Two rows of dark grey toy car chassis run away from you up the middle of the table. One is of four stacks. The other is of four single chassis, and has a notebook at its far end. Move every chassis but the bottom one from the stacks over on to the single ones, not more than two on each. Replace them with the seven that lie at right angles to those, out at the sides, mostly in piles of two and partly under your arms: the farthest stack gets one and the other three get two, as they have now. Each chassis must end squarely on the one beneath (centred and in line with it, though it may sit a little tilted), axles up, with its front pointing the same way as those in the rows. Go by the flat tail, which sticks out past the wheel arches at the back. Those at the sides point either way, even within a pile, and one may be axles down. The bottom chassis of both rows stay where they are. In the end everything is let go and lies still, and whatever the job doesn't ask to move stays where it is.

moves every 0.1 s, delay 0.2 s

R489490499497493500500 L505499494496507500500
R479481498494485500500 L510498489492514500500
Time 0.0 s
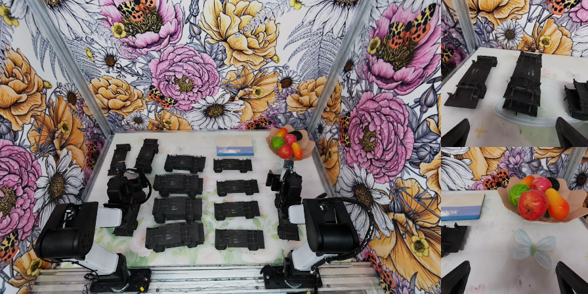C549 R567701387508534594600501491094 L400698384485529594598496517095

R466474499494480499500 L516494482490520500500
R456471501494477499500 L521492477489523501500
R461485499493481499500 L522498480489520501500
R458495495491481498500 L524502479488520501500
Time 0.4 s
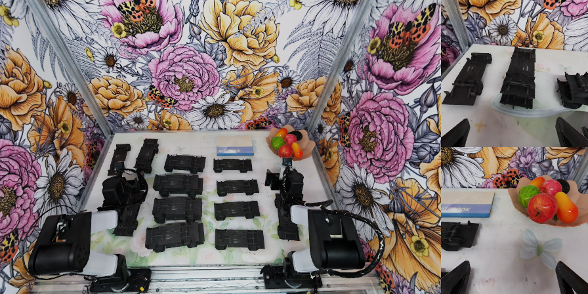C549 R559693386493538592600501507094 L403695379499536593600496503095

R457495494491481498500 L524502478487521502500
R459490496494482498500 L521498479490519502500
R457484498496482498500 L522493478491519503500
R456483497496482497500 L524494475490520503500
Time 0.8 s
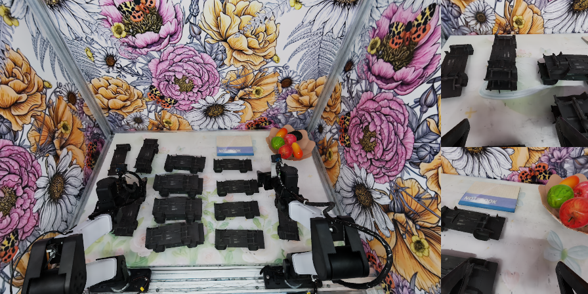C549 R548695385480547586597501522094 L408696374512546588599496488095

R457484497496483497500 L522494476490519503500
R456485497496483497500 L522493474491519503500
R456488496495483497500 L523495472490520503500
R457491496495483497500 L522495472491519503500
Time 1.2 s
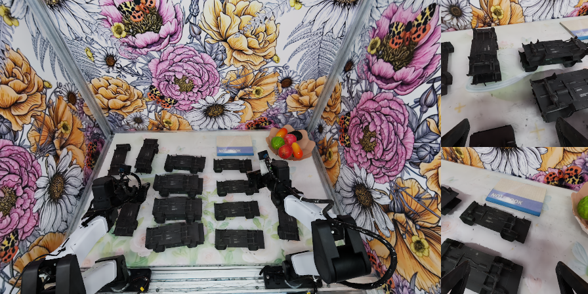C549 R535691384468551579593500538094 L414694367524553581596497473095

R456494495494482497500 L523494472491519504500
R455496495494482496500 L524493470491520504500
R456495495494483496500 L523493470492519504500
R454494494495482496500 L525492469492520504500
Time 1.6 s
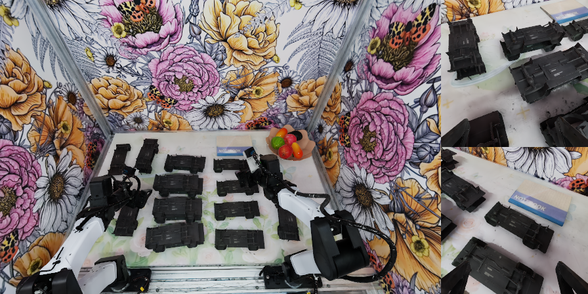C549 R520689383456557569584499555094 L419692359535562570590498457095

R454494494495482496500 L526493467492521505500
R457495494495483496500 L525493469492520505500
R456495494495482495500 L524492468492520505500
R455495492495482495500 L524492467492520505500
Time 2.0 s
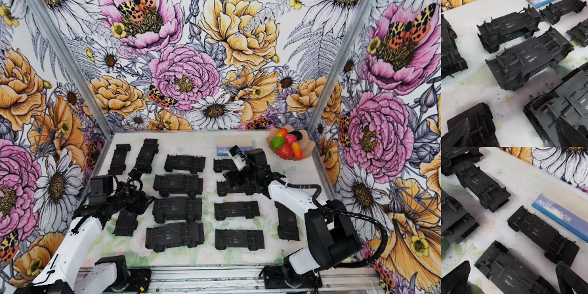C549 R508688382449562559575499566094 L425691353541569560583499444095

R457495492495482495500 L523492468493519505500
R456496491495482495500 L522492467493519506500
R456497491495481494500 L521493466493519507500
R458498491495482494500 L518493468493517507500
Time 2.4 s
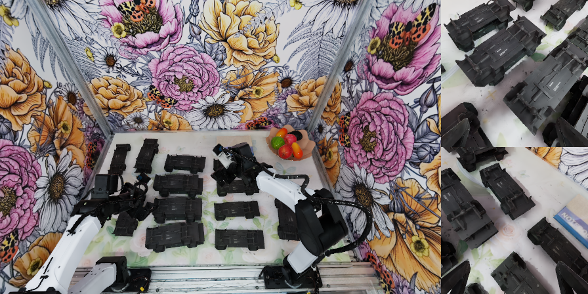C549 R492687381443567547561498579094 L433689344548575545569499428095

R457498489495481494500 L516494468494516508500
R457499488495481494500 L515495467494516509500
R461499488496482494500 L514495470494515509500
R460500487496481493500 L513494470494516509500
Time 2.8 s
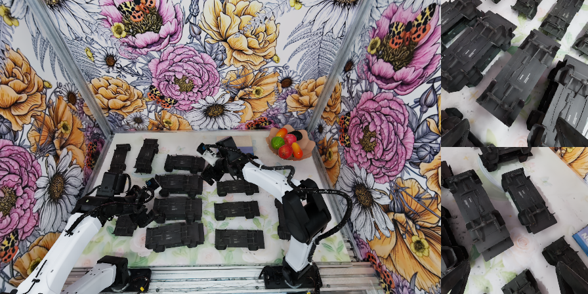C549 R478686381440572535547496588094 L439687336549581532555500417095

R460501486495480492500 L513495470494516510500
R464501488495482493500 L511497472495514510500
R468502486495483493500 L509498474495514510500
R475504484495484493500 L506499477496512509500
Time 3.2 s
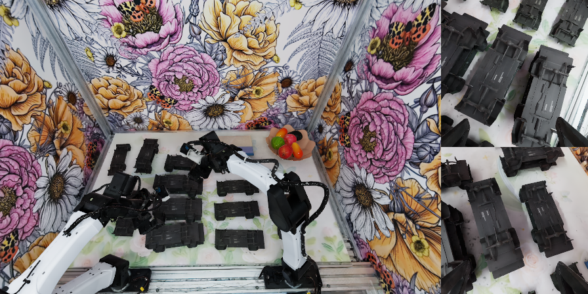C549 R466685380439575526533495594094 L445685329547585522541501409095

R478503486495485494500 L505498480496511509500
R481504486495486494500 L504499482497509508500
R488504486495489495500 L501498487497506506500
R491504486495489495500 L499499489497506506500
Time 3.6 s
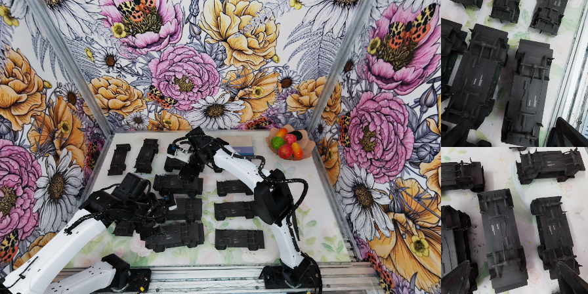C549 R458685380441579517521494598094 L448685324543589515529502404095

R492504486495490495500 L499499490498506506500
R490503488496489496500 L501500490498507506500
R491504487496489496500 L501500490498508505500
R492505485495489496500 L500499491498507505500
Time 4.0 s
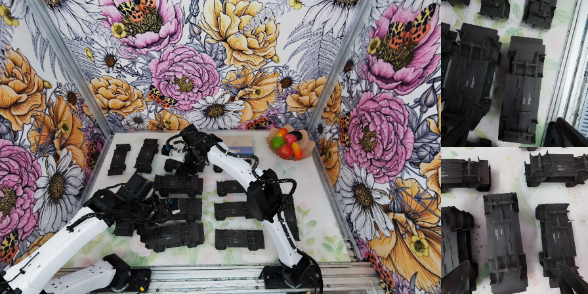C549 R455684379443581513513494599094 L449685322539591511524502403095

R492505485495490496500 L500499490498508505500
R494505486495491496500 L500498491499507505500
R497505486495493497500 L499499492499505504500
R500505486495495497500 L497498494499503503500
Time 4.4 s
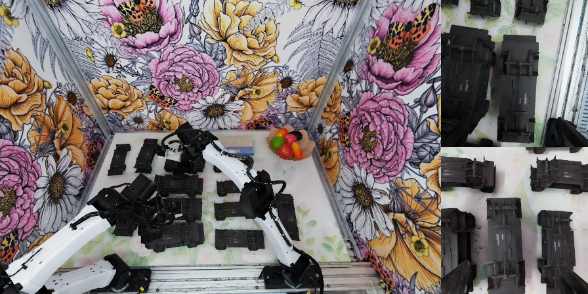C549 R451684379444582509506493600094 L450686320536593508517502401095

R502505486495496498500 L497498495498502502500
R500503488496496499500 L497498495
R499503489496497500500 L497498496
R499503489496497500500 L498498496
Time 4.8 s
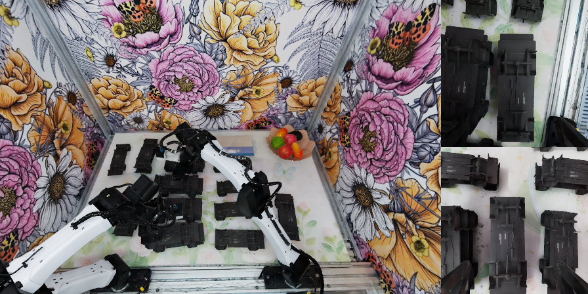C549 R452685378445583507504494600094 L450686319535593507515502401095

R499502491496497500500 L498499497
R500502493497498499500 L499500498
R500502496
hold
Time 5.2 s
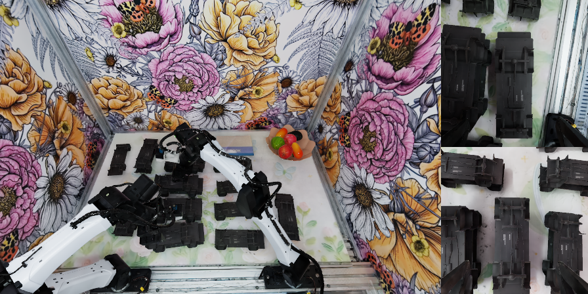C549 R452685376445584503502497600094 L449685319534594506514501401095

hold
R499499502
R499499502
hold
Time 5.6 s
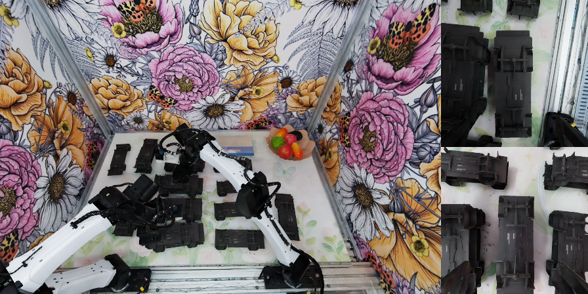C549 R452686375446584502501498600094 L449686319534594506514501401095

hold
hold
R497514503 L502514500
R493529504499501501500 L503528501500499500500
R493532504 L503532501
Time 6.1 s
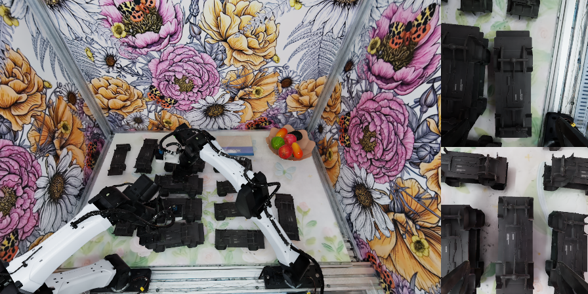C549 R451687376446584502501498600094 L450687319534594506514501401095

R491529504 L503532501
R487517506502502504500 L506527504
R487518506501502504500 L505527504
R490519504500502502500 L504524504
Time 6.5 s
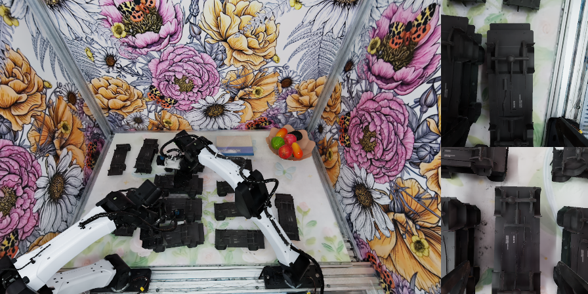C549 R450697376447584501501499600094 L450696318533594504513500401095

R493515504 L503517505502497500500
R495516502 L503515504
R496516501 L503515503
R496515500 L501517502
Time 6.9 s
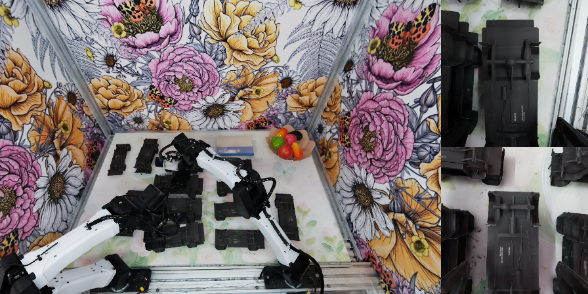C549 R448700377445584502501498600094 L451700319535594505513501401095

R495516500 L500517501500498502500
R496517500 L499516502500498502500
R496517500 L499515502501497502500
R497516500 L499515501501497502500
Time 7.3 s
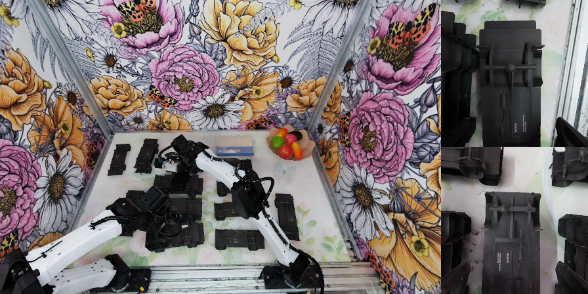C549 R446703377445583502501498600094 L453703319535594505513500401095

R498512500 L498512501501497502500
R500510500 L498509501501497502500
R500508500 L497508501500497502500
R501508500 L496508501500498502500
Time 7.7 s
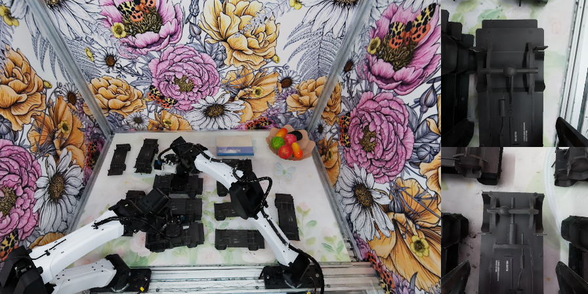C549 R445705377445583502501498600094 L453705319535593505513501401095

R501508499 L496508500500498502500
R501508499 L496508500500498502500
R501506499 L496506500
L497504501
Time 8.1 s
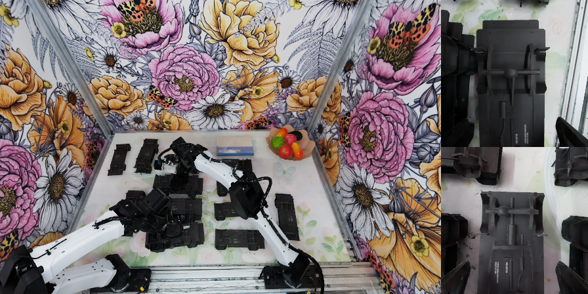C549 R445707377445584502502499600094 L453706319535594505514501401095

L499502501
hold
hold
hold
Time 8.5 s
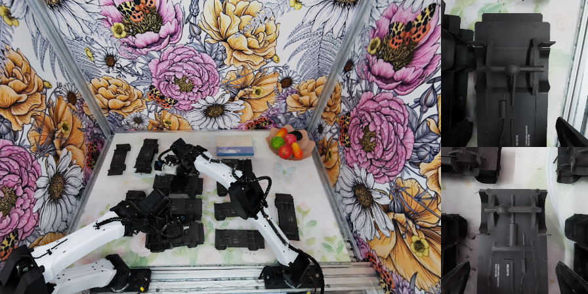C549 R445707377445584502503500600094 L452707319533594506515501401095

hold
hold
R501499501501500500460 L500500500500500500460
R501499501501500500460 L500500500500500500460
R501498501501500500477 L500500500500500500478
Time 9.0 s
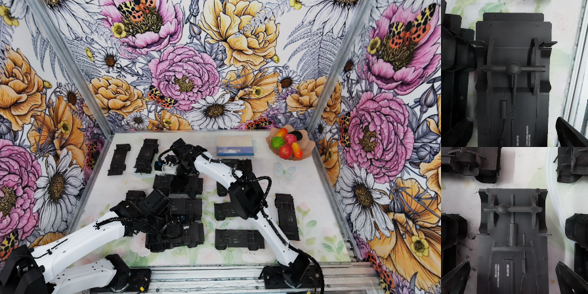C549 R445707377445584502503500600072 L452707319533594506515501401072

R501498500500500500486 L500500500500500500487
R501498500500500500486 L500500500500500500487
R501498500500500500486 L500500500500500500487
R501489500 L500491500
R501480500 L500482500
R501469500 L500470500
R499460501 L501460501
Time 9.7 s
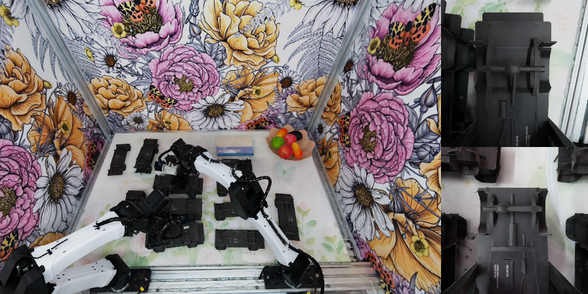C549 R446705377446584502503500600068 L452705319533594506515501401068

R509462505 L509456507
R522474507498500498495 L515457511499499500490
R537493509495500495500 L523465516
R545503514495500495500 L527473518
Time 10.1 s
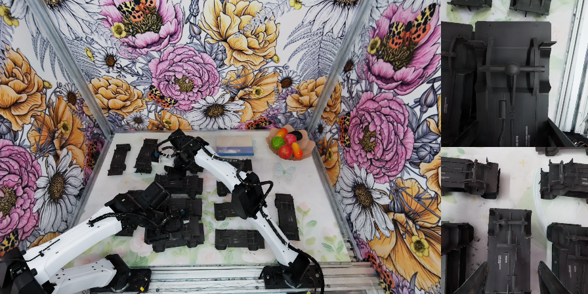C549 R446690379443582505503496600054 L456693323534594507515502401068

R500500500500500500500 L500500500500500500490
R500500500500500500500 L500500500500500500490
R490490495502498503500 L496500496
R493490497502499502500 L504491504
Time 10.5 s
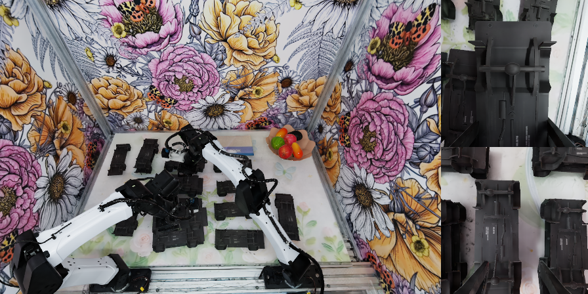C549 R452694382447585504505499600054 L459692324532594505516500401068

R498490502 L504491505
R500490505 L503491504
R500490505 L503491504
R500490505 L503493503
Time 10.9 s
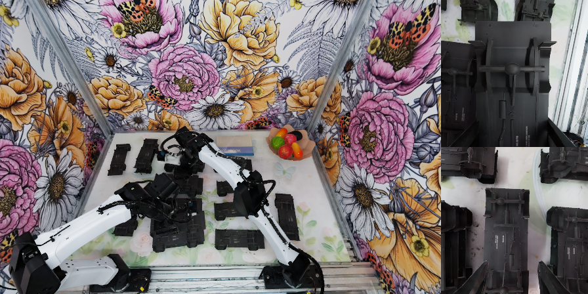C549 R451694380447585503504498600054 L459692325533594505516500401068

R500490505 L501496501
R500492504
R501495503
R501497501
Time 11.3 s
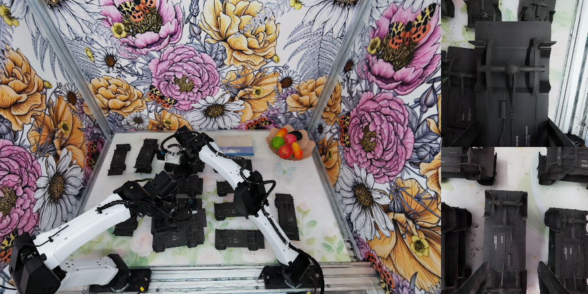C549 R451693381446584505504497600054 L460690326534594506516501401068

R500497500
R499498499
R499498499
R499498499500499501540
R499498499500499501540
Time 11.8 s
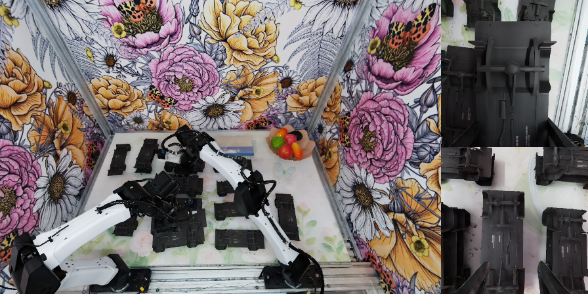C549 R451692381446584505505497600054 L460690325534594506516501401068

R499498499500499501522
R499498499
R499498499
R500498499
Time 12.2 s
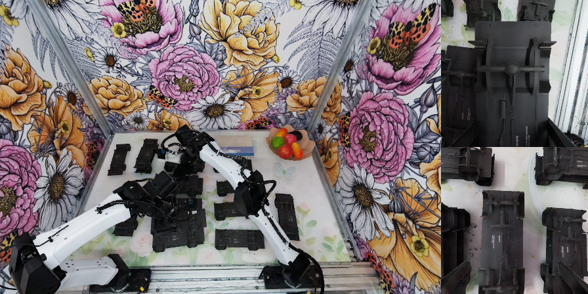C549 R451692382446584505505497600093 L460690325534594506515501401068

R496507495497500501500
R492516491495500501500
R489524489494500501500
R489525489494500500500
R488521491496500501500
R487517491497500501500
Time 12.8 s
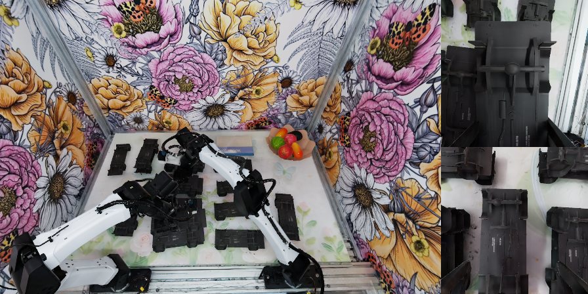C549 R450698381445584502505501600093 L460690325534594506515501401068

R490520491496500500500
R492518493497500499500
R493518494
R494522494497500499500
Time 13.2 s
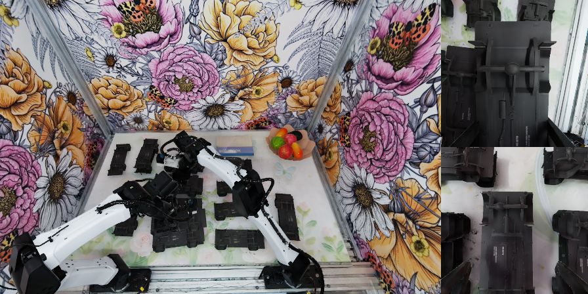C549 R447699380444583502505502600093 L460690325534594506515501401068

R494525494496500498500
R495526493496500498500
R495522494497500498500
R496522494497500497500
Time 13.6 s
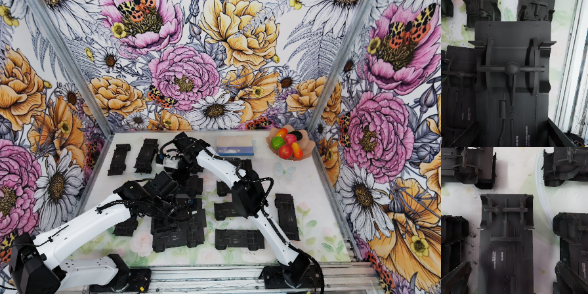C549 R446701380443582502506501600093 L460690325534594506515501401068

R498520493496500497500
R498520494496500497500
R499520494496500497500
R499520494496500497500
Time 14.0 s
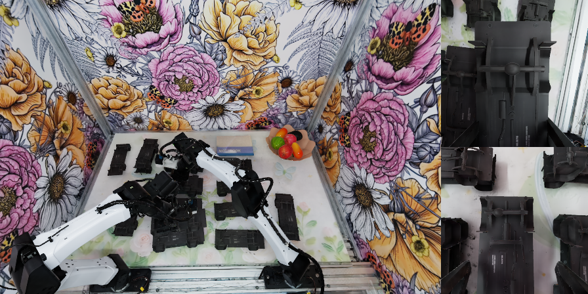C549 R446701380443582502506501600093 L460690325534594506515501401068

R499520494497500497500
R499519495497500497500
R501517497497500497500
R501510499
R502502501
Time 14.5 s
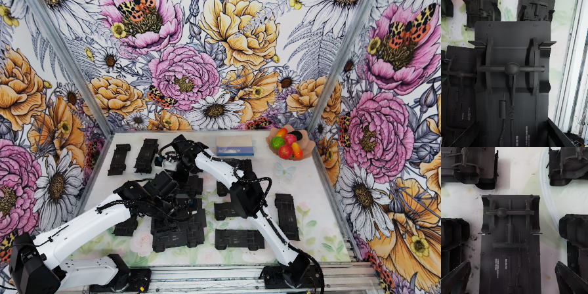C549 R445706378445583500506504600093 L460690325534594506515501401068

R501495501
R501493501
R501493501
R501493502
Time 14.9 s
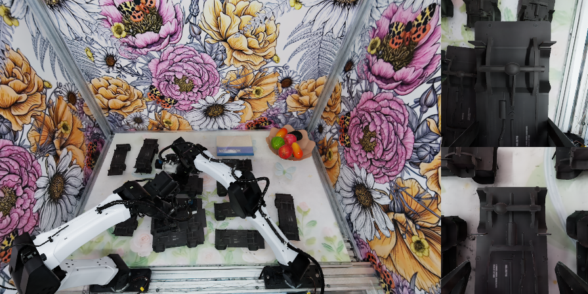C549 R445708378445584499506505600093 L460690325534594506515501401068

R501493502
R500493501
R500496501
R500497500
R500496501
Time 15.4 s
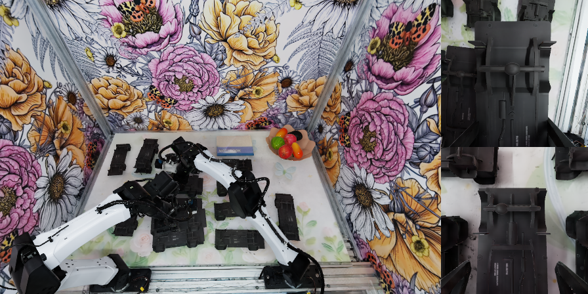C549 R445707378445584499506505600093 L460690325534594506515501401068

R500497500501500501461
R500497500501500501461
R499497500501499501478
R500497500501500501486
R500497500501500501486
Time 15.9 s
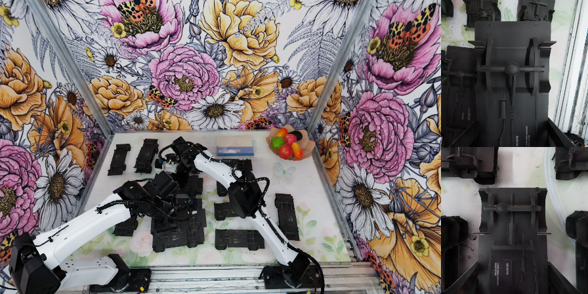C549 R445707378445584499506505600069 L460690325534594506515501401068

R500497500501500501486
R500487500 L507499503
R500478500 L514498506
R500464500502500502490 L522498510500501500490
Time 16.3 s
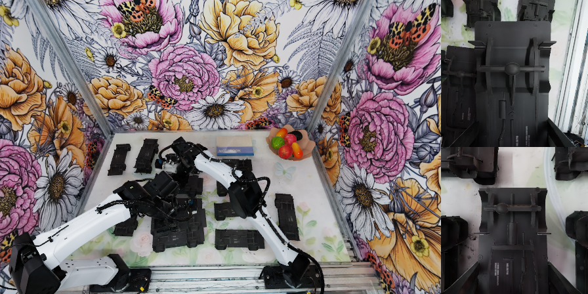C549 R445707378445583499506505600069 L460690325534594506515501401068

R499456501504500504490 L527501511
R513466505 L529501513
R527470509501499500490 L531501515
R529473512 L526500514501498500490
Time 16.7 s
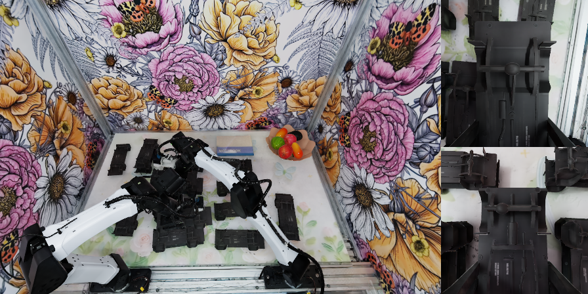C549 R446697378443582501506502600069 L469688328534594504512500401068

R536477517 L526501515
R539482516 L527502515
R541486514500497500490 L531502516501499501490
R530491508499496500490 L524504513
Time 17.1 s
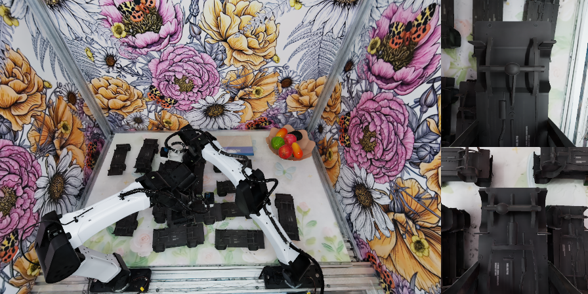C549 R456692384443582503508501600069 L476687332535594505511501401068

R529497508499496500490 L525505513
R531498509499496500490 L526505514
R536498512500496500490 L533505516
R530497508499496500490 L526506513
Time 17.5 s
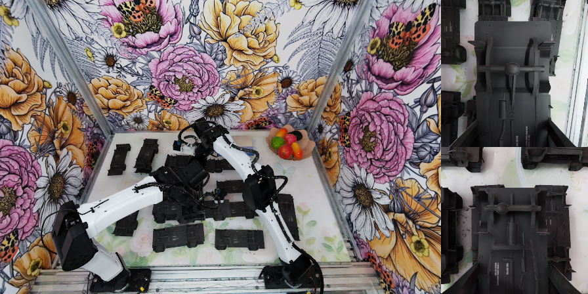C549 R467691390444583503507501600069 L486687336535594505510501400068

R533499509499497500490 L525508512500498501490
R534500508499496501490 L526508513
R537501510499496501490 L532509515500499501490
R530500507499496501490 L525510512
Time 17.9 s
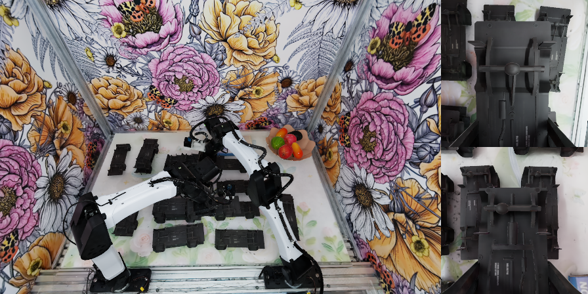C549 R477692395445583504507500600069 L494687340536593505509501400068

R531502508499497501490 L524513511
R531504508498496501490 L525514511
R535507510498496500490 L531515514500499502490
R527507507498496500490 L523516510
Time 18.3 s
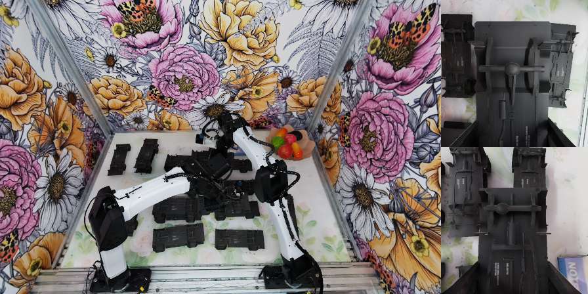C549 R488692400445584504507499600069 L503689344536593505508502400068

R529517509497496500490 L519520508499499503490
R530530508494496499490 L517523507499498503490
R533535510493496499490 L522525509
R526532508493497499490 L517524507
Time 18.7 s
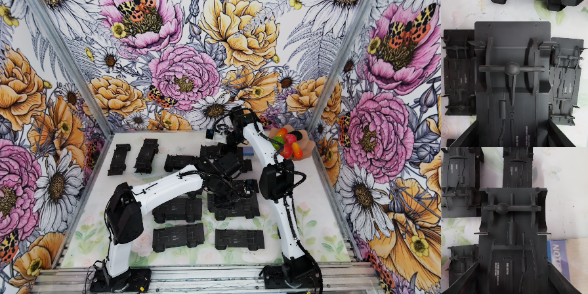C549 R498689405445583507506495600069 L511692347536593504507502400068

R523532505494497500490 L513525506500499502490
R518531501494497500490 L509523506
R515531500494496501490 L508522506
R511530501494497501490 L508523505
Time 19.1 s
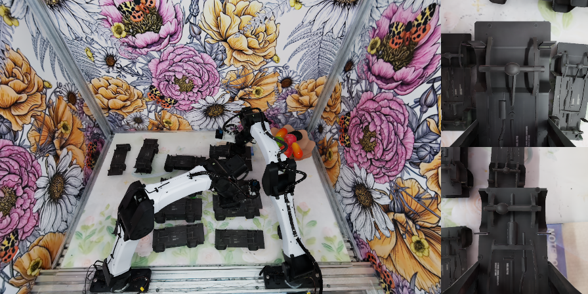C549 R508695410446584506506496600069 L515698348535594503507501400068

R508530500494497501490 L505521503
R506530499494498500490 L503522502
R503527497494498501490 L500523500
R501528496494498501490 L499525499500499503490
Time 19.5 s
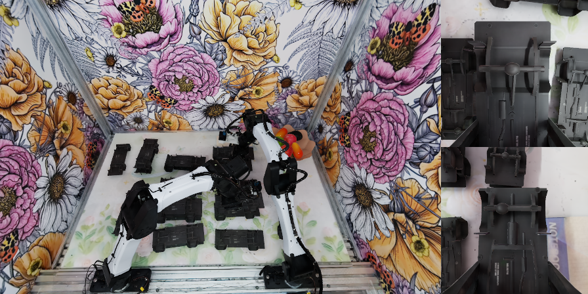C549 R511698411446584505504496600068 L517700350537593504507502400068

R501529496494498501490 L499526499499499503490
R502528497494499501490 L499525499499499503490
R502526497495499501490 L500523500
R502524497495499501490 L499522499
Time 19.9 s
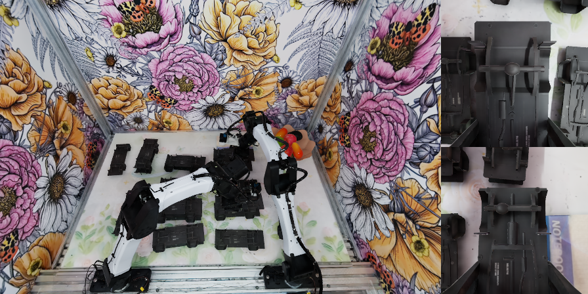C549 R511702411447584504503497600068 L517702350536593504507502400068

R502521496495499501490 L499521499500499503490
R501514497496499502490 L498519499499499503490
R501513496496499501490 L498518499499499503490
R501513495495499501490 L498517499499499503490
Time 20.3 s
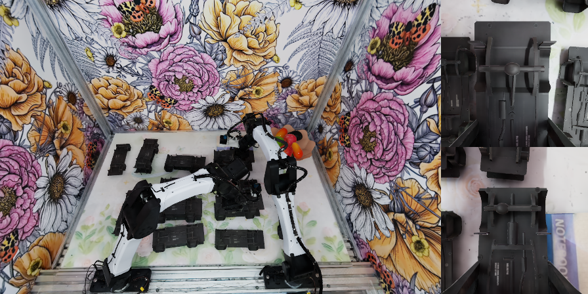C549 R512705411447585504503497600068 L517704350537593504507502400068

R501513495495499501490 L498517499499499503490
R501513495495500501490 L498516499499499503490
R500512496496500501490 L498510499
R500512496496500500490 L500503500
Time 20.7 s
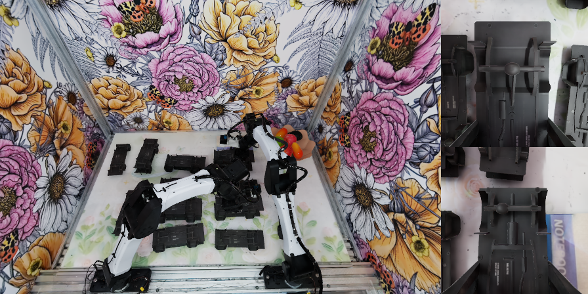C549 R512705411446584503503498600068 L517708349534594504507501400068

R499509497497500500490
R500505498 L501498500
L500498500
R500498499 L500498500
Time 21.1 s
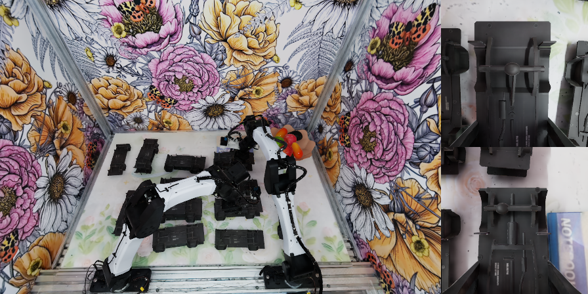C549 R512708411446584501503501600068 L517709349534594504508501400068

R500497499
R500497500
R500498500
R500497500
R499497501
R500497501
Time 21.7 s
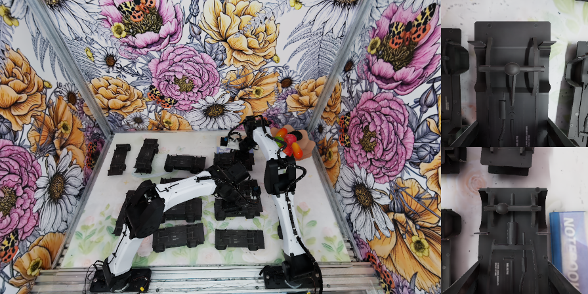C549 R512708410446584500503502600068 L517709349534594504508501400068

R500497501
R500497501
R498500500 L499501501
R497503499 L499503502
R496504499500500499490 L498505503500499499490
R497504500 L498508503
R498501503 L498509502
R498501503 L500505502
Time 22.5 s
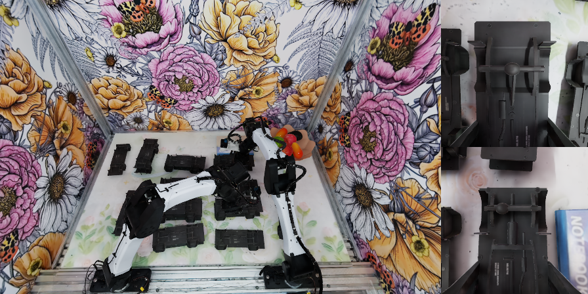C549 R512711409446584499503504600068 L516710349534594504508501400068

R499502502 L501502502
R498499502 L501502502
R498498502 L500502501
R499498502 L499502501
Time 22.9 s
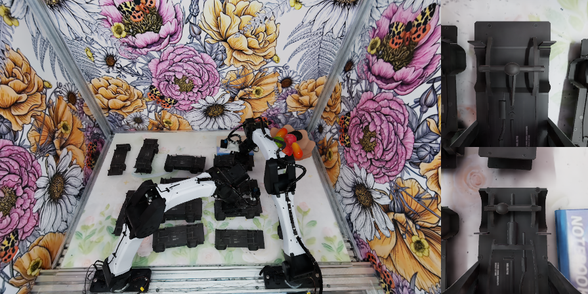C549 R512712410446584499503503600068 L517711349534594504508502400068

R499497502 L499502501
R499498501
R499497500
R499497500
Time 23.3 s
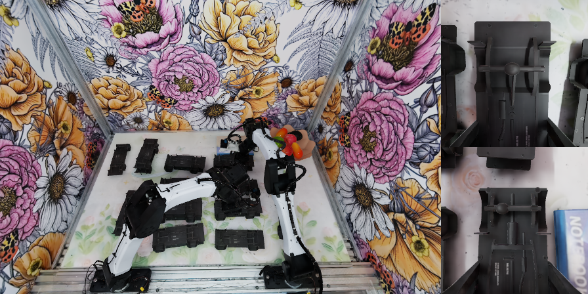C549 R512712410446584499503503600068 L516711349534594504508502400068

R499495501
R500495501
R500495501
R500495501
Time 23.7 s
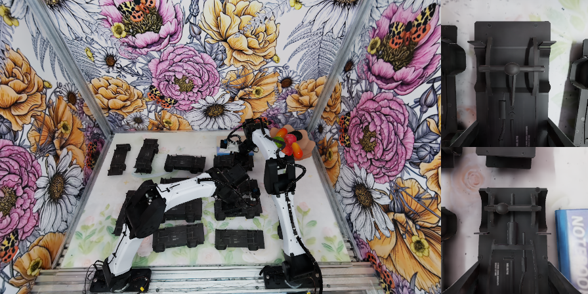C549 R512713410446584499503503600068 L516711350534594504508502400068

R500495501
R501496501
R502498501
R502499501
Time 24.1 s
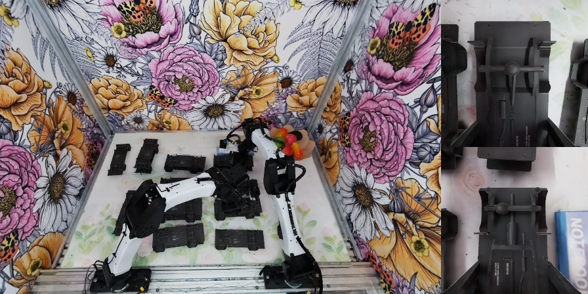C549 R511712410446584500503502600068 L516711350535594504508501400068

hold
hold
hold
R501500501
R502500501
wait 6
R501502500
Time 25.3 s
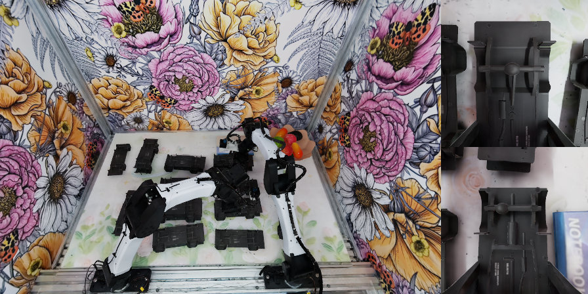C549 R511711410446584500503501600068 L516711350535594504508501400068

R501503499
R501503499
R501504500
R501504499
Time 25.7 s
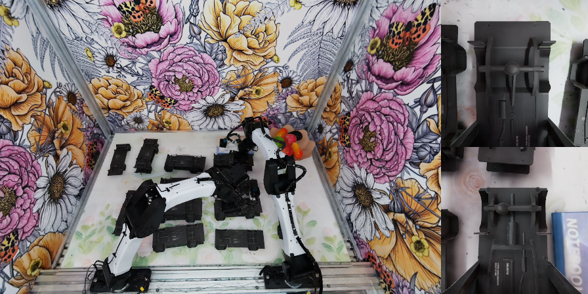C549 R512711410447584500503501600068 L516711350535594504508501400068

R501504499
R501503500
R501503500
R501503500
R500503500
R500503499
R499503499
R499503499
R499503499
R499503499
R499503499
R499503499
R499503499
R499503499
R499503499
R499502500
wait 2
R500501501500500500526 L500500500500500500527
R500501501500500500526 L500500500500500500527
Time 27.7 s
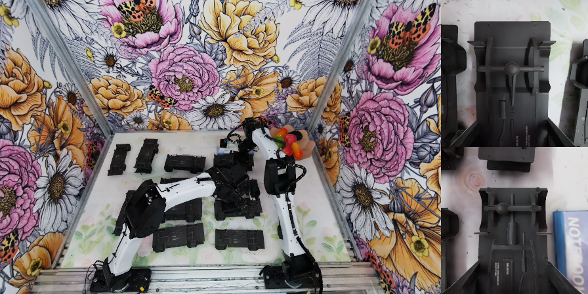C549 R512711410447585500503502600071 L516711350535594504508501400071

R500501500500500500519 L500500500500500500519
hold
hold
hold
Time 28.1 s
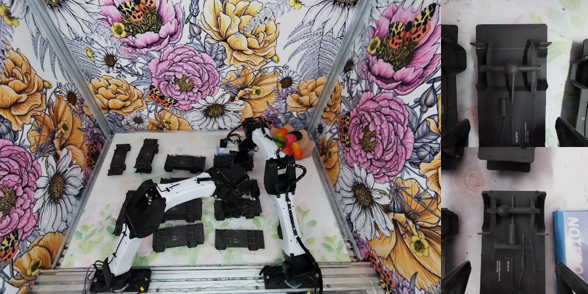C549 R512711410447584500503501600093 L516711350535594504508501400094

L498490500
L496480499
L494466499
L493452500
L485447510502501497500
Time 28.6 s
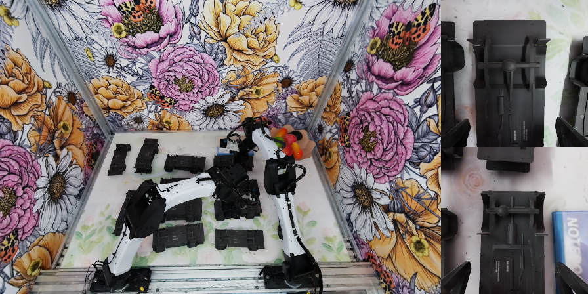C549 R511711410446584501503501600093 L515710349533594503508500400094

L475451517503502497500
L473464517503503498500
L470476520503504499500
L471483521502506499500
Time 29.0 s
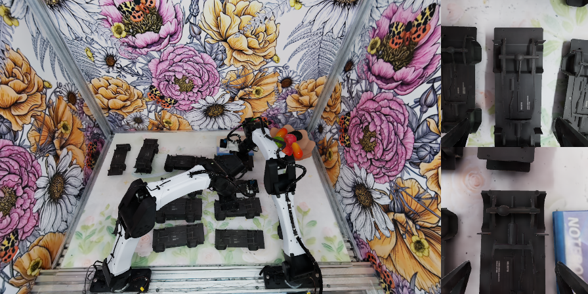C549 R512711410447585500503502600093 L509699355535594505510501401094

L468485524502506499500
L475486517502506499500
R502493500 L475485517503506498500
R504487500 L475485517503507497500
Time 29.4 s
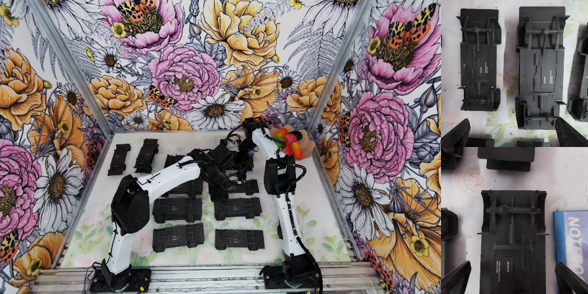C549 R512711410447585500503502600093 L500698363534594504510501400094

R505480500 L471485521503507497500
R504481501 L476487516503506498500
R507477500502500501500 L475489517503506498500
R509475498502500501500 L475488517503507498500
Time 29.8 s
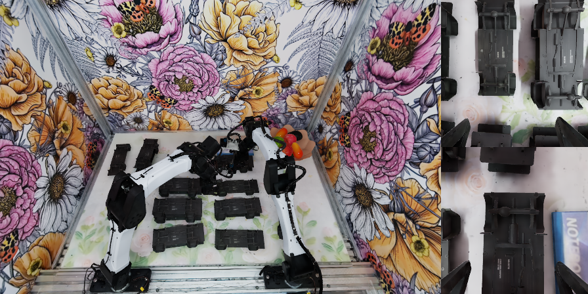C549 R512708410446584501503501600093 L491697370536593505508502400094

R511470498503500502500 L471488521502507497500
R508469500504500502500 L477488517502506498500
R500463495505500503500 L477489520503506498500
R491457488506499503500 L478494519502507498500
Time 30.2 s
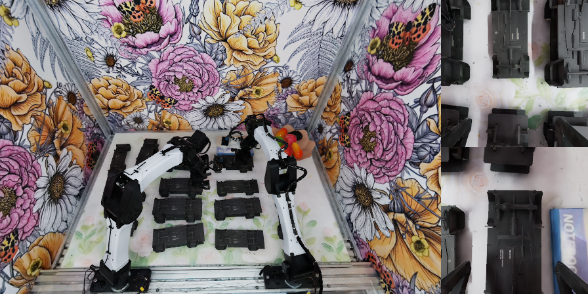C549 R514706410447585500503502600093 L482695377537593506506504400094

R485452481506499503500 L474497522501507498500
R487452488507499504500 L480501518500506499500
R478456485507500504500 L477505519499506500500
R473465479505500504500 L477507518498507500500
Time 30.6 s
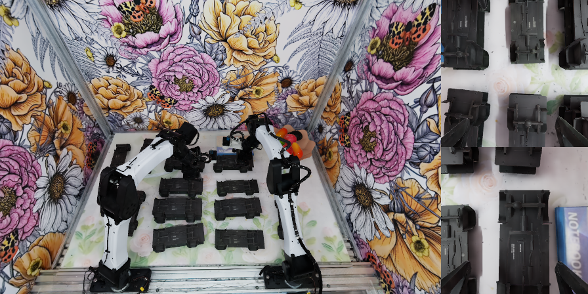C549 R513700405446584500502501600093 L473692385539592509505508400094

R468470470503501503500 L474506522499507499500
R473469480505501504500 L478505516499506499500
R472467483507502504500 L476506516498506499500
R473469483507503504500 L477505517498507499500
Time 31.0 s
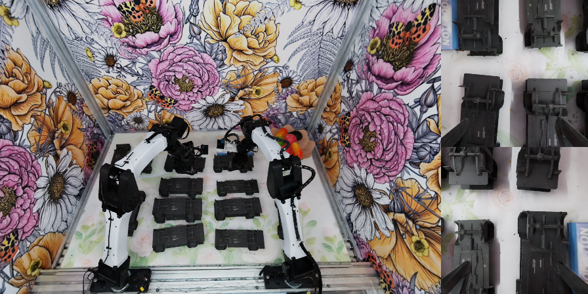C549 R505699395447584496499504600093 L465693393539591509503509400094

R471472477505503504500 L474506522499507498500
R477472484506502503500 L479508513498506499500
R474472484506502503500 L477511512497506499500
R474474483506503503500 L479511513498507499500
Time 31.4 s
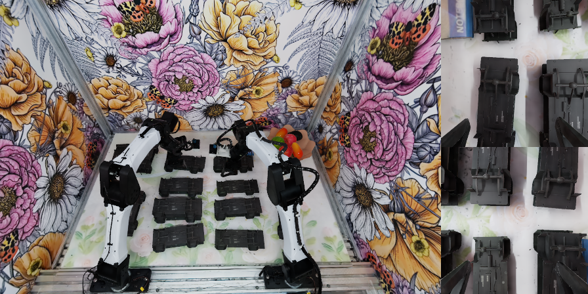C549 R496696387445583496499504600093 L455694401540591509501510401094

R471476476505503502500 L477513519498508498500
R477475483505503502500 L482513511497506498500
R475474484506503503500 L489511501496505498500
R475476483506504503500 L498507491495505499500
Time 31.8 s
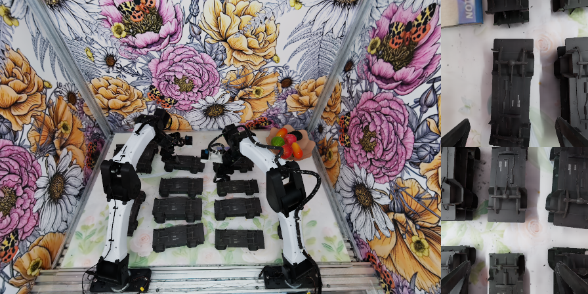C549 R489695379445583495498505600093 L449696409541590511498513401094

R473478477505504503500 L504503491497505498500
R478477485506503503500 L506503492497504498500
R475475484506503504500 L506504493497504498500
R474476484506504504500 L505504494497503499500
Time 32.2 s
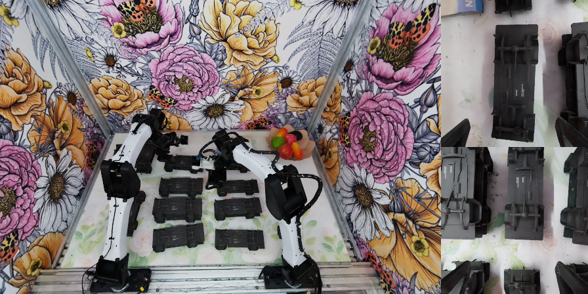C549 R481695370445583494497506600093 L447697408542590509497511401094

R471478478505504503500 L504504496498502500500
R476477485506504503500 L503503498
R474477484506503504500 L501501500
R474478484506504504500
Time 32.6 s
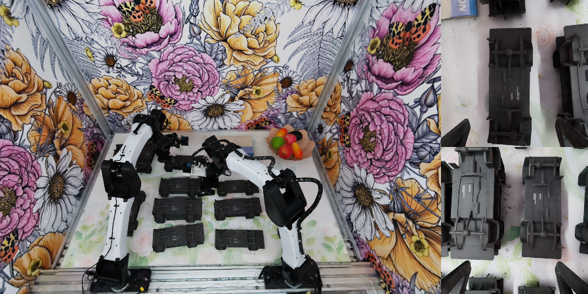C549 R473695362446584493497506600093 L448698406543590505494509401094

R473478482506504505500
R477477486506504505500
R478477488506504505500
R482478494506504506500
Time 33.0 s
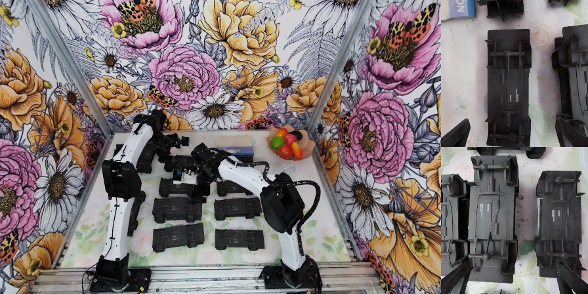C549 R466696354446584493496506600093 L448698406543590505494508401094

R483479495505504506500
R486479497505504505500
R485478497506503506500
R487478498506503506500
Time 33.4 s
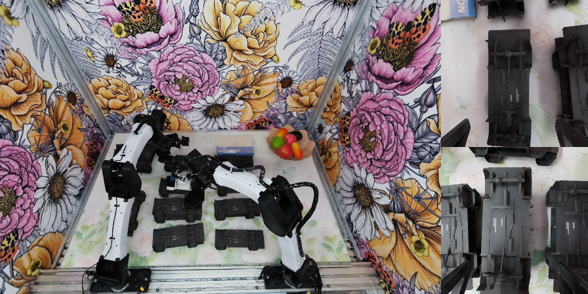C549 R462696349446584493498506600093 L448697406543590505494509401094

R488479499506503506500
R489478500505503505500
R489477500505503506500
R489477500506502506500
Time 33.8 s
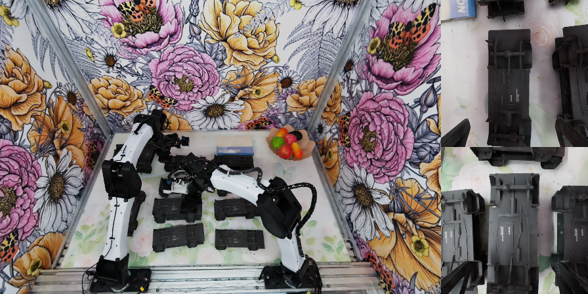C549 R460697347446584493498506600093 L448697406543590505494509401094

R490477503506502506500
R492478504506502506500
R494478505505503505500
R495478506505503505500
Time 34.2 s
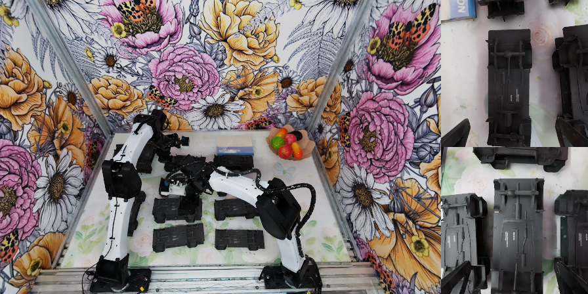C549 R458697346445584494498506600093 L448697406543590505494509401094

R495478505505502505500
R495478505505502505500
R495478504505502505500
R495481504504501505500
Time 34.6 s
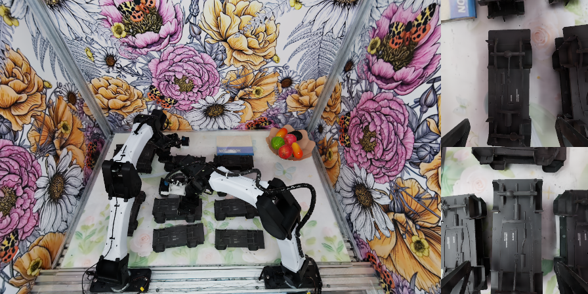C549 R458695347445583496499505600093 L448697406543590505494509401094

R496488503503500503500
R498497502
R499500502
hold
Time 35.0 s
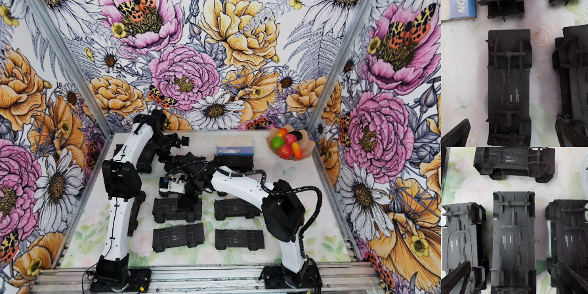C549 R457691347442581498500502600093 L448697406543590505494509401094

hold
hold
hold
R500503500
R500504500
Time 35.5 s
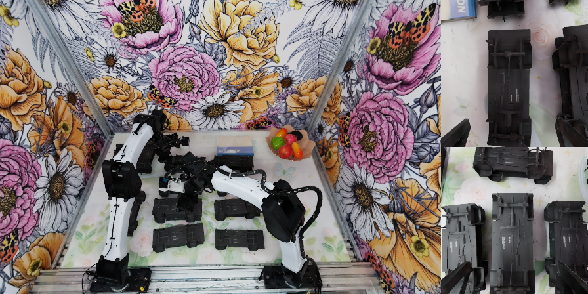C549 R457690348441581499500501600093 L448697406543590505494509401094

R500504499
R500504500
R496515499 L506511504499500497500
R492524499 L511520506499501495500
R489530499 L514526508498501493500
R491533498 L515525506497501492500
R494531498 L515521502498501493500
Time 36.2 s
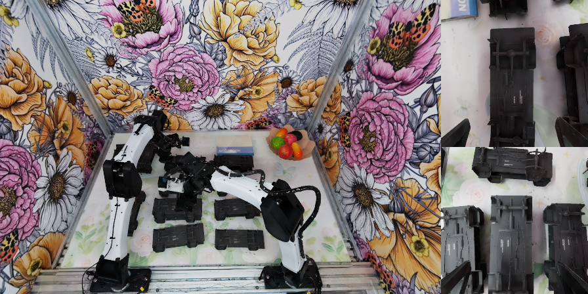C549 R454694348441580499499500600093 L449703409544590505494509401094

R496527499 L514516499498501494500
R496523499 L513511498499500495500
R497522498 L513505499500500495500
R498522497 L512506498500500496500
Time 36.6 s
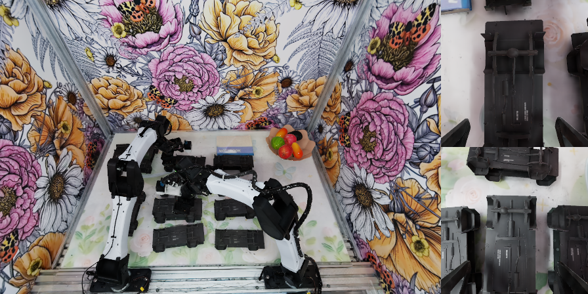C549 R452698348440580499498500600093 L451709409546589504493508401094

R499523497 L511503498500500496500
R499523497498501498500 L511502497500500496500
R500522497498501498500 L511500497500500496500
R501519496498501498500 L509498497499500496500
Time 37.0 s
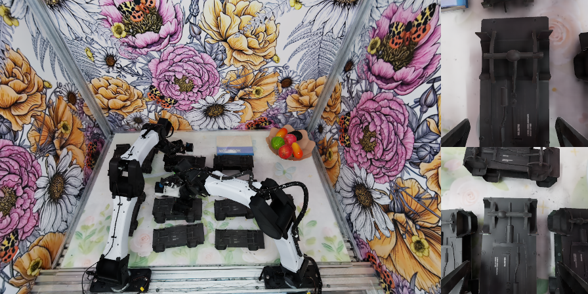C549 R451701348440580499498499600093 L453713410546589504494508401094

R502517496498502498500 L508494497500500496500
R503515496498502498500 L508493497500500496500
R503515496498501498500 L507493497499500496500
R504514497498501498500 L507493496499500496500
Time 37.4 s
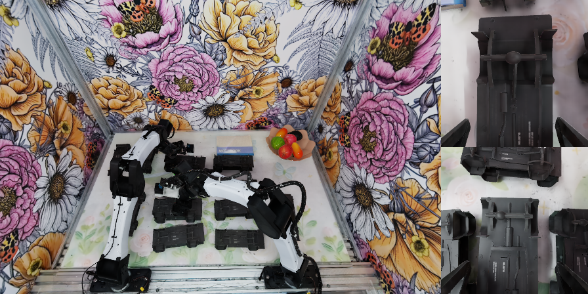C549 R450702348440580500498499600093 L453714410546588505494508401094

R504514497498501498500 L507492495499500496500
R503512497498501498500 L506493495499500497500
R502508498 L505493496
R500504499 L503491499
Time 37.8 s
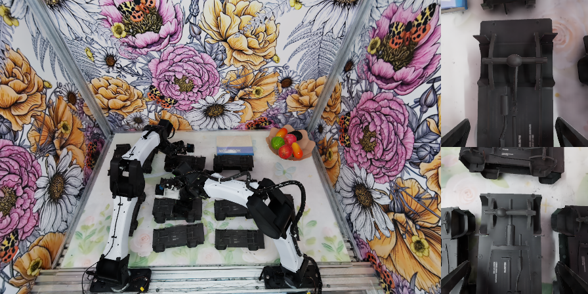C549 R451704347441581499499500600093 L454714409548587503494507400094

L501491500
L499492501
L499493501
L499495501
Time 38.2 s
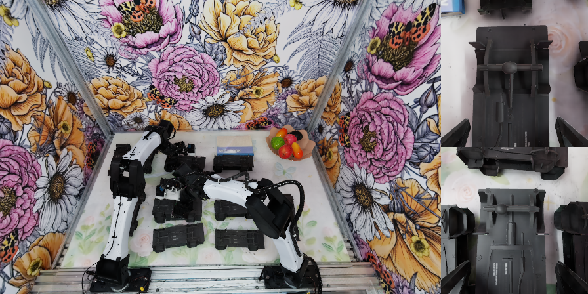C549 R451705347441581499499501600093 L455714409549587503494507400094

L499498500
hold
L499502500
hold
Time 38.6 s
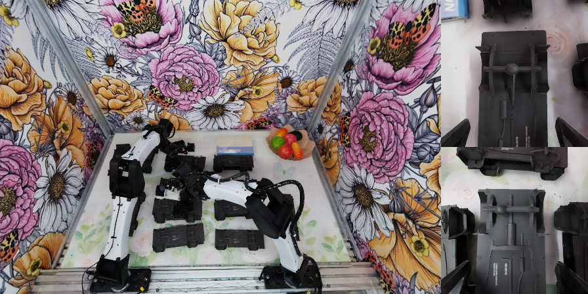C549 R451705347441581499499501600093 L455712409549587504494508400094

hold
R500500500499500499461 L499501500500500500460
R500500500499500499461 L499501500500500500460
R500499500500500499478 L499501500500500500479
R501499500500500500486 L499501499499500501486
R500499500500500500486 L499501500500500501487
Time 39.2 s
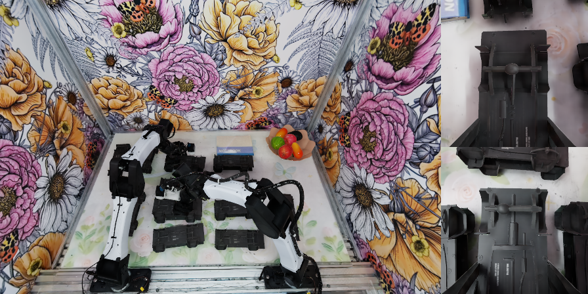C549 R451705347441581499499501600068 L455712409550587504494508401068

R501499500500500500486 L499500500500500500486
R500490500 L499491500
R500481500 L499481499
R500469500 L500468500502500500490
R499458501 L501459502505500499490
R510460496 L508458496504500499490
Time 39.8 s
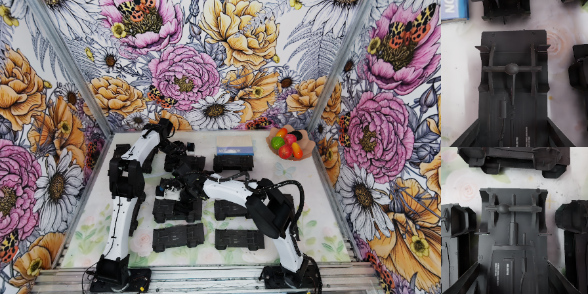C549 R451702347443582498500502600068 L455707409550587505494509401068

R523465490501501501490 L515456491
R527471488 L516461492502499499490
R533475486 L527470487501498500490
R535480486503501503490 L533480482499497500490
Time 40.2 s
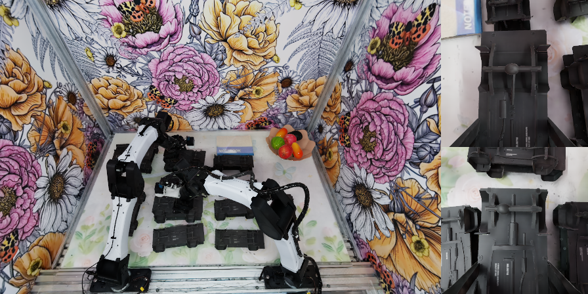C549 R455697344445583497500504600068 L458697408550586507494512401068

R541486486503501502490 L538486480499496501490
R529484493504501504490 L530491489501496501490
R526483495505500505490 L529494493502496501490
R529485493505500505490 L530497495503495501490
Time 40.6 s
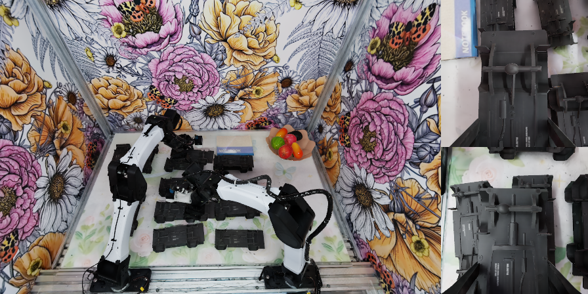C549 R467697338447585496502505600068 L469692400551586504494508401068

R536489488505500504490 L533498492503494502490
R528487492505499505490 L527497495503495502490
R526487493505499506490 L532495495504495501490
R528490492505499505490 L533497495504495500490
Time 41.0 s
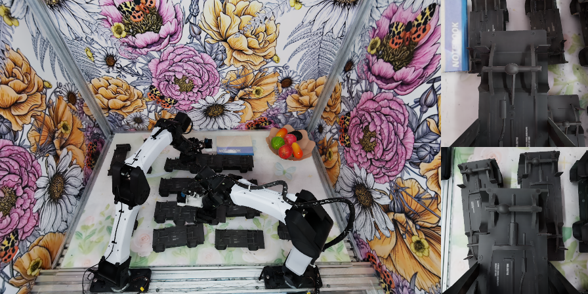C549 R478697334447585497503505600068 L479692395549587503496506400068

R535495487504499504490 L536499492504494500490
R526492489504498505490 L528498497504495500490
R526493489504498505490 L532498496505495500490
R528496487503498504490 L534499497505495500490
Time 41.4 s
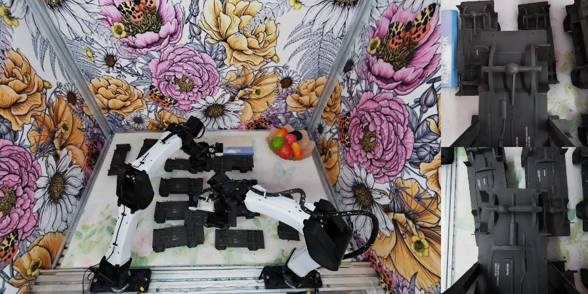C549 R488697331447585500504503600068 L489694389549587503498504400068

R535500483502498503490 L538502494505494500490
R527498486502498504490 L530501497504495500490
R526500485501498504490 L532506496504495500490
R528504484501497503490 L532508497504494500490
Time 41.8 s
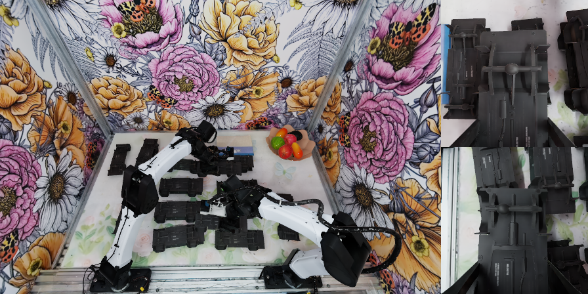C549 R498698328447585502506501600068 L500694384548588504499505400068

R533508481501498503490 L536513497504494500490
R526505484501497503490 L529514499503494500490
R520506485501497503490 L528519499503495501490
R515507488500497503490 L524525503502495501490
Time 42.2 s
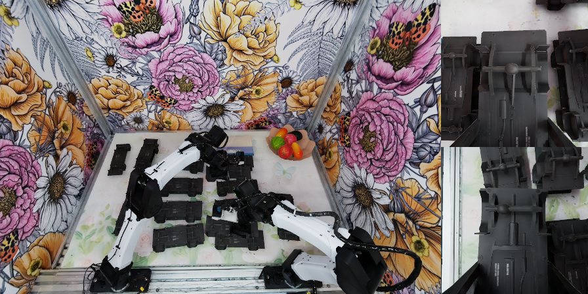C549 R508701324448585503507501600068 L511694378549587506502506400068

R515510488500497503490 L522529504502495502490
R513508489500497503490 L519532506501495502490
R508504491501497504490 L516530506501496502490
R504504493501497504490 L512529507502497502490
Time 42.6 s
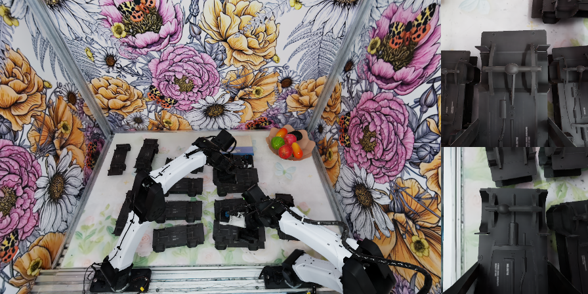C549 R513705321448586503507501600068 L516696376549587507504506400068

R502505495501497504490 L508528509502497502490
R500506496501497504490 L507528509502497502490
R498505498502498504490 L507527509502497501490
R497505499502498505490 L508528509502498501490
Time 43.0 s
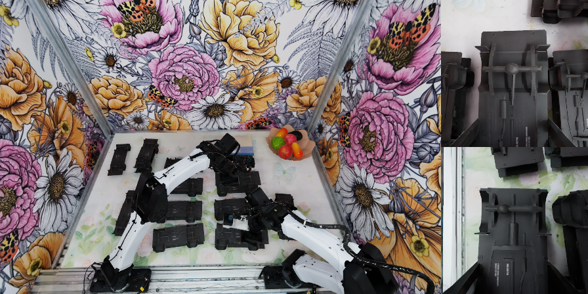C549 R515707320449586502506502600068 L517699376548587507505505400068

R497505499502498505490 L508528508503498501490
R497504499502498505490 L509524509503498501490
R497501500501498504490 L508521508503498501490
R497498500501498504490 L507517509503499501490
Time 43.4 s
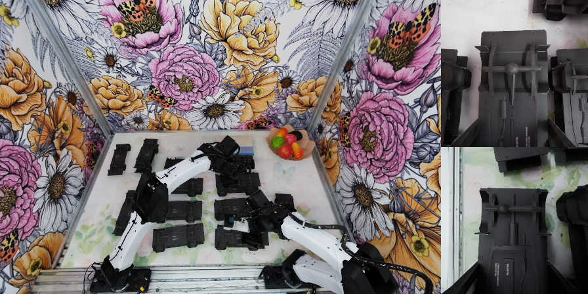C549 R515710320449586502506501600068 L517703376548588507506504400068

R497497500501498504490 L506517509503499501490
R496497500501498505490 L505517509503499501490
R496497499501498505490 L505517509503499501490
R497497499501498504490 L504516507
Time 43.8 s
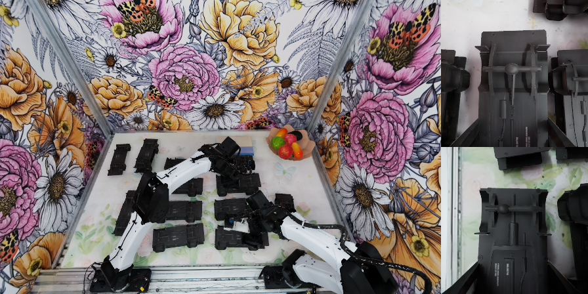C549 R515710320448586502506501600068 L518703376548587508506505400068

R498498498 L503512504
R499498499 L502506502
hold
L501497500
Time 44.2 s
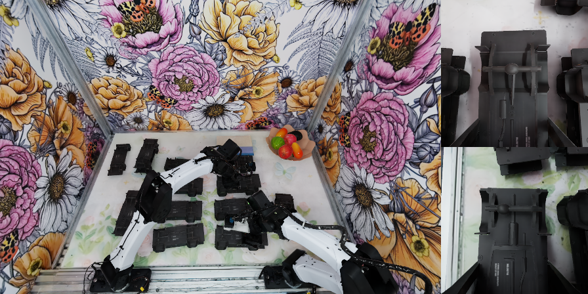C549 R514710320445584502504501600068 L519708378547588510507507401068

L500497500
L500498499
L499498499
L499498499
L499498499
L500498499
L500497500
L500497500
R500502500 L500501500
R499504500500500499490 L500504500499500501490
R499505500 L500506500
R498506500 L500508500
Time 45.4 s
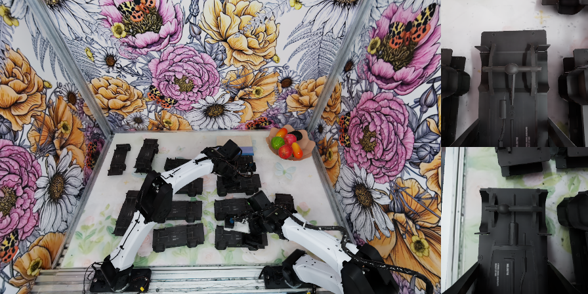C549 R515710319445583502504501600068 L519708378547588510507508401068

R499508501 L500511500
R500508500 L500512500
R500506500 L500512500
R499503501 L500509500
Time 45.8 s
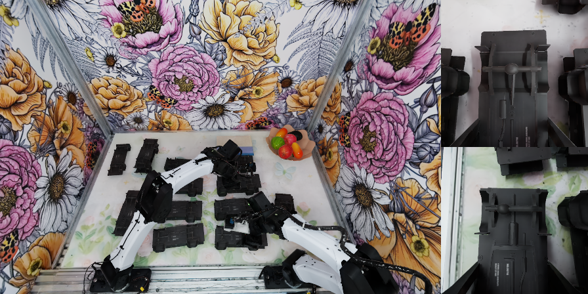C549 R515711319445583502504500600068 L519709378547588510507507400068

R499502501 L501508501
R499502501 L501507501
R500502501 L501507501
L501507501
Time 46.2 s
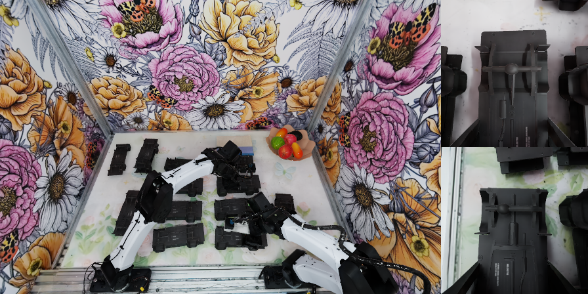C549 R514712319445583502504501600068 L519709378547588510507507400068

L500506500
L500504500
hold
hold
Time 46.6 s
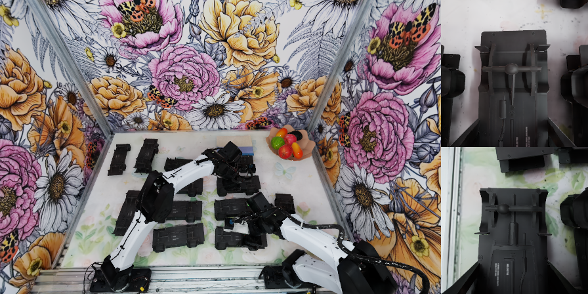C549 R515712320446584502504501600068 L519711378546588509507507400068

hold
R499499500501499499526 L500500500500500500527
R499499500501499500526 L500500500500500500527
R499499500500500500519 L500500500500500500519
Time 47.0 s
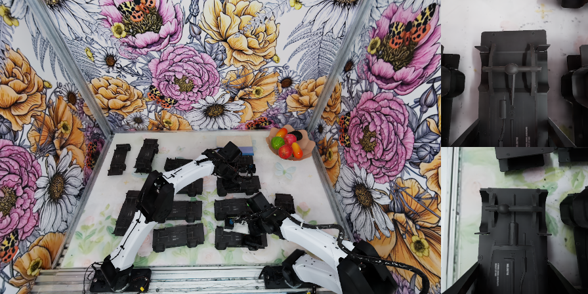C549 R514713319446584502504500600083 L519711378546588509507507400084

hold
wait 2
R503489501 L497490499
R505480501 L494479498
R508469500 L491465498
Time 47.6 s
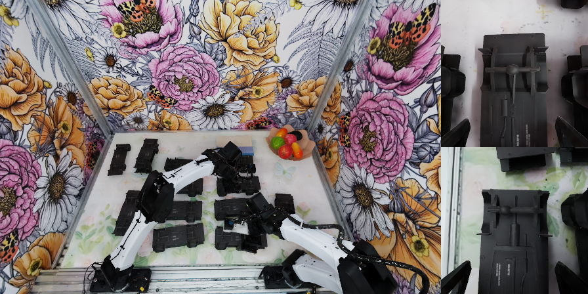C549 R514712319446584501504501600093 L519711378546588509507507400094

R511463497 L488450498
R500470493499497498500 L477448499
R487478490497495496500 L464453498501501498500
R481488490496495494500 L458459498
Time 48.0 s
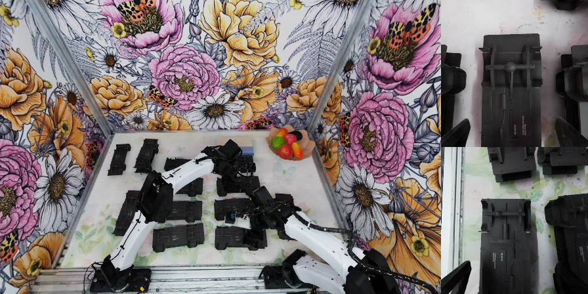C549 R515701322445583506506497600093 L518706377545589508507506400094

R475495493496497494500 L454466500501502498500
R472498498498500494500 L455474499501503498500
R467499500499500494500 L454480495500504498500
R473497504500501497500 L466481496501505497500
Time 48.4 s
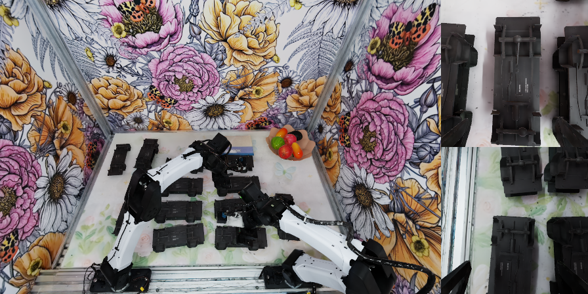C549 R505698319450587498497501600093 L502701377543590507509503400094

R471496506501502498500 L467479497502505496500
R468497505501502498500 L465478497503505495500
R461497504501500497500 L458480496502505496500
R469497504 L467479499503504495500
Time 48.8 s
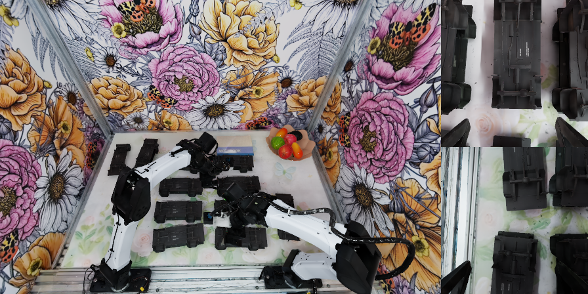C549 R497698319453588497497502600093 L492701376543590504508501400094

R470497506502501498500 L467479500504504495500
R469498505502500498500 L466483496503505496500
R461499503501499497500 L460484494502505496500
R471500502 L467483497503504496500
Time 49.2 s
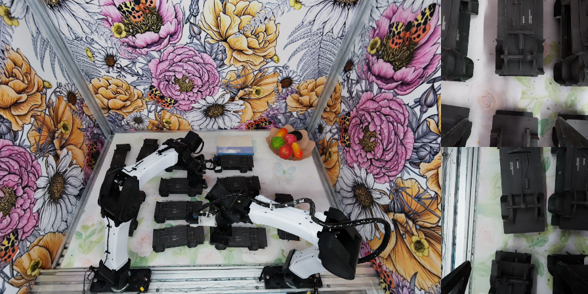C549 R484697320456590497494501600093 L478701377543590504507501400094

R472500502501500498500 L466483496502505496500
R470500502501500497500 L465485493501506497500
R464500502501499496500 L461487491500506497500
R472501501500499496500 L465487491500505497500
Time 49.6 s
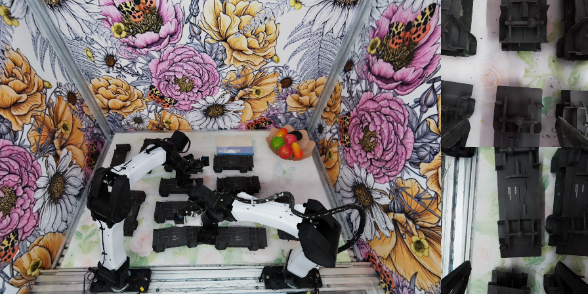C549 R475697321458591497493501600093 L469701378544590505507502400094

R481503500500499496500 L471486490501505497500
R487503499500499495500 L478486489501505497500
R486503499500499495500 L480486489500505497500
R487503498500499496500 L481486490500504497500
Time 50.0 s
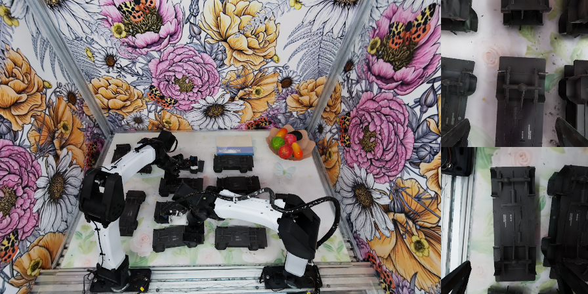C549 R465697321460591497492500600093 L458701378544590504506501400094

R491503498500499496500 L483487490500504497500
R495503498500499496500 L487487489500504497500
R495503498500499496500 L490486489500504497500
R495503498500499496500 L491486489500503497500
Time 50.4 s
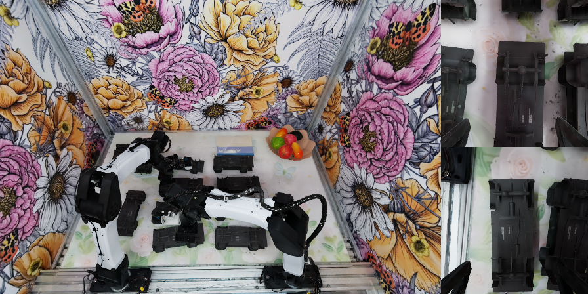C549 R460698322461592496490500600093 L452702378544590503505501400094

R495503498499499496500 L490486490500503497500
R495503498499499497500 L489486490499502497500
R498503498 L492486490499502497500
R501503497 L496485490500502497500
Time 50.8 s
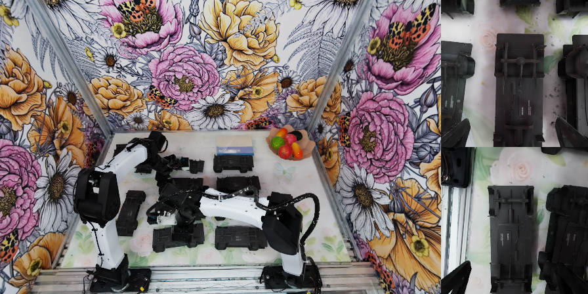C549 R457698322463593496490500599093 L449702378544590502504501400094

R502503497 L499485490500503496500
R502502497 L500485490500502496500
R502502497 L500485490500502497500
R502502497 L499485491500502497500
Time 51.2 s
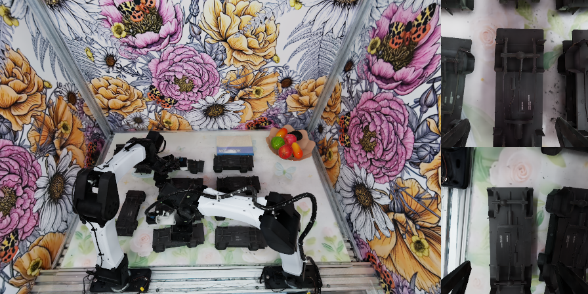C549 R458698322463593496489500599093 L449702378544590502503500400094

R501502498 L499487492500502497500
R501501499 L499492495
R500501500 L500498497
L501501499
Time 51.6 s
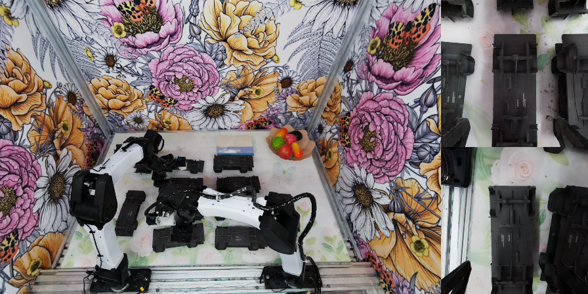C549 R458698321464593495489501599093 L448698376546589502502501400094

L501502500
hold
hold
hold
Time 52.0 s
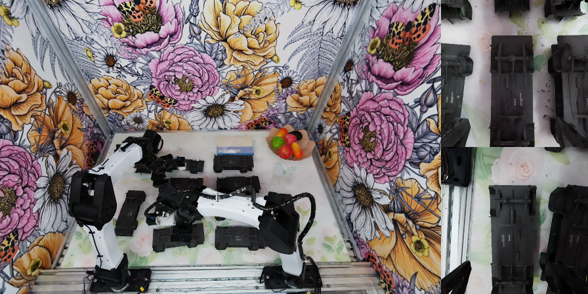C549 R458698321465593495489501599093 L448698376547588501502501400094

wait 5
R497512499 L504513501500499498500
R495521499 L507522501500499495500
R494528499 L509527501500500494500
R496530499 L510522505500499494500
R497527499 L510517508501499495500
R497520500 L509517506500499497500
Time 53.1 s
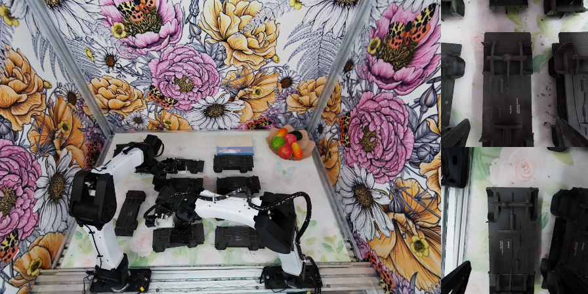C549 R456704321465594495488501599093 L450704374550587501501500400094

R497517500 L508516504
R498515499 L507515502
R499516499 L507514501
R500516498 L507514500
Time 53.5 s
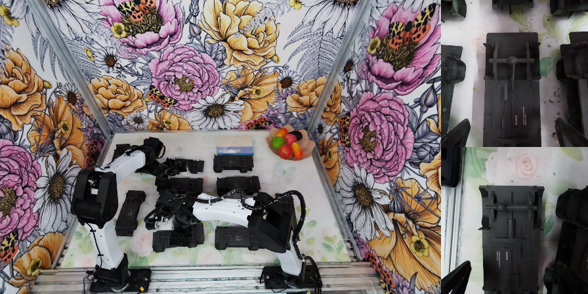C549 R455708321464593495488500599093 L451708376552586502501502400094

R501517498 L507514500
R502515499 L506513500
R503512499 L505510500
R503509499 L503508500
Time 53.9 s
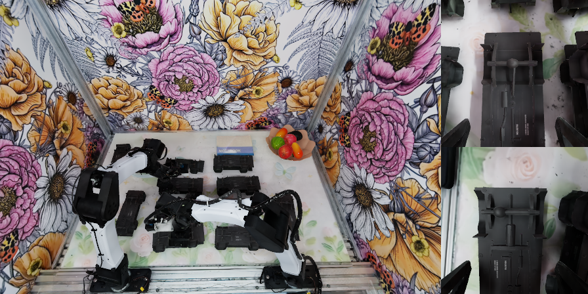C549 R454711321464593496488500599093 L453710376552585503501502400094

R503507499 L503506500
R504507499 L503506499
R504507499 L503506499
R504507499 L502505499
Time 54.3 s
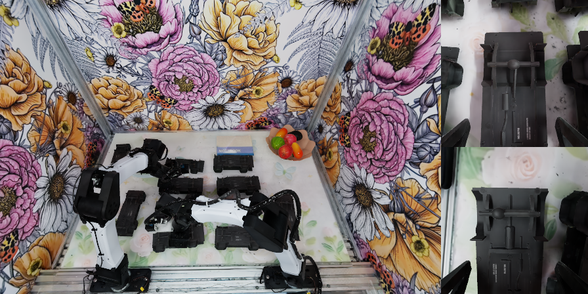C549 R454712321464593496488500599093 L453711376552585503502502400094

R502504499 L502503499
hold
hold
hold
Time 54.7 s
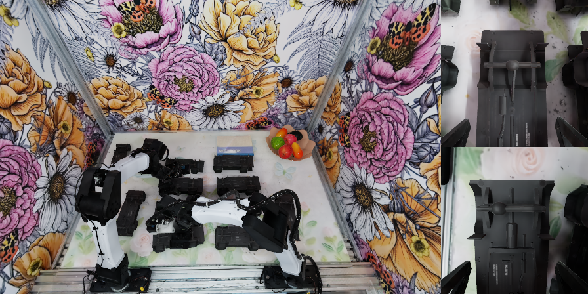C549 R455713321465593495489501599093 L453712376552585501502500400094

hold
hold
R501500500500500499461 L499500500500500500460
R501500500500500499461 L499500500500500500460
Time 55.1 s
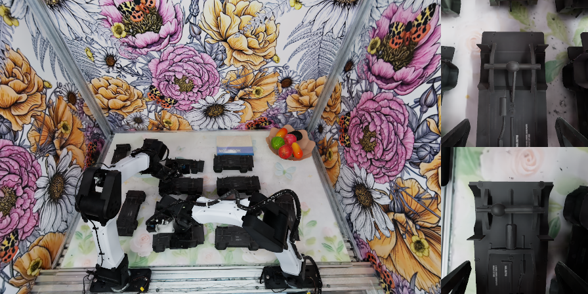C549 R454713321464593495489501599093 L453712376552585501502500400094

R501500500500500499478 L499500500500500500479
R501500500500500499486 L499500500500500500487
R501500500500500499486 L499500500500500500487
R501500500500500499486 L499500500500500500487
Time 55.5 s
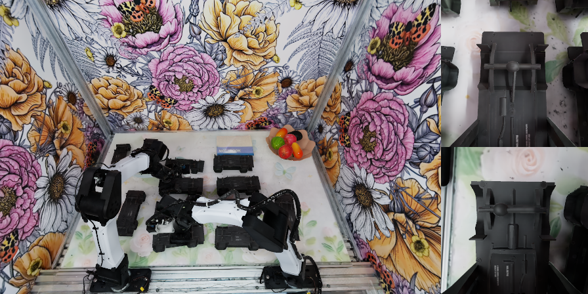C549 R454713320464593495489501599068 L453712376552585501502500400068

R500491500 L499490500
R501482500 L500480500
R500469500 L500467500
R497459500 L500455502
R508459500500501503490 L514454502
R522463499501502503490 L527456500
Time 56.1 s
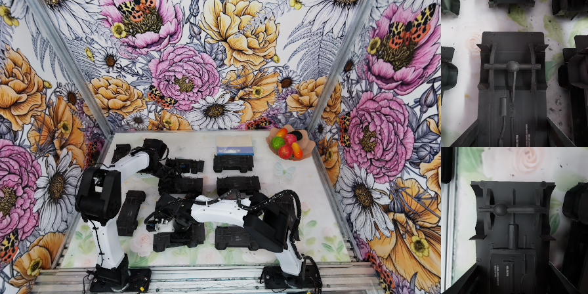C549 R455708321467594495489501599068 L454707377552585500502498400068

R529469498500503502490 L531463497
R535472498501503503490 L536469498502498500490
R538477501501504504490 L535475501502496500490
R543482502501504503490 L538477504502495501490
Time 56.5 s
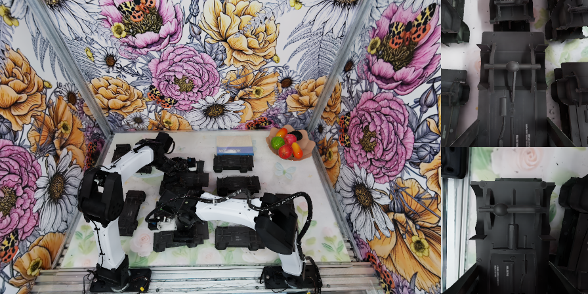C549 R461703319468595496490501600068 L463700376553585498500498400068

R530483503501503504490 L530481506503496501490
R528483503502503505490 L531486508503496502490
R532486502502502505490 L531493508501495503490
R540487501501502505490 L537494510502495503490
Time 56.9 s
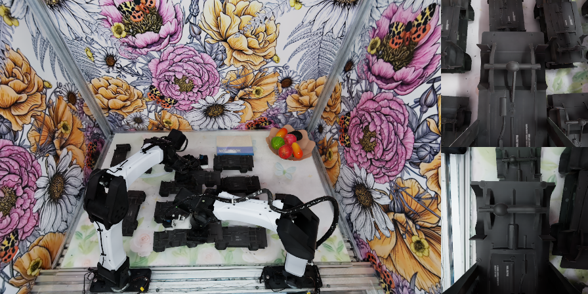C549 R473701319469595497495502600068 L476695374554584499500499400068

R529485502502501506490 L530494508502495503490
R528486501502500506490 L531493508503495502490
R531489499501500505490 L533492510503495502490
R539492498501500504490 L539492512504495502490
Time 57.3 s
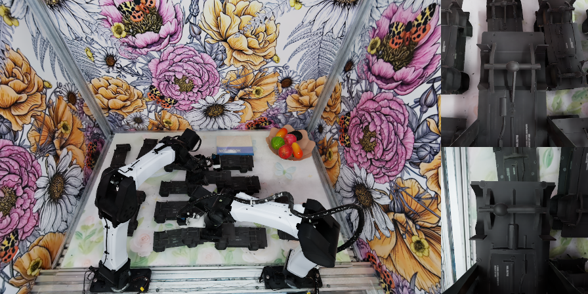C549 R487699320468595499500501600068 L488694374553585498501497400068

R530491499501500504490 L531493510503496502490
R529491497500499505490 L532495507503496503490
R531494496500499504490 L533496508502495503490
R539497495500500504490 L538496510503495502490
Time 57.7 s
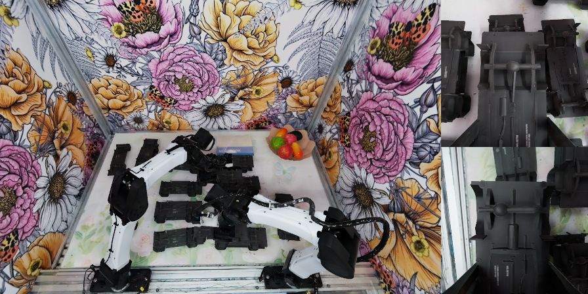C549 R498699321467595502503499600068 L501694375553585499502497400068

R530495494500499504490 L529497508503495502490
R525496494500498504490 L525500506503495502490
R521498495499497504490 L521500507503495502490
R521500494499498503490 L522499510504495502490
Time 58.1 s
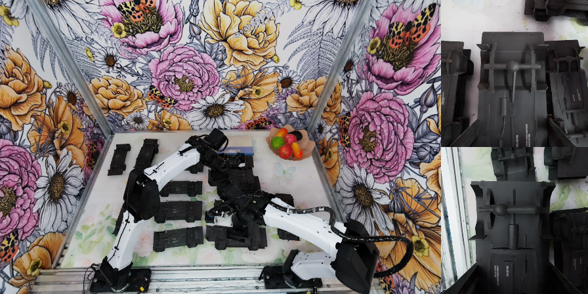C549 R507698321467594504506498600068 L511695375553585499503497400068

R519499494499498503490 L519499509504496502490
R512497493499497504490 L514498507503497502490
R508500494499497504490 L508500507503497502490
R504502494499497504490 L505501508504497501490
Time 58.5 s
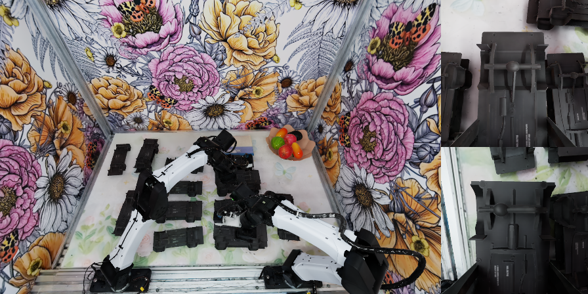C549 R514699321467594504508499600068 L517697376552585499504497400068

R503504494499497504490 L503503508504497501490
R501503496500498504490 L504504508505497501490
R500502498501498505490 L505506508505497501490
R499502499501498505490 L506507508505498501490
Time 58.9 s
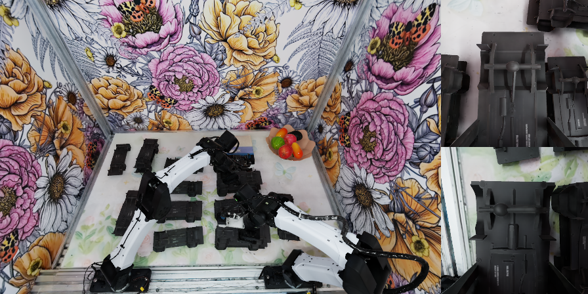C549 R517702320469595502508501600068 L518698376552586499505496400068

R498500500501498505490 L506504509505498500490
R497498500501498506490 L504502509505498500490
R495496500502498506490 L503500509505498500490
R496496499501498506490 L502500509505498500490
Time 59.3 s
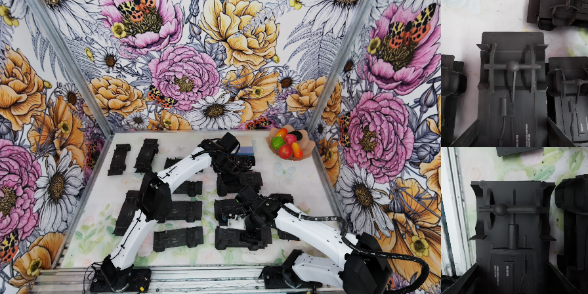C549 R518704320469595502508501600068 L519700376551586499506496400068

R495495499501498505490 L503498509505498500490
R495495499501498505490 L502498509505498500490
R496496499501498504490 L502497507504498500490
R498498499501499503490 L502497505503499500490
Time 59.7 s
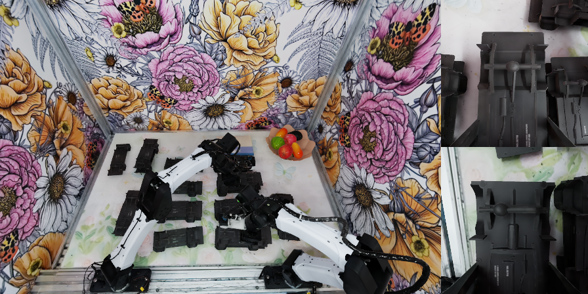C549 R517703320466594502507500600068 L519701377551586501506498400068

L502498503
L501498502
L501497502
L501497502
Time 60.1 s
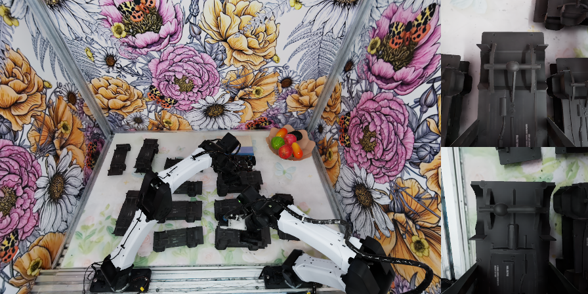C549 R516703319464593503506500600068 L519701377550586503507499400068

L501498501
hold
hold
hold
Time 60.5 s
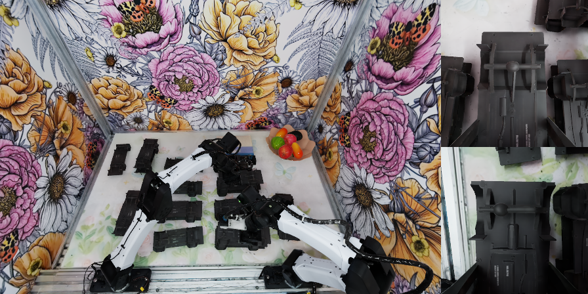C549 R516703319464593503506499600068 L520700378551586504507500400068

R499502500500499499490 L500504499
R499503500 L500506499
R498505500 L500508500
R499507500 L499512499
R499509499 L499515498
R500508500 L498513498
R499505500 L499507499
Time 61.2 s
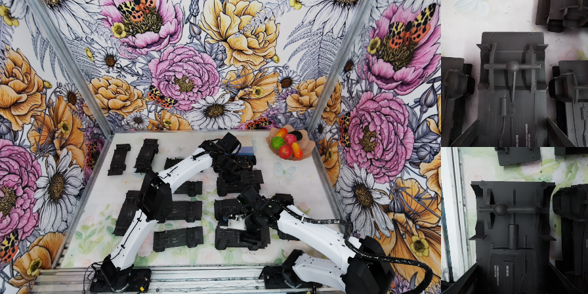C549 R516704319464593503506499600068 L520702378551586504507500400068

R499503500 L500503500
R499503500 L499503499
R500503500 L499503498
R500503499 L498503498
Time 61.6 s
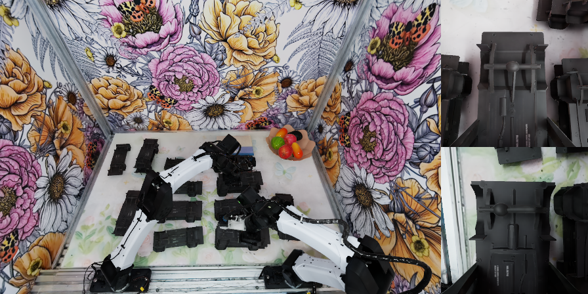C549 R516704320464593503506499600068 L520703378551586504507500400068

R500503499 L498502498
hold
L499498499
L499498499
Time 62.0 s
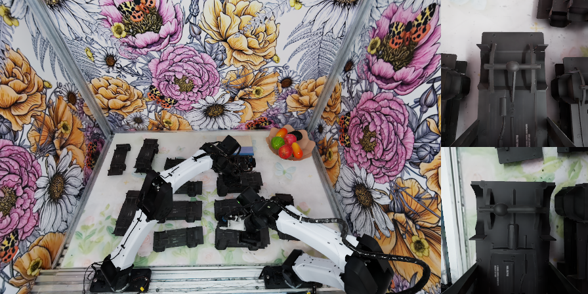C549 R516705319464593502505500600068 L520704378551586504507500400068

L498498498
L498498499
L498498499
L499498498
R501500500500500499526 L499498498500500501527
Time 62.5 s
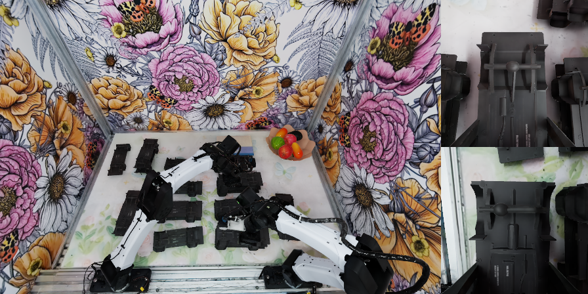C549 R516705319465594503505499600068 L520704378551586504507500400068

R501500500500500499526 L499498498500500501527
R500500500500500499519 L499497499500499501519
L500496500
L501496501
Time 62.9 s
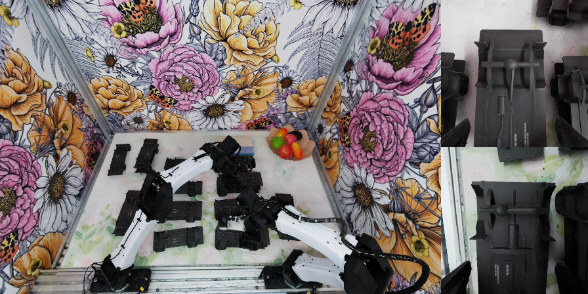C549 R516705319465594503505499600093 L519705378550586503507499400094

L501496501
L498485501
L496475501
L493460501
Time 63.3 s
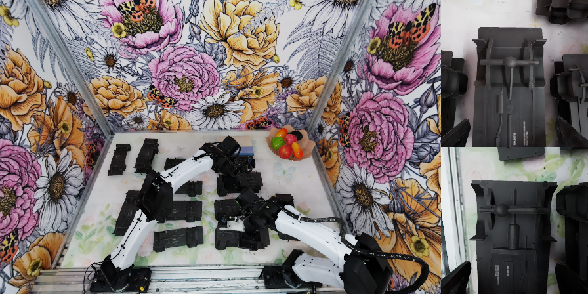C549 R516705319466594503505499600093 L519705377549587503507499400094

L491448502502500498500
L491459501
L479470496500494500500
L466479492498487502500
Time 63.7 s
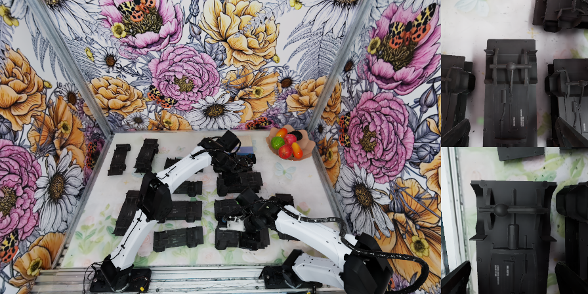C549 R516705319466594503505499600093 L518692377551586505508501400094

L469485496499487502500
R500498501 L470483503502485499500
R499498501 L470489505504483498500
R499498501 L460499500502481501500
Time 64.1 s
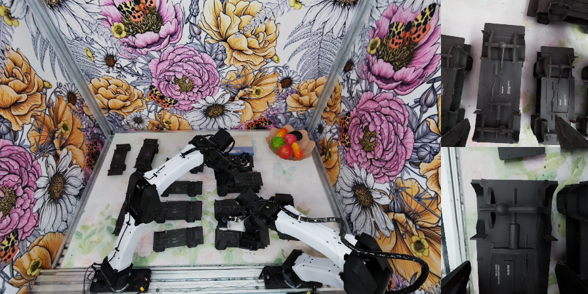C549 R516705319466594502505499600093 L510688372547588507516499401094

L473497505503485499500
R501493500 L475494508504485498500
R503487500 L472496506504484498500
R504481500 L461502500502482500500
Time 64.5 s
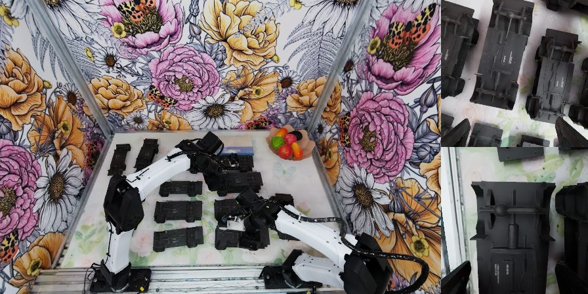C549 R516705319466594503505499600093 L498688369544589513530499405094

R504484499 L469498503503485499500
R505482498 L470496505504485499500
R506479498 L468499504503485499500
R505473499 L460505499501484500500
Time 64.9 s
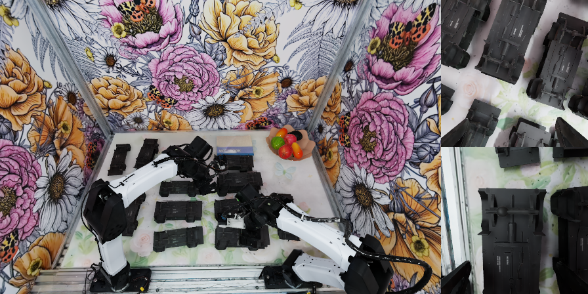C549 R516699320466594502506499600093 L486688365540590519545499411094

R505478499 L468503501502486500500
R493486503 L469501502502486500500
R482494507499498500500 L468502501502485500500
R470495513 L460506498501484500500
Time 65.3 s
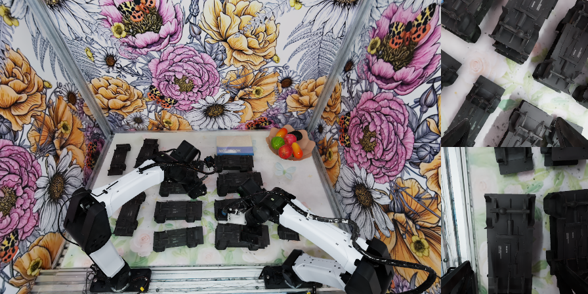C549 R516692321465594503506499600093 L476689362536590523555500416094

R474497512 L467505500501486500500
R470497515 L468504500502486500500
R467497517502500502500 L467505499501486500500
R459497521 L459508495500484501500
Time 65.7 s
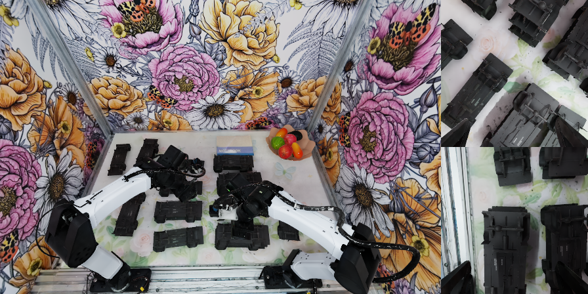C549 R508691324467594501504501600093 L465689359532591528565500424094

R467498518502500503500 L467505499500487501500
R467499518502501503500 L467506498500487501500
R465499518 L465508495499487501500
R457499521 L457512491498484502500
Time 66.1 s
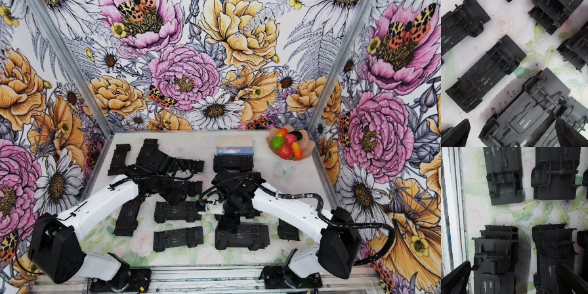C549 R496691329467594500502501600093 L452690356528591532576500434094

R466500518 L466508495499487502500
R468501517501501502500 L466508494499487502500
R467501517 L463511493497487502500
R459502520 L455514489496484502500
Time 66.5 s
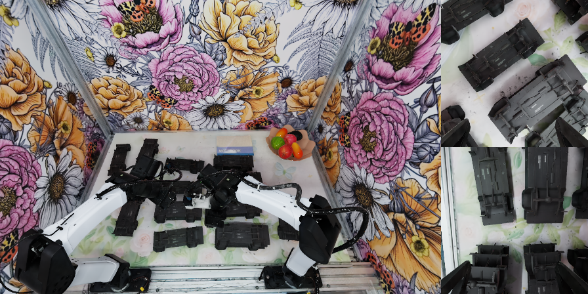C549 R486692334466594500502500600093 L443691353523591535583501444094

R469503515 L465510492497488502500
R470505514500500501500 L467510490497488502500
R468504515 L465511490497487502500
R461505518 L456514487496485502500
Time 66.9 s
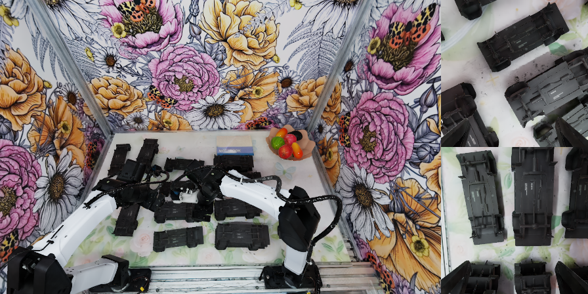C549 R473692340465594501502500600093 L430693350517591537590501457094

R470506513 L465512489496488502500
R474511511499499499500 L467511489496489501500
R476513510 L468512489495490501500
R473514512 L466512488495489501500
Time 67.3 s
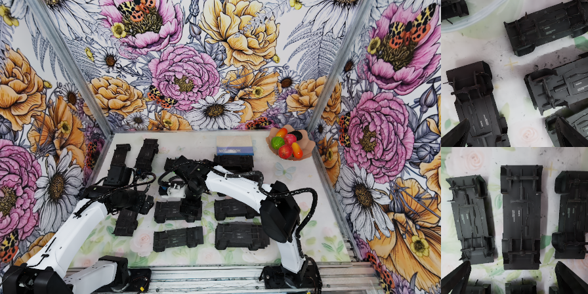C549 R463694344464593501501500600093 L420694347511592538595501470094

R477515509 L472511489496491501500
R486511505 L484509492496496500500
R494506502 L487509493496496500500
R499502501 L488509495496495500500
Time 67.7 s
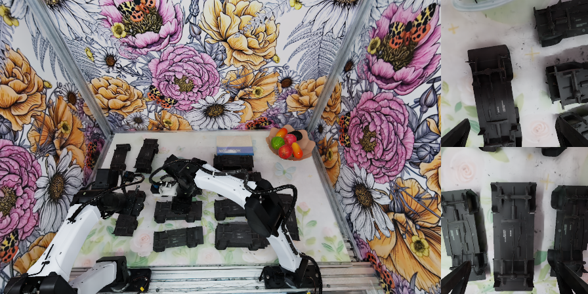C549 R455698348464593500501500600093 L409696343505592538599501484094

L487509494496494500500
L488509495496494500500
L489508495497494500500
L489508495497494500500
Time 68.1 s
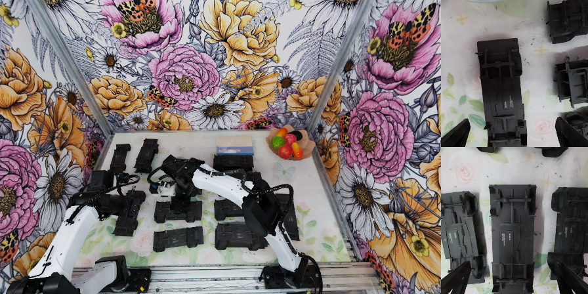C549 R455698348465594500501500600093 L406697342503593537599501489094

L489508495497494500500
L488507496497494500500
R500502500 L491507497497495500500
R500502500 L494507497497497500500
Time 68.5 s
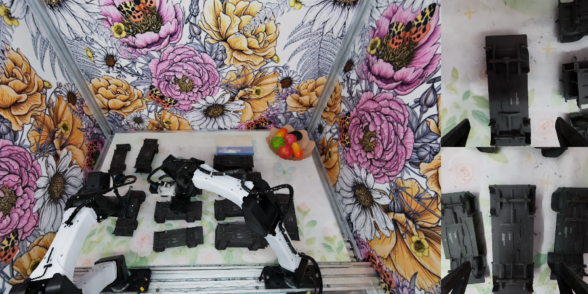C549 R455698348465594500501500600093 L403697341501593537600501494094

L497507498497498500500
L497507498497498500500
L497506498497498500500
L497506498497498500500
L497506498497498500500
L497505499497499500500
L499504499
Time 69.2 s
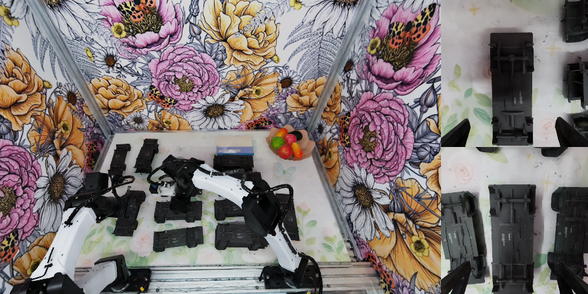C549 R455698348465594500501500600093 L402698341501594535600501496094

hold
hold
hold
hold
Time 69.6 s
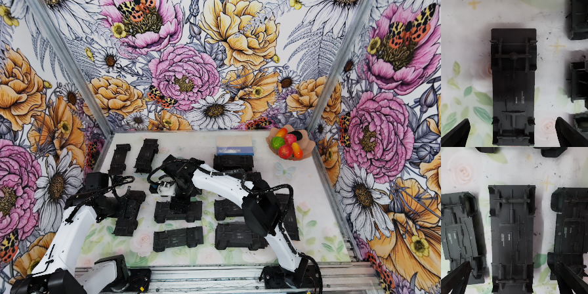C549 R455698348464593500501500600093 L402699340500594534600501497094

hold
R498513499 L501512503
R495523499 L501521506
R494529499 L501527509501500499500
R493526500 L500521513503500499500
R492518501 L499514516505500500500
R492511502501500503500 L500510516506500500500
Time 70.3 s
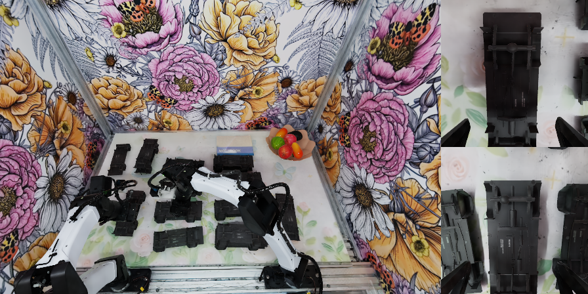C549 R454706347467594499501502600093 L402708339501596530600500497094

R493508502501500503500 L501508514505500500500
R495509501 L501507512505500500500
R495509500 L501506511504501500500
R495509499 L501507510504501500500
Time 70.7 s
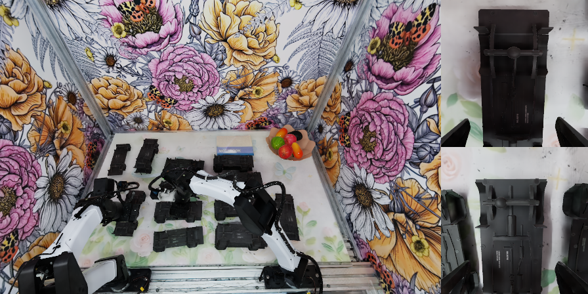C549 R453710348465594500501500600093 L402712341501595532600500497094

R496509499 L502507510503501500500
R497508498 L502505509503501500500
R498505498 L502502509503501500500
R498502498 L501500508503501500500
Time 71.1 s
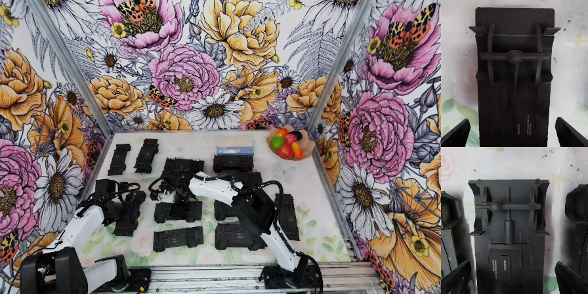C549 R452713348465594500501500600093 L402714342501595532600500497094

R498500498 L501499506503501500500
R499500499 L502499505
L502499505
L502499505
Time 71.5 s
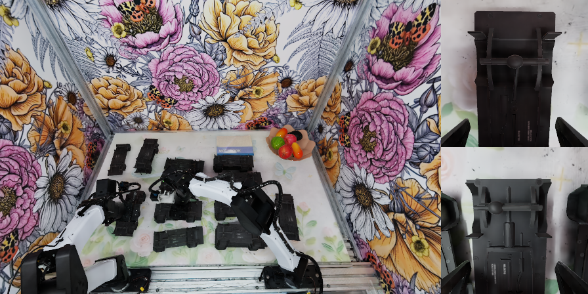C549 R452713348464593500501500600093 L402715343501595533600500497094

L501499504
L501499503
hold
hold
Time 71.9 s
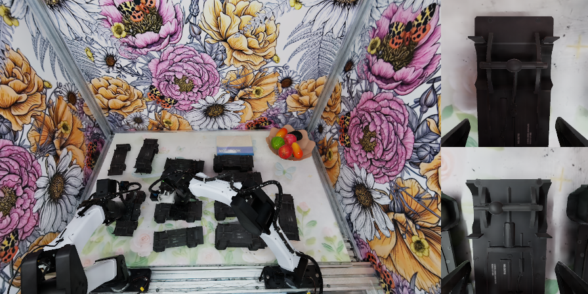C549 R452713348464593500501500600093 L402714344501594534600501497094

hold
hold
hold
R499500499500499500461 L501500500500500499460
R499500499500499500461 L501500500500500499460
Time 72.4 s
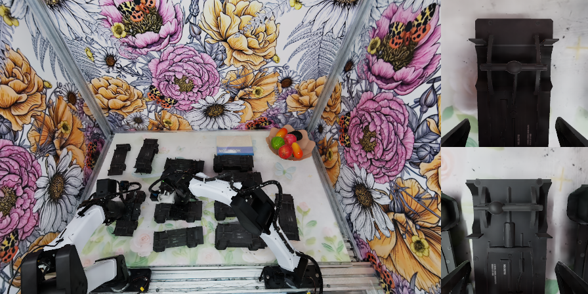C549 R452713348464593500501500600084 L402714344501594535600500497085

R499500499500499500478 L501500500500500500479
R500500500500500500486 L500500500500500500487
R500500500500500500486 L500500499500500500487
R500500500500500500486 L499500499500499500487
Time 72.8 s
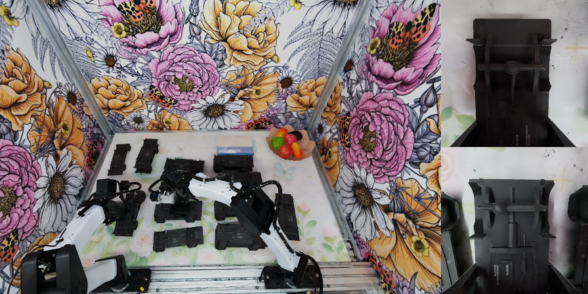C549 R452713348464593500501501600068 L403714344501594535600500496068

R500490500 L499491499
R500481500 L499482500
R500468500 L499470500
R498456501 L499460502
R513458501 L504462499501505500490
R530465500500499500490 L509470493499511500490
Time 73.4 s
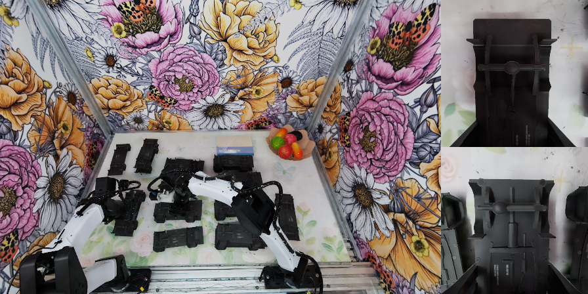C549 R451708348464593500501501600069 L402709345501594535600500496068

R537473498 L511481489498513500490
R543470501 L515485488498515500490
R544467505503499503490 L518485489499517501490
R548469504503498503490 L521483490500518501490
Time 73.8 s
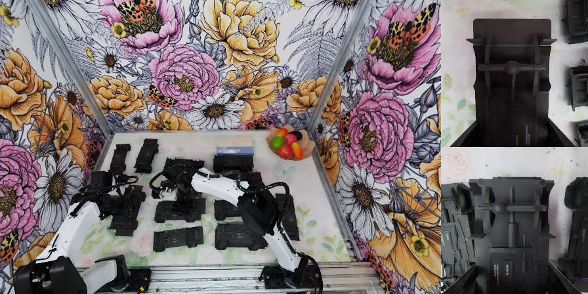C549 R459705347468595497500503600069 L405703343505594534599499488068

R534472504503498504490 L516485493501514500490
R533476504503497504490 L516486493501514500490
R536479502503497504490 L518486492501515500490
R545481500502497503490 L522485491502517500490
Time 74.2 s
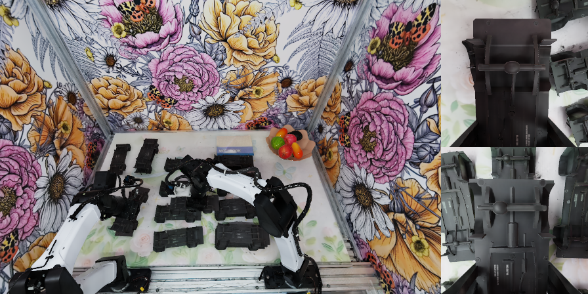C549 R471700348467594497500503600069 L410700341509594532597499474068

R535479503503498504490 L517485493502513500490
R534478504504497504490 L517486492502513500490
R536482501503497504490 L519487492501514500490
R545485499502497503490 L523486490502517500490
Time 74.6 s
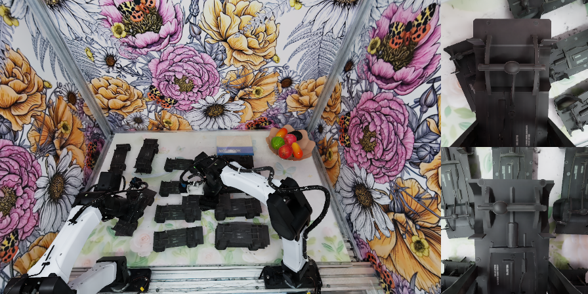C549 R484699349467594497500503600069 L417698338514594530591499459068

R536485500503498503490 L517487493502513500490
R536485501503497503490 L517487492502513500490
R538488498503496502490 L519488492502514500490
R545491497502496502490 L523487490502517500490
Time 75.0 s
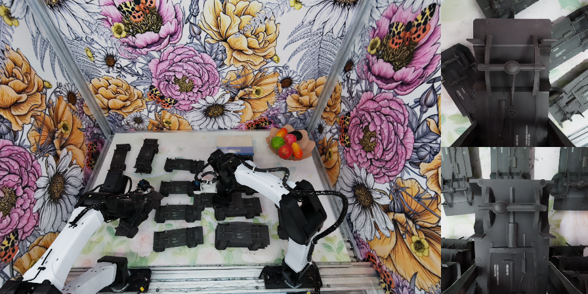C549 R496698350466594497499503600069 L423697335518594528585499447068

R537490497502497502490 L517488493502513500490
R535493497502496502490 L520487491502514500490
R535497496501496502490 L525488489502517500490
R531499494501496502490 L523488490502516500490
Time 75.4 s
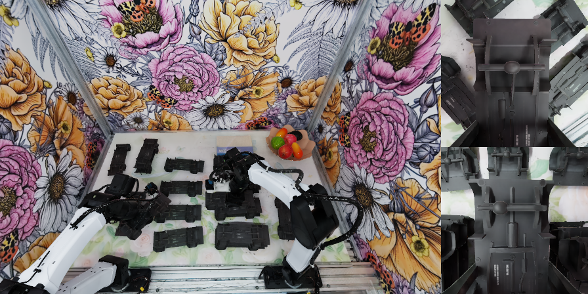C549 R506698352466594498499502600068 L428696333521594525578500437068

R524504496501497501490 L524489489502517500490
R514509495502496502490 L527489488502519500490
R507506495502496502490 L533491485502524500490
R504500497502498502490 L535493485501525500490
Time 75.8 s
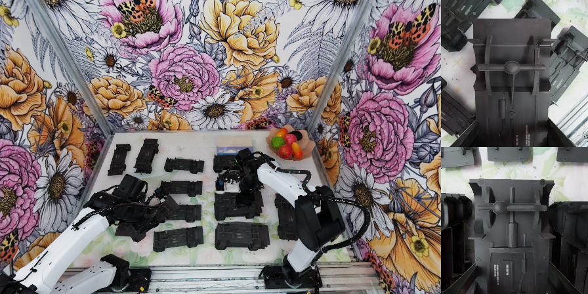C549 R515704350466594495497504600068 L439694328526594520561500421068

R502492501503499503490 L534497486501524500490
R502491501503500503490 L534499487501525499490
R502492499 L533504489502525498490
R503492498 L533508491503525497490
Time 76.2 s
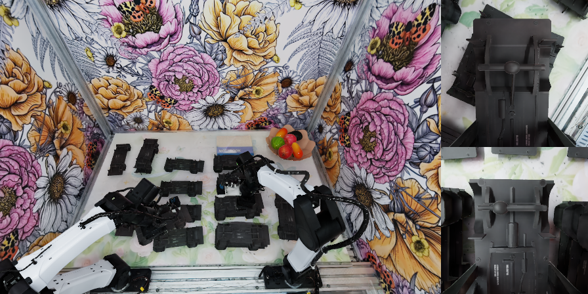C549 R515705351466594496496503600068 L448696323528595512542499409068

R502493498 L524505496503518497490
R502494498 L515512498502513498490
R501498498 L508516500502510498490
R501500498 L506520499501509499490
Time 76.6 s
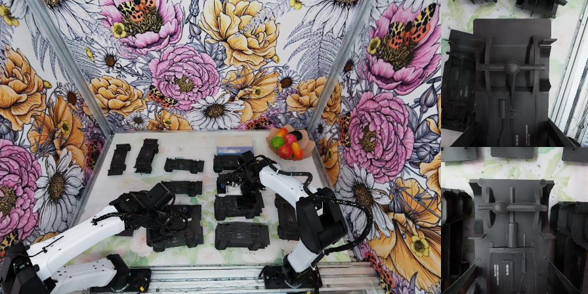C549 R515703351464593498496500600068 L455699321531595507523500403068

R501501498 L506517499501508498490
L507509501502506498490
L506506501502505497490
L505506501501504498490
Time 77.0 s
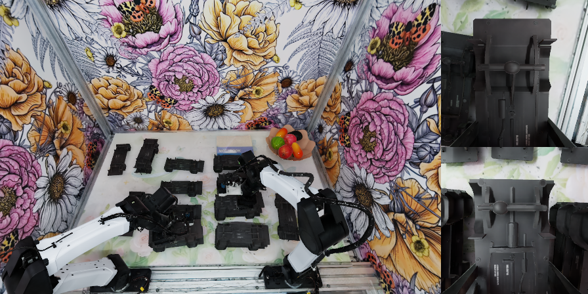C549 R515703350464593498495501600068 L456705320531595506517500402068

L503509500501503499490
L502509499
L502509499
L503508500
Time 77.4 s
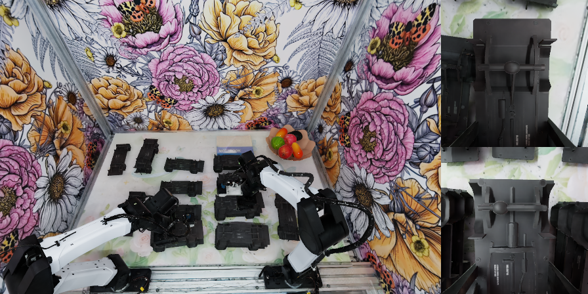C549 R515703350464593498495501600068 L456708320532595506516501401068

L503506501
L502503501
L502501500
hold
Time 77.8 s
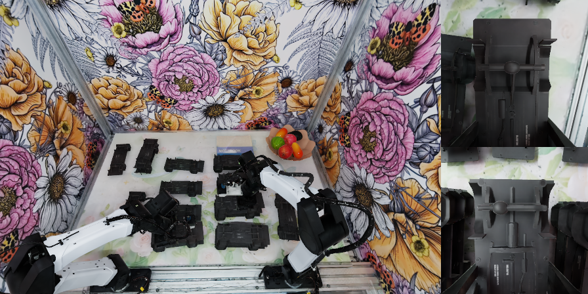C549 R515703350464593498495501600068 L457709320532595506516501401068

hold
hold
R500503500 L500503499
R499505500501500499490 L500506499
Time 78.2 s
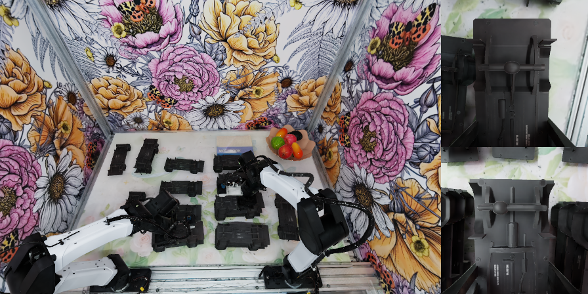C549 R515703350464593497495501600068 L457710320532594506516501401068

R499508499502500499490 L500508500
R498507501503500500490 L501507501
R499504503503500500490 L502504501
R498501505503500500490 L502501502
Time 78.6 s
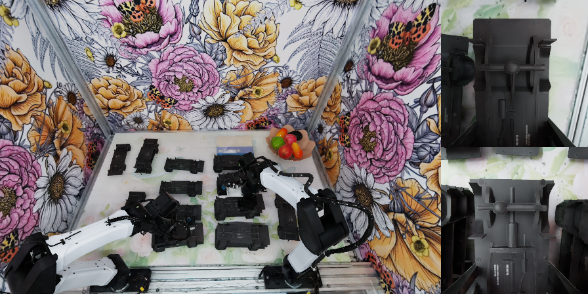C549 R516705349464593496495502600068 L456712320532595506515501401068

R498500506503500500490
R498500505
R498500504
R499500503
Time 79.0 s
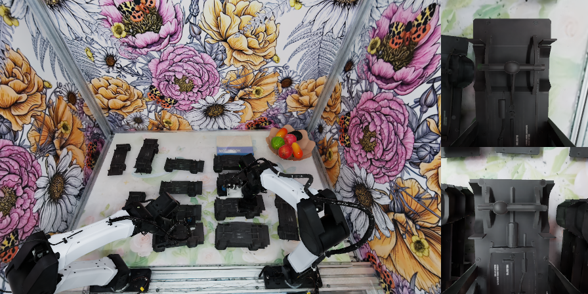C549 R516705349464593498495501600068 L457712320532594506514502401068

R499500502
hold
hold
hold
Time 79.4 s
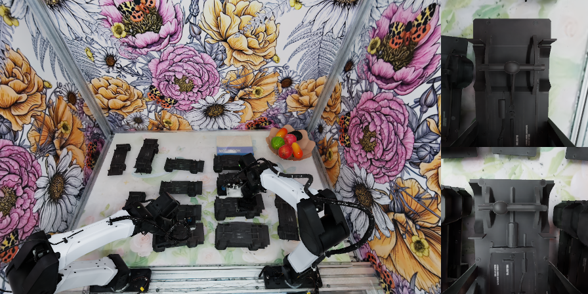C549 R515705350464593499495499600068 L457712320532594506514501401068

hold
hold
R500500500500500500526 L500500500499500500527
R500500500500500500526 L500500500499500500527
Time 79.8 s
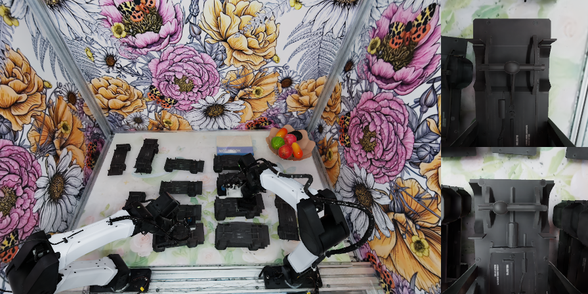C549 R515705350464593499495499600068 L457712320532594506514501401068

R500500500500500500519 L500499500499500500519
hold
hold
hold
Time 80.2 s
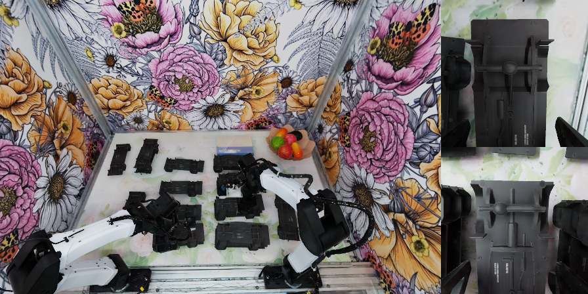C549 R515705350464593499495499600093 L457712320533594505514500401094

R502490500 L498490501
R504479500 L497481500
R506465501500501500500 L495470500
R508456502 L494464498
R514463498500509500500 L488466504500495500500
R520475494498517499500 L484472509499489501500
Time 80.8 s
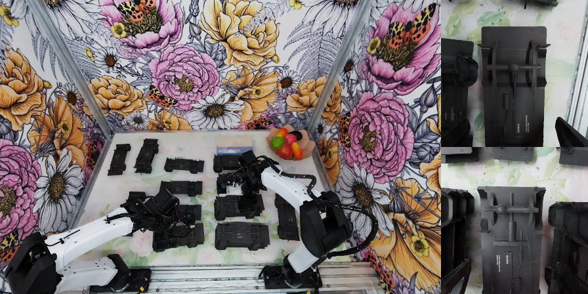C549 R515697351463593501496497600093 L457705321534594506514501401094

R525488489496522498500 L478481520498485501500
R526497490495524498500 L476487528498483501500
R523504491495521498500 L480492527498485501500
R522506493495521499500 L482495528499487501500
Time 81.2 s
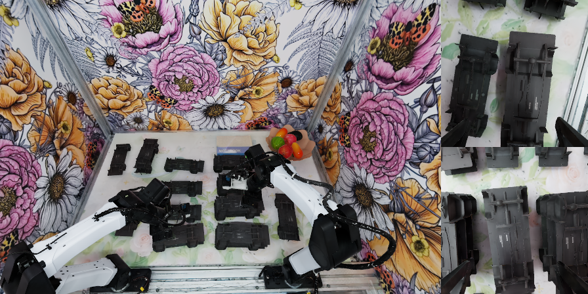C549 R520689349463593509512496599093 L451697328533594511528501404094

R522506494496520499500 L483495530499488500500
R521505496497520500500 L482494532500487500500
R522504497499520500500 L483494535500487500500
R522505498499521500500 L483495536501488499500
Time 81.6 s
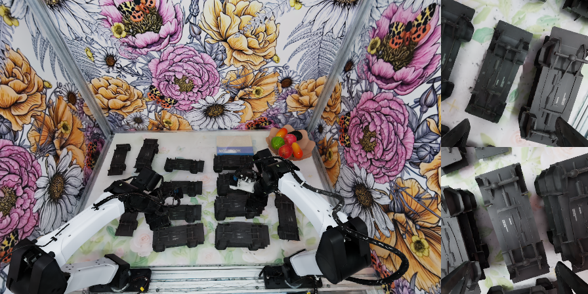C549 R527690346466593512531499595093 L445696338530594515544500410094

R521505498499520500500 L484495536501488499500
R521505499499520500500 L483495538502488499500
R522506499500520500500 L484494540502488499500
R521506499500519500500 L484494539502488499500
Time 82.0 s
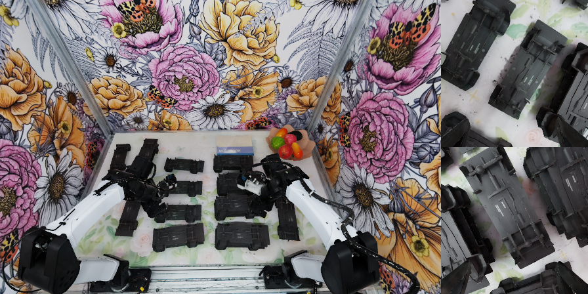C549 R533690344469593518549500587093 L439696349528594518556499417094

R522506499500520500500 L484495540502487499500
R522506499500520500500 L483496540502486499500
R522507499499519500500 L483496538502486499500
R522507499499520500500 L482496540502485500500
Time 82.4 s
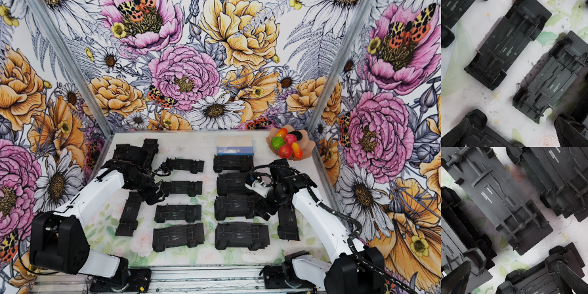C549 R540692342473593524566500575093 L432695363525594522567499426094

R523507499500520500500 L481496541502484500500
R522507498500519500500 L481497540502484500500
R522507498500520500500 L479498541502483501500
R522507499500520500500 L478498541501483501500
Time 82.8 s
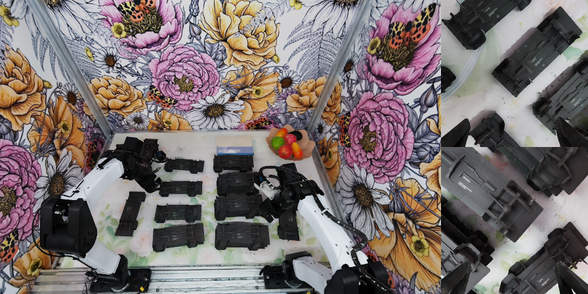C549 R546693340478593528578500563093 L428695373524594525575499434094

R521508499500519500500 L479498540502484501500
R522508499500519500500 L477499540501483501500
R522507499500520500500 L476500540501482502500
R522507500500519500500 L477499539501483502500
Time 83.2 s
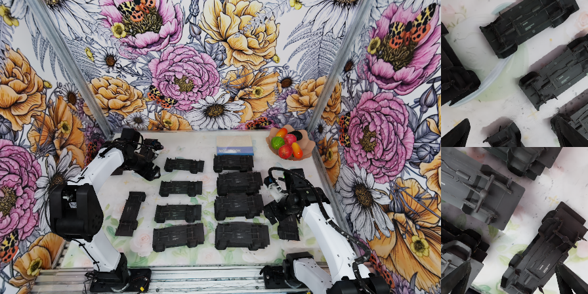C549 R552695339483593531588500547093 L422695385521593529584498445094

R522507499500519499500 L476501537500482502500
R522508499500520499500 L476501537499481502500
R520507499500519500500 L476502535499481501500
R520507499501519500500 L477503532499481501500
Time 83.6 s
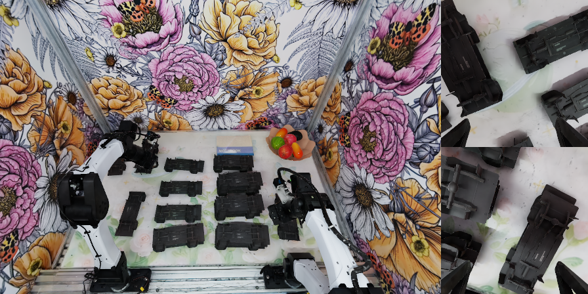C549 R559697337490594534596501527093 L415694401515593534592500460094

R519506500501518500500 L479504527498482501500
R517506500501516499500 L481503524498483502500
R514504502501514499500 L483503520498485502500
R511504503501510499500 L487504511498489502500
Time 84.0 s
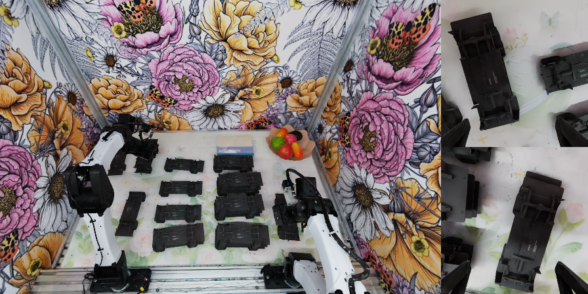C549 R563698335496594535599501511093 L410695411511593536596499473094

R510503503501510500500 L488505508498489502500
R510503503501510500500 L488505507498489502500
R509503503501510500500 L489504509499489502500
R508503503500509499500 L489505509499489502500
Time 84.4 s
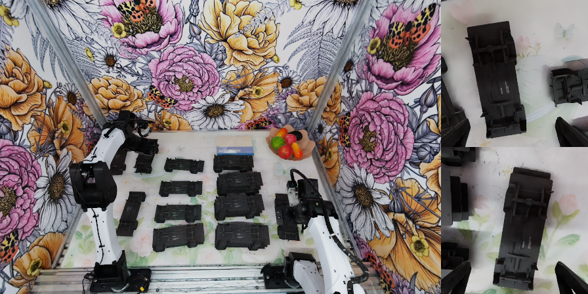C549 R565699335498594535600501503093 L408696413508593536598499479094

R508503503500509499500 L489505508499490502500
R508503503501509499500 L489504508499490502500
R508504503501509499500 L489504508499490502500
R507503503501507499500 L490504506499491502500
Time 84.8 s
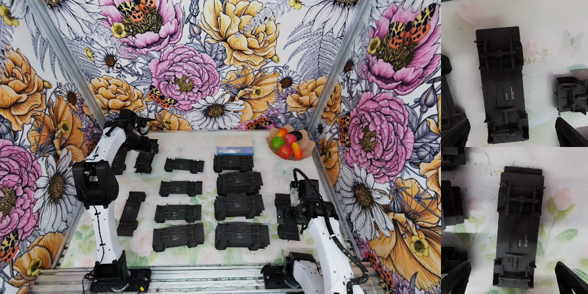C549 R567699334501594535600501494093 L406697417506593537599499486094

R506502504501505499500 L492503504499493502500
R505502504501503499500 L493503501499494502500
R504502504 L494502501499495502500
R504502504 L494502501500496502500
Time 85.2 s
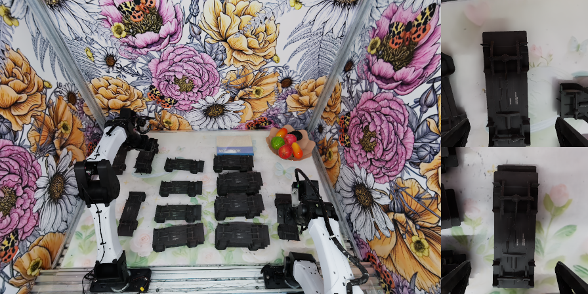C549 R567699334502594535600501491093 L406697418505593537599499490094

R504502504 L494502501500496502500
R503501504 L495502501500497502500
R502501503 L496502501
R501501502 L498502501
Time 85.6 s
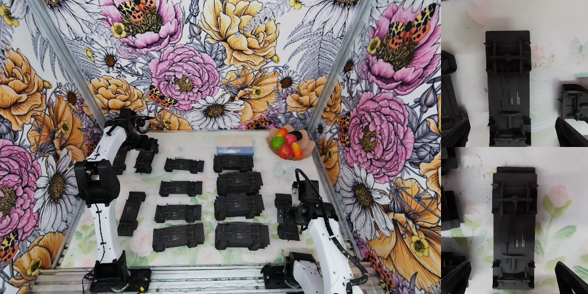C549 R568699335503593536599501490093 L405697418503593536600500492094

hold
hold
hold
hold
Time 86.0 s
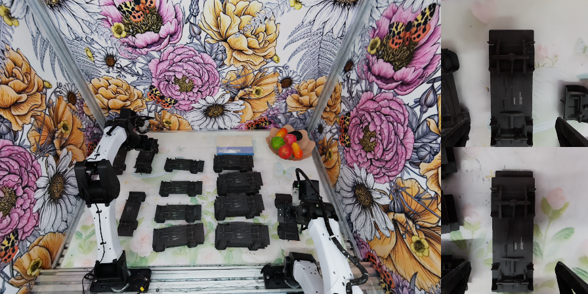C549 R568699336504593537599500490093 L404697418502593536600501493094

hold
hold
hold
hold
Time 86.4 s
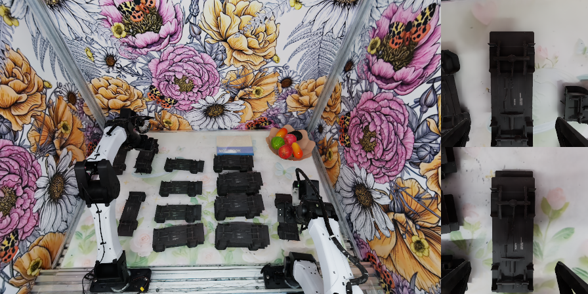C549 R568699335504593537599500490093 L404697418502593537600501493094

L500501499
R500513502499500501500 L500513502
R500523505 L500523504
R499528506498500502500 L500529506
R499522509 L500526507
R500514512503499501500 L500518508
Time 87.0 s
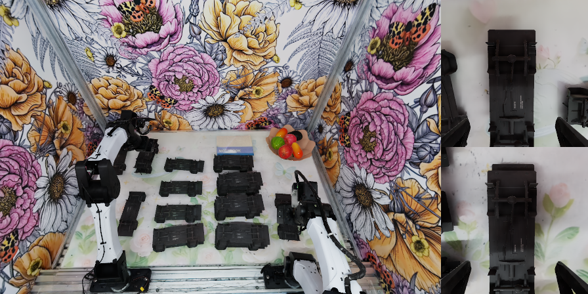C549 R568706335503595532599500489093 L404703418502594535600501493094

R500510512504499501500 L501511508
R499508511504499501500 L501508507
R498508509503499501500 L501508506
R497507508503498501500 L501509504
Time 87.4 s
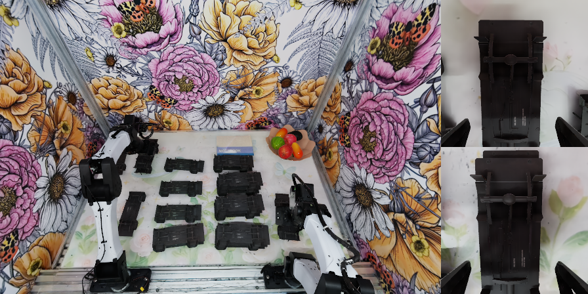C549 R569712337503595532599500488093 L404709420502593536600501493094

R497507507 L501509504
R497507506 L501509503
R497506505 L501508503
R497503505 L501505502
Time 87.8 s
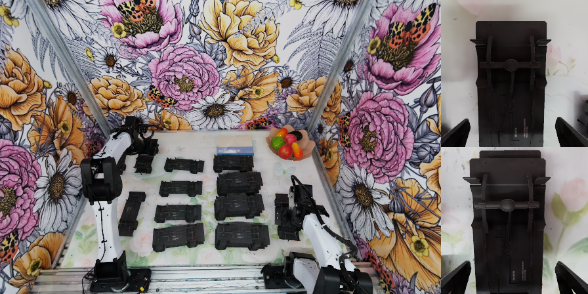C549 R569715338504594533599500488093 L404711421502593536600501493094

R497500504 L501502501
R497499504
R496499502
R496499502
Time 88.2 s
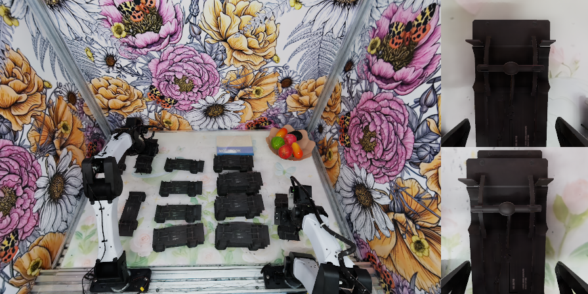C549 R569715338504594534599500488093 L404713422502593536600501493094

R497499501
R498499501
hold
hold
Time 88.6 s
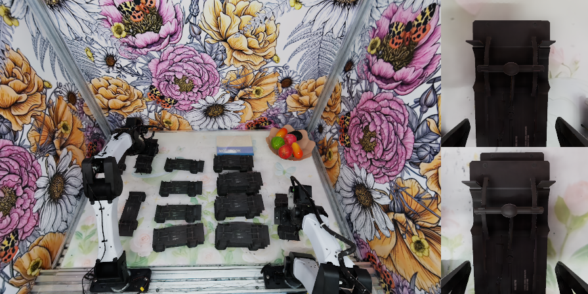C549 R568715339502594534599502489093 L404713422502593537600501493094

hold
hold
R500500500500500499461 L501500500499500500460
R500500500500500499461 L501500500499500500460
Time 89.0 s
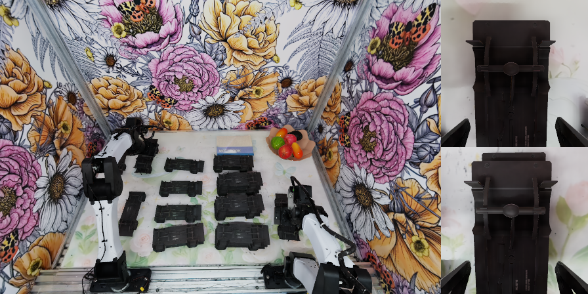C549 R568715339502594534599502489084 L404713422502593537600501493085

R501500500500500499478 L501500500499500500479
R501500500500501499486 L501499500500500500487
R501500500500501499486 L500499500500500500487
R501500500500501499486 L500500500500500500487
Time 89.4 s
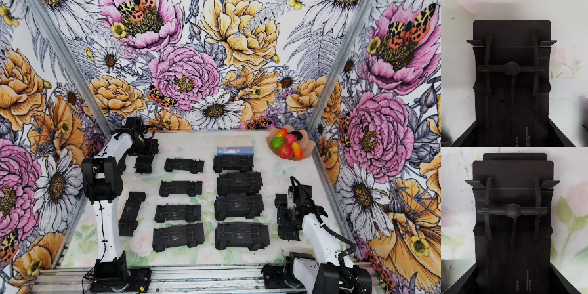C549 R568715339502594534599502489068 L404713422501593536600501494068

R501490500 L500491500
R501481500 L500483500
R501468501 L500473500
R500457503 L500466500
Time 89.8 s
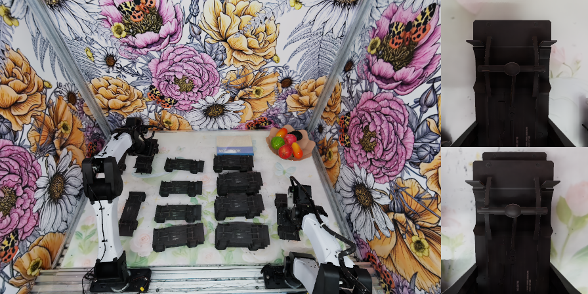C549 R568715338502594533599501490068 L404712421501593536600501493068

R502464501499508502490 L503467495500505500490
R502475497496515504490 L506472489499509500490
R504484497494522506490 L513481476498516500490
R505486501493526506490 L520482468499521499490
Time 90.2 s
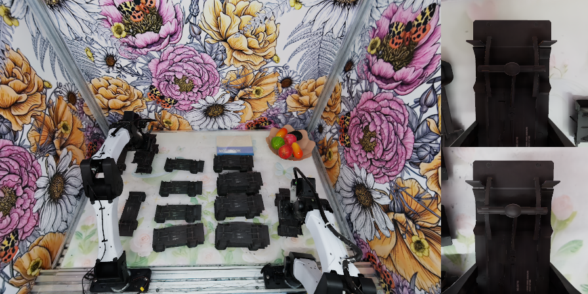C549 R569703341503594535598503483068 L404704421502594535600502490068

R507483510494528506490 L526479462502525499490
R507481516495528505490 L530471463506526499490
R506485511497522503490 L526468479509521499490
R506487512497521502490 L526470482510521499490
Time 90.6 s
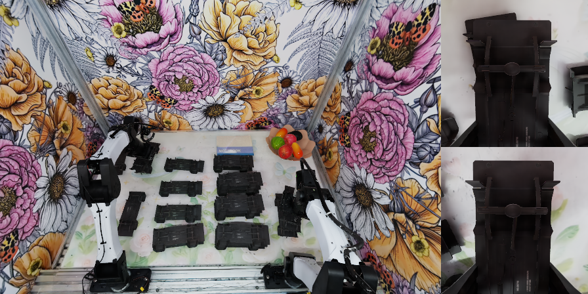C549 R570699345506596528591506460068 L410706408509596526596499471068

R506487514496523502490 L526476479509521498490
R506489514496520502490 L522482478506518498490
R507489519497521501490 L525481475506519498490
R507490518496522500490 L527479474508521498490
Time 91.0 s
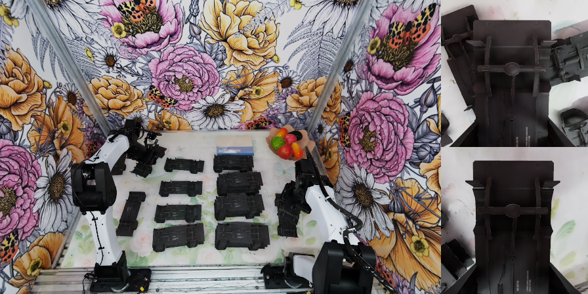C549 R572696350509597523582506443068 L416704401514596526590499456068

R506491516497519500490 L524481474507518498490
R507492520497521499490 L526481472507519498490
R508494520497523499490 L527482472507520498490
R507494519497520499490 L524485474506518498490
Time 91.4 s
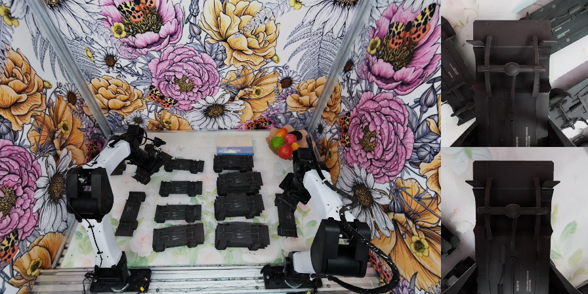C549 R573695356512597519572505431068 L421703393518595524583499444068

R507497521497521498490 L527485472506520497490
R507499521497522498490 L527486470506521497490
R506499519497520498490 L524488472505518497490
R507503521497521497490 L526488470506519497490
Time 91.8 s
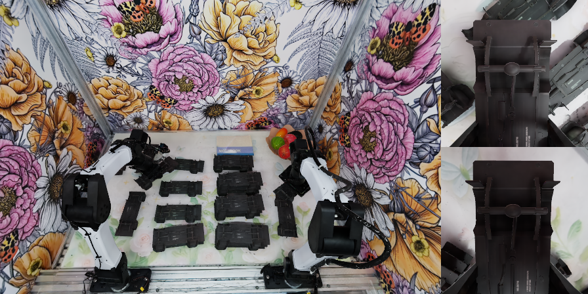C549 R574694365515598514558503419068 L427703384522595521572499430068

R507505521497523496490 L527489467505520497490
R507504519497520496490 L524490470505518497490
R506509520497521496490 L526490469505519497490
R507511520498523495490 L526492466504520496490
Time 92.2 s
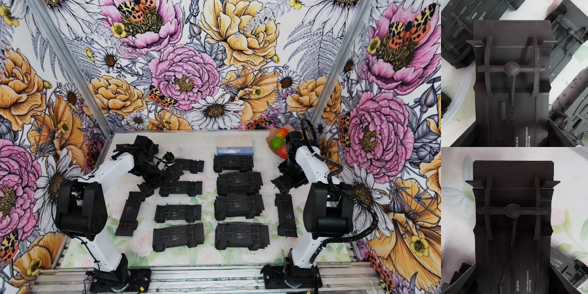C549 R575697375520598509540501408068 L435703373525595517557499418068

R507509516498520495490 L523493470504517496490
R506513516498521495490 L524494468504519496490
R507516516498523494490 L525495466504520496490
R507512513498520494490 L522495471503517497490
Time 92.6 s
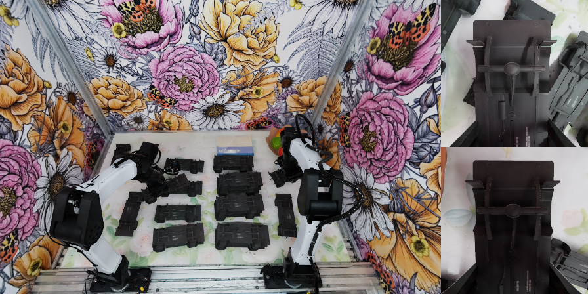C549 R576702383523597505523499403068 L441703364528595513543499410068

R507519511498521493490 L524496469503519496490
R507519508498522493490 L523497469503519496490
R507515507499519493490 L519499471502517496490
R507516502499519493490 L518499474503517496490
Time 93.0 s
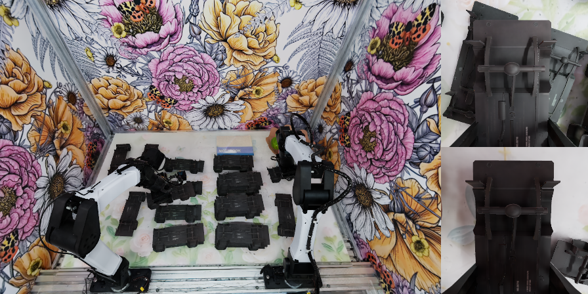C549 R576709389527596501504499400068 L447705355529595508527500404068

R507514498499518494490 L516499478503515496490
R507513499500517494490 L515501478503515496490
R507511499500515494490 L514499482502513496490
R506510498500510495490 L510499488502510495490
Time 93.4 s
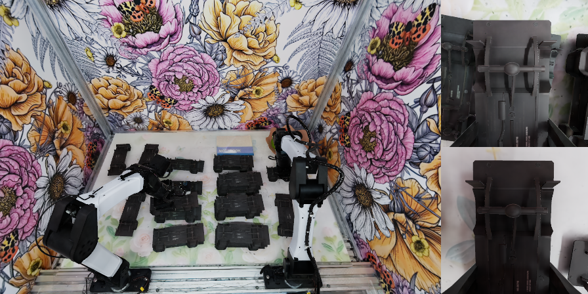C549 R577714390530595497490500401068 L451707350530595504515499401068

R505508498499507495490 L507500492502508495490
R505508497499504496490 L506502492502507495490
R505511494497503496490 L506503492502506496490
R505512493496502496490 L506503492501506496490
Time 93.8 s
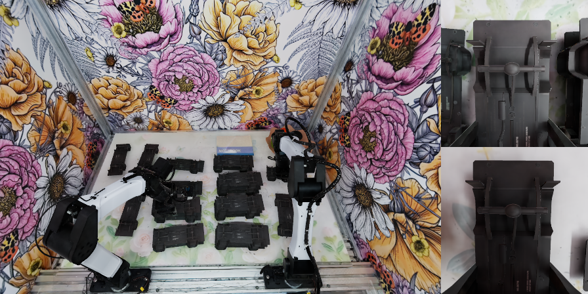C549 R577716391531595497482503402068 L452708348530595503509500400068

R505514491495502496490 L506503493501506496490
R505513490495502497490 L506502493501505496490
R505510489495502497490 L506502493500504496490
R504507489495501497490 L505500493500504496490
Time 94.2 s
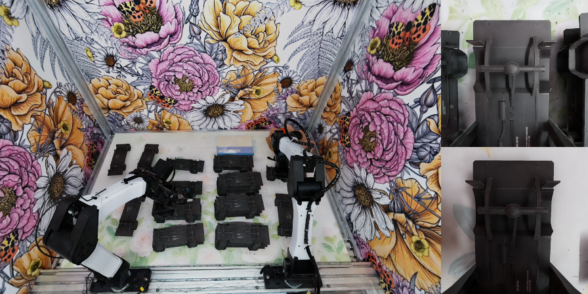C549 R577719392532595498482504402068 L452710348531595503506501400068

R504506490495501497490 L505499493500503496490
R505505489495501497490 L505499493500503496490
R505505489495501497490 L505500493499503496490
R504505489495501497490 L504498494500503497490
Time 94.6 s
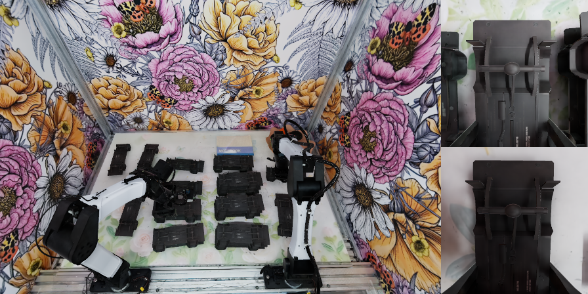C549 R577719392532595498481504402068 L453710348531595503505502400068

R503503491495501498490 L504496497501502497490
R502501494497501499490 L502496498
R501499496 L501496500
R500498499 L500498501
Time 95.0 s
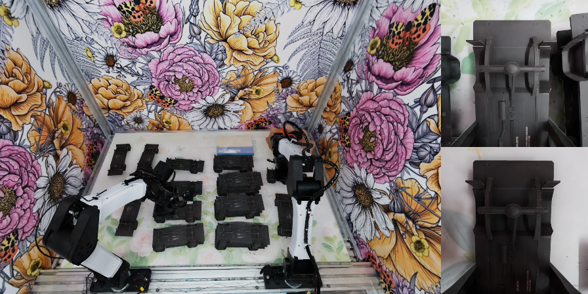C549 R578721390534594494481501402068 L454710346534594502503501400068

R500498500
hold
hold
R500498501
R500498501
hold
R500498501
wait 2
L500503500
L500506500
L500509500
L500508500
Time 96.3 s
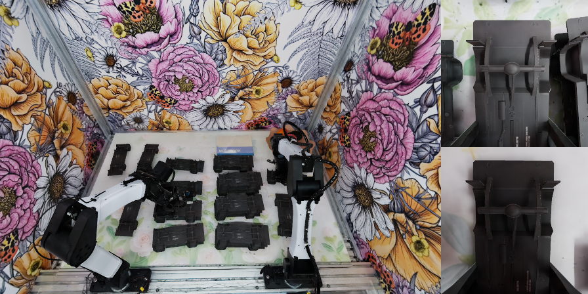C549 R578721389534594493480500402068 L454710346535594502503502400068

L500505501
L500504502
L500503501
L500503501
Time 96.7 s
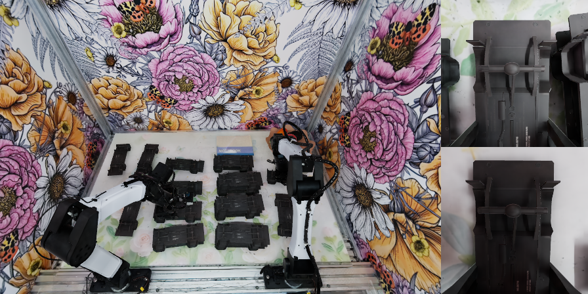C549 R578721389534594493480500402068 L454711346535594503503502400068

L499503500
L499503500
L499503500
L500503500
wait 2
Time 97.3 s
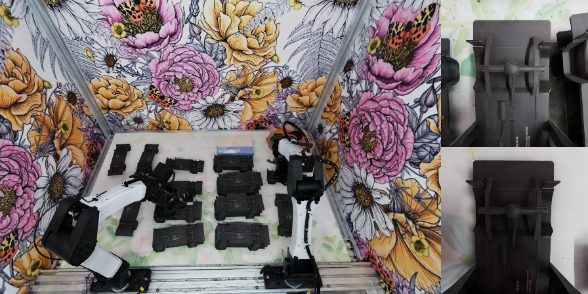C549 R578721389534594493480500402068 L454712346535594502503502400068

hold
hold
R500499501500499500526 L499500500500499501527
R500499501500499500526 L500500501500500501527
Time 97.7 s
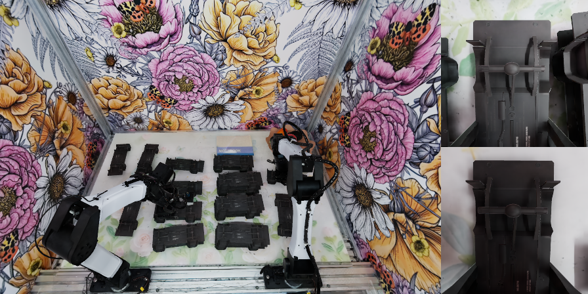C549 R578721389534594493480500402068 L454712346535594502503501400068

R500499501500500500519 L499500501500500501519
L499500500
L500499501
hold
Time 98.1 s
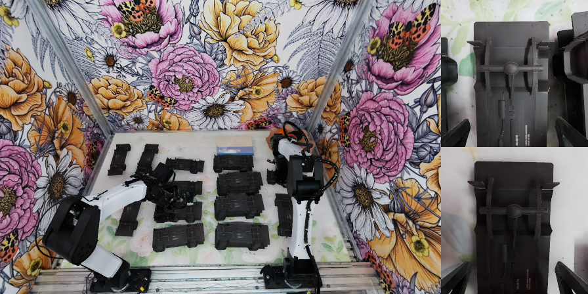C549 R578721389534594493480500402093 L454712346534594502503501400094

R498489501 L498491501
R496479501 L497484500
R494467501 L496475500
R492459500 L495470499
R492462497499502505500 L493466498500498500500
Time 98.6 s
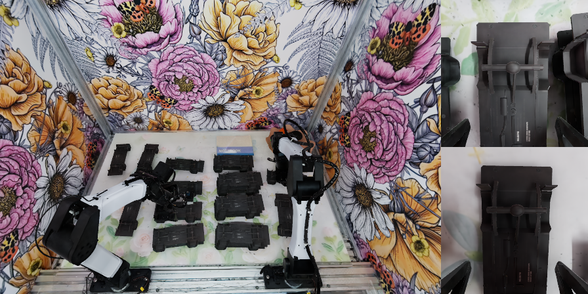C549 R578716391534594494480501402093 L454710346534594502503501400094

R493468493498505511500 L490464497500495500500
R497482490497508518500 L484471496500489500500
R499491489497510522500 L480478495499484500500
R502498490498511525500 L477486496499481500500
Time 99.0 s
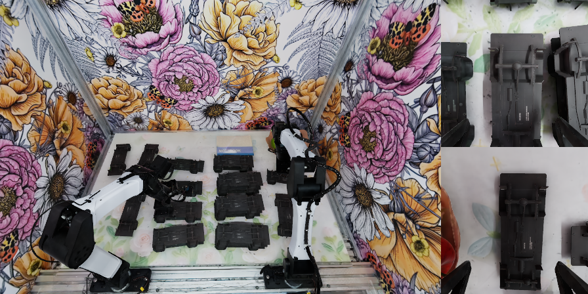C549 R576704393528596496479502402093 L453701347534594503505502400094

R500501492500511526500 L476491496499479500500
R497503495502511527500 L474497496498478500500
R495503497503510527500 L473500495498478500500
R495503499505510527500 L473501497498478500500
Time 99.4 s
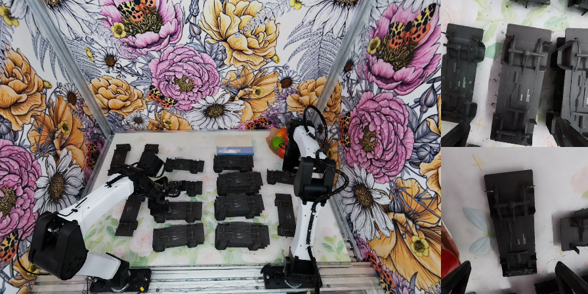C549 R579702390505600494466496406093 L446697347533594510524502403094

R494505499505510527500 L474501497499478500500
R494510499506510527500 L474501498500478500500
R493514501508510527500 L474502499500478500500
R492512503513485519500 L473502501501478499500
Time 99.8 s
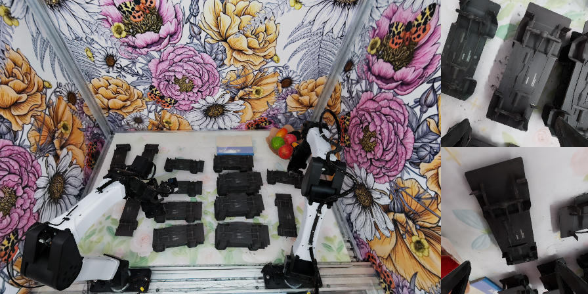C549 R581704388479598499454489412093 L437698346529594515546500411094

R491507506519461510500 L473502502501478499500
R492501509525441503500 L474503501502478500500
R492501507527432500500 L475503502502478500500
R492502504528427499500 L474503502502478500500
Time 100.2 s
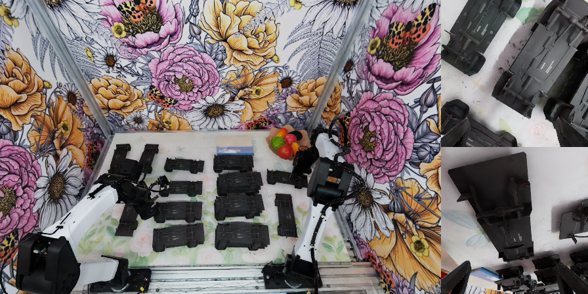C549 R582705389469595504483499401093 L430699346525595520564499423094

R493502504529425498500 L473503503502478500500
R494502503529423498500 L473504502502478500500
R494503503529423497500 L474504502502479500500
R494503503529423497500 L474504502503479500500
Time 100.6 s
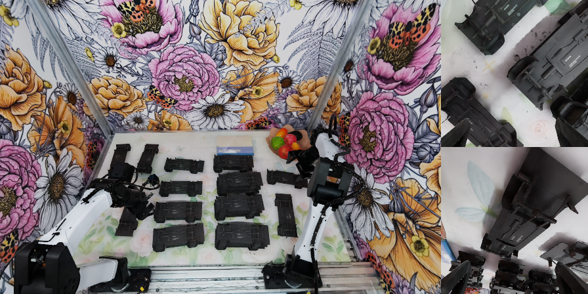C549 R581705389468595504551521416093 L422701346520595524578499438094

R494503503529423497500 L474504502503479500500
R494503503529422497500 L474504502503478500500
R494503503529422497500 L475504503503478500500
R494503503529423497500 L475504503503478500500
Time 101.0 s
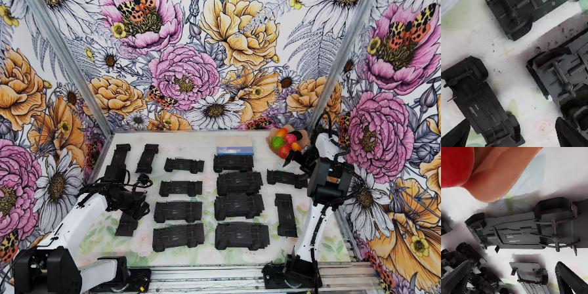C549 R581705389468595505592532478093 L414703345515595528589499455094

R494503503527428498500 L477504503503480500500
R494503503522443499500 L482502503503484500500
R494503503520449499500 L485502503503486500500
R494503503518454500500 L487501502503487501500
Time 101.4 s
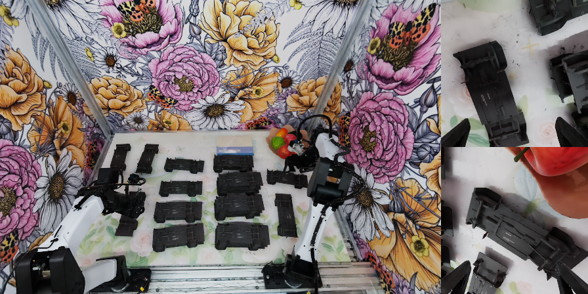C549 R581705389468595505588528538093 L409704345510595530596499471094

R494503502517457500500 L486502501503487501500
R494503502515462500500 L487501501503488501500
R494503501516457500500 L487501502503486501500
R493503501518451500500 L487501502503485501500
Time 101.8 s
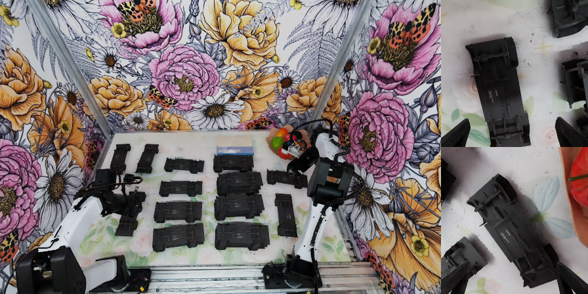C549 R582705389468595506566518573093 L406705345507595531598499481094

R493503500517452500500 L488501502503485501500
R493503500513466501500 L490500501503489501500
R493503500508479502500 L492499501503492501500
R493503500504489503500 L494499501503495501500
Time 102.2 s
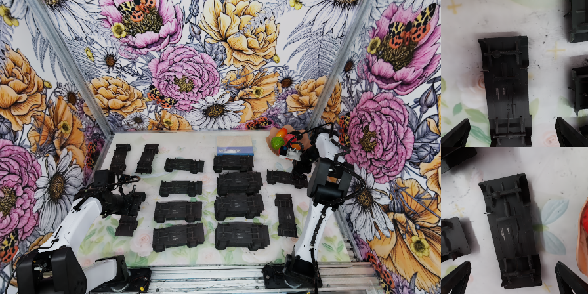C549 R582705389468595506528503596093 L404706346503595532600499492094

R493503500502494503500 L495499501503496501500
R493503500501496504500 L496499501503497501500
R493504500501497504500 L496499501503497501500
R493504500501498504500 L496498501502498501500
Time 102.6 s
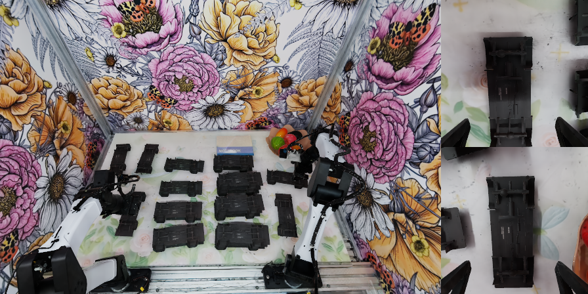C549 R582705389468595506522501598093 L403706346502595532600500495094

R494504500500499503500 L497499502
R496502500
R498501501
hold
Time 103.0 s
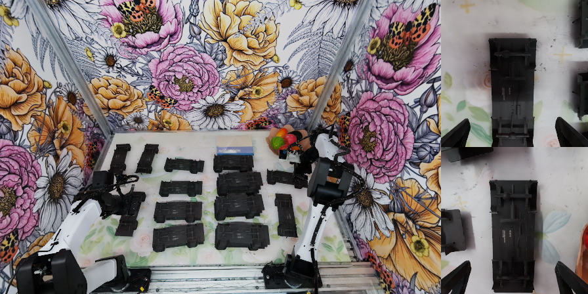C549 R580706389466594506520501598093 L402705346501594534600500496094

hold
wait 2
R497510501 L501504502493501498492
R494518501 L501508505486501497492
R491526501 L501510508480502496500
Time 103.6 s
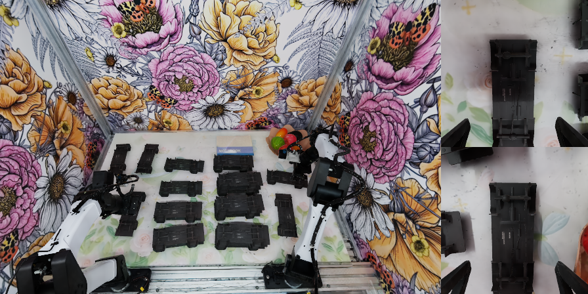C549 R580707389465594506520501598093 L402706346501595531600500496088

R491528503 L502508509479502495500
R494526506 L503507506478502495500
R497525506 L504508502477503494500
R498525505 L505509499475503494500
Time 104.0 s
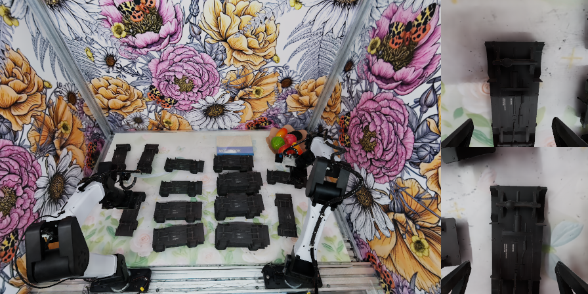C549 R576713389465594505518501598093 L401710351504599514600496497086

R498526504 L507509497474503493500
R498521503 L508511492480503494500
R499517502498502501500 L509511488486503495500
R500514500497502501500 L509510484490503496500
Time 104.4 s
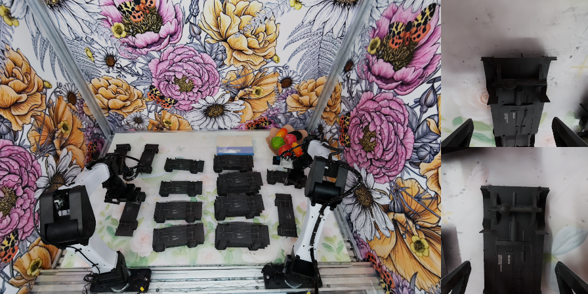C549 R576717390466594508519499598093 L400714356508600494600492498086

R500513499497502501500 L509509487492503496500
R500513498497502501500 L508511487493503496500
R500512498497502501500 L508512487493503496500
R500511497497502501500 L508512488494503497500
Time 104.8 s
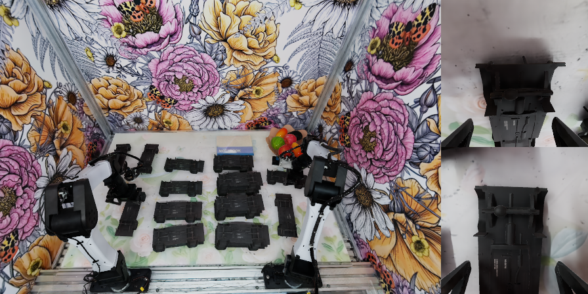C549 R576718391466594509519498598093 L401716354509599490600491498086

R500507498497502501500 L508512489495503497500
R500502499 L508511490495502497500
L508507490495503497500
L508505492496503497500
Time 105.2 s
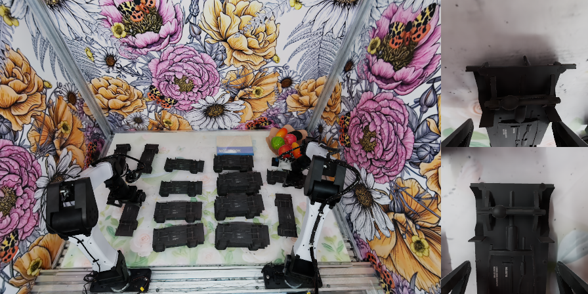C549 R575721390465594506520501598093 L401719353509599489600491498086

L508504491495502497500
L508503490495502497500
L508503489495503497500
L508503489495503497500
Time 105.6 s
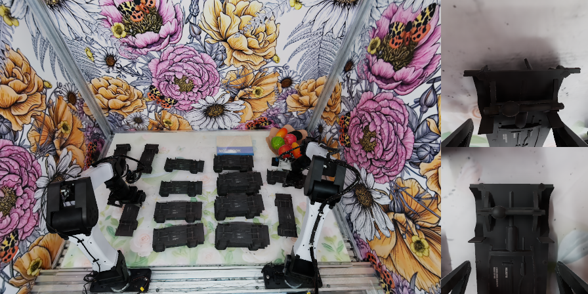C549 R575721390465593506521502598093 L401720354509599490600491498086

R501497501 L507503490495502497500
R501497502 L505502492496502497500
R501497501 L503500494497501498500
R501498501 L501499497
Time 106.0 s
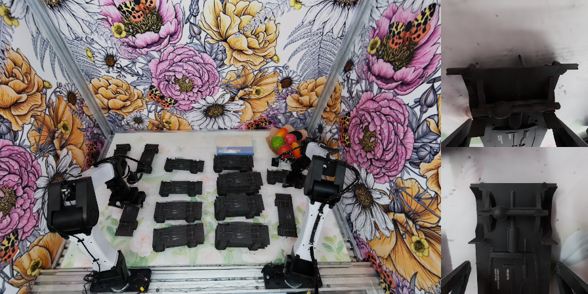C549 R575721390465593505521502598093 L403720352511598486599488497086

hold
hold
hold
hold
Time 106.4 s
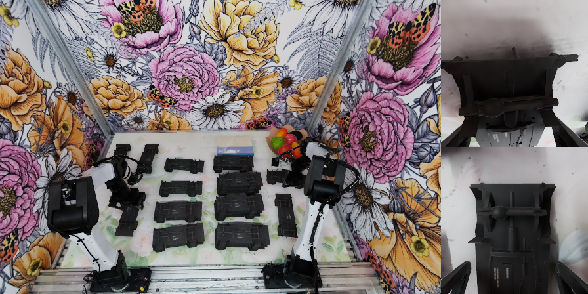C549 R575721390465593506521502598093 L403720351512598485599487496086

hold
R500499501501499500461 L499500501500500501468
R500499501501499500461 L499500501500500501468
R500499501501499500478 L499500501500500501483
R500499501501499500486 L500499502501500500487
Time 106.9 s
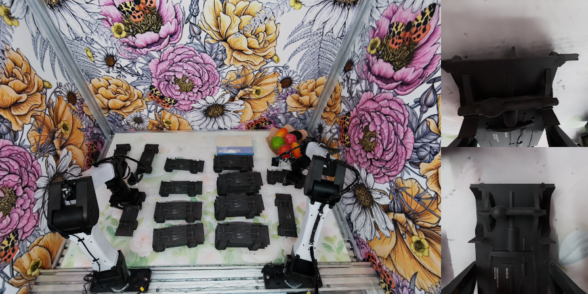C549 R575721390465593505521502598068 L403720351512598485599488496068

R500499501501499500486 L500499502501500500487
R500499501501500500486 L500499501501500500487
R500490501
R500480501
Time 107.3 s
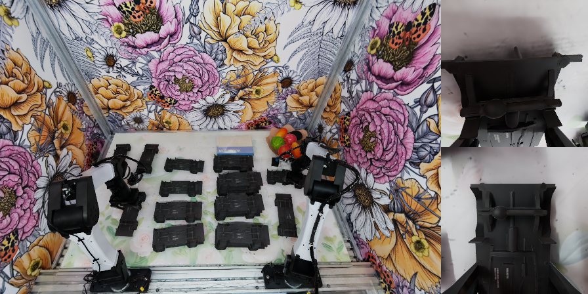C549 R575721390465593505520502598068 L403720351512598485599488496068

R500467501
R499457499
R498450496
R497445493
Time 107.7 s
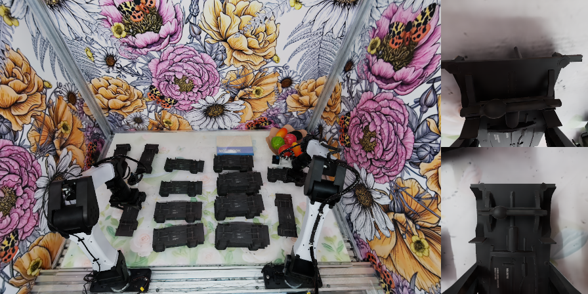C549 R576716392465593507520501598068 L403720351512598485599488496068

R497448491
R489450486499499500490
R480452482
R474453480497498501490
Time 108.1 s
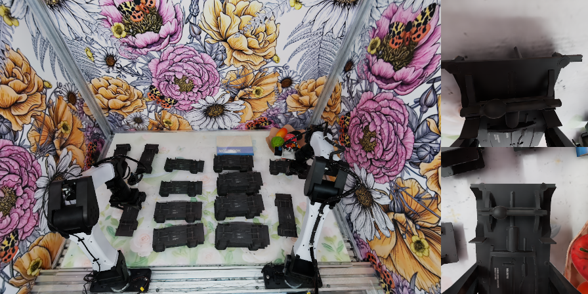C549 R576702393465593508521499598068 L403720351512598485599488496068

R465458481 L500494501
R460466480 L500488501
R457473476498500500490 L500482501
R467482479 L500482501
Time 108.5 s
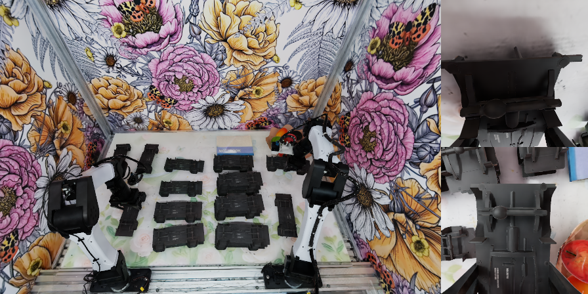C549 R565690389465593506515499599068 L403720351512598485599488496068

R468487480498502500490 L500478500
R467491481498503500490 L500476498
R462491480498503500490 L500472497
R469490487 L500476497
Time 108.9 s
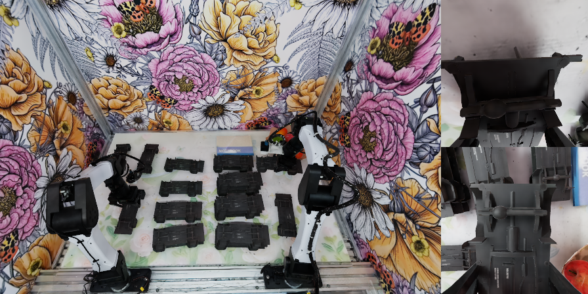C549 R555687384464593503514502599068 L403716352512598486599488496068

R469490488 L497479498498495501490
R468493487501503500490 L493482499497491501490
R463494485 L490482502497487502490
R470493489 L490486501497488501490
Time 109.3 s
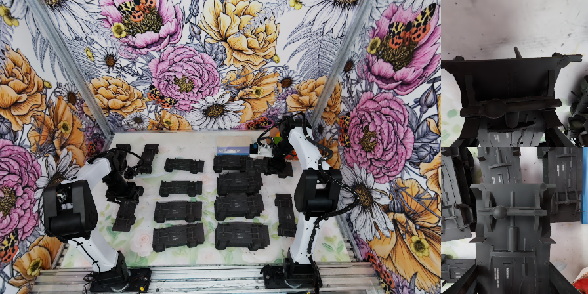C549 R544685380464593502512502599068 L403709353511598487599488497068

R469493489502502500490 L490489503496486502490
R469495489501503499490 L491490506496484502490
R464496486501503499490 L491490511496482502490
R470496489501503499490 L492493508495484502490
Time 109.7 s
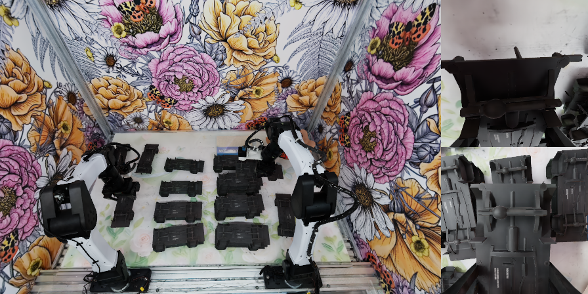C549 R533684376464593501510503599068 L400704356511599489599489508068

R471496488502503499490 L494495509495483502490
R471496489502504499490 L496494512495483502490
R466497488502504499490 L496493517496481502490
R472497491503503499490 L497495513497484502490
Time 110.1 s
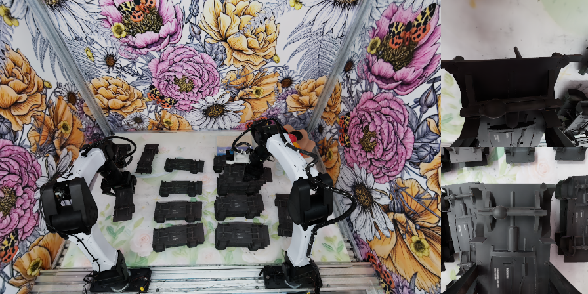C549 R521684371464593500508504600068 L399702361511599490597491521068

R471498491503503499490 L500496514497484502490
R471498491503504499490 L503496516496483501490
R466498490503504499490 L504495524497482502490
R472498491503504499490 L504497518497485501490
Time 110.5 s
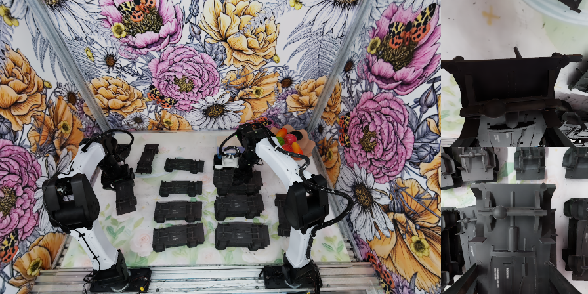C549 R508684366464593498506504600068 L398698368510599493593493537068

R471499492503504499490 L508498517497484501490
R470500494503504499490 L510498519497483501490
R464502493503504499490 L513498526499481501490
R470502496503503500490 L510500520498484500490
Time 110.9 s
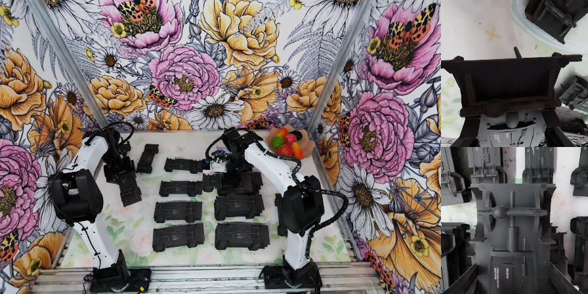C549 R498684361465594498505504600068 L400696376510599496587493549068

R467503498503504500490 L512502519498484500490
R465505500503504500490 L514502521498483500490
R459506499503504500490 L519502526499481500490
R466505500503503500490 L517503520499484500490
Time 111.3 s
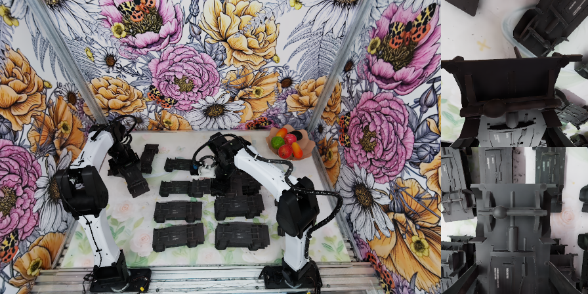C549 R488685356465594497504504600068 L404695384510600500580493560068

R465505499503503500490 L518504519499483499490
R464505500503504501490 L519504520499482499490
R458507498504504501490 L523504526500481499490
R466507499503503501490 L520506520499484499490
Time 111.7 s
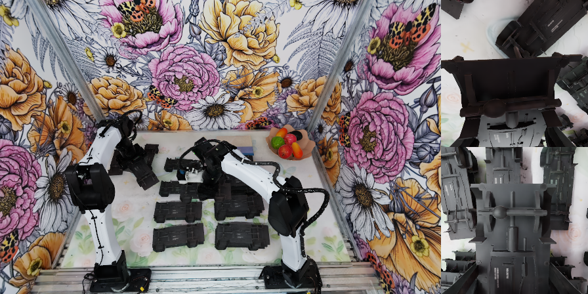C549 R478687353465594497502504600068 L409695390510599502572491569068

R464508498503503501490 L523508518498484498490
R463508499503503501490 L524508517498482498490
R458510499504503501490 L528508522499480497490
R465509500504503501490 L524509516499484498490
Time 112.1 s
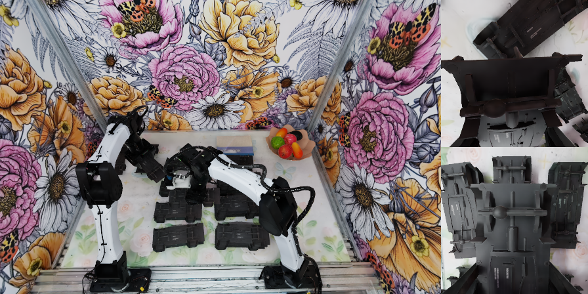C549 R466690349466594496501505600068 L417695398511599506561488578068

R468512498503503501490 L528510514499483497490
R471515501503503501490 L531512515499481497490
R470516502504503502490 L533511520500480497490
R477520506504503502490 L539514520500479496490
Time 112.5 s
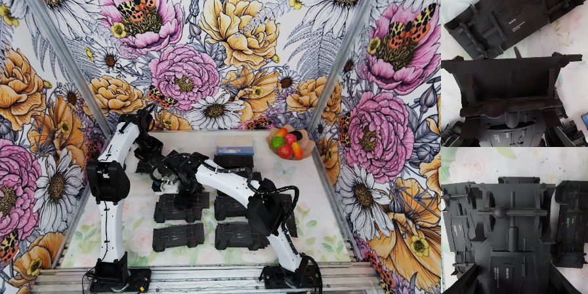C549 R457694345467594495499505600068 L426697403512599508549487586068

R484522505504503502490 L540516517499477495490
R489520507504503502490 L535516513498478495490
R494517508503503501490 L531515511499479495490
R494511508503503501490 L526514509499480496490
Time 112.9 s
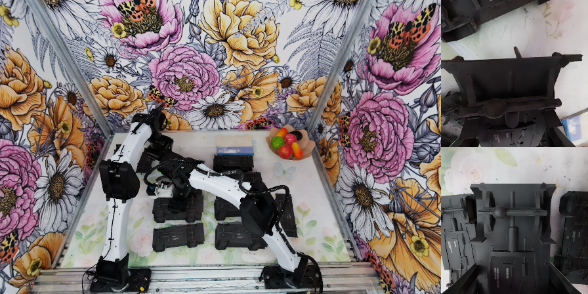C549 R453699345466594496499504600068 L439700407514598511534485593068

R494507507503503502490 L522514508499482496490
R496507506503503501490 L518515507498484497490
R497508506503503501490 L514516506497487498490
R497506506503503500490 L510517505497489498490
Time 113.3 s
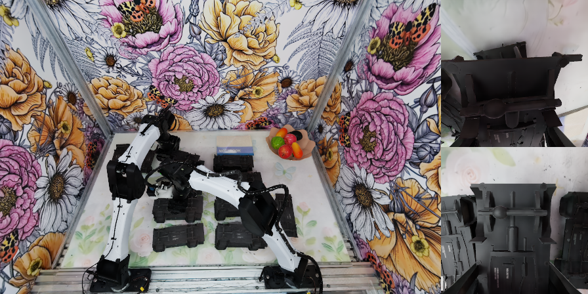C549 R453700345465594497500503600068 L446701409516598513520484597068

R497504505502502500490 L508515504498491498490
R497501503 L507514502498492499490
R498501502 L507515501498492499490
R498501501 L508514501499493499490
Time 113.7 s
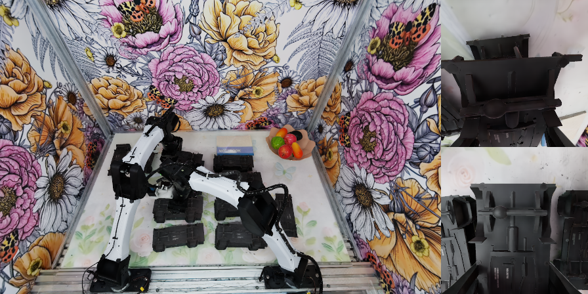C549 R452701347465594499502502600068 L448704409516598513513485598068

L507514500499494499490
L505508502500495499490
L503501504501496499490
R499497500 L502497504502497499490
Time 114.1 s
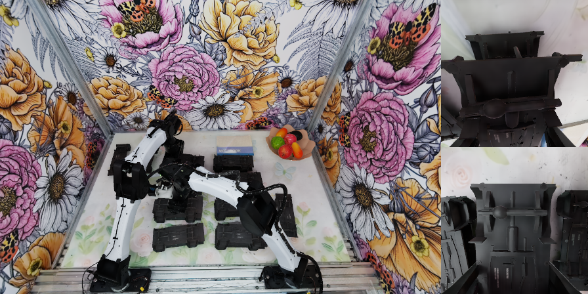C549 R452702347466594499502502600068 L449709408516598511509488599068

R499497500 L502498503501497499490
R499497500 L502498503
R499497500 L501498502
R500498499 L501498502
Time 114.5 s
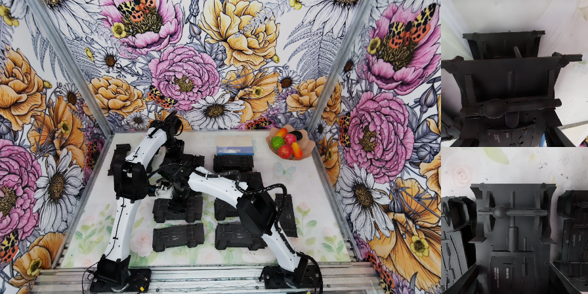C549 R452702347465594499502502600068 L449709409516598512508487599068

L501498502
L501498501
L501498501
L501498501
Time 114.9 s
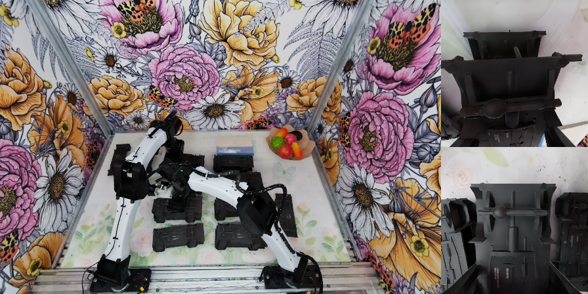C549 R452701347465594499502501600068 L449709409516598512506487599068

hold
hold
hold
hold
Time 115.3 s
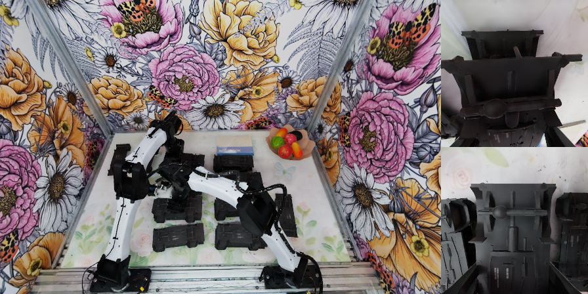C549 R452701347465594499502501600068 L450708410516598513506486599068

hold
R501503499 L500504499
R500506499 L499507499
R500508499500499499490 L499509499
R499509500 L499511498
R498510500 L499509499
R498511501 L499506499
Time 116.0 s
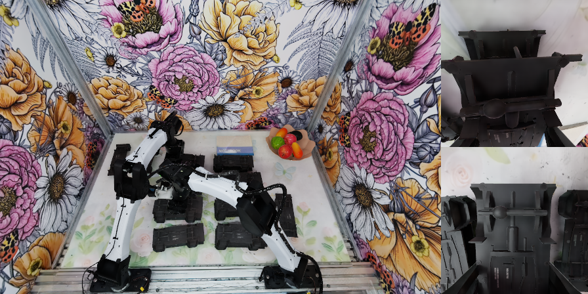C549 R452702346466594499502502600068 L450711409516598512506487599068

R499510501 L500502500
R498507502
R498506502
R498505502
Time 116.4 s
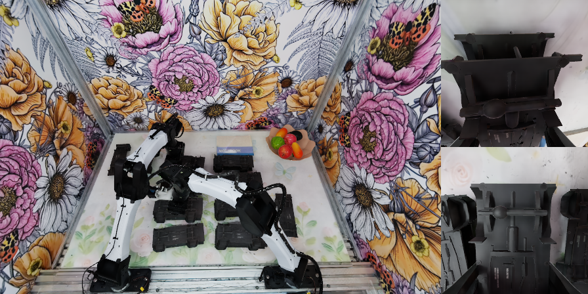C549 R452704346466594499501502600068 L450713409516598512506487599068

R498505502
R498505502
R499505501
R500505501
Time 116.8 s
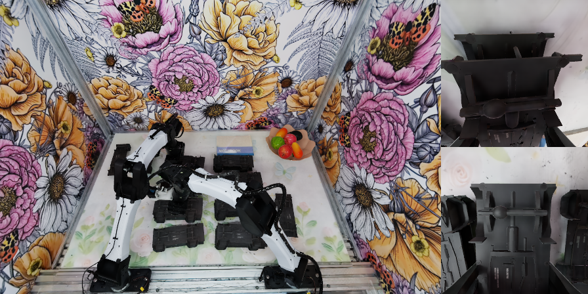C549 R452704346466594499501502600068 L450712409516598512506487599068

R500505501
R500503501
hold
hold
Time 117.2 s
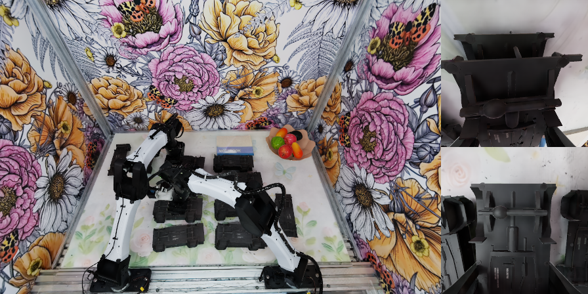C549 R452705346466594499501502600068 L450712409516598512506487599068

hold
R500499500500500500526 L499499500500501500527
R500499500500500500526 L499499500500501500527
R500499500500500500519 L499499500500501500519
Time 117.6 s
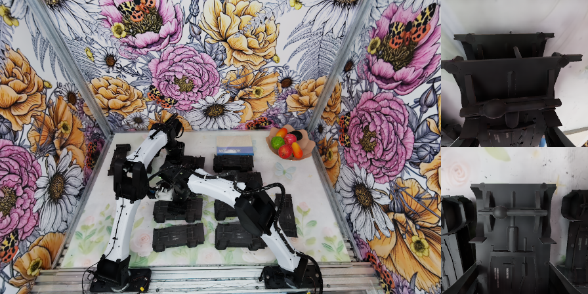C549 R452705346466594499501502600083 L450712409516598512506487599084

hold
hold
hold
L498488499
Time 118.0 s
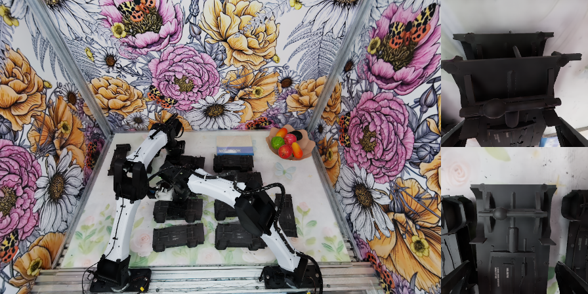C549 R452705346466594499501502600093 L450712409516598512506486599094

L498477498
L497464498502500499500
L495459496503500499500
L493462495504504500500
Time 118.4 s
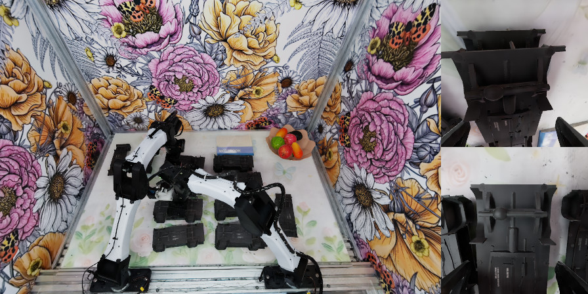C549 R452705346466594499501502600093 L450706410517597515507483598094

L492463498506509501500
L487471505508515504500
L480480509508519506500
R502489501 L468491512508522509500
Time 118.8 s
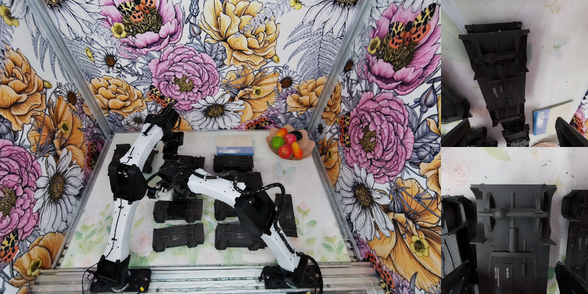C549 R452705346466594499501502600093 L450694410519596521514476596094

R504478501 L460502514507523511500
R505467501 L454512515505523512500
R508461500 L452513516506523513500
R509468499 L462513514505519511500
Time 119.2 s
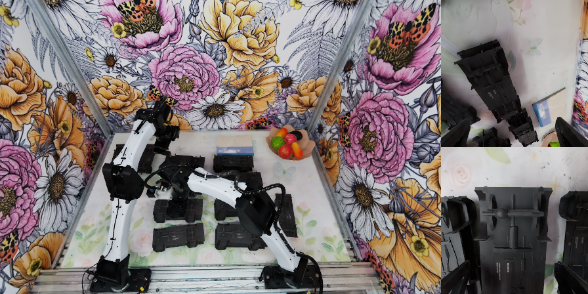C549 R451701347465594499501501600093 L441688414518595526535469588094

R517472497499505499500 L462515514504518512500
R524476497499510499500 L460515514505518512500
R526475498500513500500 L459516515504516512500
R534472499501517501500 L453518515504516512500
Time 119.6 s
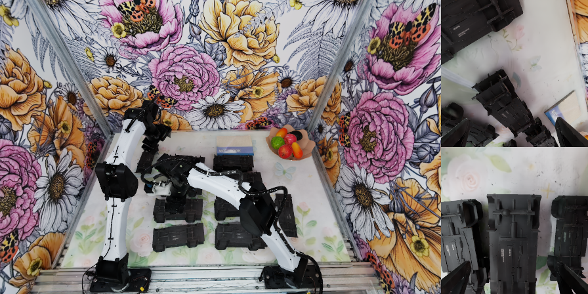C549 R454695346467595499503502600093 L428690416515595528555469577094

R538473501501520502500 L451517515504516513500
R541479502501521502500 L451520514504516513500
R541482504502522503500 L451523512503516513500
R541486504503522504500 L450525510502517514500
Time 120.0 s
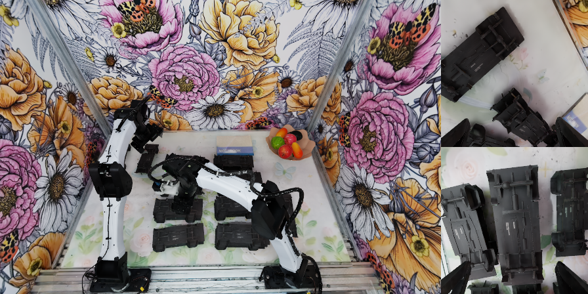C549 R464690344470595503516503599093 L416690419511595530567471568094

R541487503503522504500 L449519510503517514500
R542487504503522505500 L448517510504517514500
R542487505504522505500 L448518507503517514500
R543490505503522504500 L449518506502517514500
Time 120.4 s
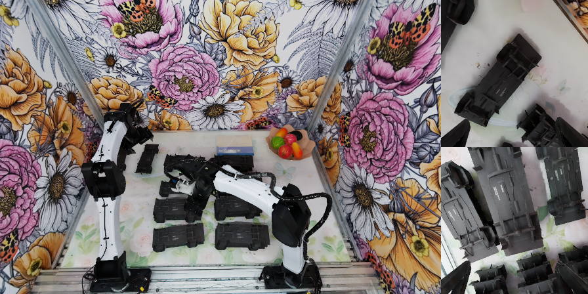C549 R480689343471595510537502593093 L400696419505596529581479555094

R544492504503522504500 L451514505503517514500
R544493503503522504500 L452513505503517514500
R545495502503521503500 L453515502502517514500
R545495502503521503500 L456511503502517514500
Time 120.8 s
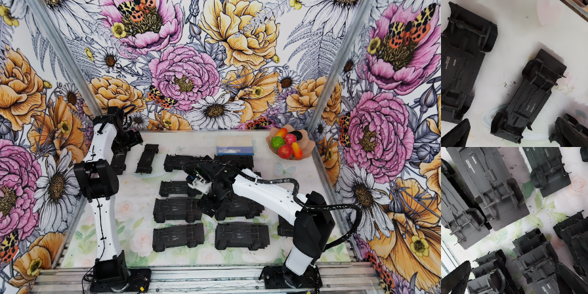C549 R494688343474595516554501584093 L387701418501596529590487541094

R546497502503521503500 L458509503503517514500
R547499502503521503500 L460507503503517513500
R547500501503521502500 L466507504503518513500
R546501501503520502500 L471503506503518513500
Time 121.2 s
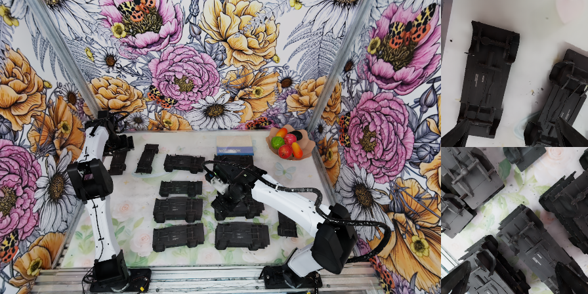C549 R507688343476595521568500574093 L377704417497596529596495527094

R546502500502520502500 L474501507504517513500
R547504499502520502500 L481499507503512510500
R547505497502520502500 L486499506503507507500
R548507496501520501500 L488498506503503505500
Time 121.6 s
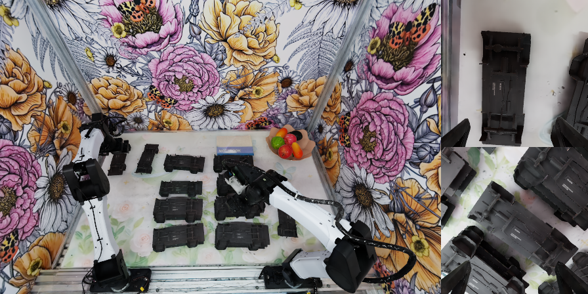C549 R521688343480594527581501559093 L372706417494595530599503511094

R547508496501520501500 L489498506503501504500
R547510495500519500500 L489498506503500504500
R546511494500518500500 L489498505503499503500
R546512494500518500500 L491499505503498503500
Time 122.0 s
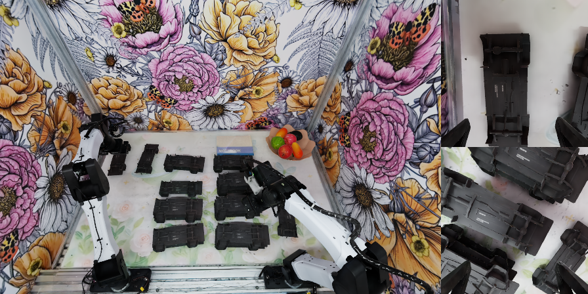C549 R536690343485594531591501542093 L371705417494595531600505507094

R545513494501518500500 L493500503
R542513494501516500500 L497500502
R540515494501516500500
R537516496502515500500
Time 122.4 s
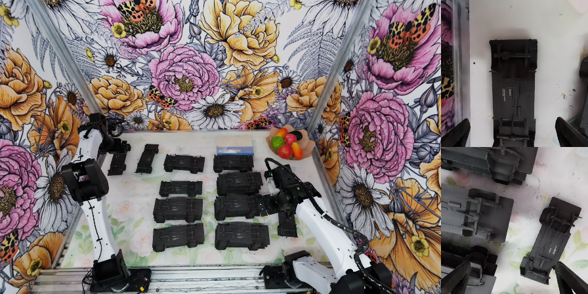C549 R551694342493594533598500520093 L368705418491594533599507508094

R532516498502513501500
R521511500503508501500
R514511502504507501500
R509512502504506501500
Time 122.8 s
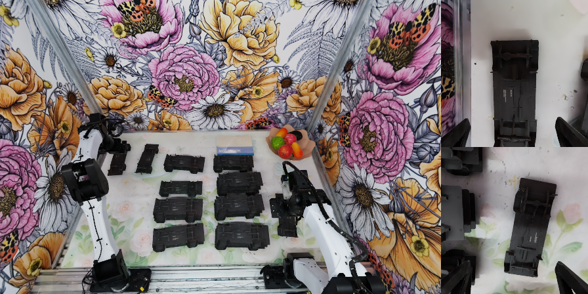C549 R563698340500595532600500503093 L368705419490594533599507508094

R509514501503507501500
R509512502504507501500
R508510503504506501500
R507509503504506501500
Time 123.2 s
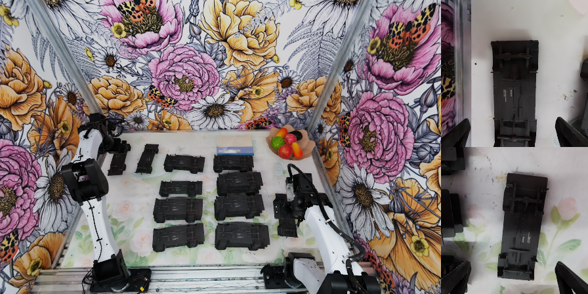C549 R566702340501595532600499498093 L368705419490594533599507508094

R507508503504507501500
R507508502503507501500
R507509502503507501500
R505507501503506501500
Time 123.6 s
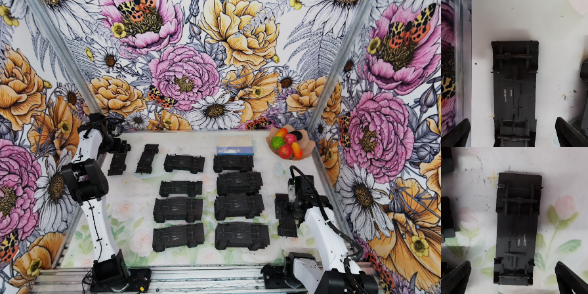C549 R568704340502594533600500494093 L368705419490594534599507508094

R503506501502504501500
R502504501502503501500
R502503501502503500500
R502503501502503500500
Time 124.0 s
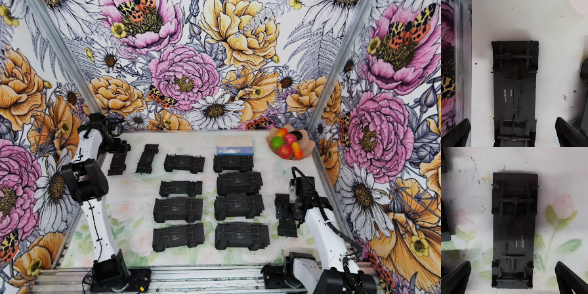C549 R568705340503594533600500492093 L368705419490594534599507508094

R502503500502503501500
R502502500
hold
hold
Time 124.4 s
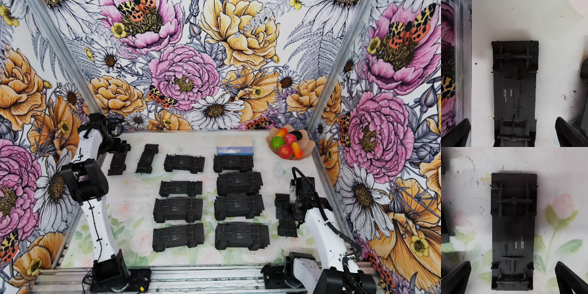C549 R569706340503594534599500490093 L368705419490594534599507508094

hold
hold
hold
hold
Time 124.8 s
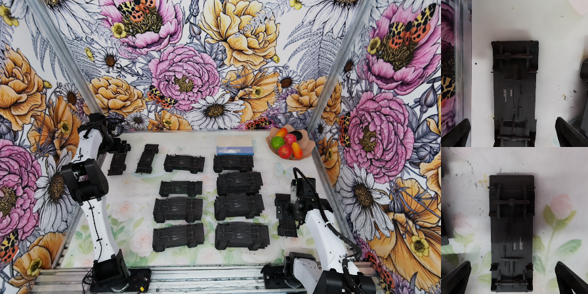C549 R569706340503594535599501489093 L368705419490594533599507508094

R499513502 L500513502
R498523504 L500522505
R498528505 L499527508
R498524508500499500500 L498525511502500500500
R500516511 L497525512
R500512512503499499500 L497528510
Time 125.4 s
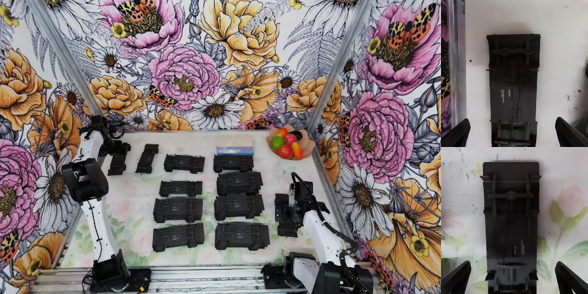C549 R569714340503595533599501488093 L368709418490594533599507508094

R499511510 L498528509
R499510508 L498531508
R499509507 L499534506
R499509506 L499536505497500499500
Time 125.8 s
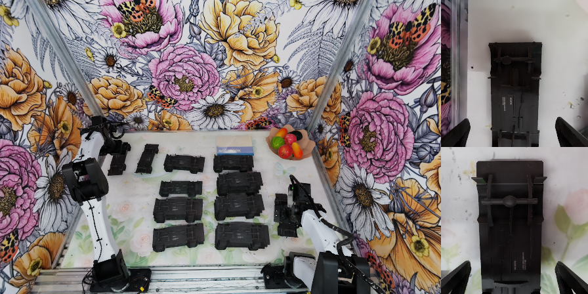C549 R569718342503594534599501488093 L368710420490593536599508509094

R499509505 L499537505497500498500
R499508504 L499534504497500499500
R499505503 L500530504
R499503503 L500527503
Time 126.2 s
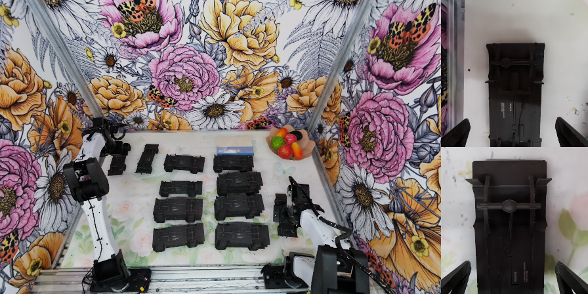C549 R569720343503594535599501488093 L367713421490593535599508509094

R499502502 L499525503
R498502501 L499525503
R498502500 L500526502
R498502499 L500523502
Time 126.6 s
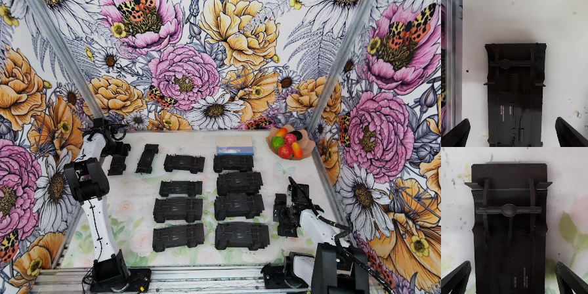C549 R569721344503593536599501488093 L367715421490593535599508509094

R499502499 L500512502
L500502502
L499495502
L499495502
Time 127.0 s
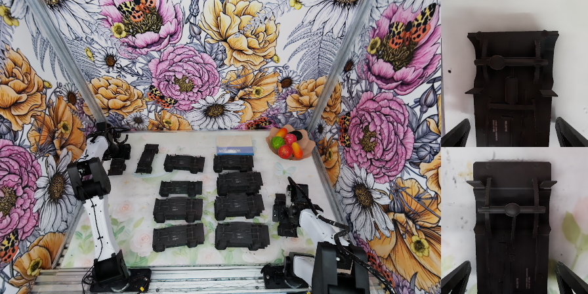C549 R569721343503594535599501489093 L367721421491594532599507509094

L500495501
L500495501
L500496501
L500496501
L500496501
L500496501
L500496500
L500497500
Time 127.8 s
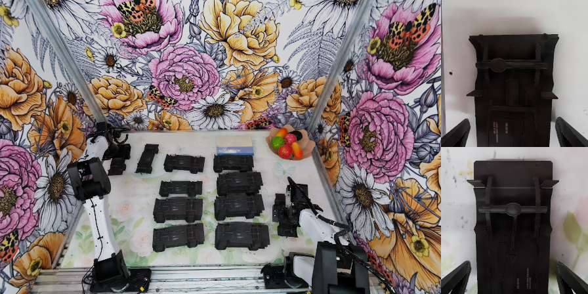C549 R569721343503594535599501489093 L367721422490594533599507509094

L500498499
L500498499
L501498499
L501498499
L501498499
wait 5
R500500500500500500461 L500498499500500500460
R500500501500500500461 L500498500500500500460
R500500501500500500478 L500498500500500500479
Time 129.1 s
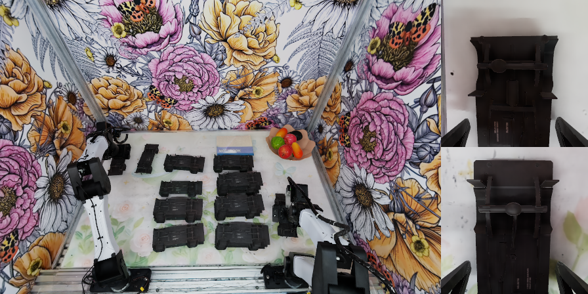C549 R569721343503594535599501489072 L367721422491594533599507509072

R500500500500499501486 L500498500501500500487
R500500500500500501486 L499498500501500500487
R500500500500500501486 L499498500501500500487
R499491501 L500489502
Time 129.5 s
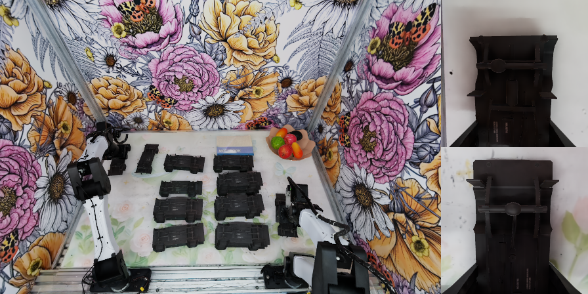C549 R569721343504594535599500489068 L368720421491594532599507509068

R499482501 L500480502
R499471501 L500467502
R500460502 L499457503
R501462503501506500490 L502465496500492500490
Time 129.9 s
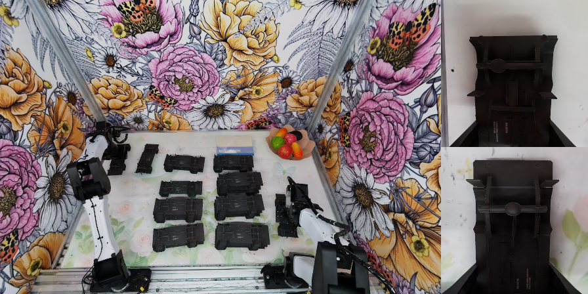C549 R569719343503594533599500489068 L367717421491594533599507509068

R502470501500512500490 L505480486498484499490
R504482498498519500490 L507496475496477498490
R506487499498524500490 L509501471496474499490
R509489502500527500490 L509501472498471500490
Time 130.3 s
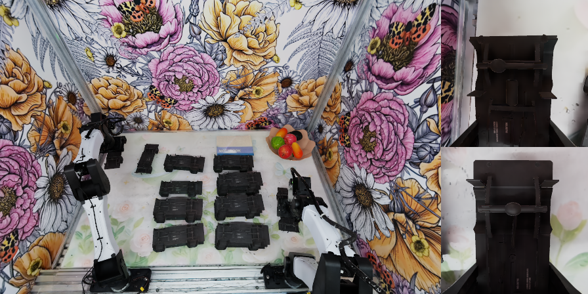C549 R568710344505594534598502480068 L369707418487594531597506522068

R511490505501529499490 L506498476501470502490
R512491506501529499490 L505497476503469502490
R512490507501530498490 L504498475503469503490
R512490508502530498490 L503500474502469503490
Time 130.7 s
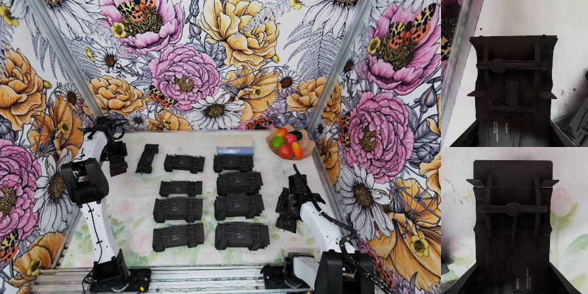C549 R570710345513595530590501457068 L374706407481595524588506547068

R512491508502530498490 L504502474502469503490
R513492507502530498490 L504504472501469503490
R513493507502530498490 L505505469501468502490
R513493507502530497490 L505505468500468502490
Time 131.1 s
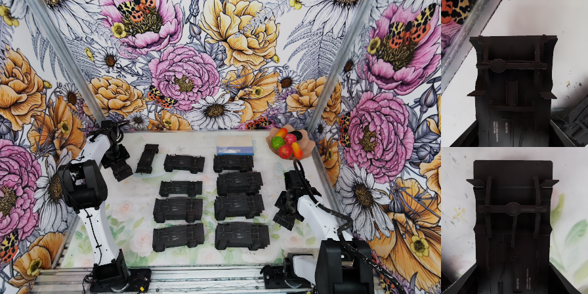C549 R572710347520595525576501435068 L377706398474595518571506570068

R513494506502529497490 L506506466500468502490
R513494506501529497490 L506507465499469503490
R513495505501529497490 L507509462497469503490
R512495505501529497490 L507510462497469502490
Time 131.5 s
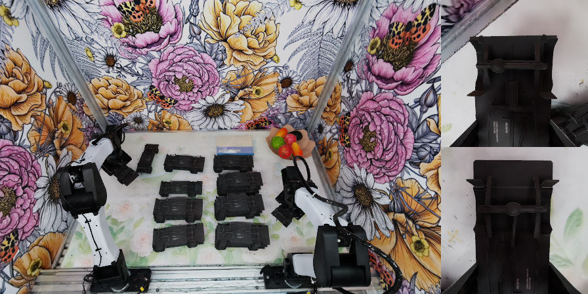C549 R574711349526595518556501417068 L380706389470595512548504588068

R512496504501529496490 L506511461497469502490
R512497503501529496490 L506512459496469502490
R512498503500529496490 L506513460496469503490
R512500502500529496490 L507514461495469503490
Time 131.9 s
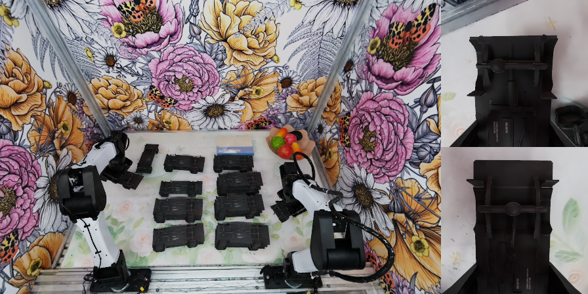C549 R575712351529595512535501406068 L383707381469595505525503597068

R512501501500529496490 L507516461495469502490
R511499499500522496490 L503512470495477503490
R510501497500520496490 L502514473495479503490
R510502497499519496490 L502516477495480502490
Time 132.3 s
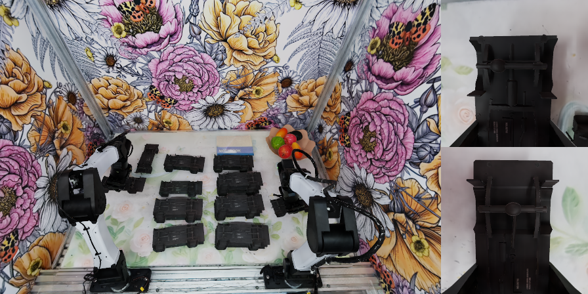C549 R576715353531595504510501400068 L386710372469595496494502600068

R510504497498518496490 L502517477494482502490
R510504498498514496490 L501518480494487502490
R510502497499509495490 L501519483493492501490
R509501498499505495490 L500520486493496501490
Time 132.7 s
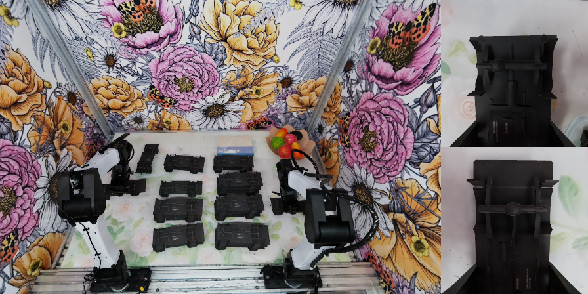C549 R576718353531595499496500400068 L387713369470595492478501598068

R509502498499504495490 L500520489493498501490
R509505496498503496490 L500521489492499501490
R509506495498502496490 L500523488492500501490
R509505493498502496490 L500523488491500501490
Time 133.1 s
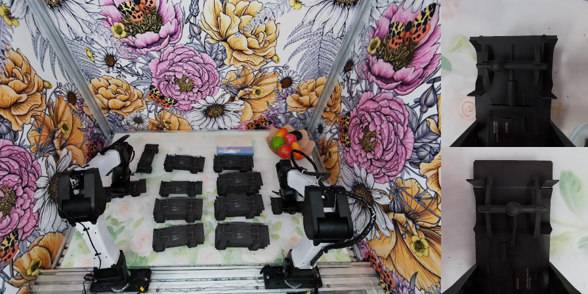C549 R576719354532595500493502400068 L387714369470595493476499597068

R508503492497502496490 L500521487491500501490
R508501492497502496490 L500519488491500501490
R508500493497502496490 L500518487490500501490
R508500493497501496490 L500518486490501500490
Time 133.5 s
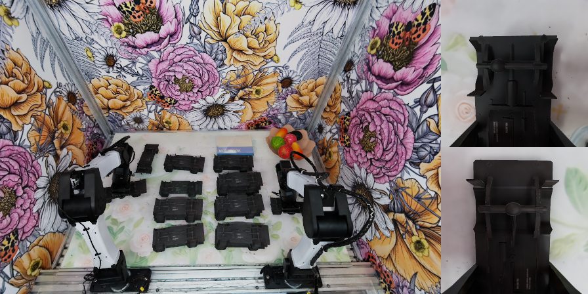C549 R576720354532595500493503400068 L387715370470595494475498597068

R508500492496501496490 L500518486490501500490
R508500493497501496490 L500516486490501501490
R506499493497501497490 L500510489493501501490
R503499494497501498490 L500503493496501501490
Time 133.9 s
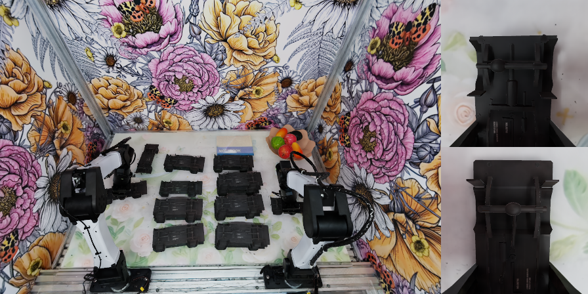C549 R578721353533594500492502400068 L387719368470595489475503597068

R501499496 L499499496
R500499497 L498498499
L499498499
R500498501
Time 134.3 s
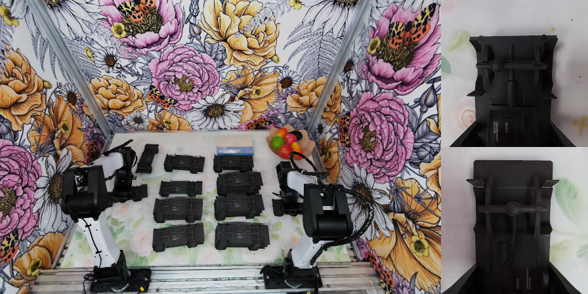C549 R579721352535594497491500400068 L387720366469594486475506597068

R499499502
R499499503
R499499503
R500499503
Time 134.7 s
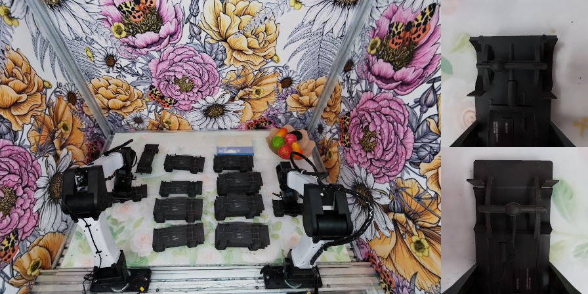C549 R579721351535593496491499400068 L387720366469594486475507597068

R500498503
R499499503
R500499503
hold
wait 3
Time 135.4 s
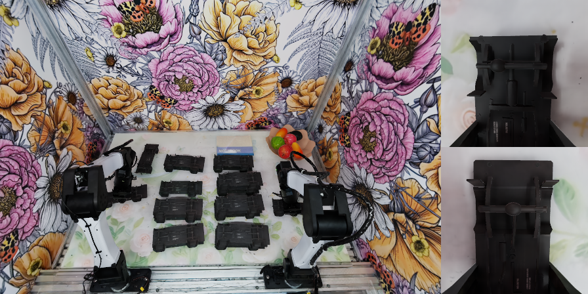C549 R579720352535594497491500400068 L387720366469594486475507597068

R499500500500499500526 L500499501500500500527
R499500500500499500526 L500499501500500500527
R500500500500499500519 L500499501500500500519
hold
L500499502
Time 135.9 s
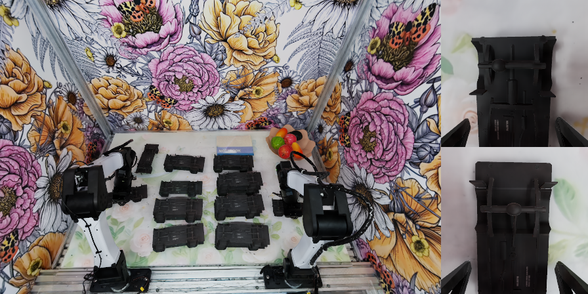C549 R579720352535594497491500400093 L387720366469594485475507597094

L500499502
R498489500 L501489503
R496479500 L503480504
R494465501500500501500 L505468505
R492455500501501502500 L507460503
R493460496500506509500 L505463500502495494500
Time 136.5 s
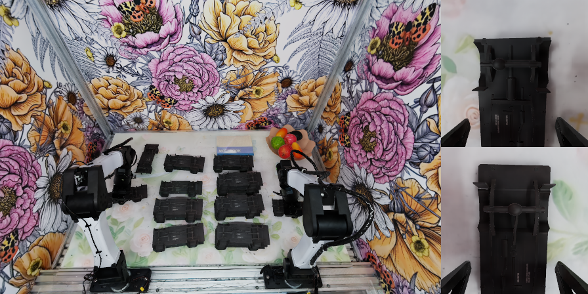C549 R579717353535593496491500400093 L388716367469594485476507597094

R495471491497511516500 L503469496502491487500
R496485487495515521500 L501482493502487481500
R497493487495516524500 L500490492503485478500
R494499489496516526500 L501495494504484476500
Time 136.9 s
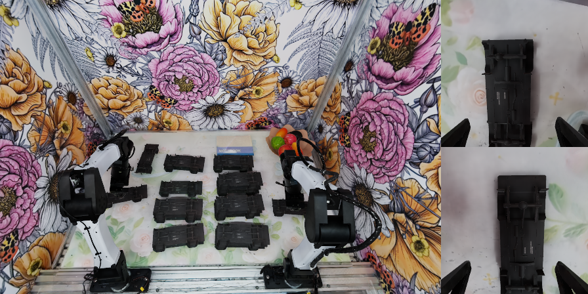C549 R579705355527596496484501401093 L388706368476596487473506596094

R492502491497516527500 L504496497506485475500
R492502494499516527500 L505496500509485475500
R492501496501516527500 L505496502510485475500
R491501498502515527500 L505497502511485476500
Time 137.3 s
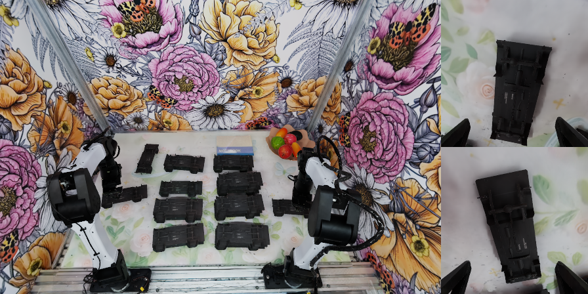C549 R581705352501600492465493407093 L385705366500599489458510590094

R491501499503515527500 L506500502511486476500
R490500500505515527500 L506502503512486476500
R490499501506516526500 L506501505514486476500
R489498501511488520500 L506499508518511483500
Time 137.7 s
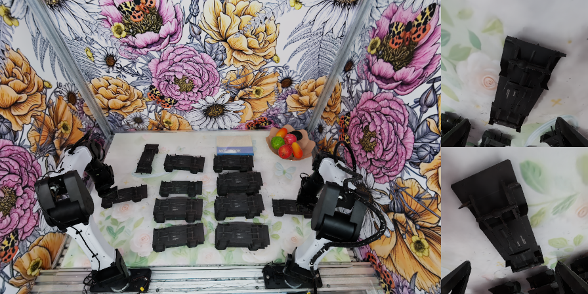C549 R583706352481598495453487413093 L384706364518598496449513585094

R487499500516461513500 L507497509522537490500
R486500499521439508500 L507496511526558497500
R487500498525429505500 L506496508528568500500
R489501497526425503500 L505497507529572502500
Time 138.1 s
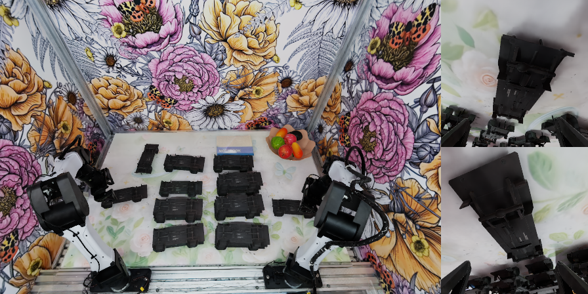C549 R583706353469595502481496402093 L384706364530595504477503597094

R490501497527422502500 L504497506530575502500
R490501497528421502500 L504497506530576503500
R490501497528420502500 L504497506530576503500
R490501497528420502500 L504498506530577503500
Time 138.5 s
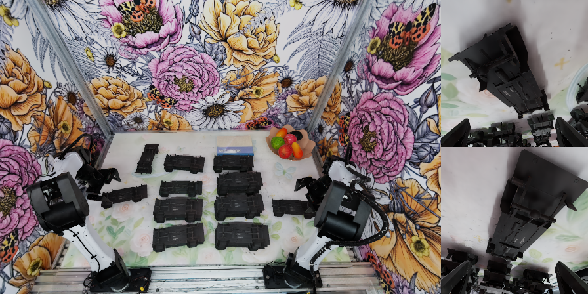C549 R583706353469595502544517412093 L385706364531595505538483591094

R490501497528420502500 L504498506530577503500
R490501497528420502500 L504498506530577503500
R490501497528420502500 L504498506530577503500
R490501497528420502500 L503498506530577503500
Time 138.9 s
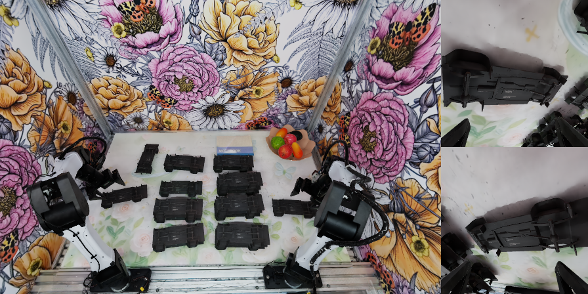C549 R583706353469595503591530473093 L385706364531595505588470536094

R490501497528420502500 L503498506530577503500
R490501497528420502500 L503498506530577503500
R490501497528420502500 L504498506530578503500
R490501497528420502500 L504498506530578503500
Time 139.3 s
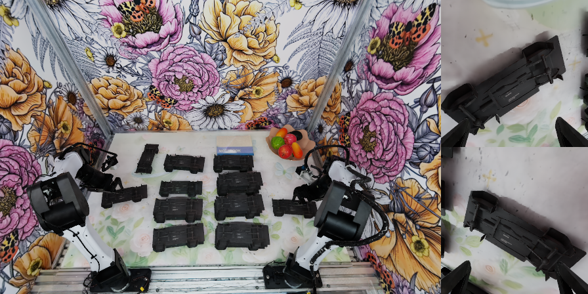C549 R583706353469595503582525551093 L385706364531595504588474460094

R490501497528420502500 L504498506530578503500
R490501497520441503500 L503498506523556502500
R490501497513463504500 L503498506516535500500
R490501497506481505500 L503498506510517498500
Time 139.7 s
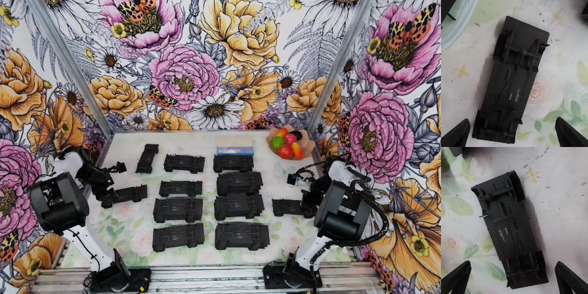C549 R583706353469595503526506596093 L385706364531595504539492408094

R490501497503491505500 L503498506507508498500
R490501497501495505500 L503498506506504497500
R490501497500498505500 L503498506505502497500
R491501497500499505500 L504498505504500497500
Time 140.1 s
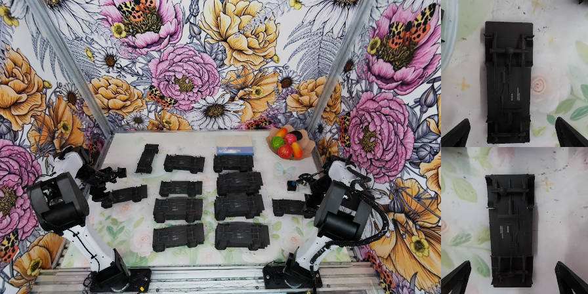C549 R583706353468595503510500600093 L385706365531595505524497403094

R492501497499500505500 L504498504503500497500
R494500498499501503500 L503498503502499498500
R496500498 L502498502
R498501497
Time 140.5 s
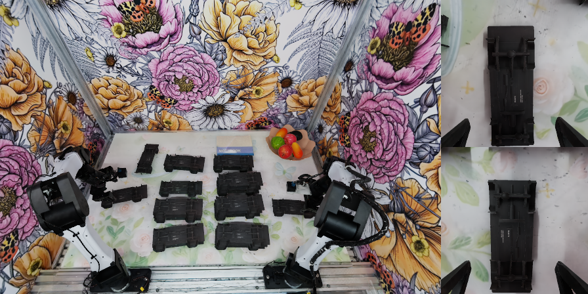C549 R581706353465594504509500600093 L385706366532594507523499403094

R499500498
hold
hold
hold
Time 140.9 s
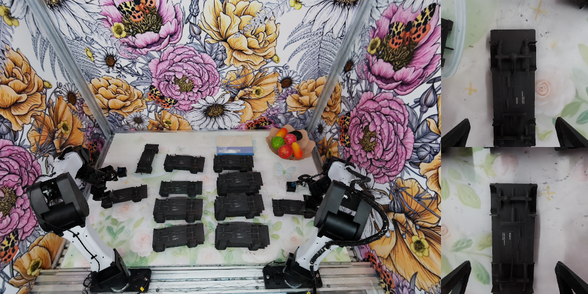C549 R580706352464593503509501600093 L386705366533594508523500403094

hold
hold
R497512502 L503513500
R495521502 L505522501
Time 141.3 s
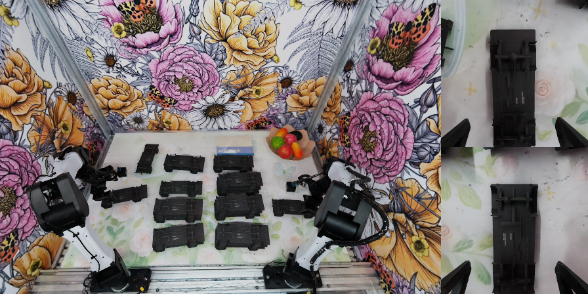C549 R580706352464593502510501600093 L386705366533594508524500403094

R493528503 L506527502
R497526506 L504524506
R500521510504500498500 L503522508
R501517510505500498500 L502521507
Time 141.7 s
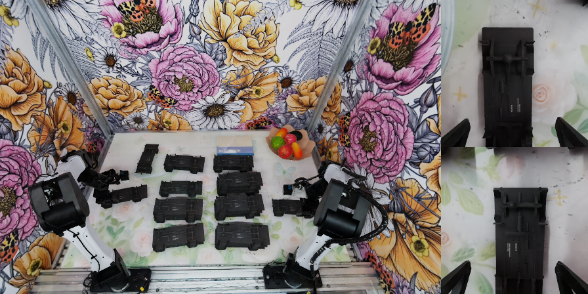C549 R577712350463593499509505599093 L388711365533594508524499403094

R501515509504500498500 L502520505
R501513508504500499500 L503520504
R501512508503500499500 L503520503
R500511506503500499500 L503520502
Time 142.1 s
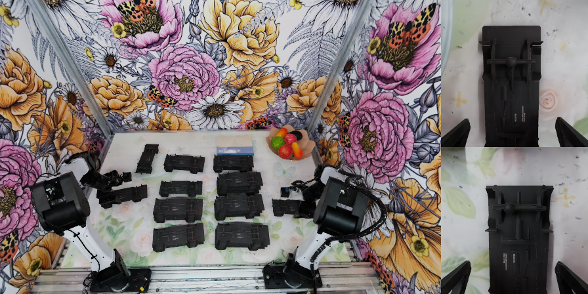C549 R577717351464593500509503600093 L388714366532594510524502403094

R499511506 L503520502
R500509505 L503518501
R501506506 L502515501
R502504505 L502513501
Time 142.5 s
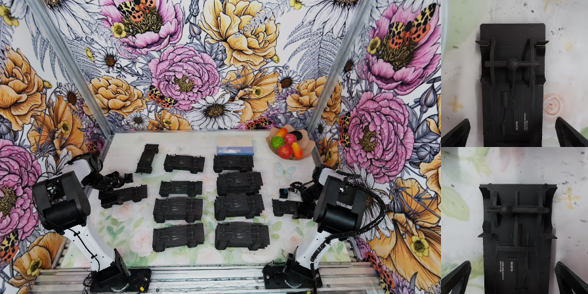C549 R576720351464593500509503600093 L388717366532594510525502403094

R502503505 L502512500
R501503504 L502512500
R501502504 L502511499497500498500
R501502503 L502509499
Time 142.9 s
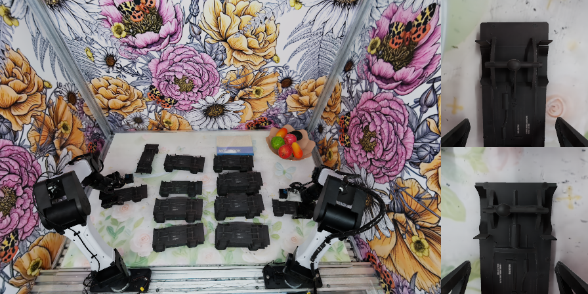C549 R576720352464593501509502600093 L389718367532594510524502403094

R500501502 L501505500
hold
hold
hold
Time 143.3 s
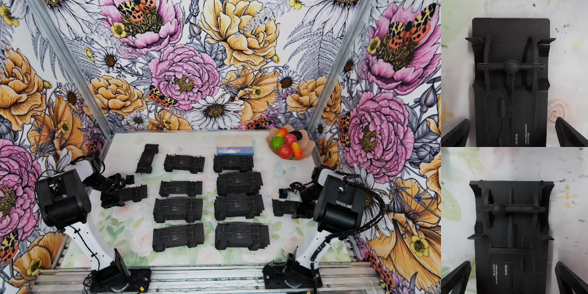C549 R576721353465593502509501600093 L389720366533594508525500403094

hold
R500500500500500500461 L500500500500500500460
R500500500500500500461 L500499500500500500460
R500500500500500500478 L500499500500500500479
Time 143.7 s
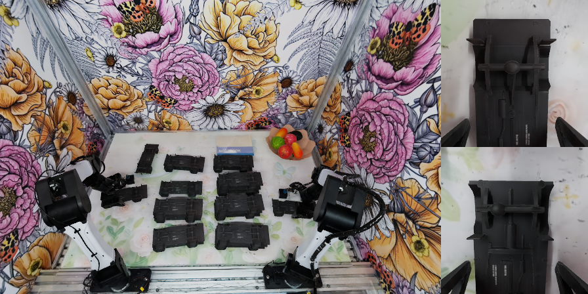C549 R576721353465593502509501600076 L389720366533594508525500403076

R501500500500500500486 L500499500500500500487
R500500500500500500486 L500500499500500500487
R500500500500500500486 L500499500500500500487
R500490500 L500495499
R500481500 L500490500
R500468500 L500484500
R501456501 L499479501
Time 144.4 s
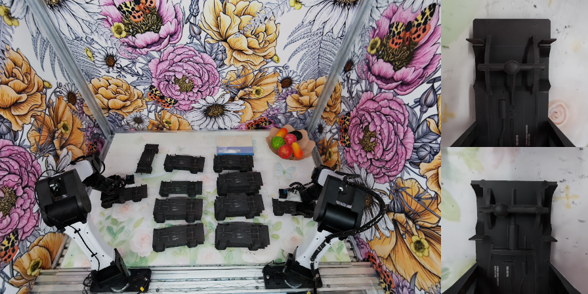C549 R576721352464593502509502600068 L389720366533594508525499403068

R500447501 L499475502
R497443498 L499472501
R496452495 L500474501
R484458490 L501473501
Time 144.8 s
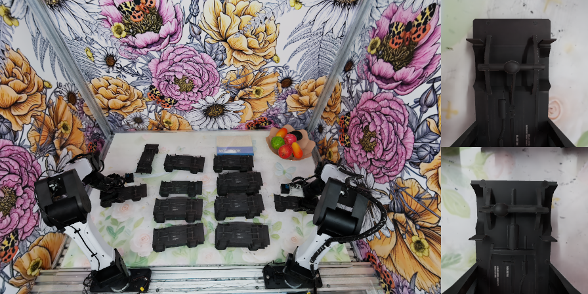C549 R577707354465594504509499600068 L389716366534594506525497403068

R474462486498499501490 L503472501503501501490
R466460485499498501490 L503470502503501502490
R476467490 L502474502503501502490
R475471491 L507478502503501502490
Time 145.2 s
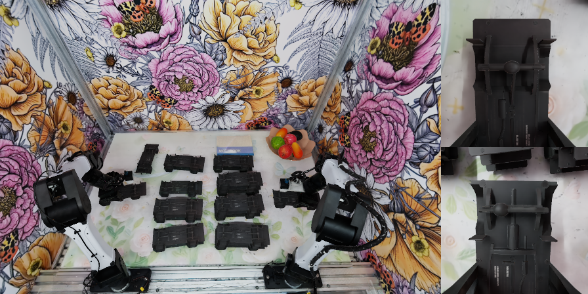C549 R569698351464593501506501600068 L390712367534594506524497403068

R470475490500501500490 L512481502503501501490
R462474488 L517481503503502501490
R470478489 L513483502503501501490
R471482488500502500490 L514483502503501501490
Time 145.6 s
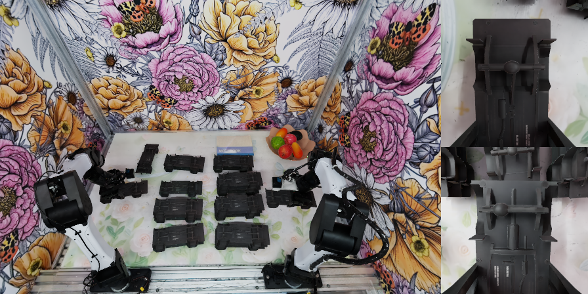C549 R559692349465594500502501600068 L394710367534594505521497402068

R469485488 L516484503503501501490
R462485486500501500490 L521484504503501501490
R471487488 L516485503503501501490
R472488489501503501490 L516486503504500501490
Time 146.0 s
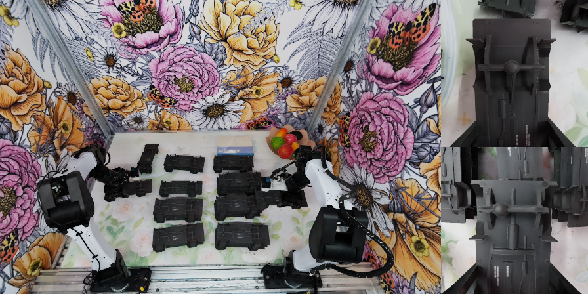C549 R548689346465594499500501600068 L400708368534594504519497402068

R469489490500503501490 L517487503504500501490
R462489489 L522487503504501501490
R471489493502502501490 L518488503504501501490
R472489495503504501490 L517489504504500501490
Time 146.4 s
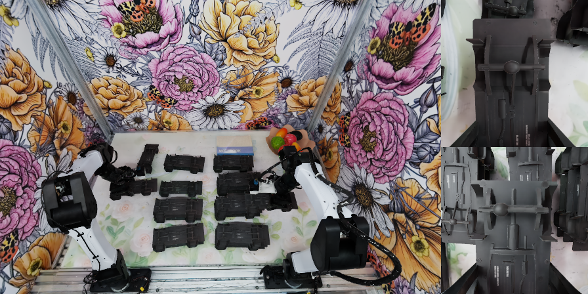C549 R537687342465594496498504600068 L406707369534594503517497401068

R469489496503504501490 L517489505504500501490
R461489494504502501490 L521489505504500501490
R471490498505503501490 L517489505504500501490
R472489501506504501490 L516489505505500500490
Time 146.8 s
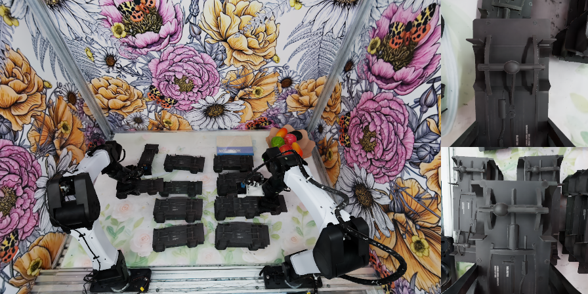C549 R528686338465593493497506600068 L412707370534594502515496401068

R469488502506504500490 L516489506505500500490
R461487500506503500490 L520489507505501500490
R470487504507503501490 L517489506505501500490
R470489508507505501490 L518489507505501500490
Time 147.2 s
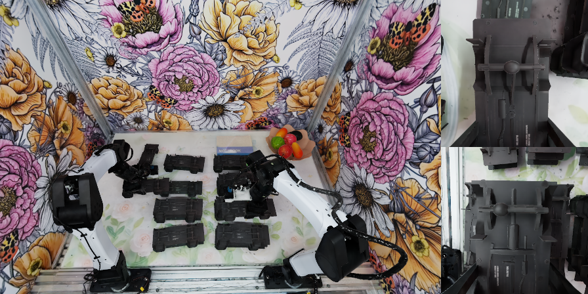C549 R516685332466594491494507600068 L419707370534594501513496401068

R466490508507505501490 L518489508505500500490
R457490505507503502490 L522489509505500500490
R465489507507502503490 L517489509506500500490
R466489509507504503490 L517489511506500500490
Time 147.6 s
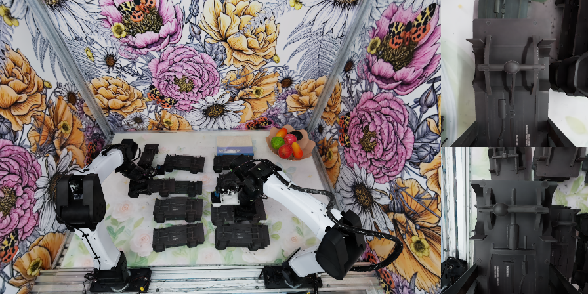C549 R507685330467594491494507600068 L425707370534594499511495401068

R463489509507504503490 L517489512506500500490
R454489507507502503490 L521489513506501500490
R463489507507502504490 L517490512506501500490
R463490508507503504490 L517492513505500500490
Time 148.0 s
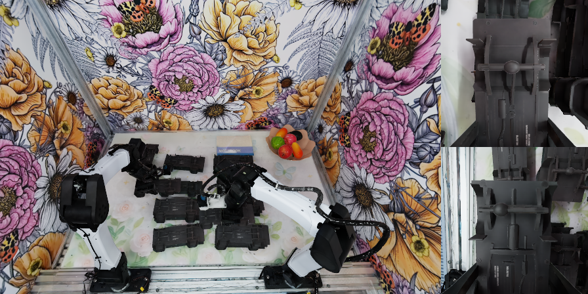C549 R497686327468594491493508599068 L431706370534594499509496401068

R461490507507503504490 L517494513504500500490
R452490506507502505490 L521495514504500501490
R460490506507501505490 L517496512504501501490
R461492507507502505490 L516497511504500501490
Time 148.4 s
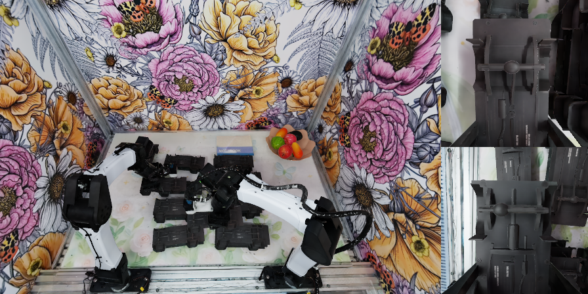C549 R486686325469595490492507599068 L437705372534594499507497400068

R458492507507502505490 L515497512504500501490
R450493505507502506490 L518497514505500501490
R459492505507501506490 L514497513505500501490
R460495505506502506490 L512497513505500501490
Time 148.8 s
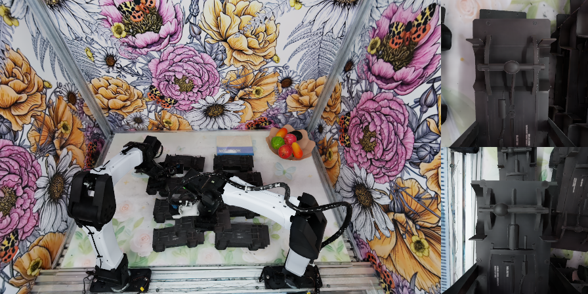C549 R475688322470595491491507599068 L444706372534594498505496400068

R458496506506502506490 L511498514505500501490
R452499506506501507490 L512498515505500501490
R460498505506501507490 L510498513505501501490
R469502507506501507490 L509498512505501501490
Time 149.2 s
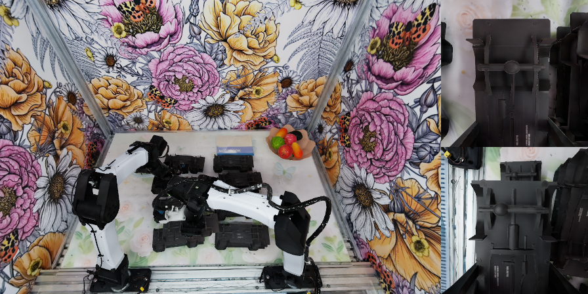C549 R465691320471595490490507599068 L448706373534594498504496400068

R476502510507501507490 L507498513505500501490
R477505512507501507490 L508499513505500501490
R479507510506501506490 L507499513505500501490
R483505509505501506490 L504498512505500501490
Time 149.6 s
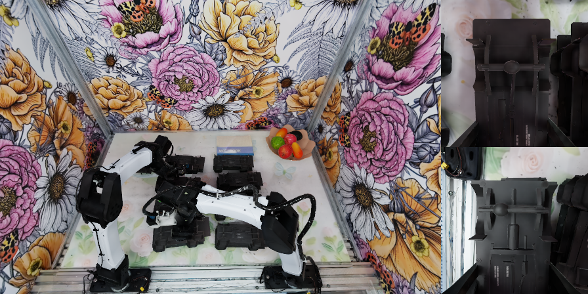C549 R460695319470595491489506599068 L451707373534594497502496400068

R487505509505501505490 L501498512505500501490
R489503509505501505490 L500499512506500501490
R489503509505501505490 L500500512506500501490
R490504509505501505490 L500502511505500501490
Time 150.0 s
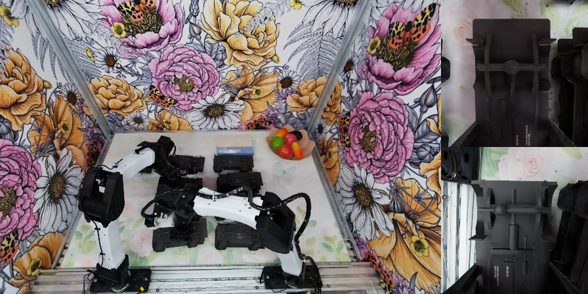C549 R458699319469595491489506599068 L453708373534594497502496400068

R490505509505501505490 L499503510505500501490
R490505509505501505490 L499505508504500501490
R489502509505501505490 L499504508504500501490
R489498509505501505490 L498504506503500502490
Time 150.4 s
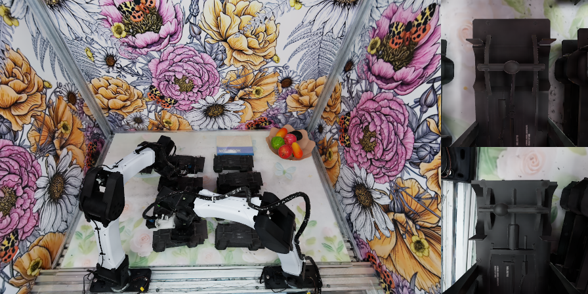C549 R459702319469595491489506599068 L453708375535594499502498400068

R489496509505501505490 L498503506503500502490
R490495509505501504490 L498502505503500502490
R491495508505501504490 L498501506503500502490
R491496508505501504490 L498502506503500502490
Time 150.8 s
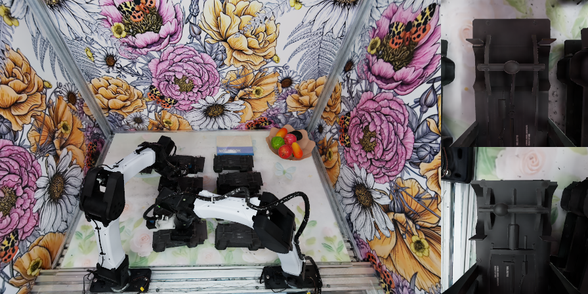C549 R458703319468594492489505599068 L453709375535594499502498400068

R492496507504501504490 L498501505503500501490
R494496506503500503490 L498501504
R497497504 L498501502
R499498502
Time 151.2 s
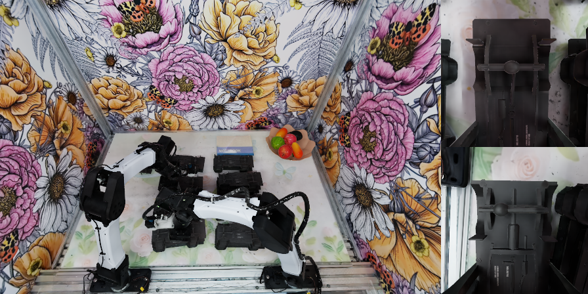C549 R456702320466594495490502599068 L453709376534594501502500400068

R499498501
hold
hold
hold
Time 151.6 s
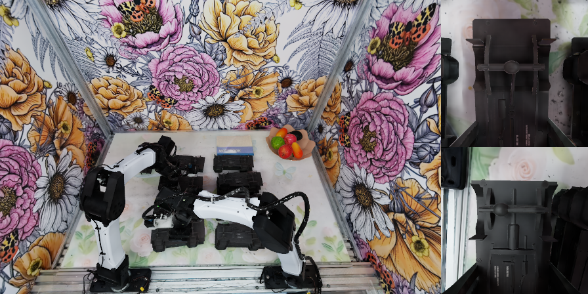C549 R456702321465594495490501599068 L453710376534594501502500400068

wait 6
R500501499 L500501500
R499504499500498499490 L500503501
R499505499 L500504501
R500508499 L501505502
R499510499 L501507501
R499509499 L501507501
R500509499 L501505501
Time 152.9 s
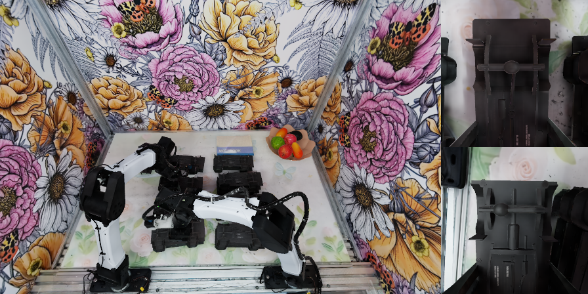C549 R456703321465594495489501599068 L453711376534594501501501400068

R501509499 L501503502
R501508499 L501503502
R501509499 L501503501
R502509498 L501503501
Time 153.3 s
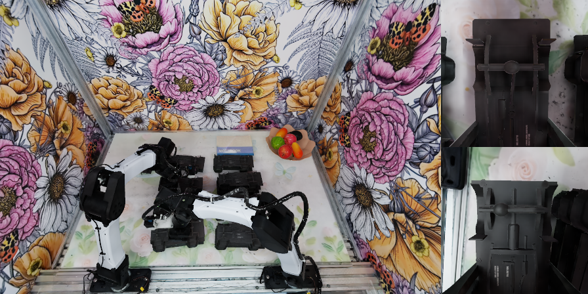C549 R455703321465594496488500599068 L453711376534594501501501400068

R502508498 L501503501
R502506498 L500503501
R500503499 L500503500
hold
hold
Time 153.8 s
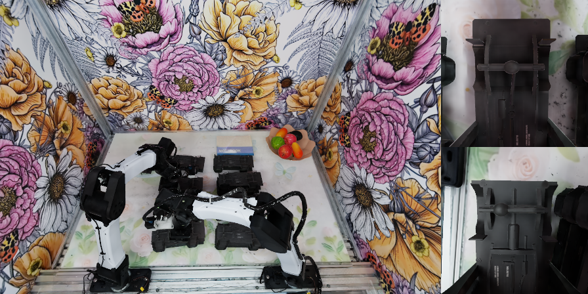C549 R456705321466594495488501599068 L453712376534594501501501400068

hold
hold
R501500499500500500526 L501499500500500501527
R501500499500500500526 L501499500500500501527
R500499499500500500519 L500499500500500501519
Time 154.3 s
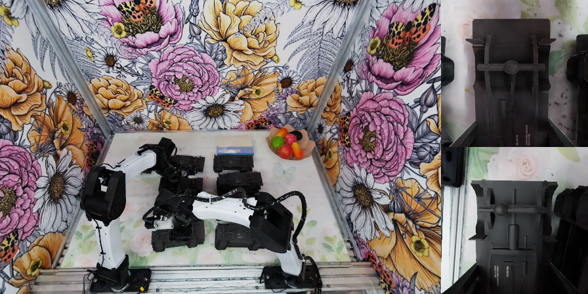C549 R456705321466594495488501599074 L453712376534594501501501400075

hold
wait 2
R502488501 L497490501
R503478501 L496481501
R505465501 L494470501
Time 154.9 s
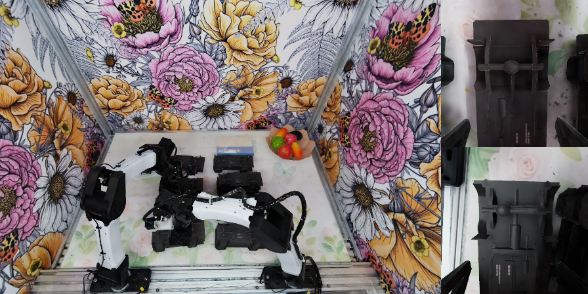C549 R456705320466594495488501599093 L453712376533594501501500400094

R506452503 L493463499
R517450506500504502500 L489464500500494500500
R530451508500508502500 L484467501500489500500
R531461507500509502500 L485474500500488500500
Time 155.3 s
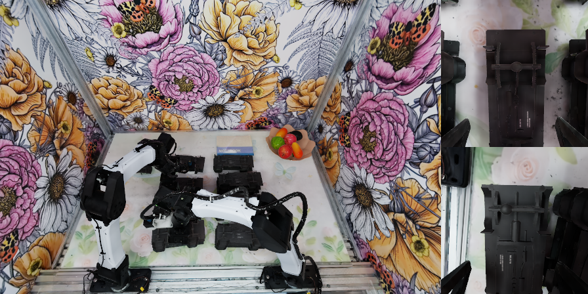C549 R457697320467594495488501599093 L452704378533594501503500400094

R537472510500511502500 L485476504501486500500
R543485510499512500500 L485478509502485500500
R549492513499513499500 L482479512503483499500
R549489516500514501500 L480480515503482499500
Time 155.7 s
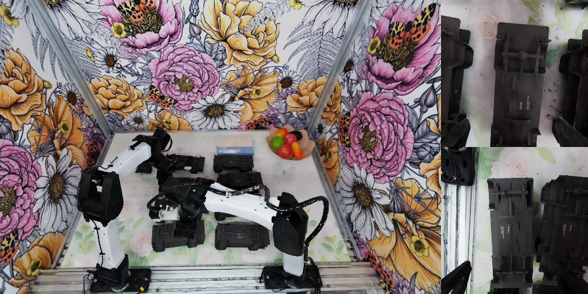C549 R468690323465594497497502600093 L448701379532595503515498401094

R547487516501514502500 L479481516503481499500
R546487515502513503500 L480481517504481499500
R530489511502509503500 L487483513504486499500
R531491511502509502500 L486485514504486500500
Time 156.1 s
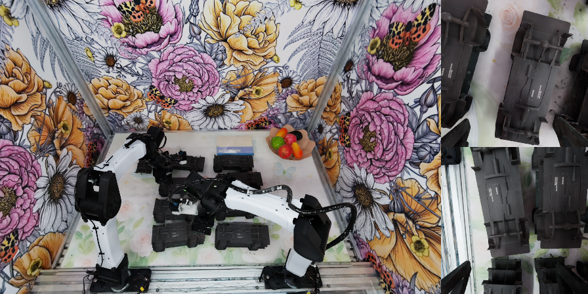C549 R483688327465594501509502600093 L442700383531595507531497405094

R533492513501509502500 L485485517505485500500
R543494514501511502500 L481485520505483500500
R532492511501508502500 L484487516504486499500
R532492507501506502500 L484489517504486499500
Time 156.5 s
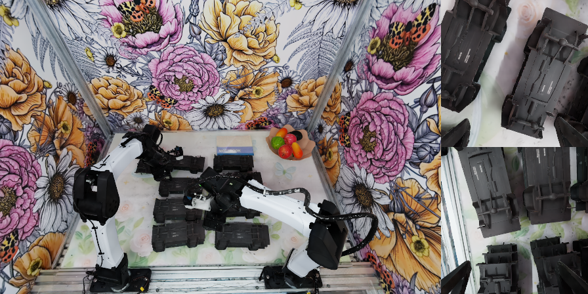C549 R492688331465594505518501598093 L439698385530595510541497409094

R534494507501506502500 L484491518504485500500
R543496508500507502500 L481493521504483500500
R533495506500506501500 L485494518504487500500
R531494505500505502500 L484496519503486500500
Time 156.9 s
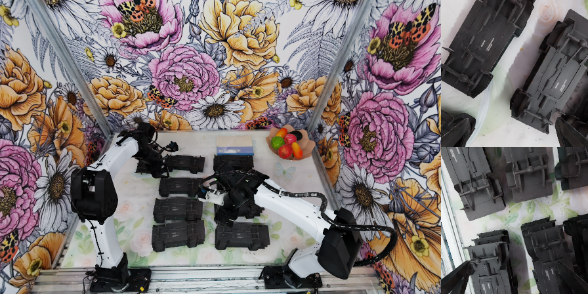C549 R502687335464593509527501596093 L434697389528595515552498415094

R533496504500505501500 L483498520502485500500
R543498506499507501500 L480499522502483500500
R533496504500505501500 L483499518503486500500
R531497502500504502500 L483499518503486500500
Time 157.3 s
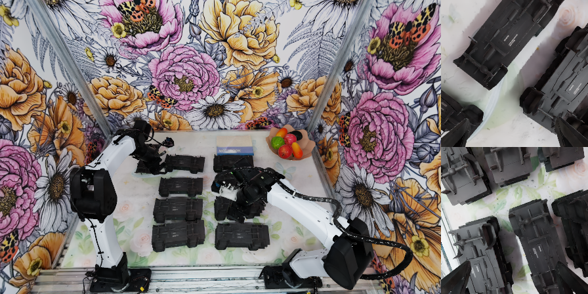C549 R513686339465593513535500594093 L430697393526595519562498422094

R533498502500504502500 L483498519503485500500
R541498505499506502500 L480499522503483500500
R531497502500504501500 L483498519503486500500
R528498501499502501500 L482498519503486500500
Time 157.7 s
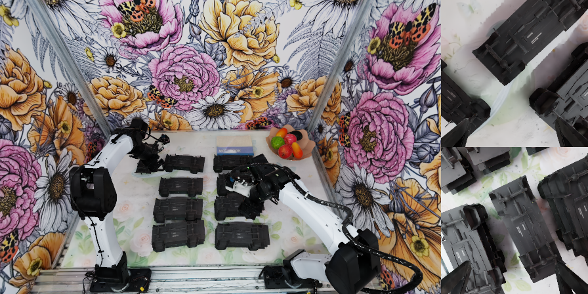C549 R524686343465592517543500590093 L426698396524595522572498430094

R531499501499503502500 L482498520503485500500
R540499504499506502500 L479499523503483500500
R529499501500504501500 L483499519503486500500
R526498499500502502500 L482499518503485501500
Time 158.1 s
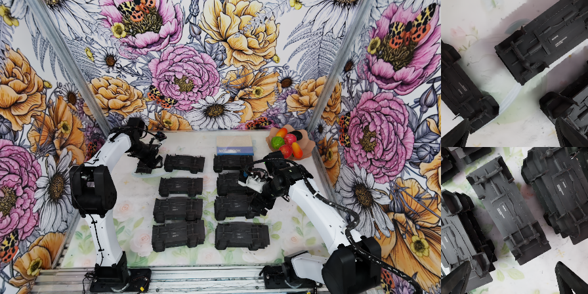C549 R536686346466592520550500586093 L421698400521595524580498440094

R529498500500502502500 L482499519503484501500
R540498503499506502500 L479498523504482501500
R527498501499504502500 L482498519504486500500
R524498502499503502500 L481500518504485500500
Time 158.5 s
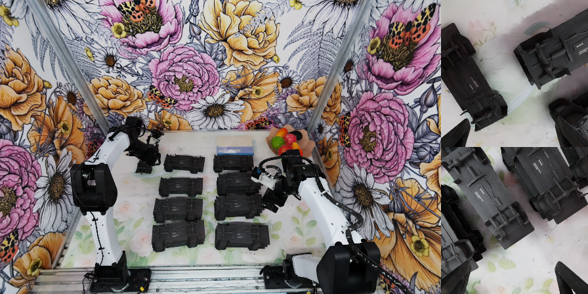C549 R549686349468592523558500582093 L416700404517595527588498452094

R527496506500503503500 L481500519504485501500
R537495509501506503500 L479500522504483501500
R527494508501504502500 L483499519504486501500
R525494507501503502500 L482500518504485501500
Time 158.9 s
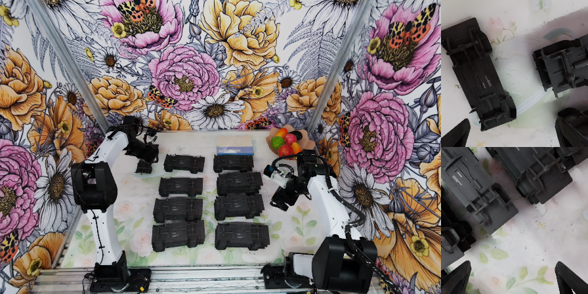C549 R557687351469592524563501578093 L413701407513595528592498461094

R526494507501504503500 L482500518504484501500
R532494509501507503500 L481500520504484501500
R527495507501506502500 L483500518504486501500
R520494506502504502500 L484500515504487501500
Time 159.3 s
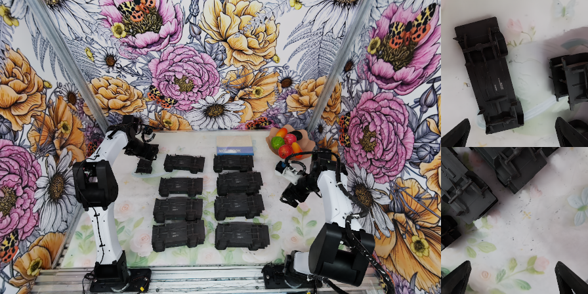C549 R569687354470591527569501572093 L409703411509595530597499475094

R517493505502504503500 L487500513504488501500
R516493506502505503500 L488500513504489501500
R514494505501505502500 L489500512504490501500
R510494505501504502500 L489499512504491501500
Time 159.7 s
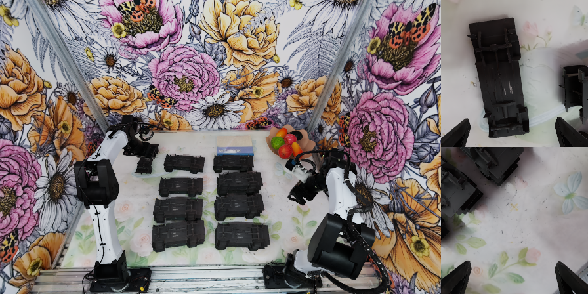C549 R575687356471591530573501568093 L407705412506595530599499483094

R509494504502504502500 L490498511504491501500
R510494504502504502500 L490497511505492501500
R510494504502504502500 L490498511505492501500
R509494505501504502500 L490498511504493501500
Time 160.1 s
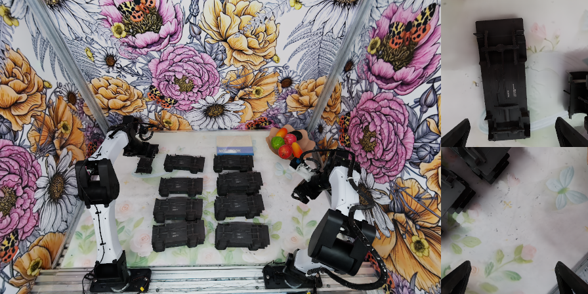C549 R578687357472591531575501566093 L406705413505595530599499488094

R507494505501503502500 L491499509504494501500
R504494504502502502500 L492499508503495501500
R503494502501502502500 L492498508504496501500
R501494501 L493497508503496501500
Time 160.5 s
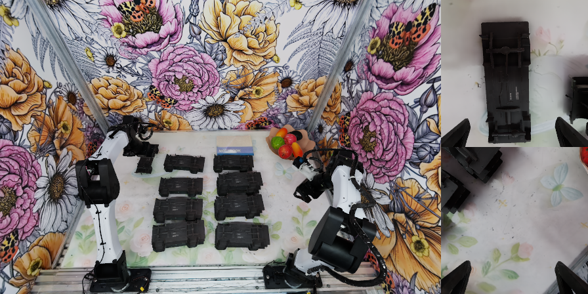C549 R580687358473591531576501565093 L405706414504595531600499491094

R501494501 L493497507503497501500
R501494501 L494498506503497501500
R501494501 L496498505502498501500
R500495500 L498498503
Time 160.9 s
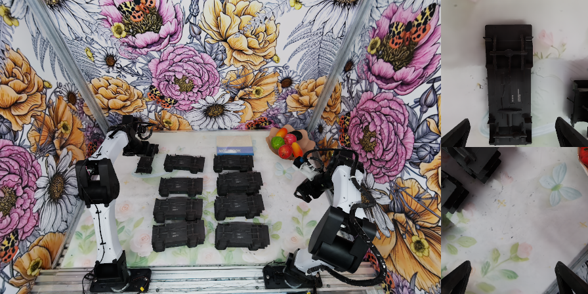C549 R580687358473591532577500564093 L404705415503595533600499494094

R499497499
R498499499
hold
hold
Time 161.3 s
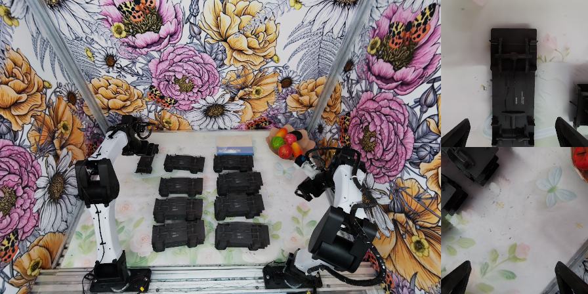C549 R580686358472590533577500564093 L403705416502594534600500495094

hold
hold
hold
hold
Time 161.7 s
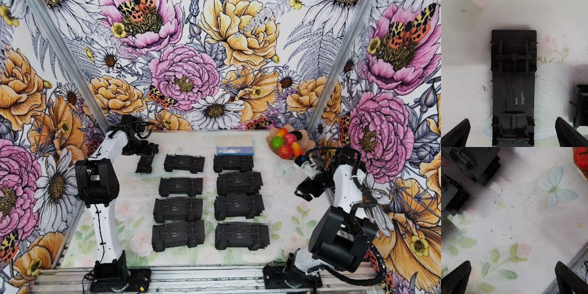C549 R580686358472590533577501564093 L403706416502594534600500495094

L502512503
L503522505500501500500
L503528507
L504529505
L503526503
L503521502
L502517501
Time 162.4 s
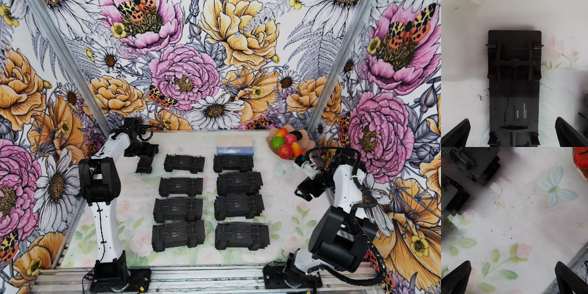C549 R580686358472590533577501563093 L403712418502594534600500495094

L503515500
L503516498
L503517498
L503518498
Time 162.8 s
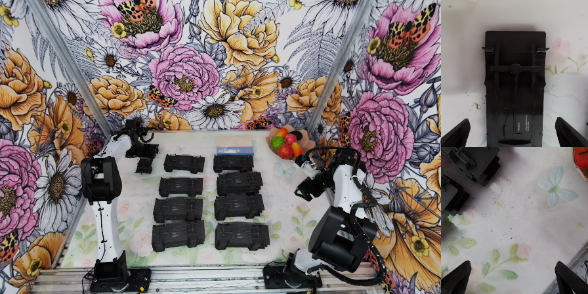C549 R580686358472590533577501563093 L403715420501593535600500495094

L503516497
L503512496
L503509495
L503507496
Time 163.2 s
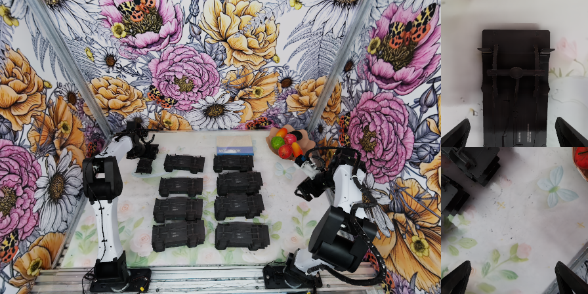C549 R580686358472590533577501563093 L403718420501594535600500495094

L503508495
L503508495
L503507495
L503503497
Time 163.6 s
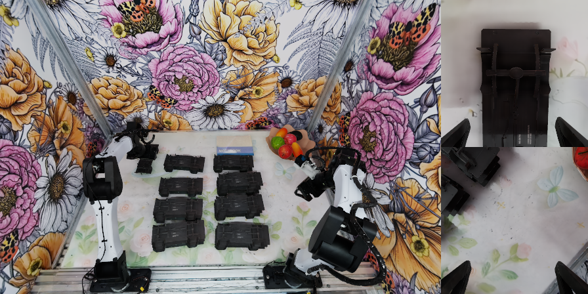C549 R580686358472590533577501563093 L403719420501594535600500495094

L502501499
hold
hold
hold
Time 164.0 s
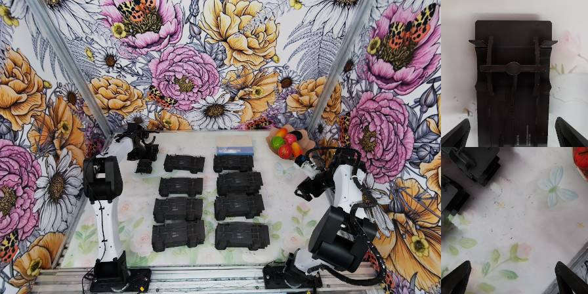C549 R580686358472590533577501563093 L404720419502594534600500495094

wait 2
L500499500500500499460
L500499500500500499460
L500499500500500500479
L499499500500500500487
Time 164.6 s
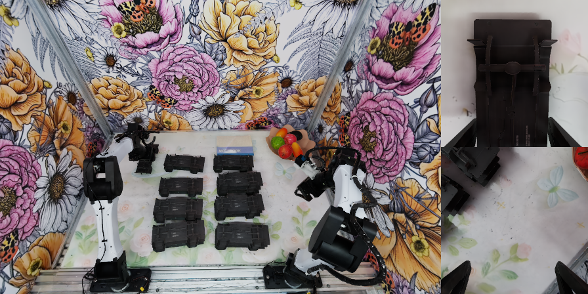C549 R580686358472590533577501563093 L404720419502594534600500494068

L499499500500500500487
L499499500500500500487
L499490500
L499481500
L499469500
L499459502
L502450500502505500490
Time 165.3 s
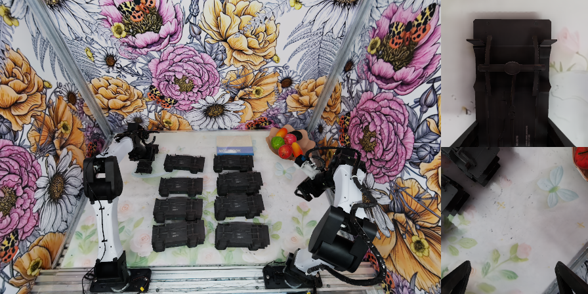C549 R580686358472590533577501563093 L404717419502594533600500494068

L505445495501509500490
L512450486500516501490
L520452479501523500490
L528458473501527500490
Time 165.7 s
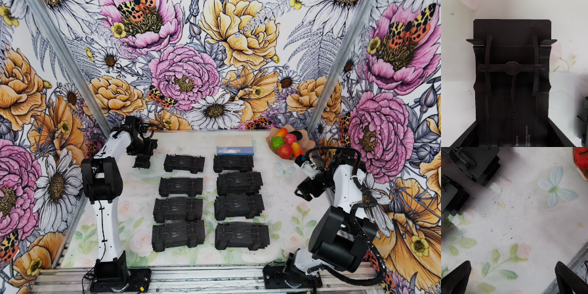C549 R580686358472590533577501563093 L404708420503595533600500490068

L534460471502530499490
L538466470503531499490
L538472469503531499490
L538476469503530499490
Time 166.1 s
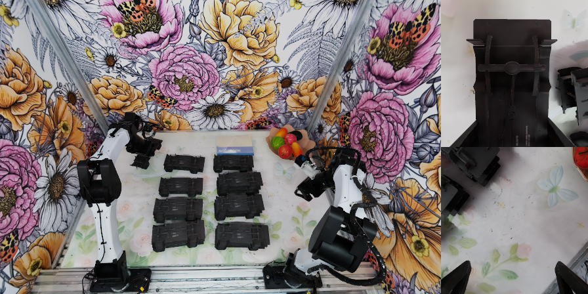C549 R580686358472590533577501563093 L412701412510595529594500467068

L538477470503530498490
L538477470504530498490
L538478469504530498490
L538480468504530498490
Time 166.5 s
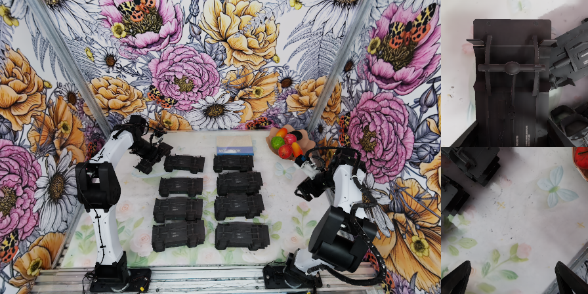C549 R580686358472590533577501563093 L423700402518596523580500440068

L538481469504530497490
L537484469504530497490
L536485468503530497490
L536487468503530497490
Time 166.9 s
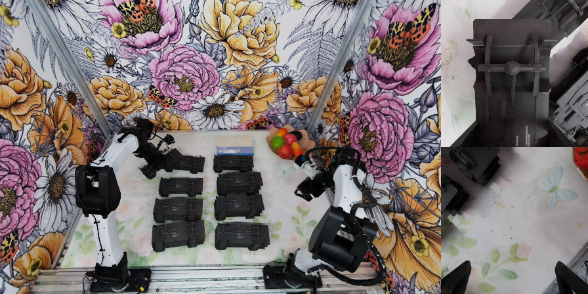C549 R580686358472590533577501563093 L433699395523595519564500423068

L536487468503530497490
L535489468503530496490
L532489470503528496490
L524488476503522496490
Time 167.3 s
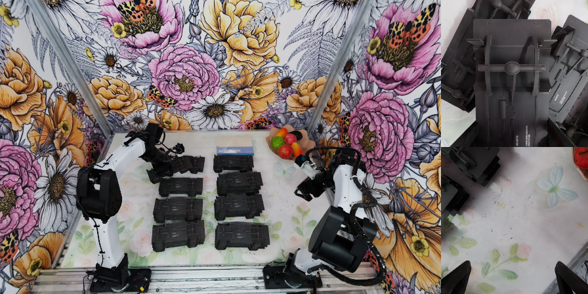C549 R580686358472590533577501563093 L443700386527596512540500408068

L520488479503520496490
L518488482502518496490
L517489482502517496490
L516489483501516496490
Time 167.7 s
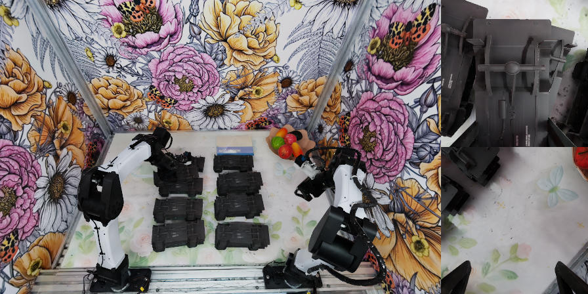C549 R580686358472590533577501563093 L449701381529595507522500402068

L512489485501512496490
L509490488501510496490
L507493489500508496490
L508495489500508495490
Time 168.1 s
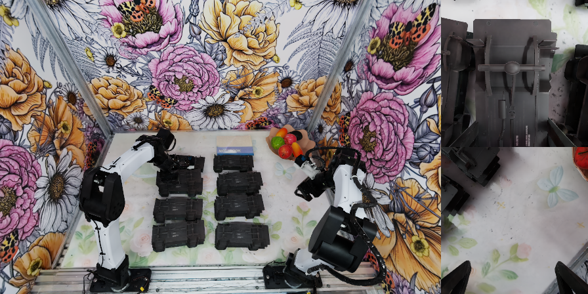C549 R580686358472590533577501563093 L452702379529595505512501401068

L509496490500509495490
L509497490501509495490
L509494493501507495490
L508493493501506496490
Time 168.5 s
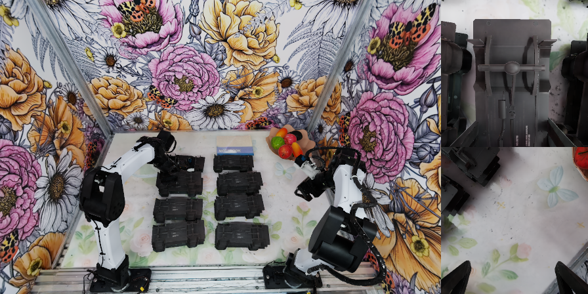C549 R580686358472590533577501563093 L452704378530595502506501400068

L508491495501504496490
L508490495501504496490
L507491495500503496490
L506491495500503496490
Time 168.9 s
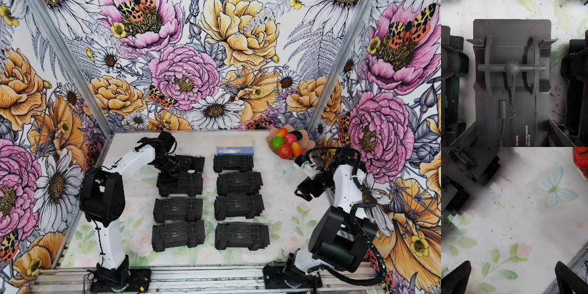C549 R580686358472590533577501563093 L452704377530595502505501400068

L505491495500503496490
L504491496500502497490
L503492497
L501494498
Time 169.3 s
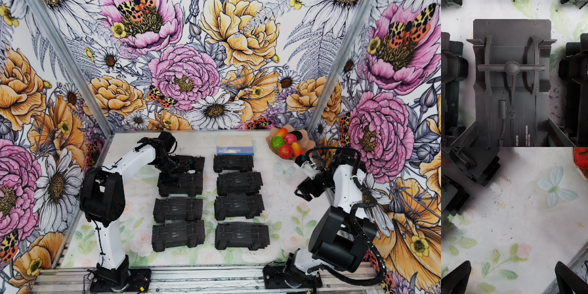C549 R580686358472590533577501563093 L454703377533594501502501400068

L500496499
hold
hold
hold
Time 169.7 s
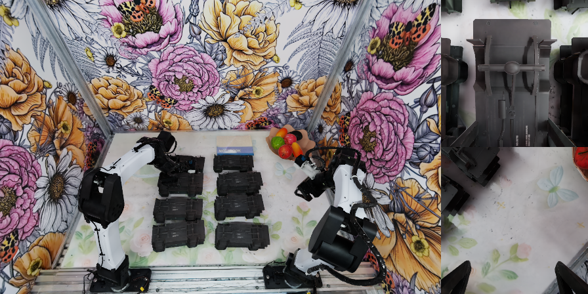C549 R580686358472590533577501563093 L454702376534594501502500400068

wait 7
L500503502
L500506502
L500509502
L500510502
L499510501
L499510499
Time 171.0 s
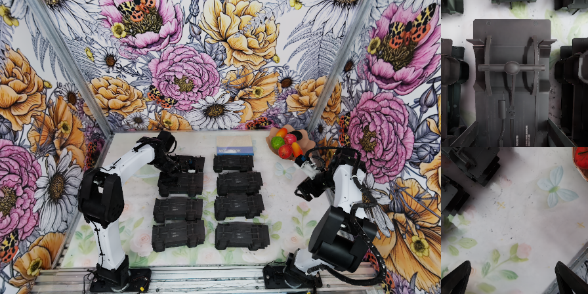C549 R580686358472590533577501563093 L454702377534594502502502400068

L499511498
L499511497
L498511497
L498509498
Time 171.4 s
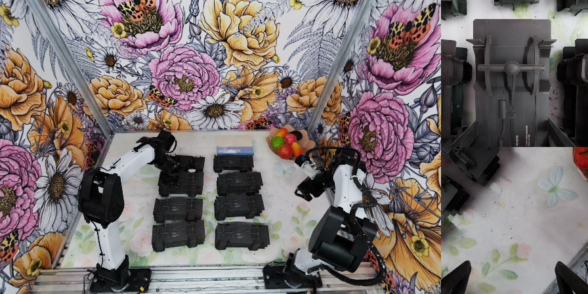C549 R580686358472590533577501563093 L454702377534594503502502400068

L499506499
L500504500
L500504500
L499504499
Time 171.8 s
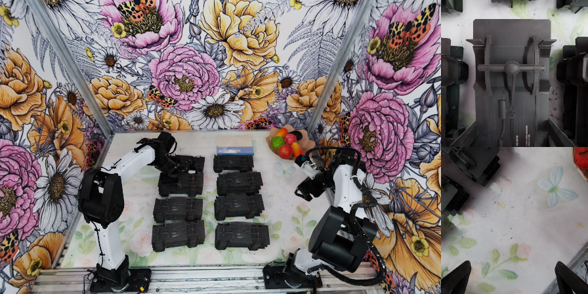C549 R580686358472590533577501563093 L454703377534594502502502400068

L499504500
L499504499
L500503499
L500503500
L500503500
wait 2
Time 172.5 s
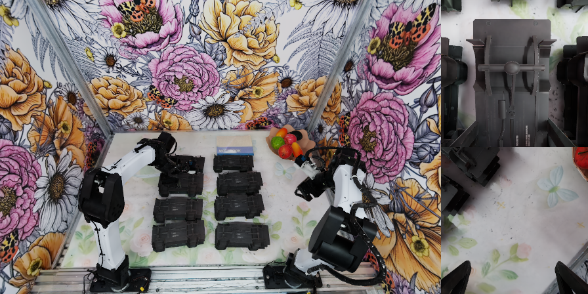C549 R580686358472590533577501563093 L454704376534594501502501400068

hold
hold
L499499500500500501527
L499499500500500501527
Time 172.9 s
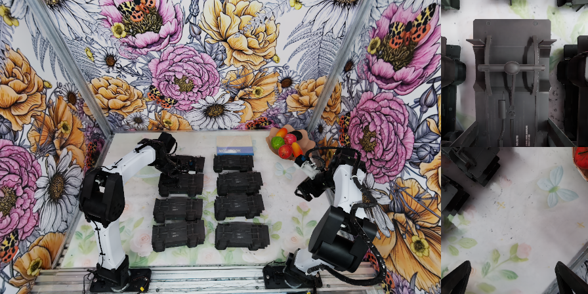C549 R580686358472590533577501563093 L454704376534594501502501400068

L499499500500500501519
hold
hold
hold
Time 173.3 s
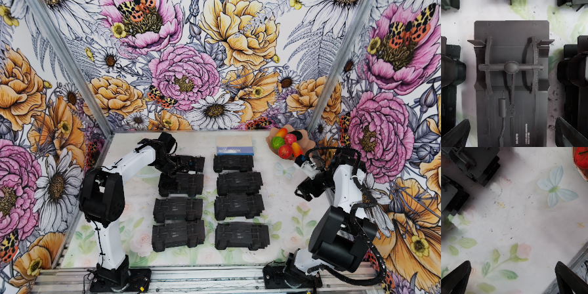C549 R580686358472590533577501563093 L454704376534594501502501400094

L499490500
L498481501
L496471501
L494466500
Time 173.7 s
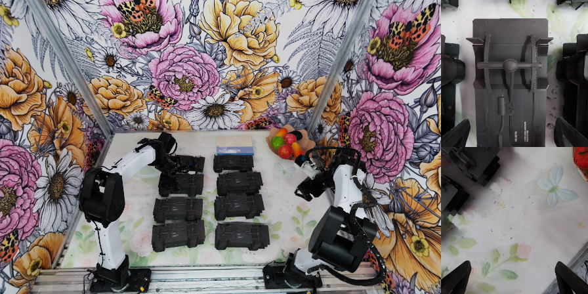C549 R580686358472590533577501563093 L454703376533594501502501400094

L491462491
L488459484
L483465470
L482468463
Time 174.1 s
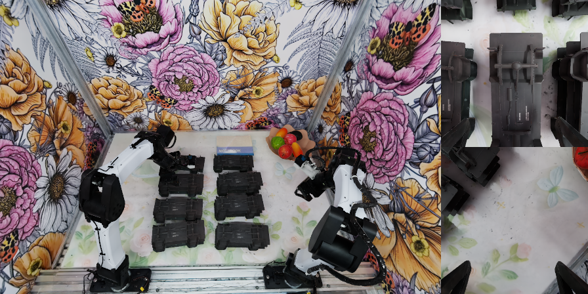C549 R580686358472590533577501563093 L453693376533595500502499400094

L483473461
L487482471
L489491478
L490497481
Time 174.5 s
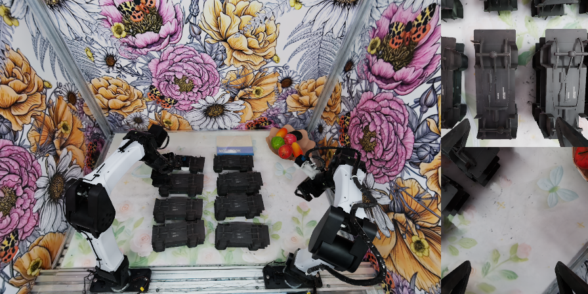C549 R580686358472590533577501563093 L449685366533594501502500400094

L490498480
L492494483
L493492486503500498500
L494493488503500498500
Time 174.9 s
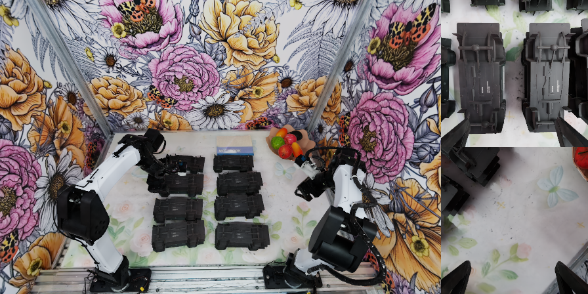C549 R580686358472590533577501563093 L447686361532595499502498400094

L494495489
L495495490
L495495491502500498500
L496494493502500498500
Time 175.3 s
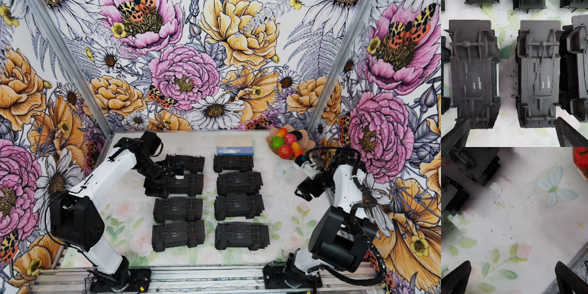C549 R580686358472590533577501563093 L446686357532595499502498400094

L497494496502500498500
L498495496502501498500
L498496496
L498496496
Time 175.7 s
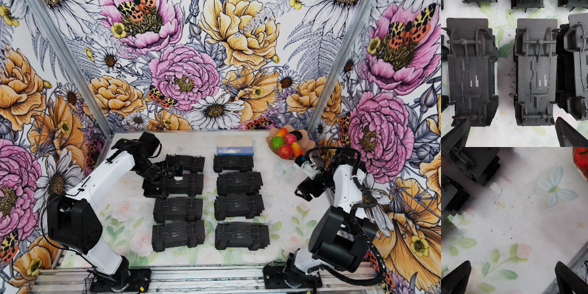C549 R580686358472590533577501563093 L445685357532595499502499400094

L498496496
L499495498
L501496499
L502499499
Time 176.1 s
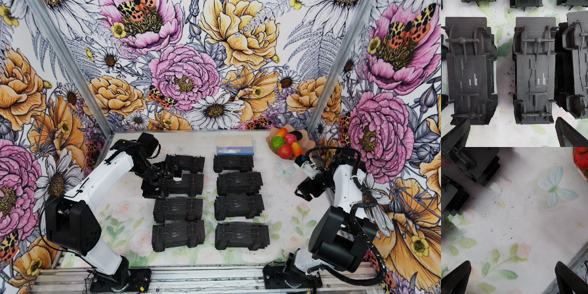C549 R580686358472590533577501563093 L444684356533595501502500400094

L502500499
hold
hold
hold
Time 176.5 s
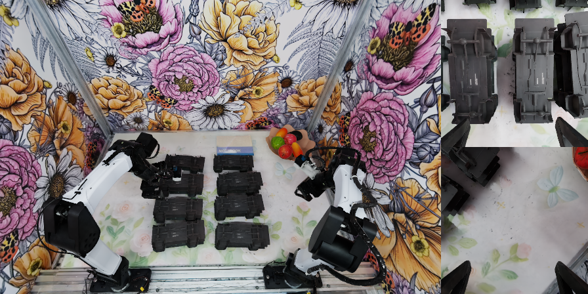C549 R580686358472590533577501563093 L445684356534594500501500400094

hold
hold
hold
hold
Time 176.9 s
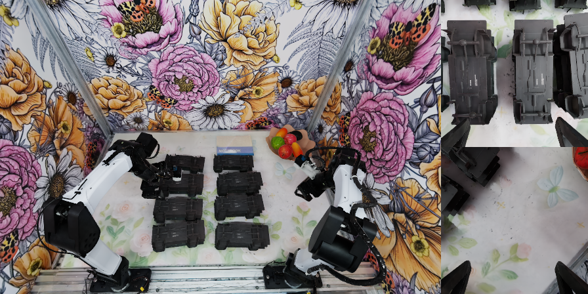C549 R580686358472590533577501563093 L445684356534594500501500400094

hold
hold
hold
hold
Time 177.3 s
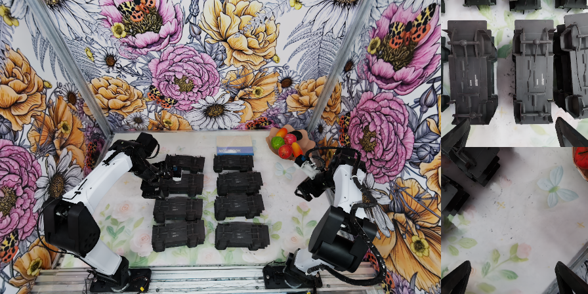C549 R580686358472590533577501563093 L445684356534594500501500400094

hold
hold
hold
hold
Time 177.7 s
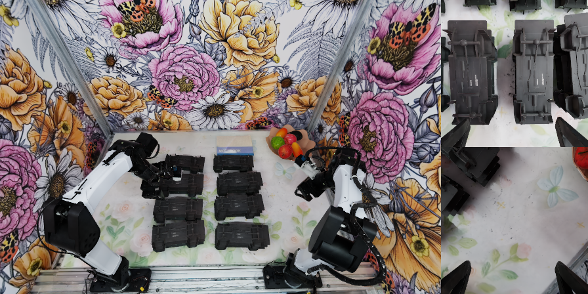C549 R580686358472590533577501563093 L445684356534594500501500400094

done
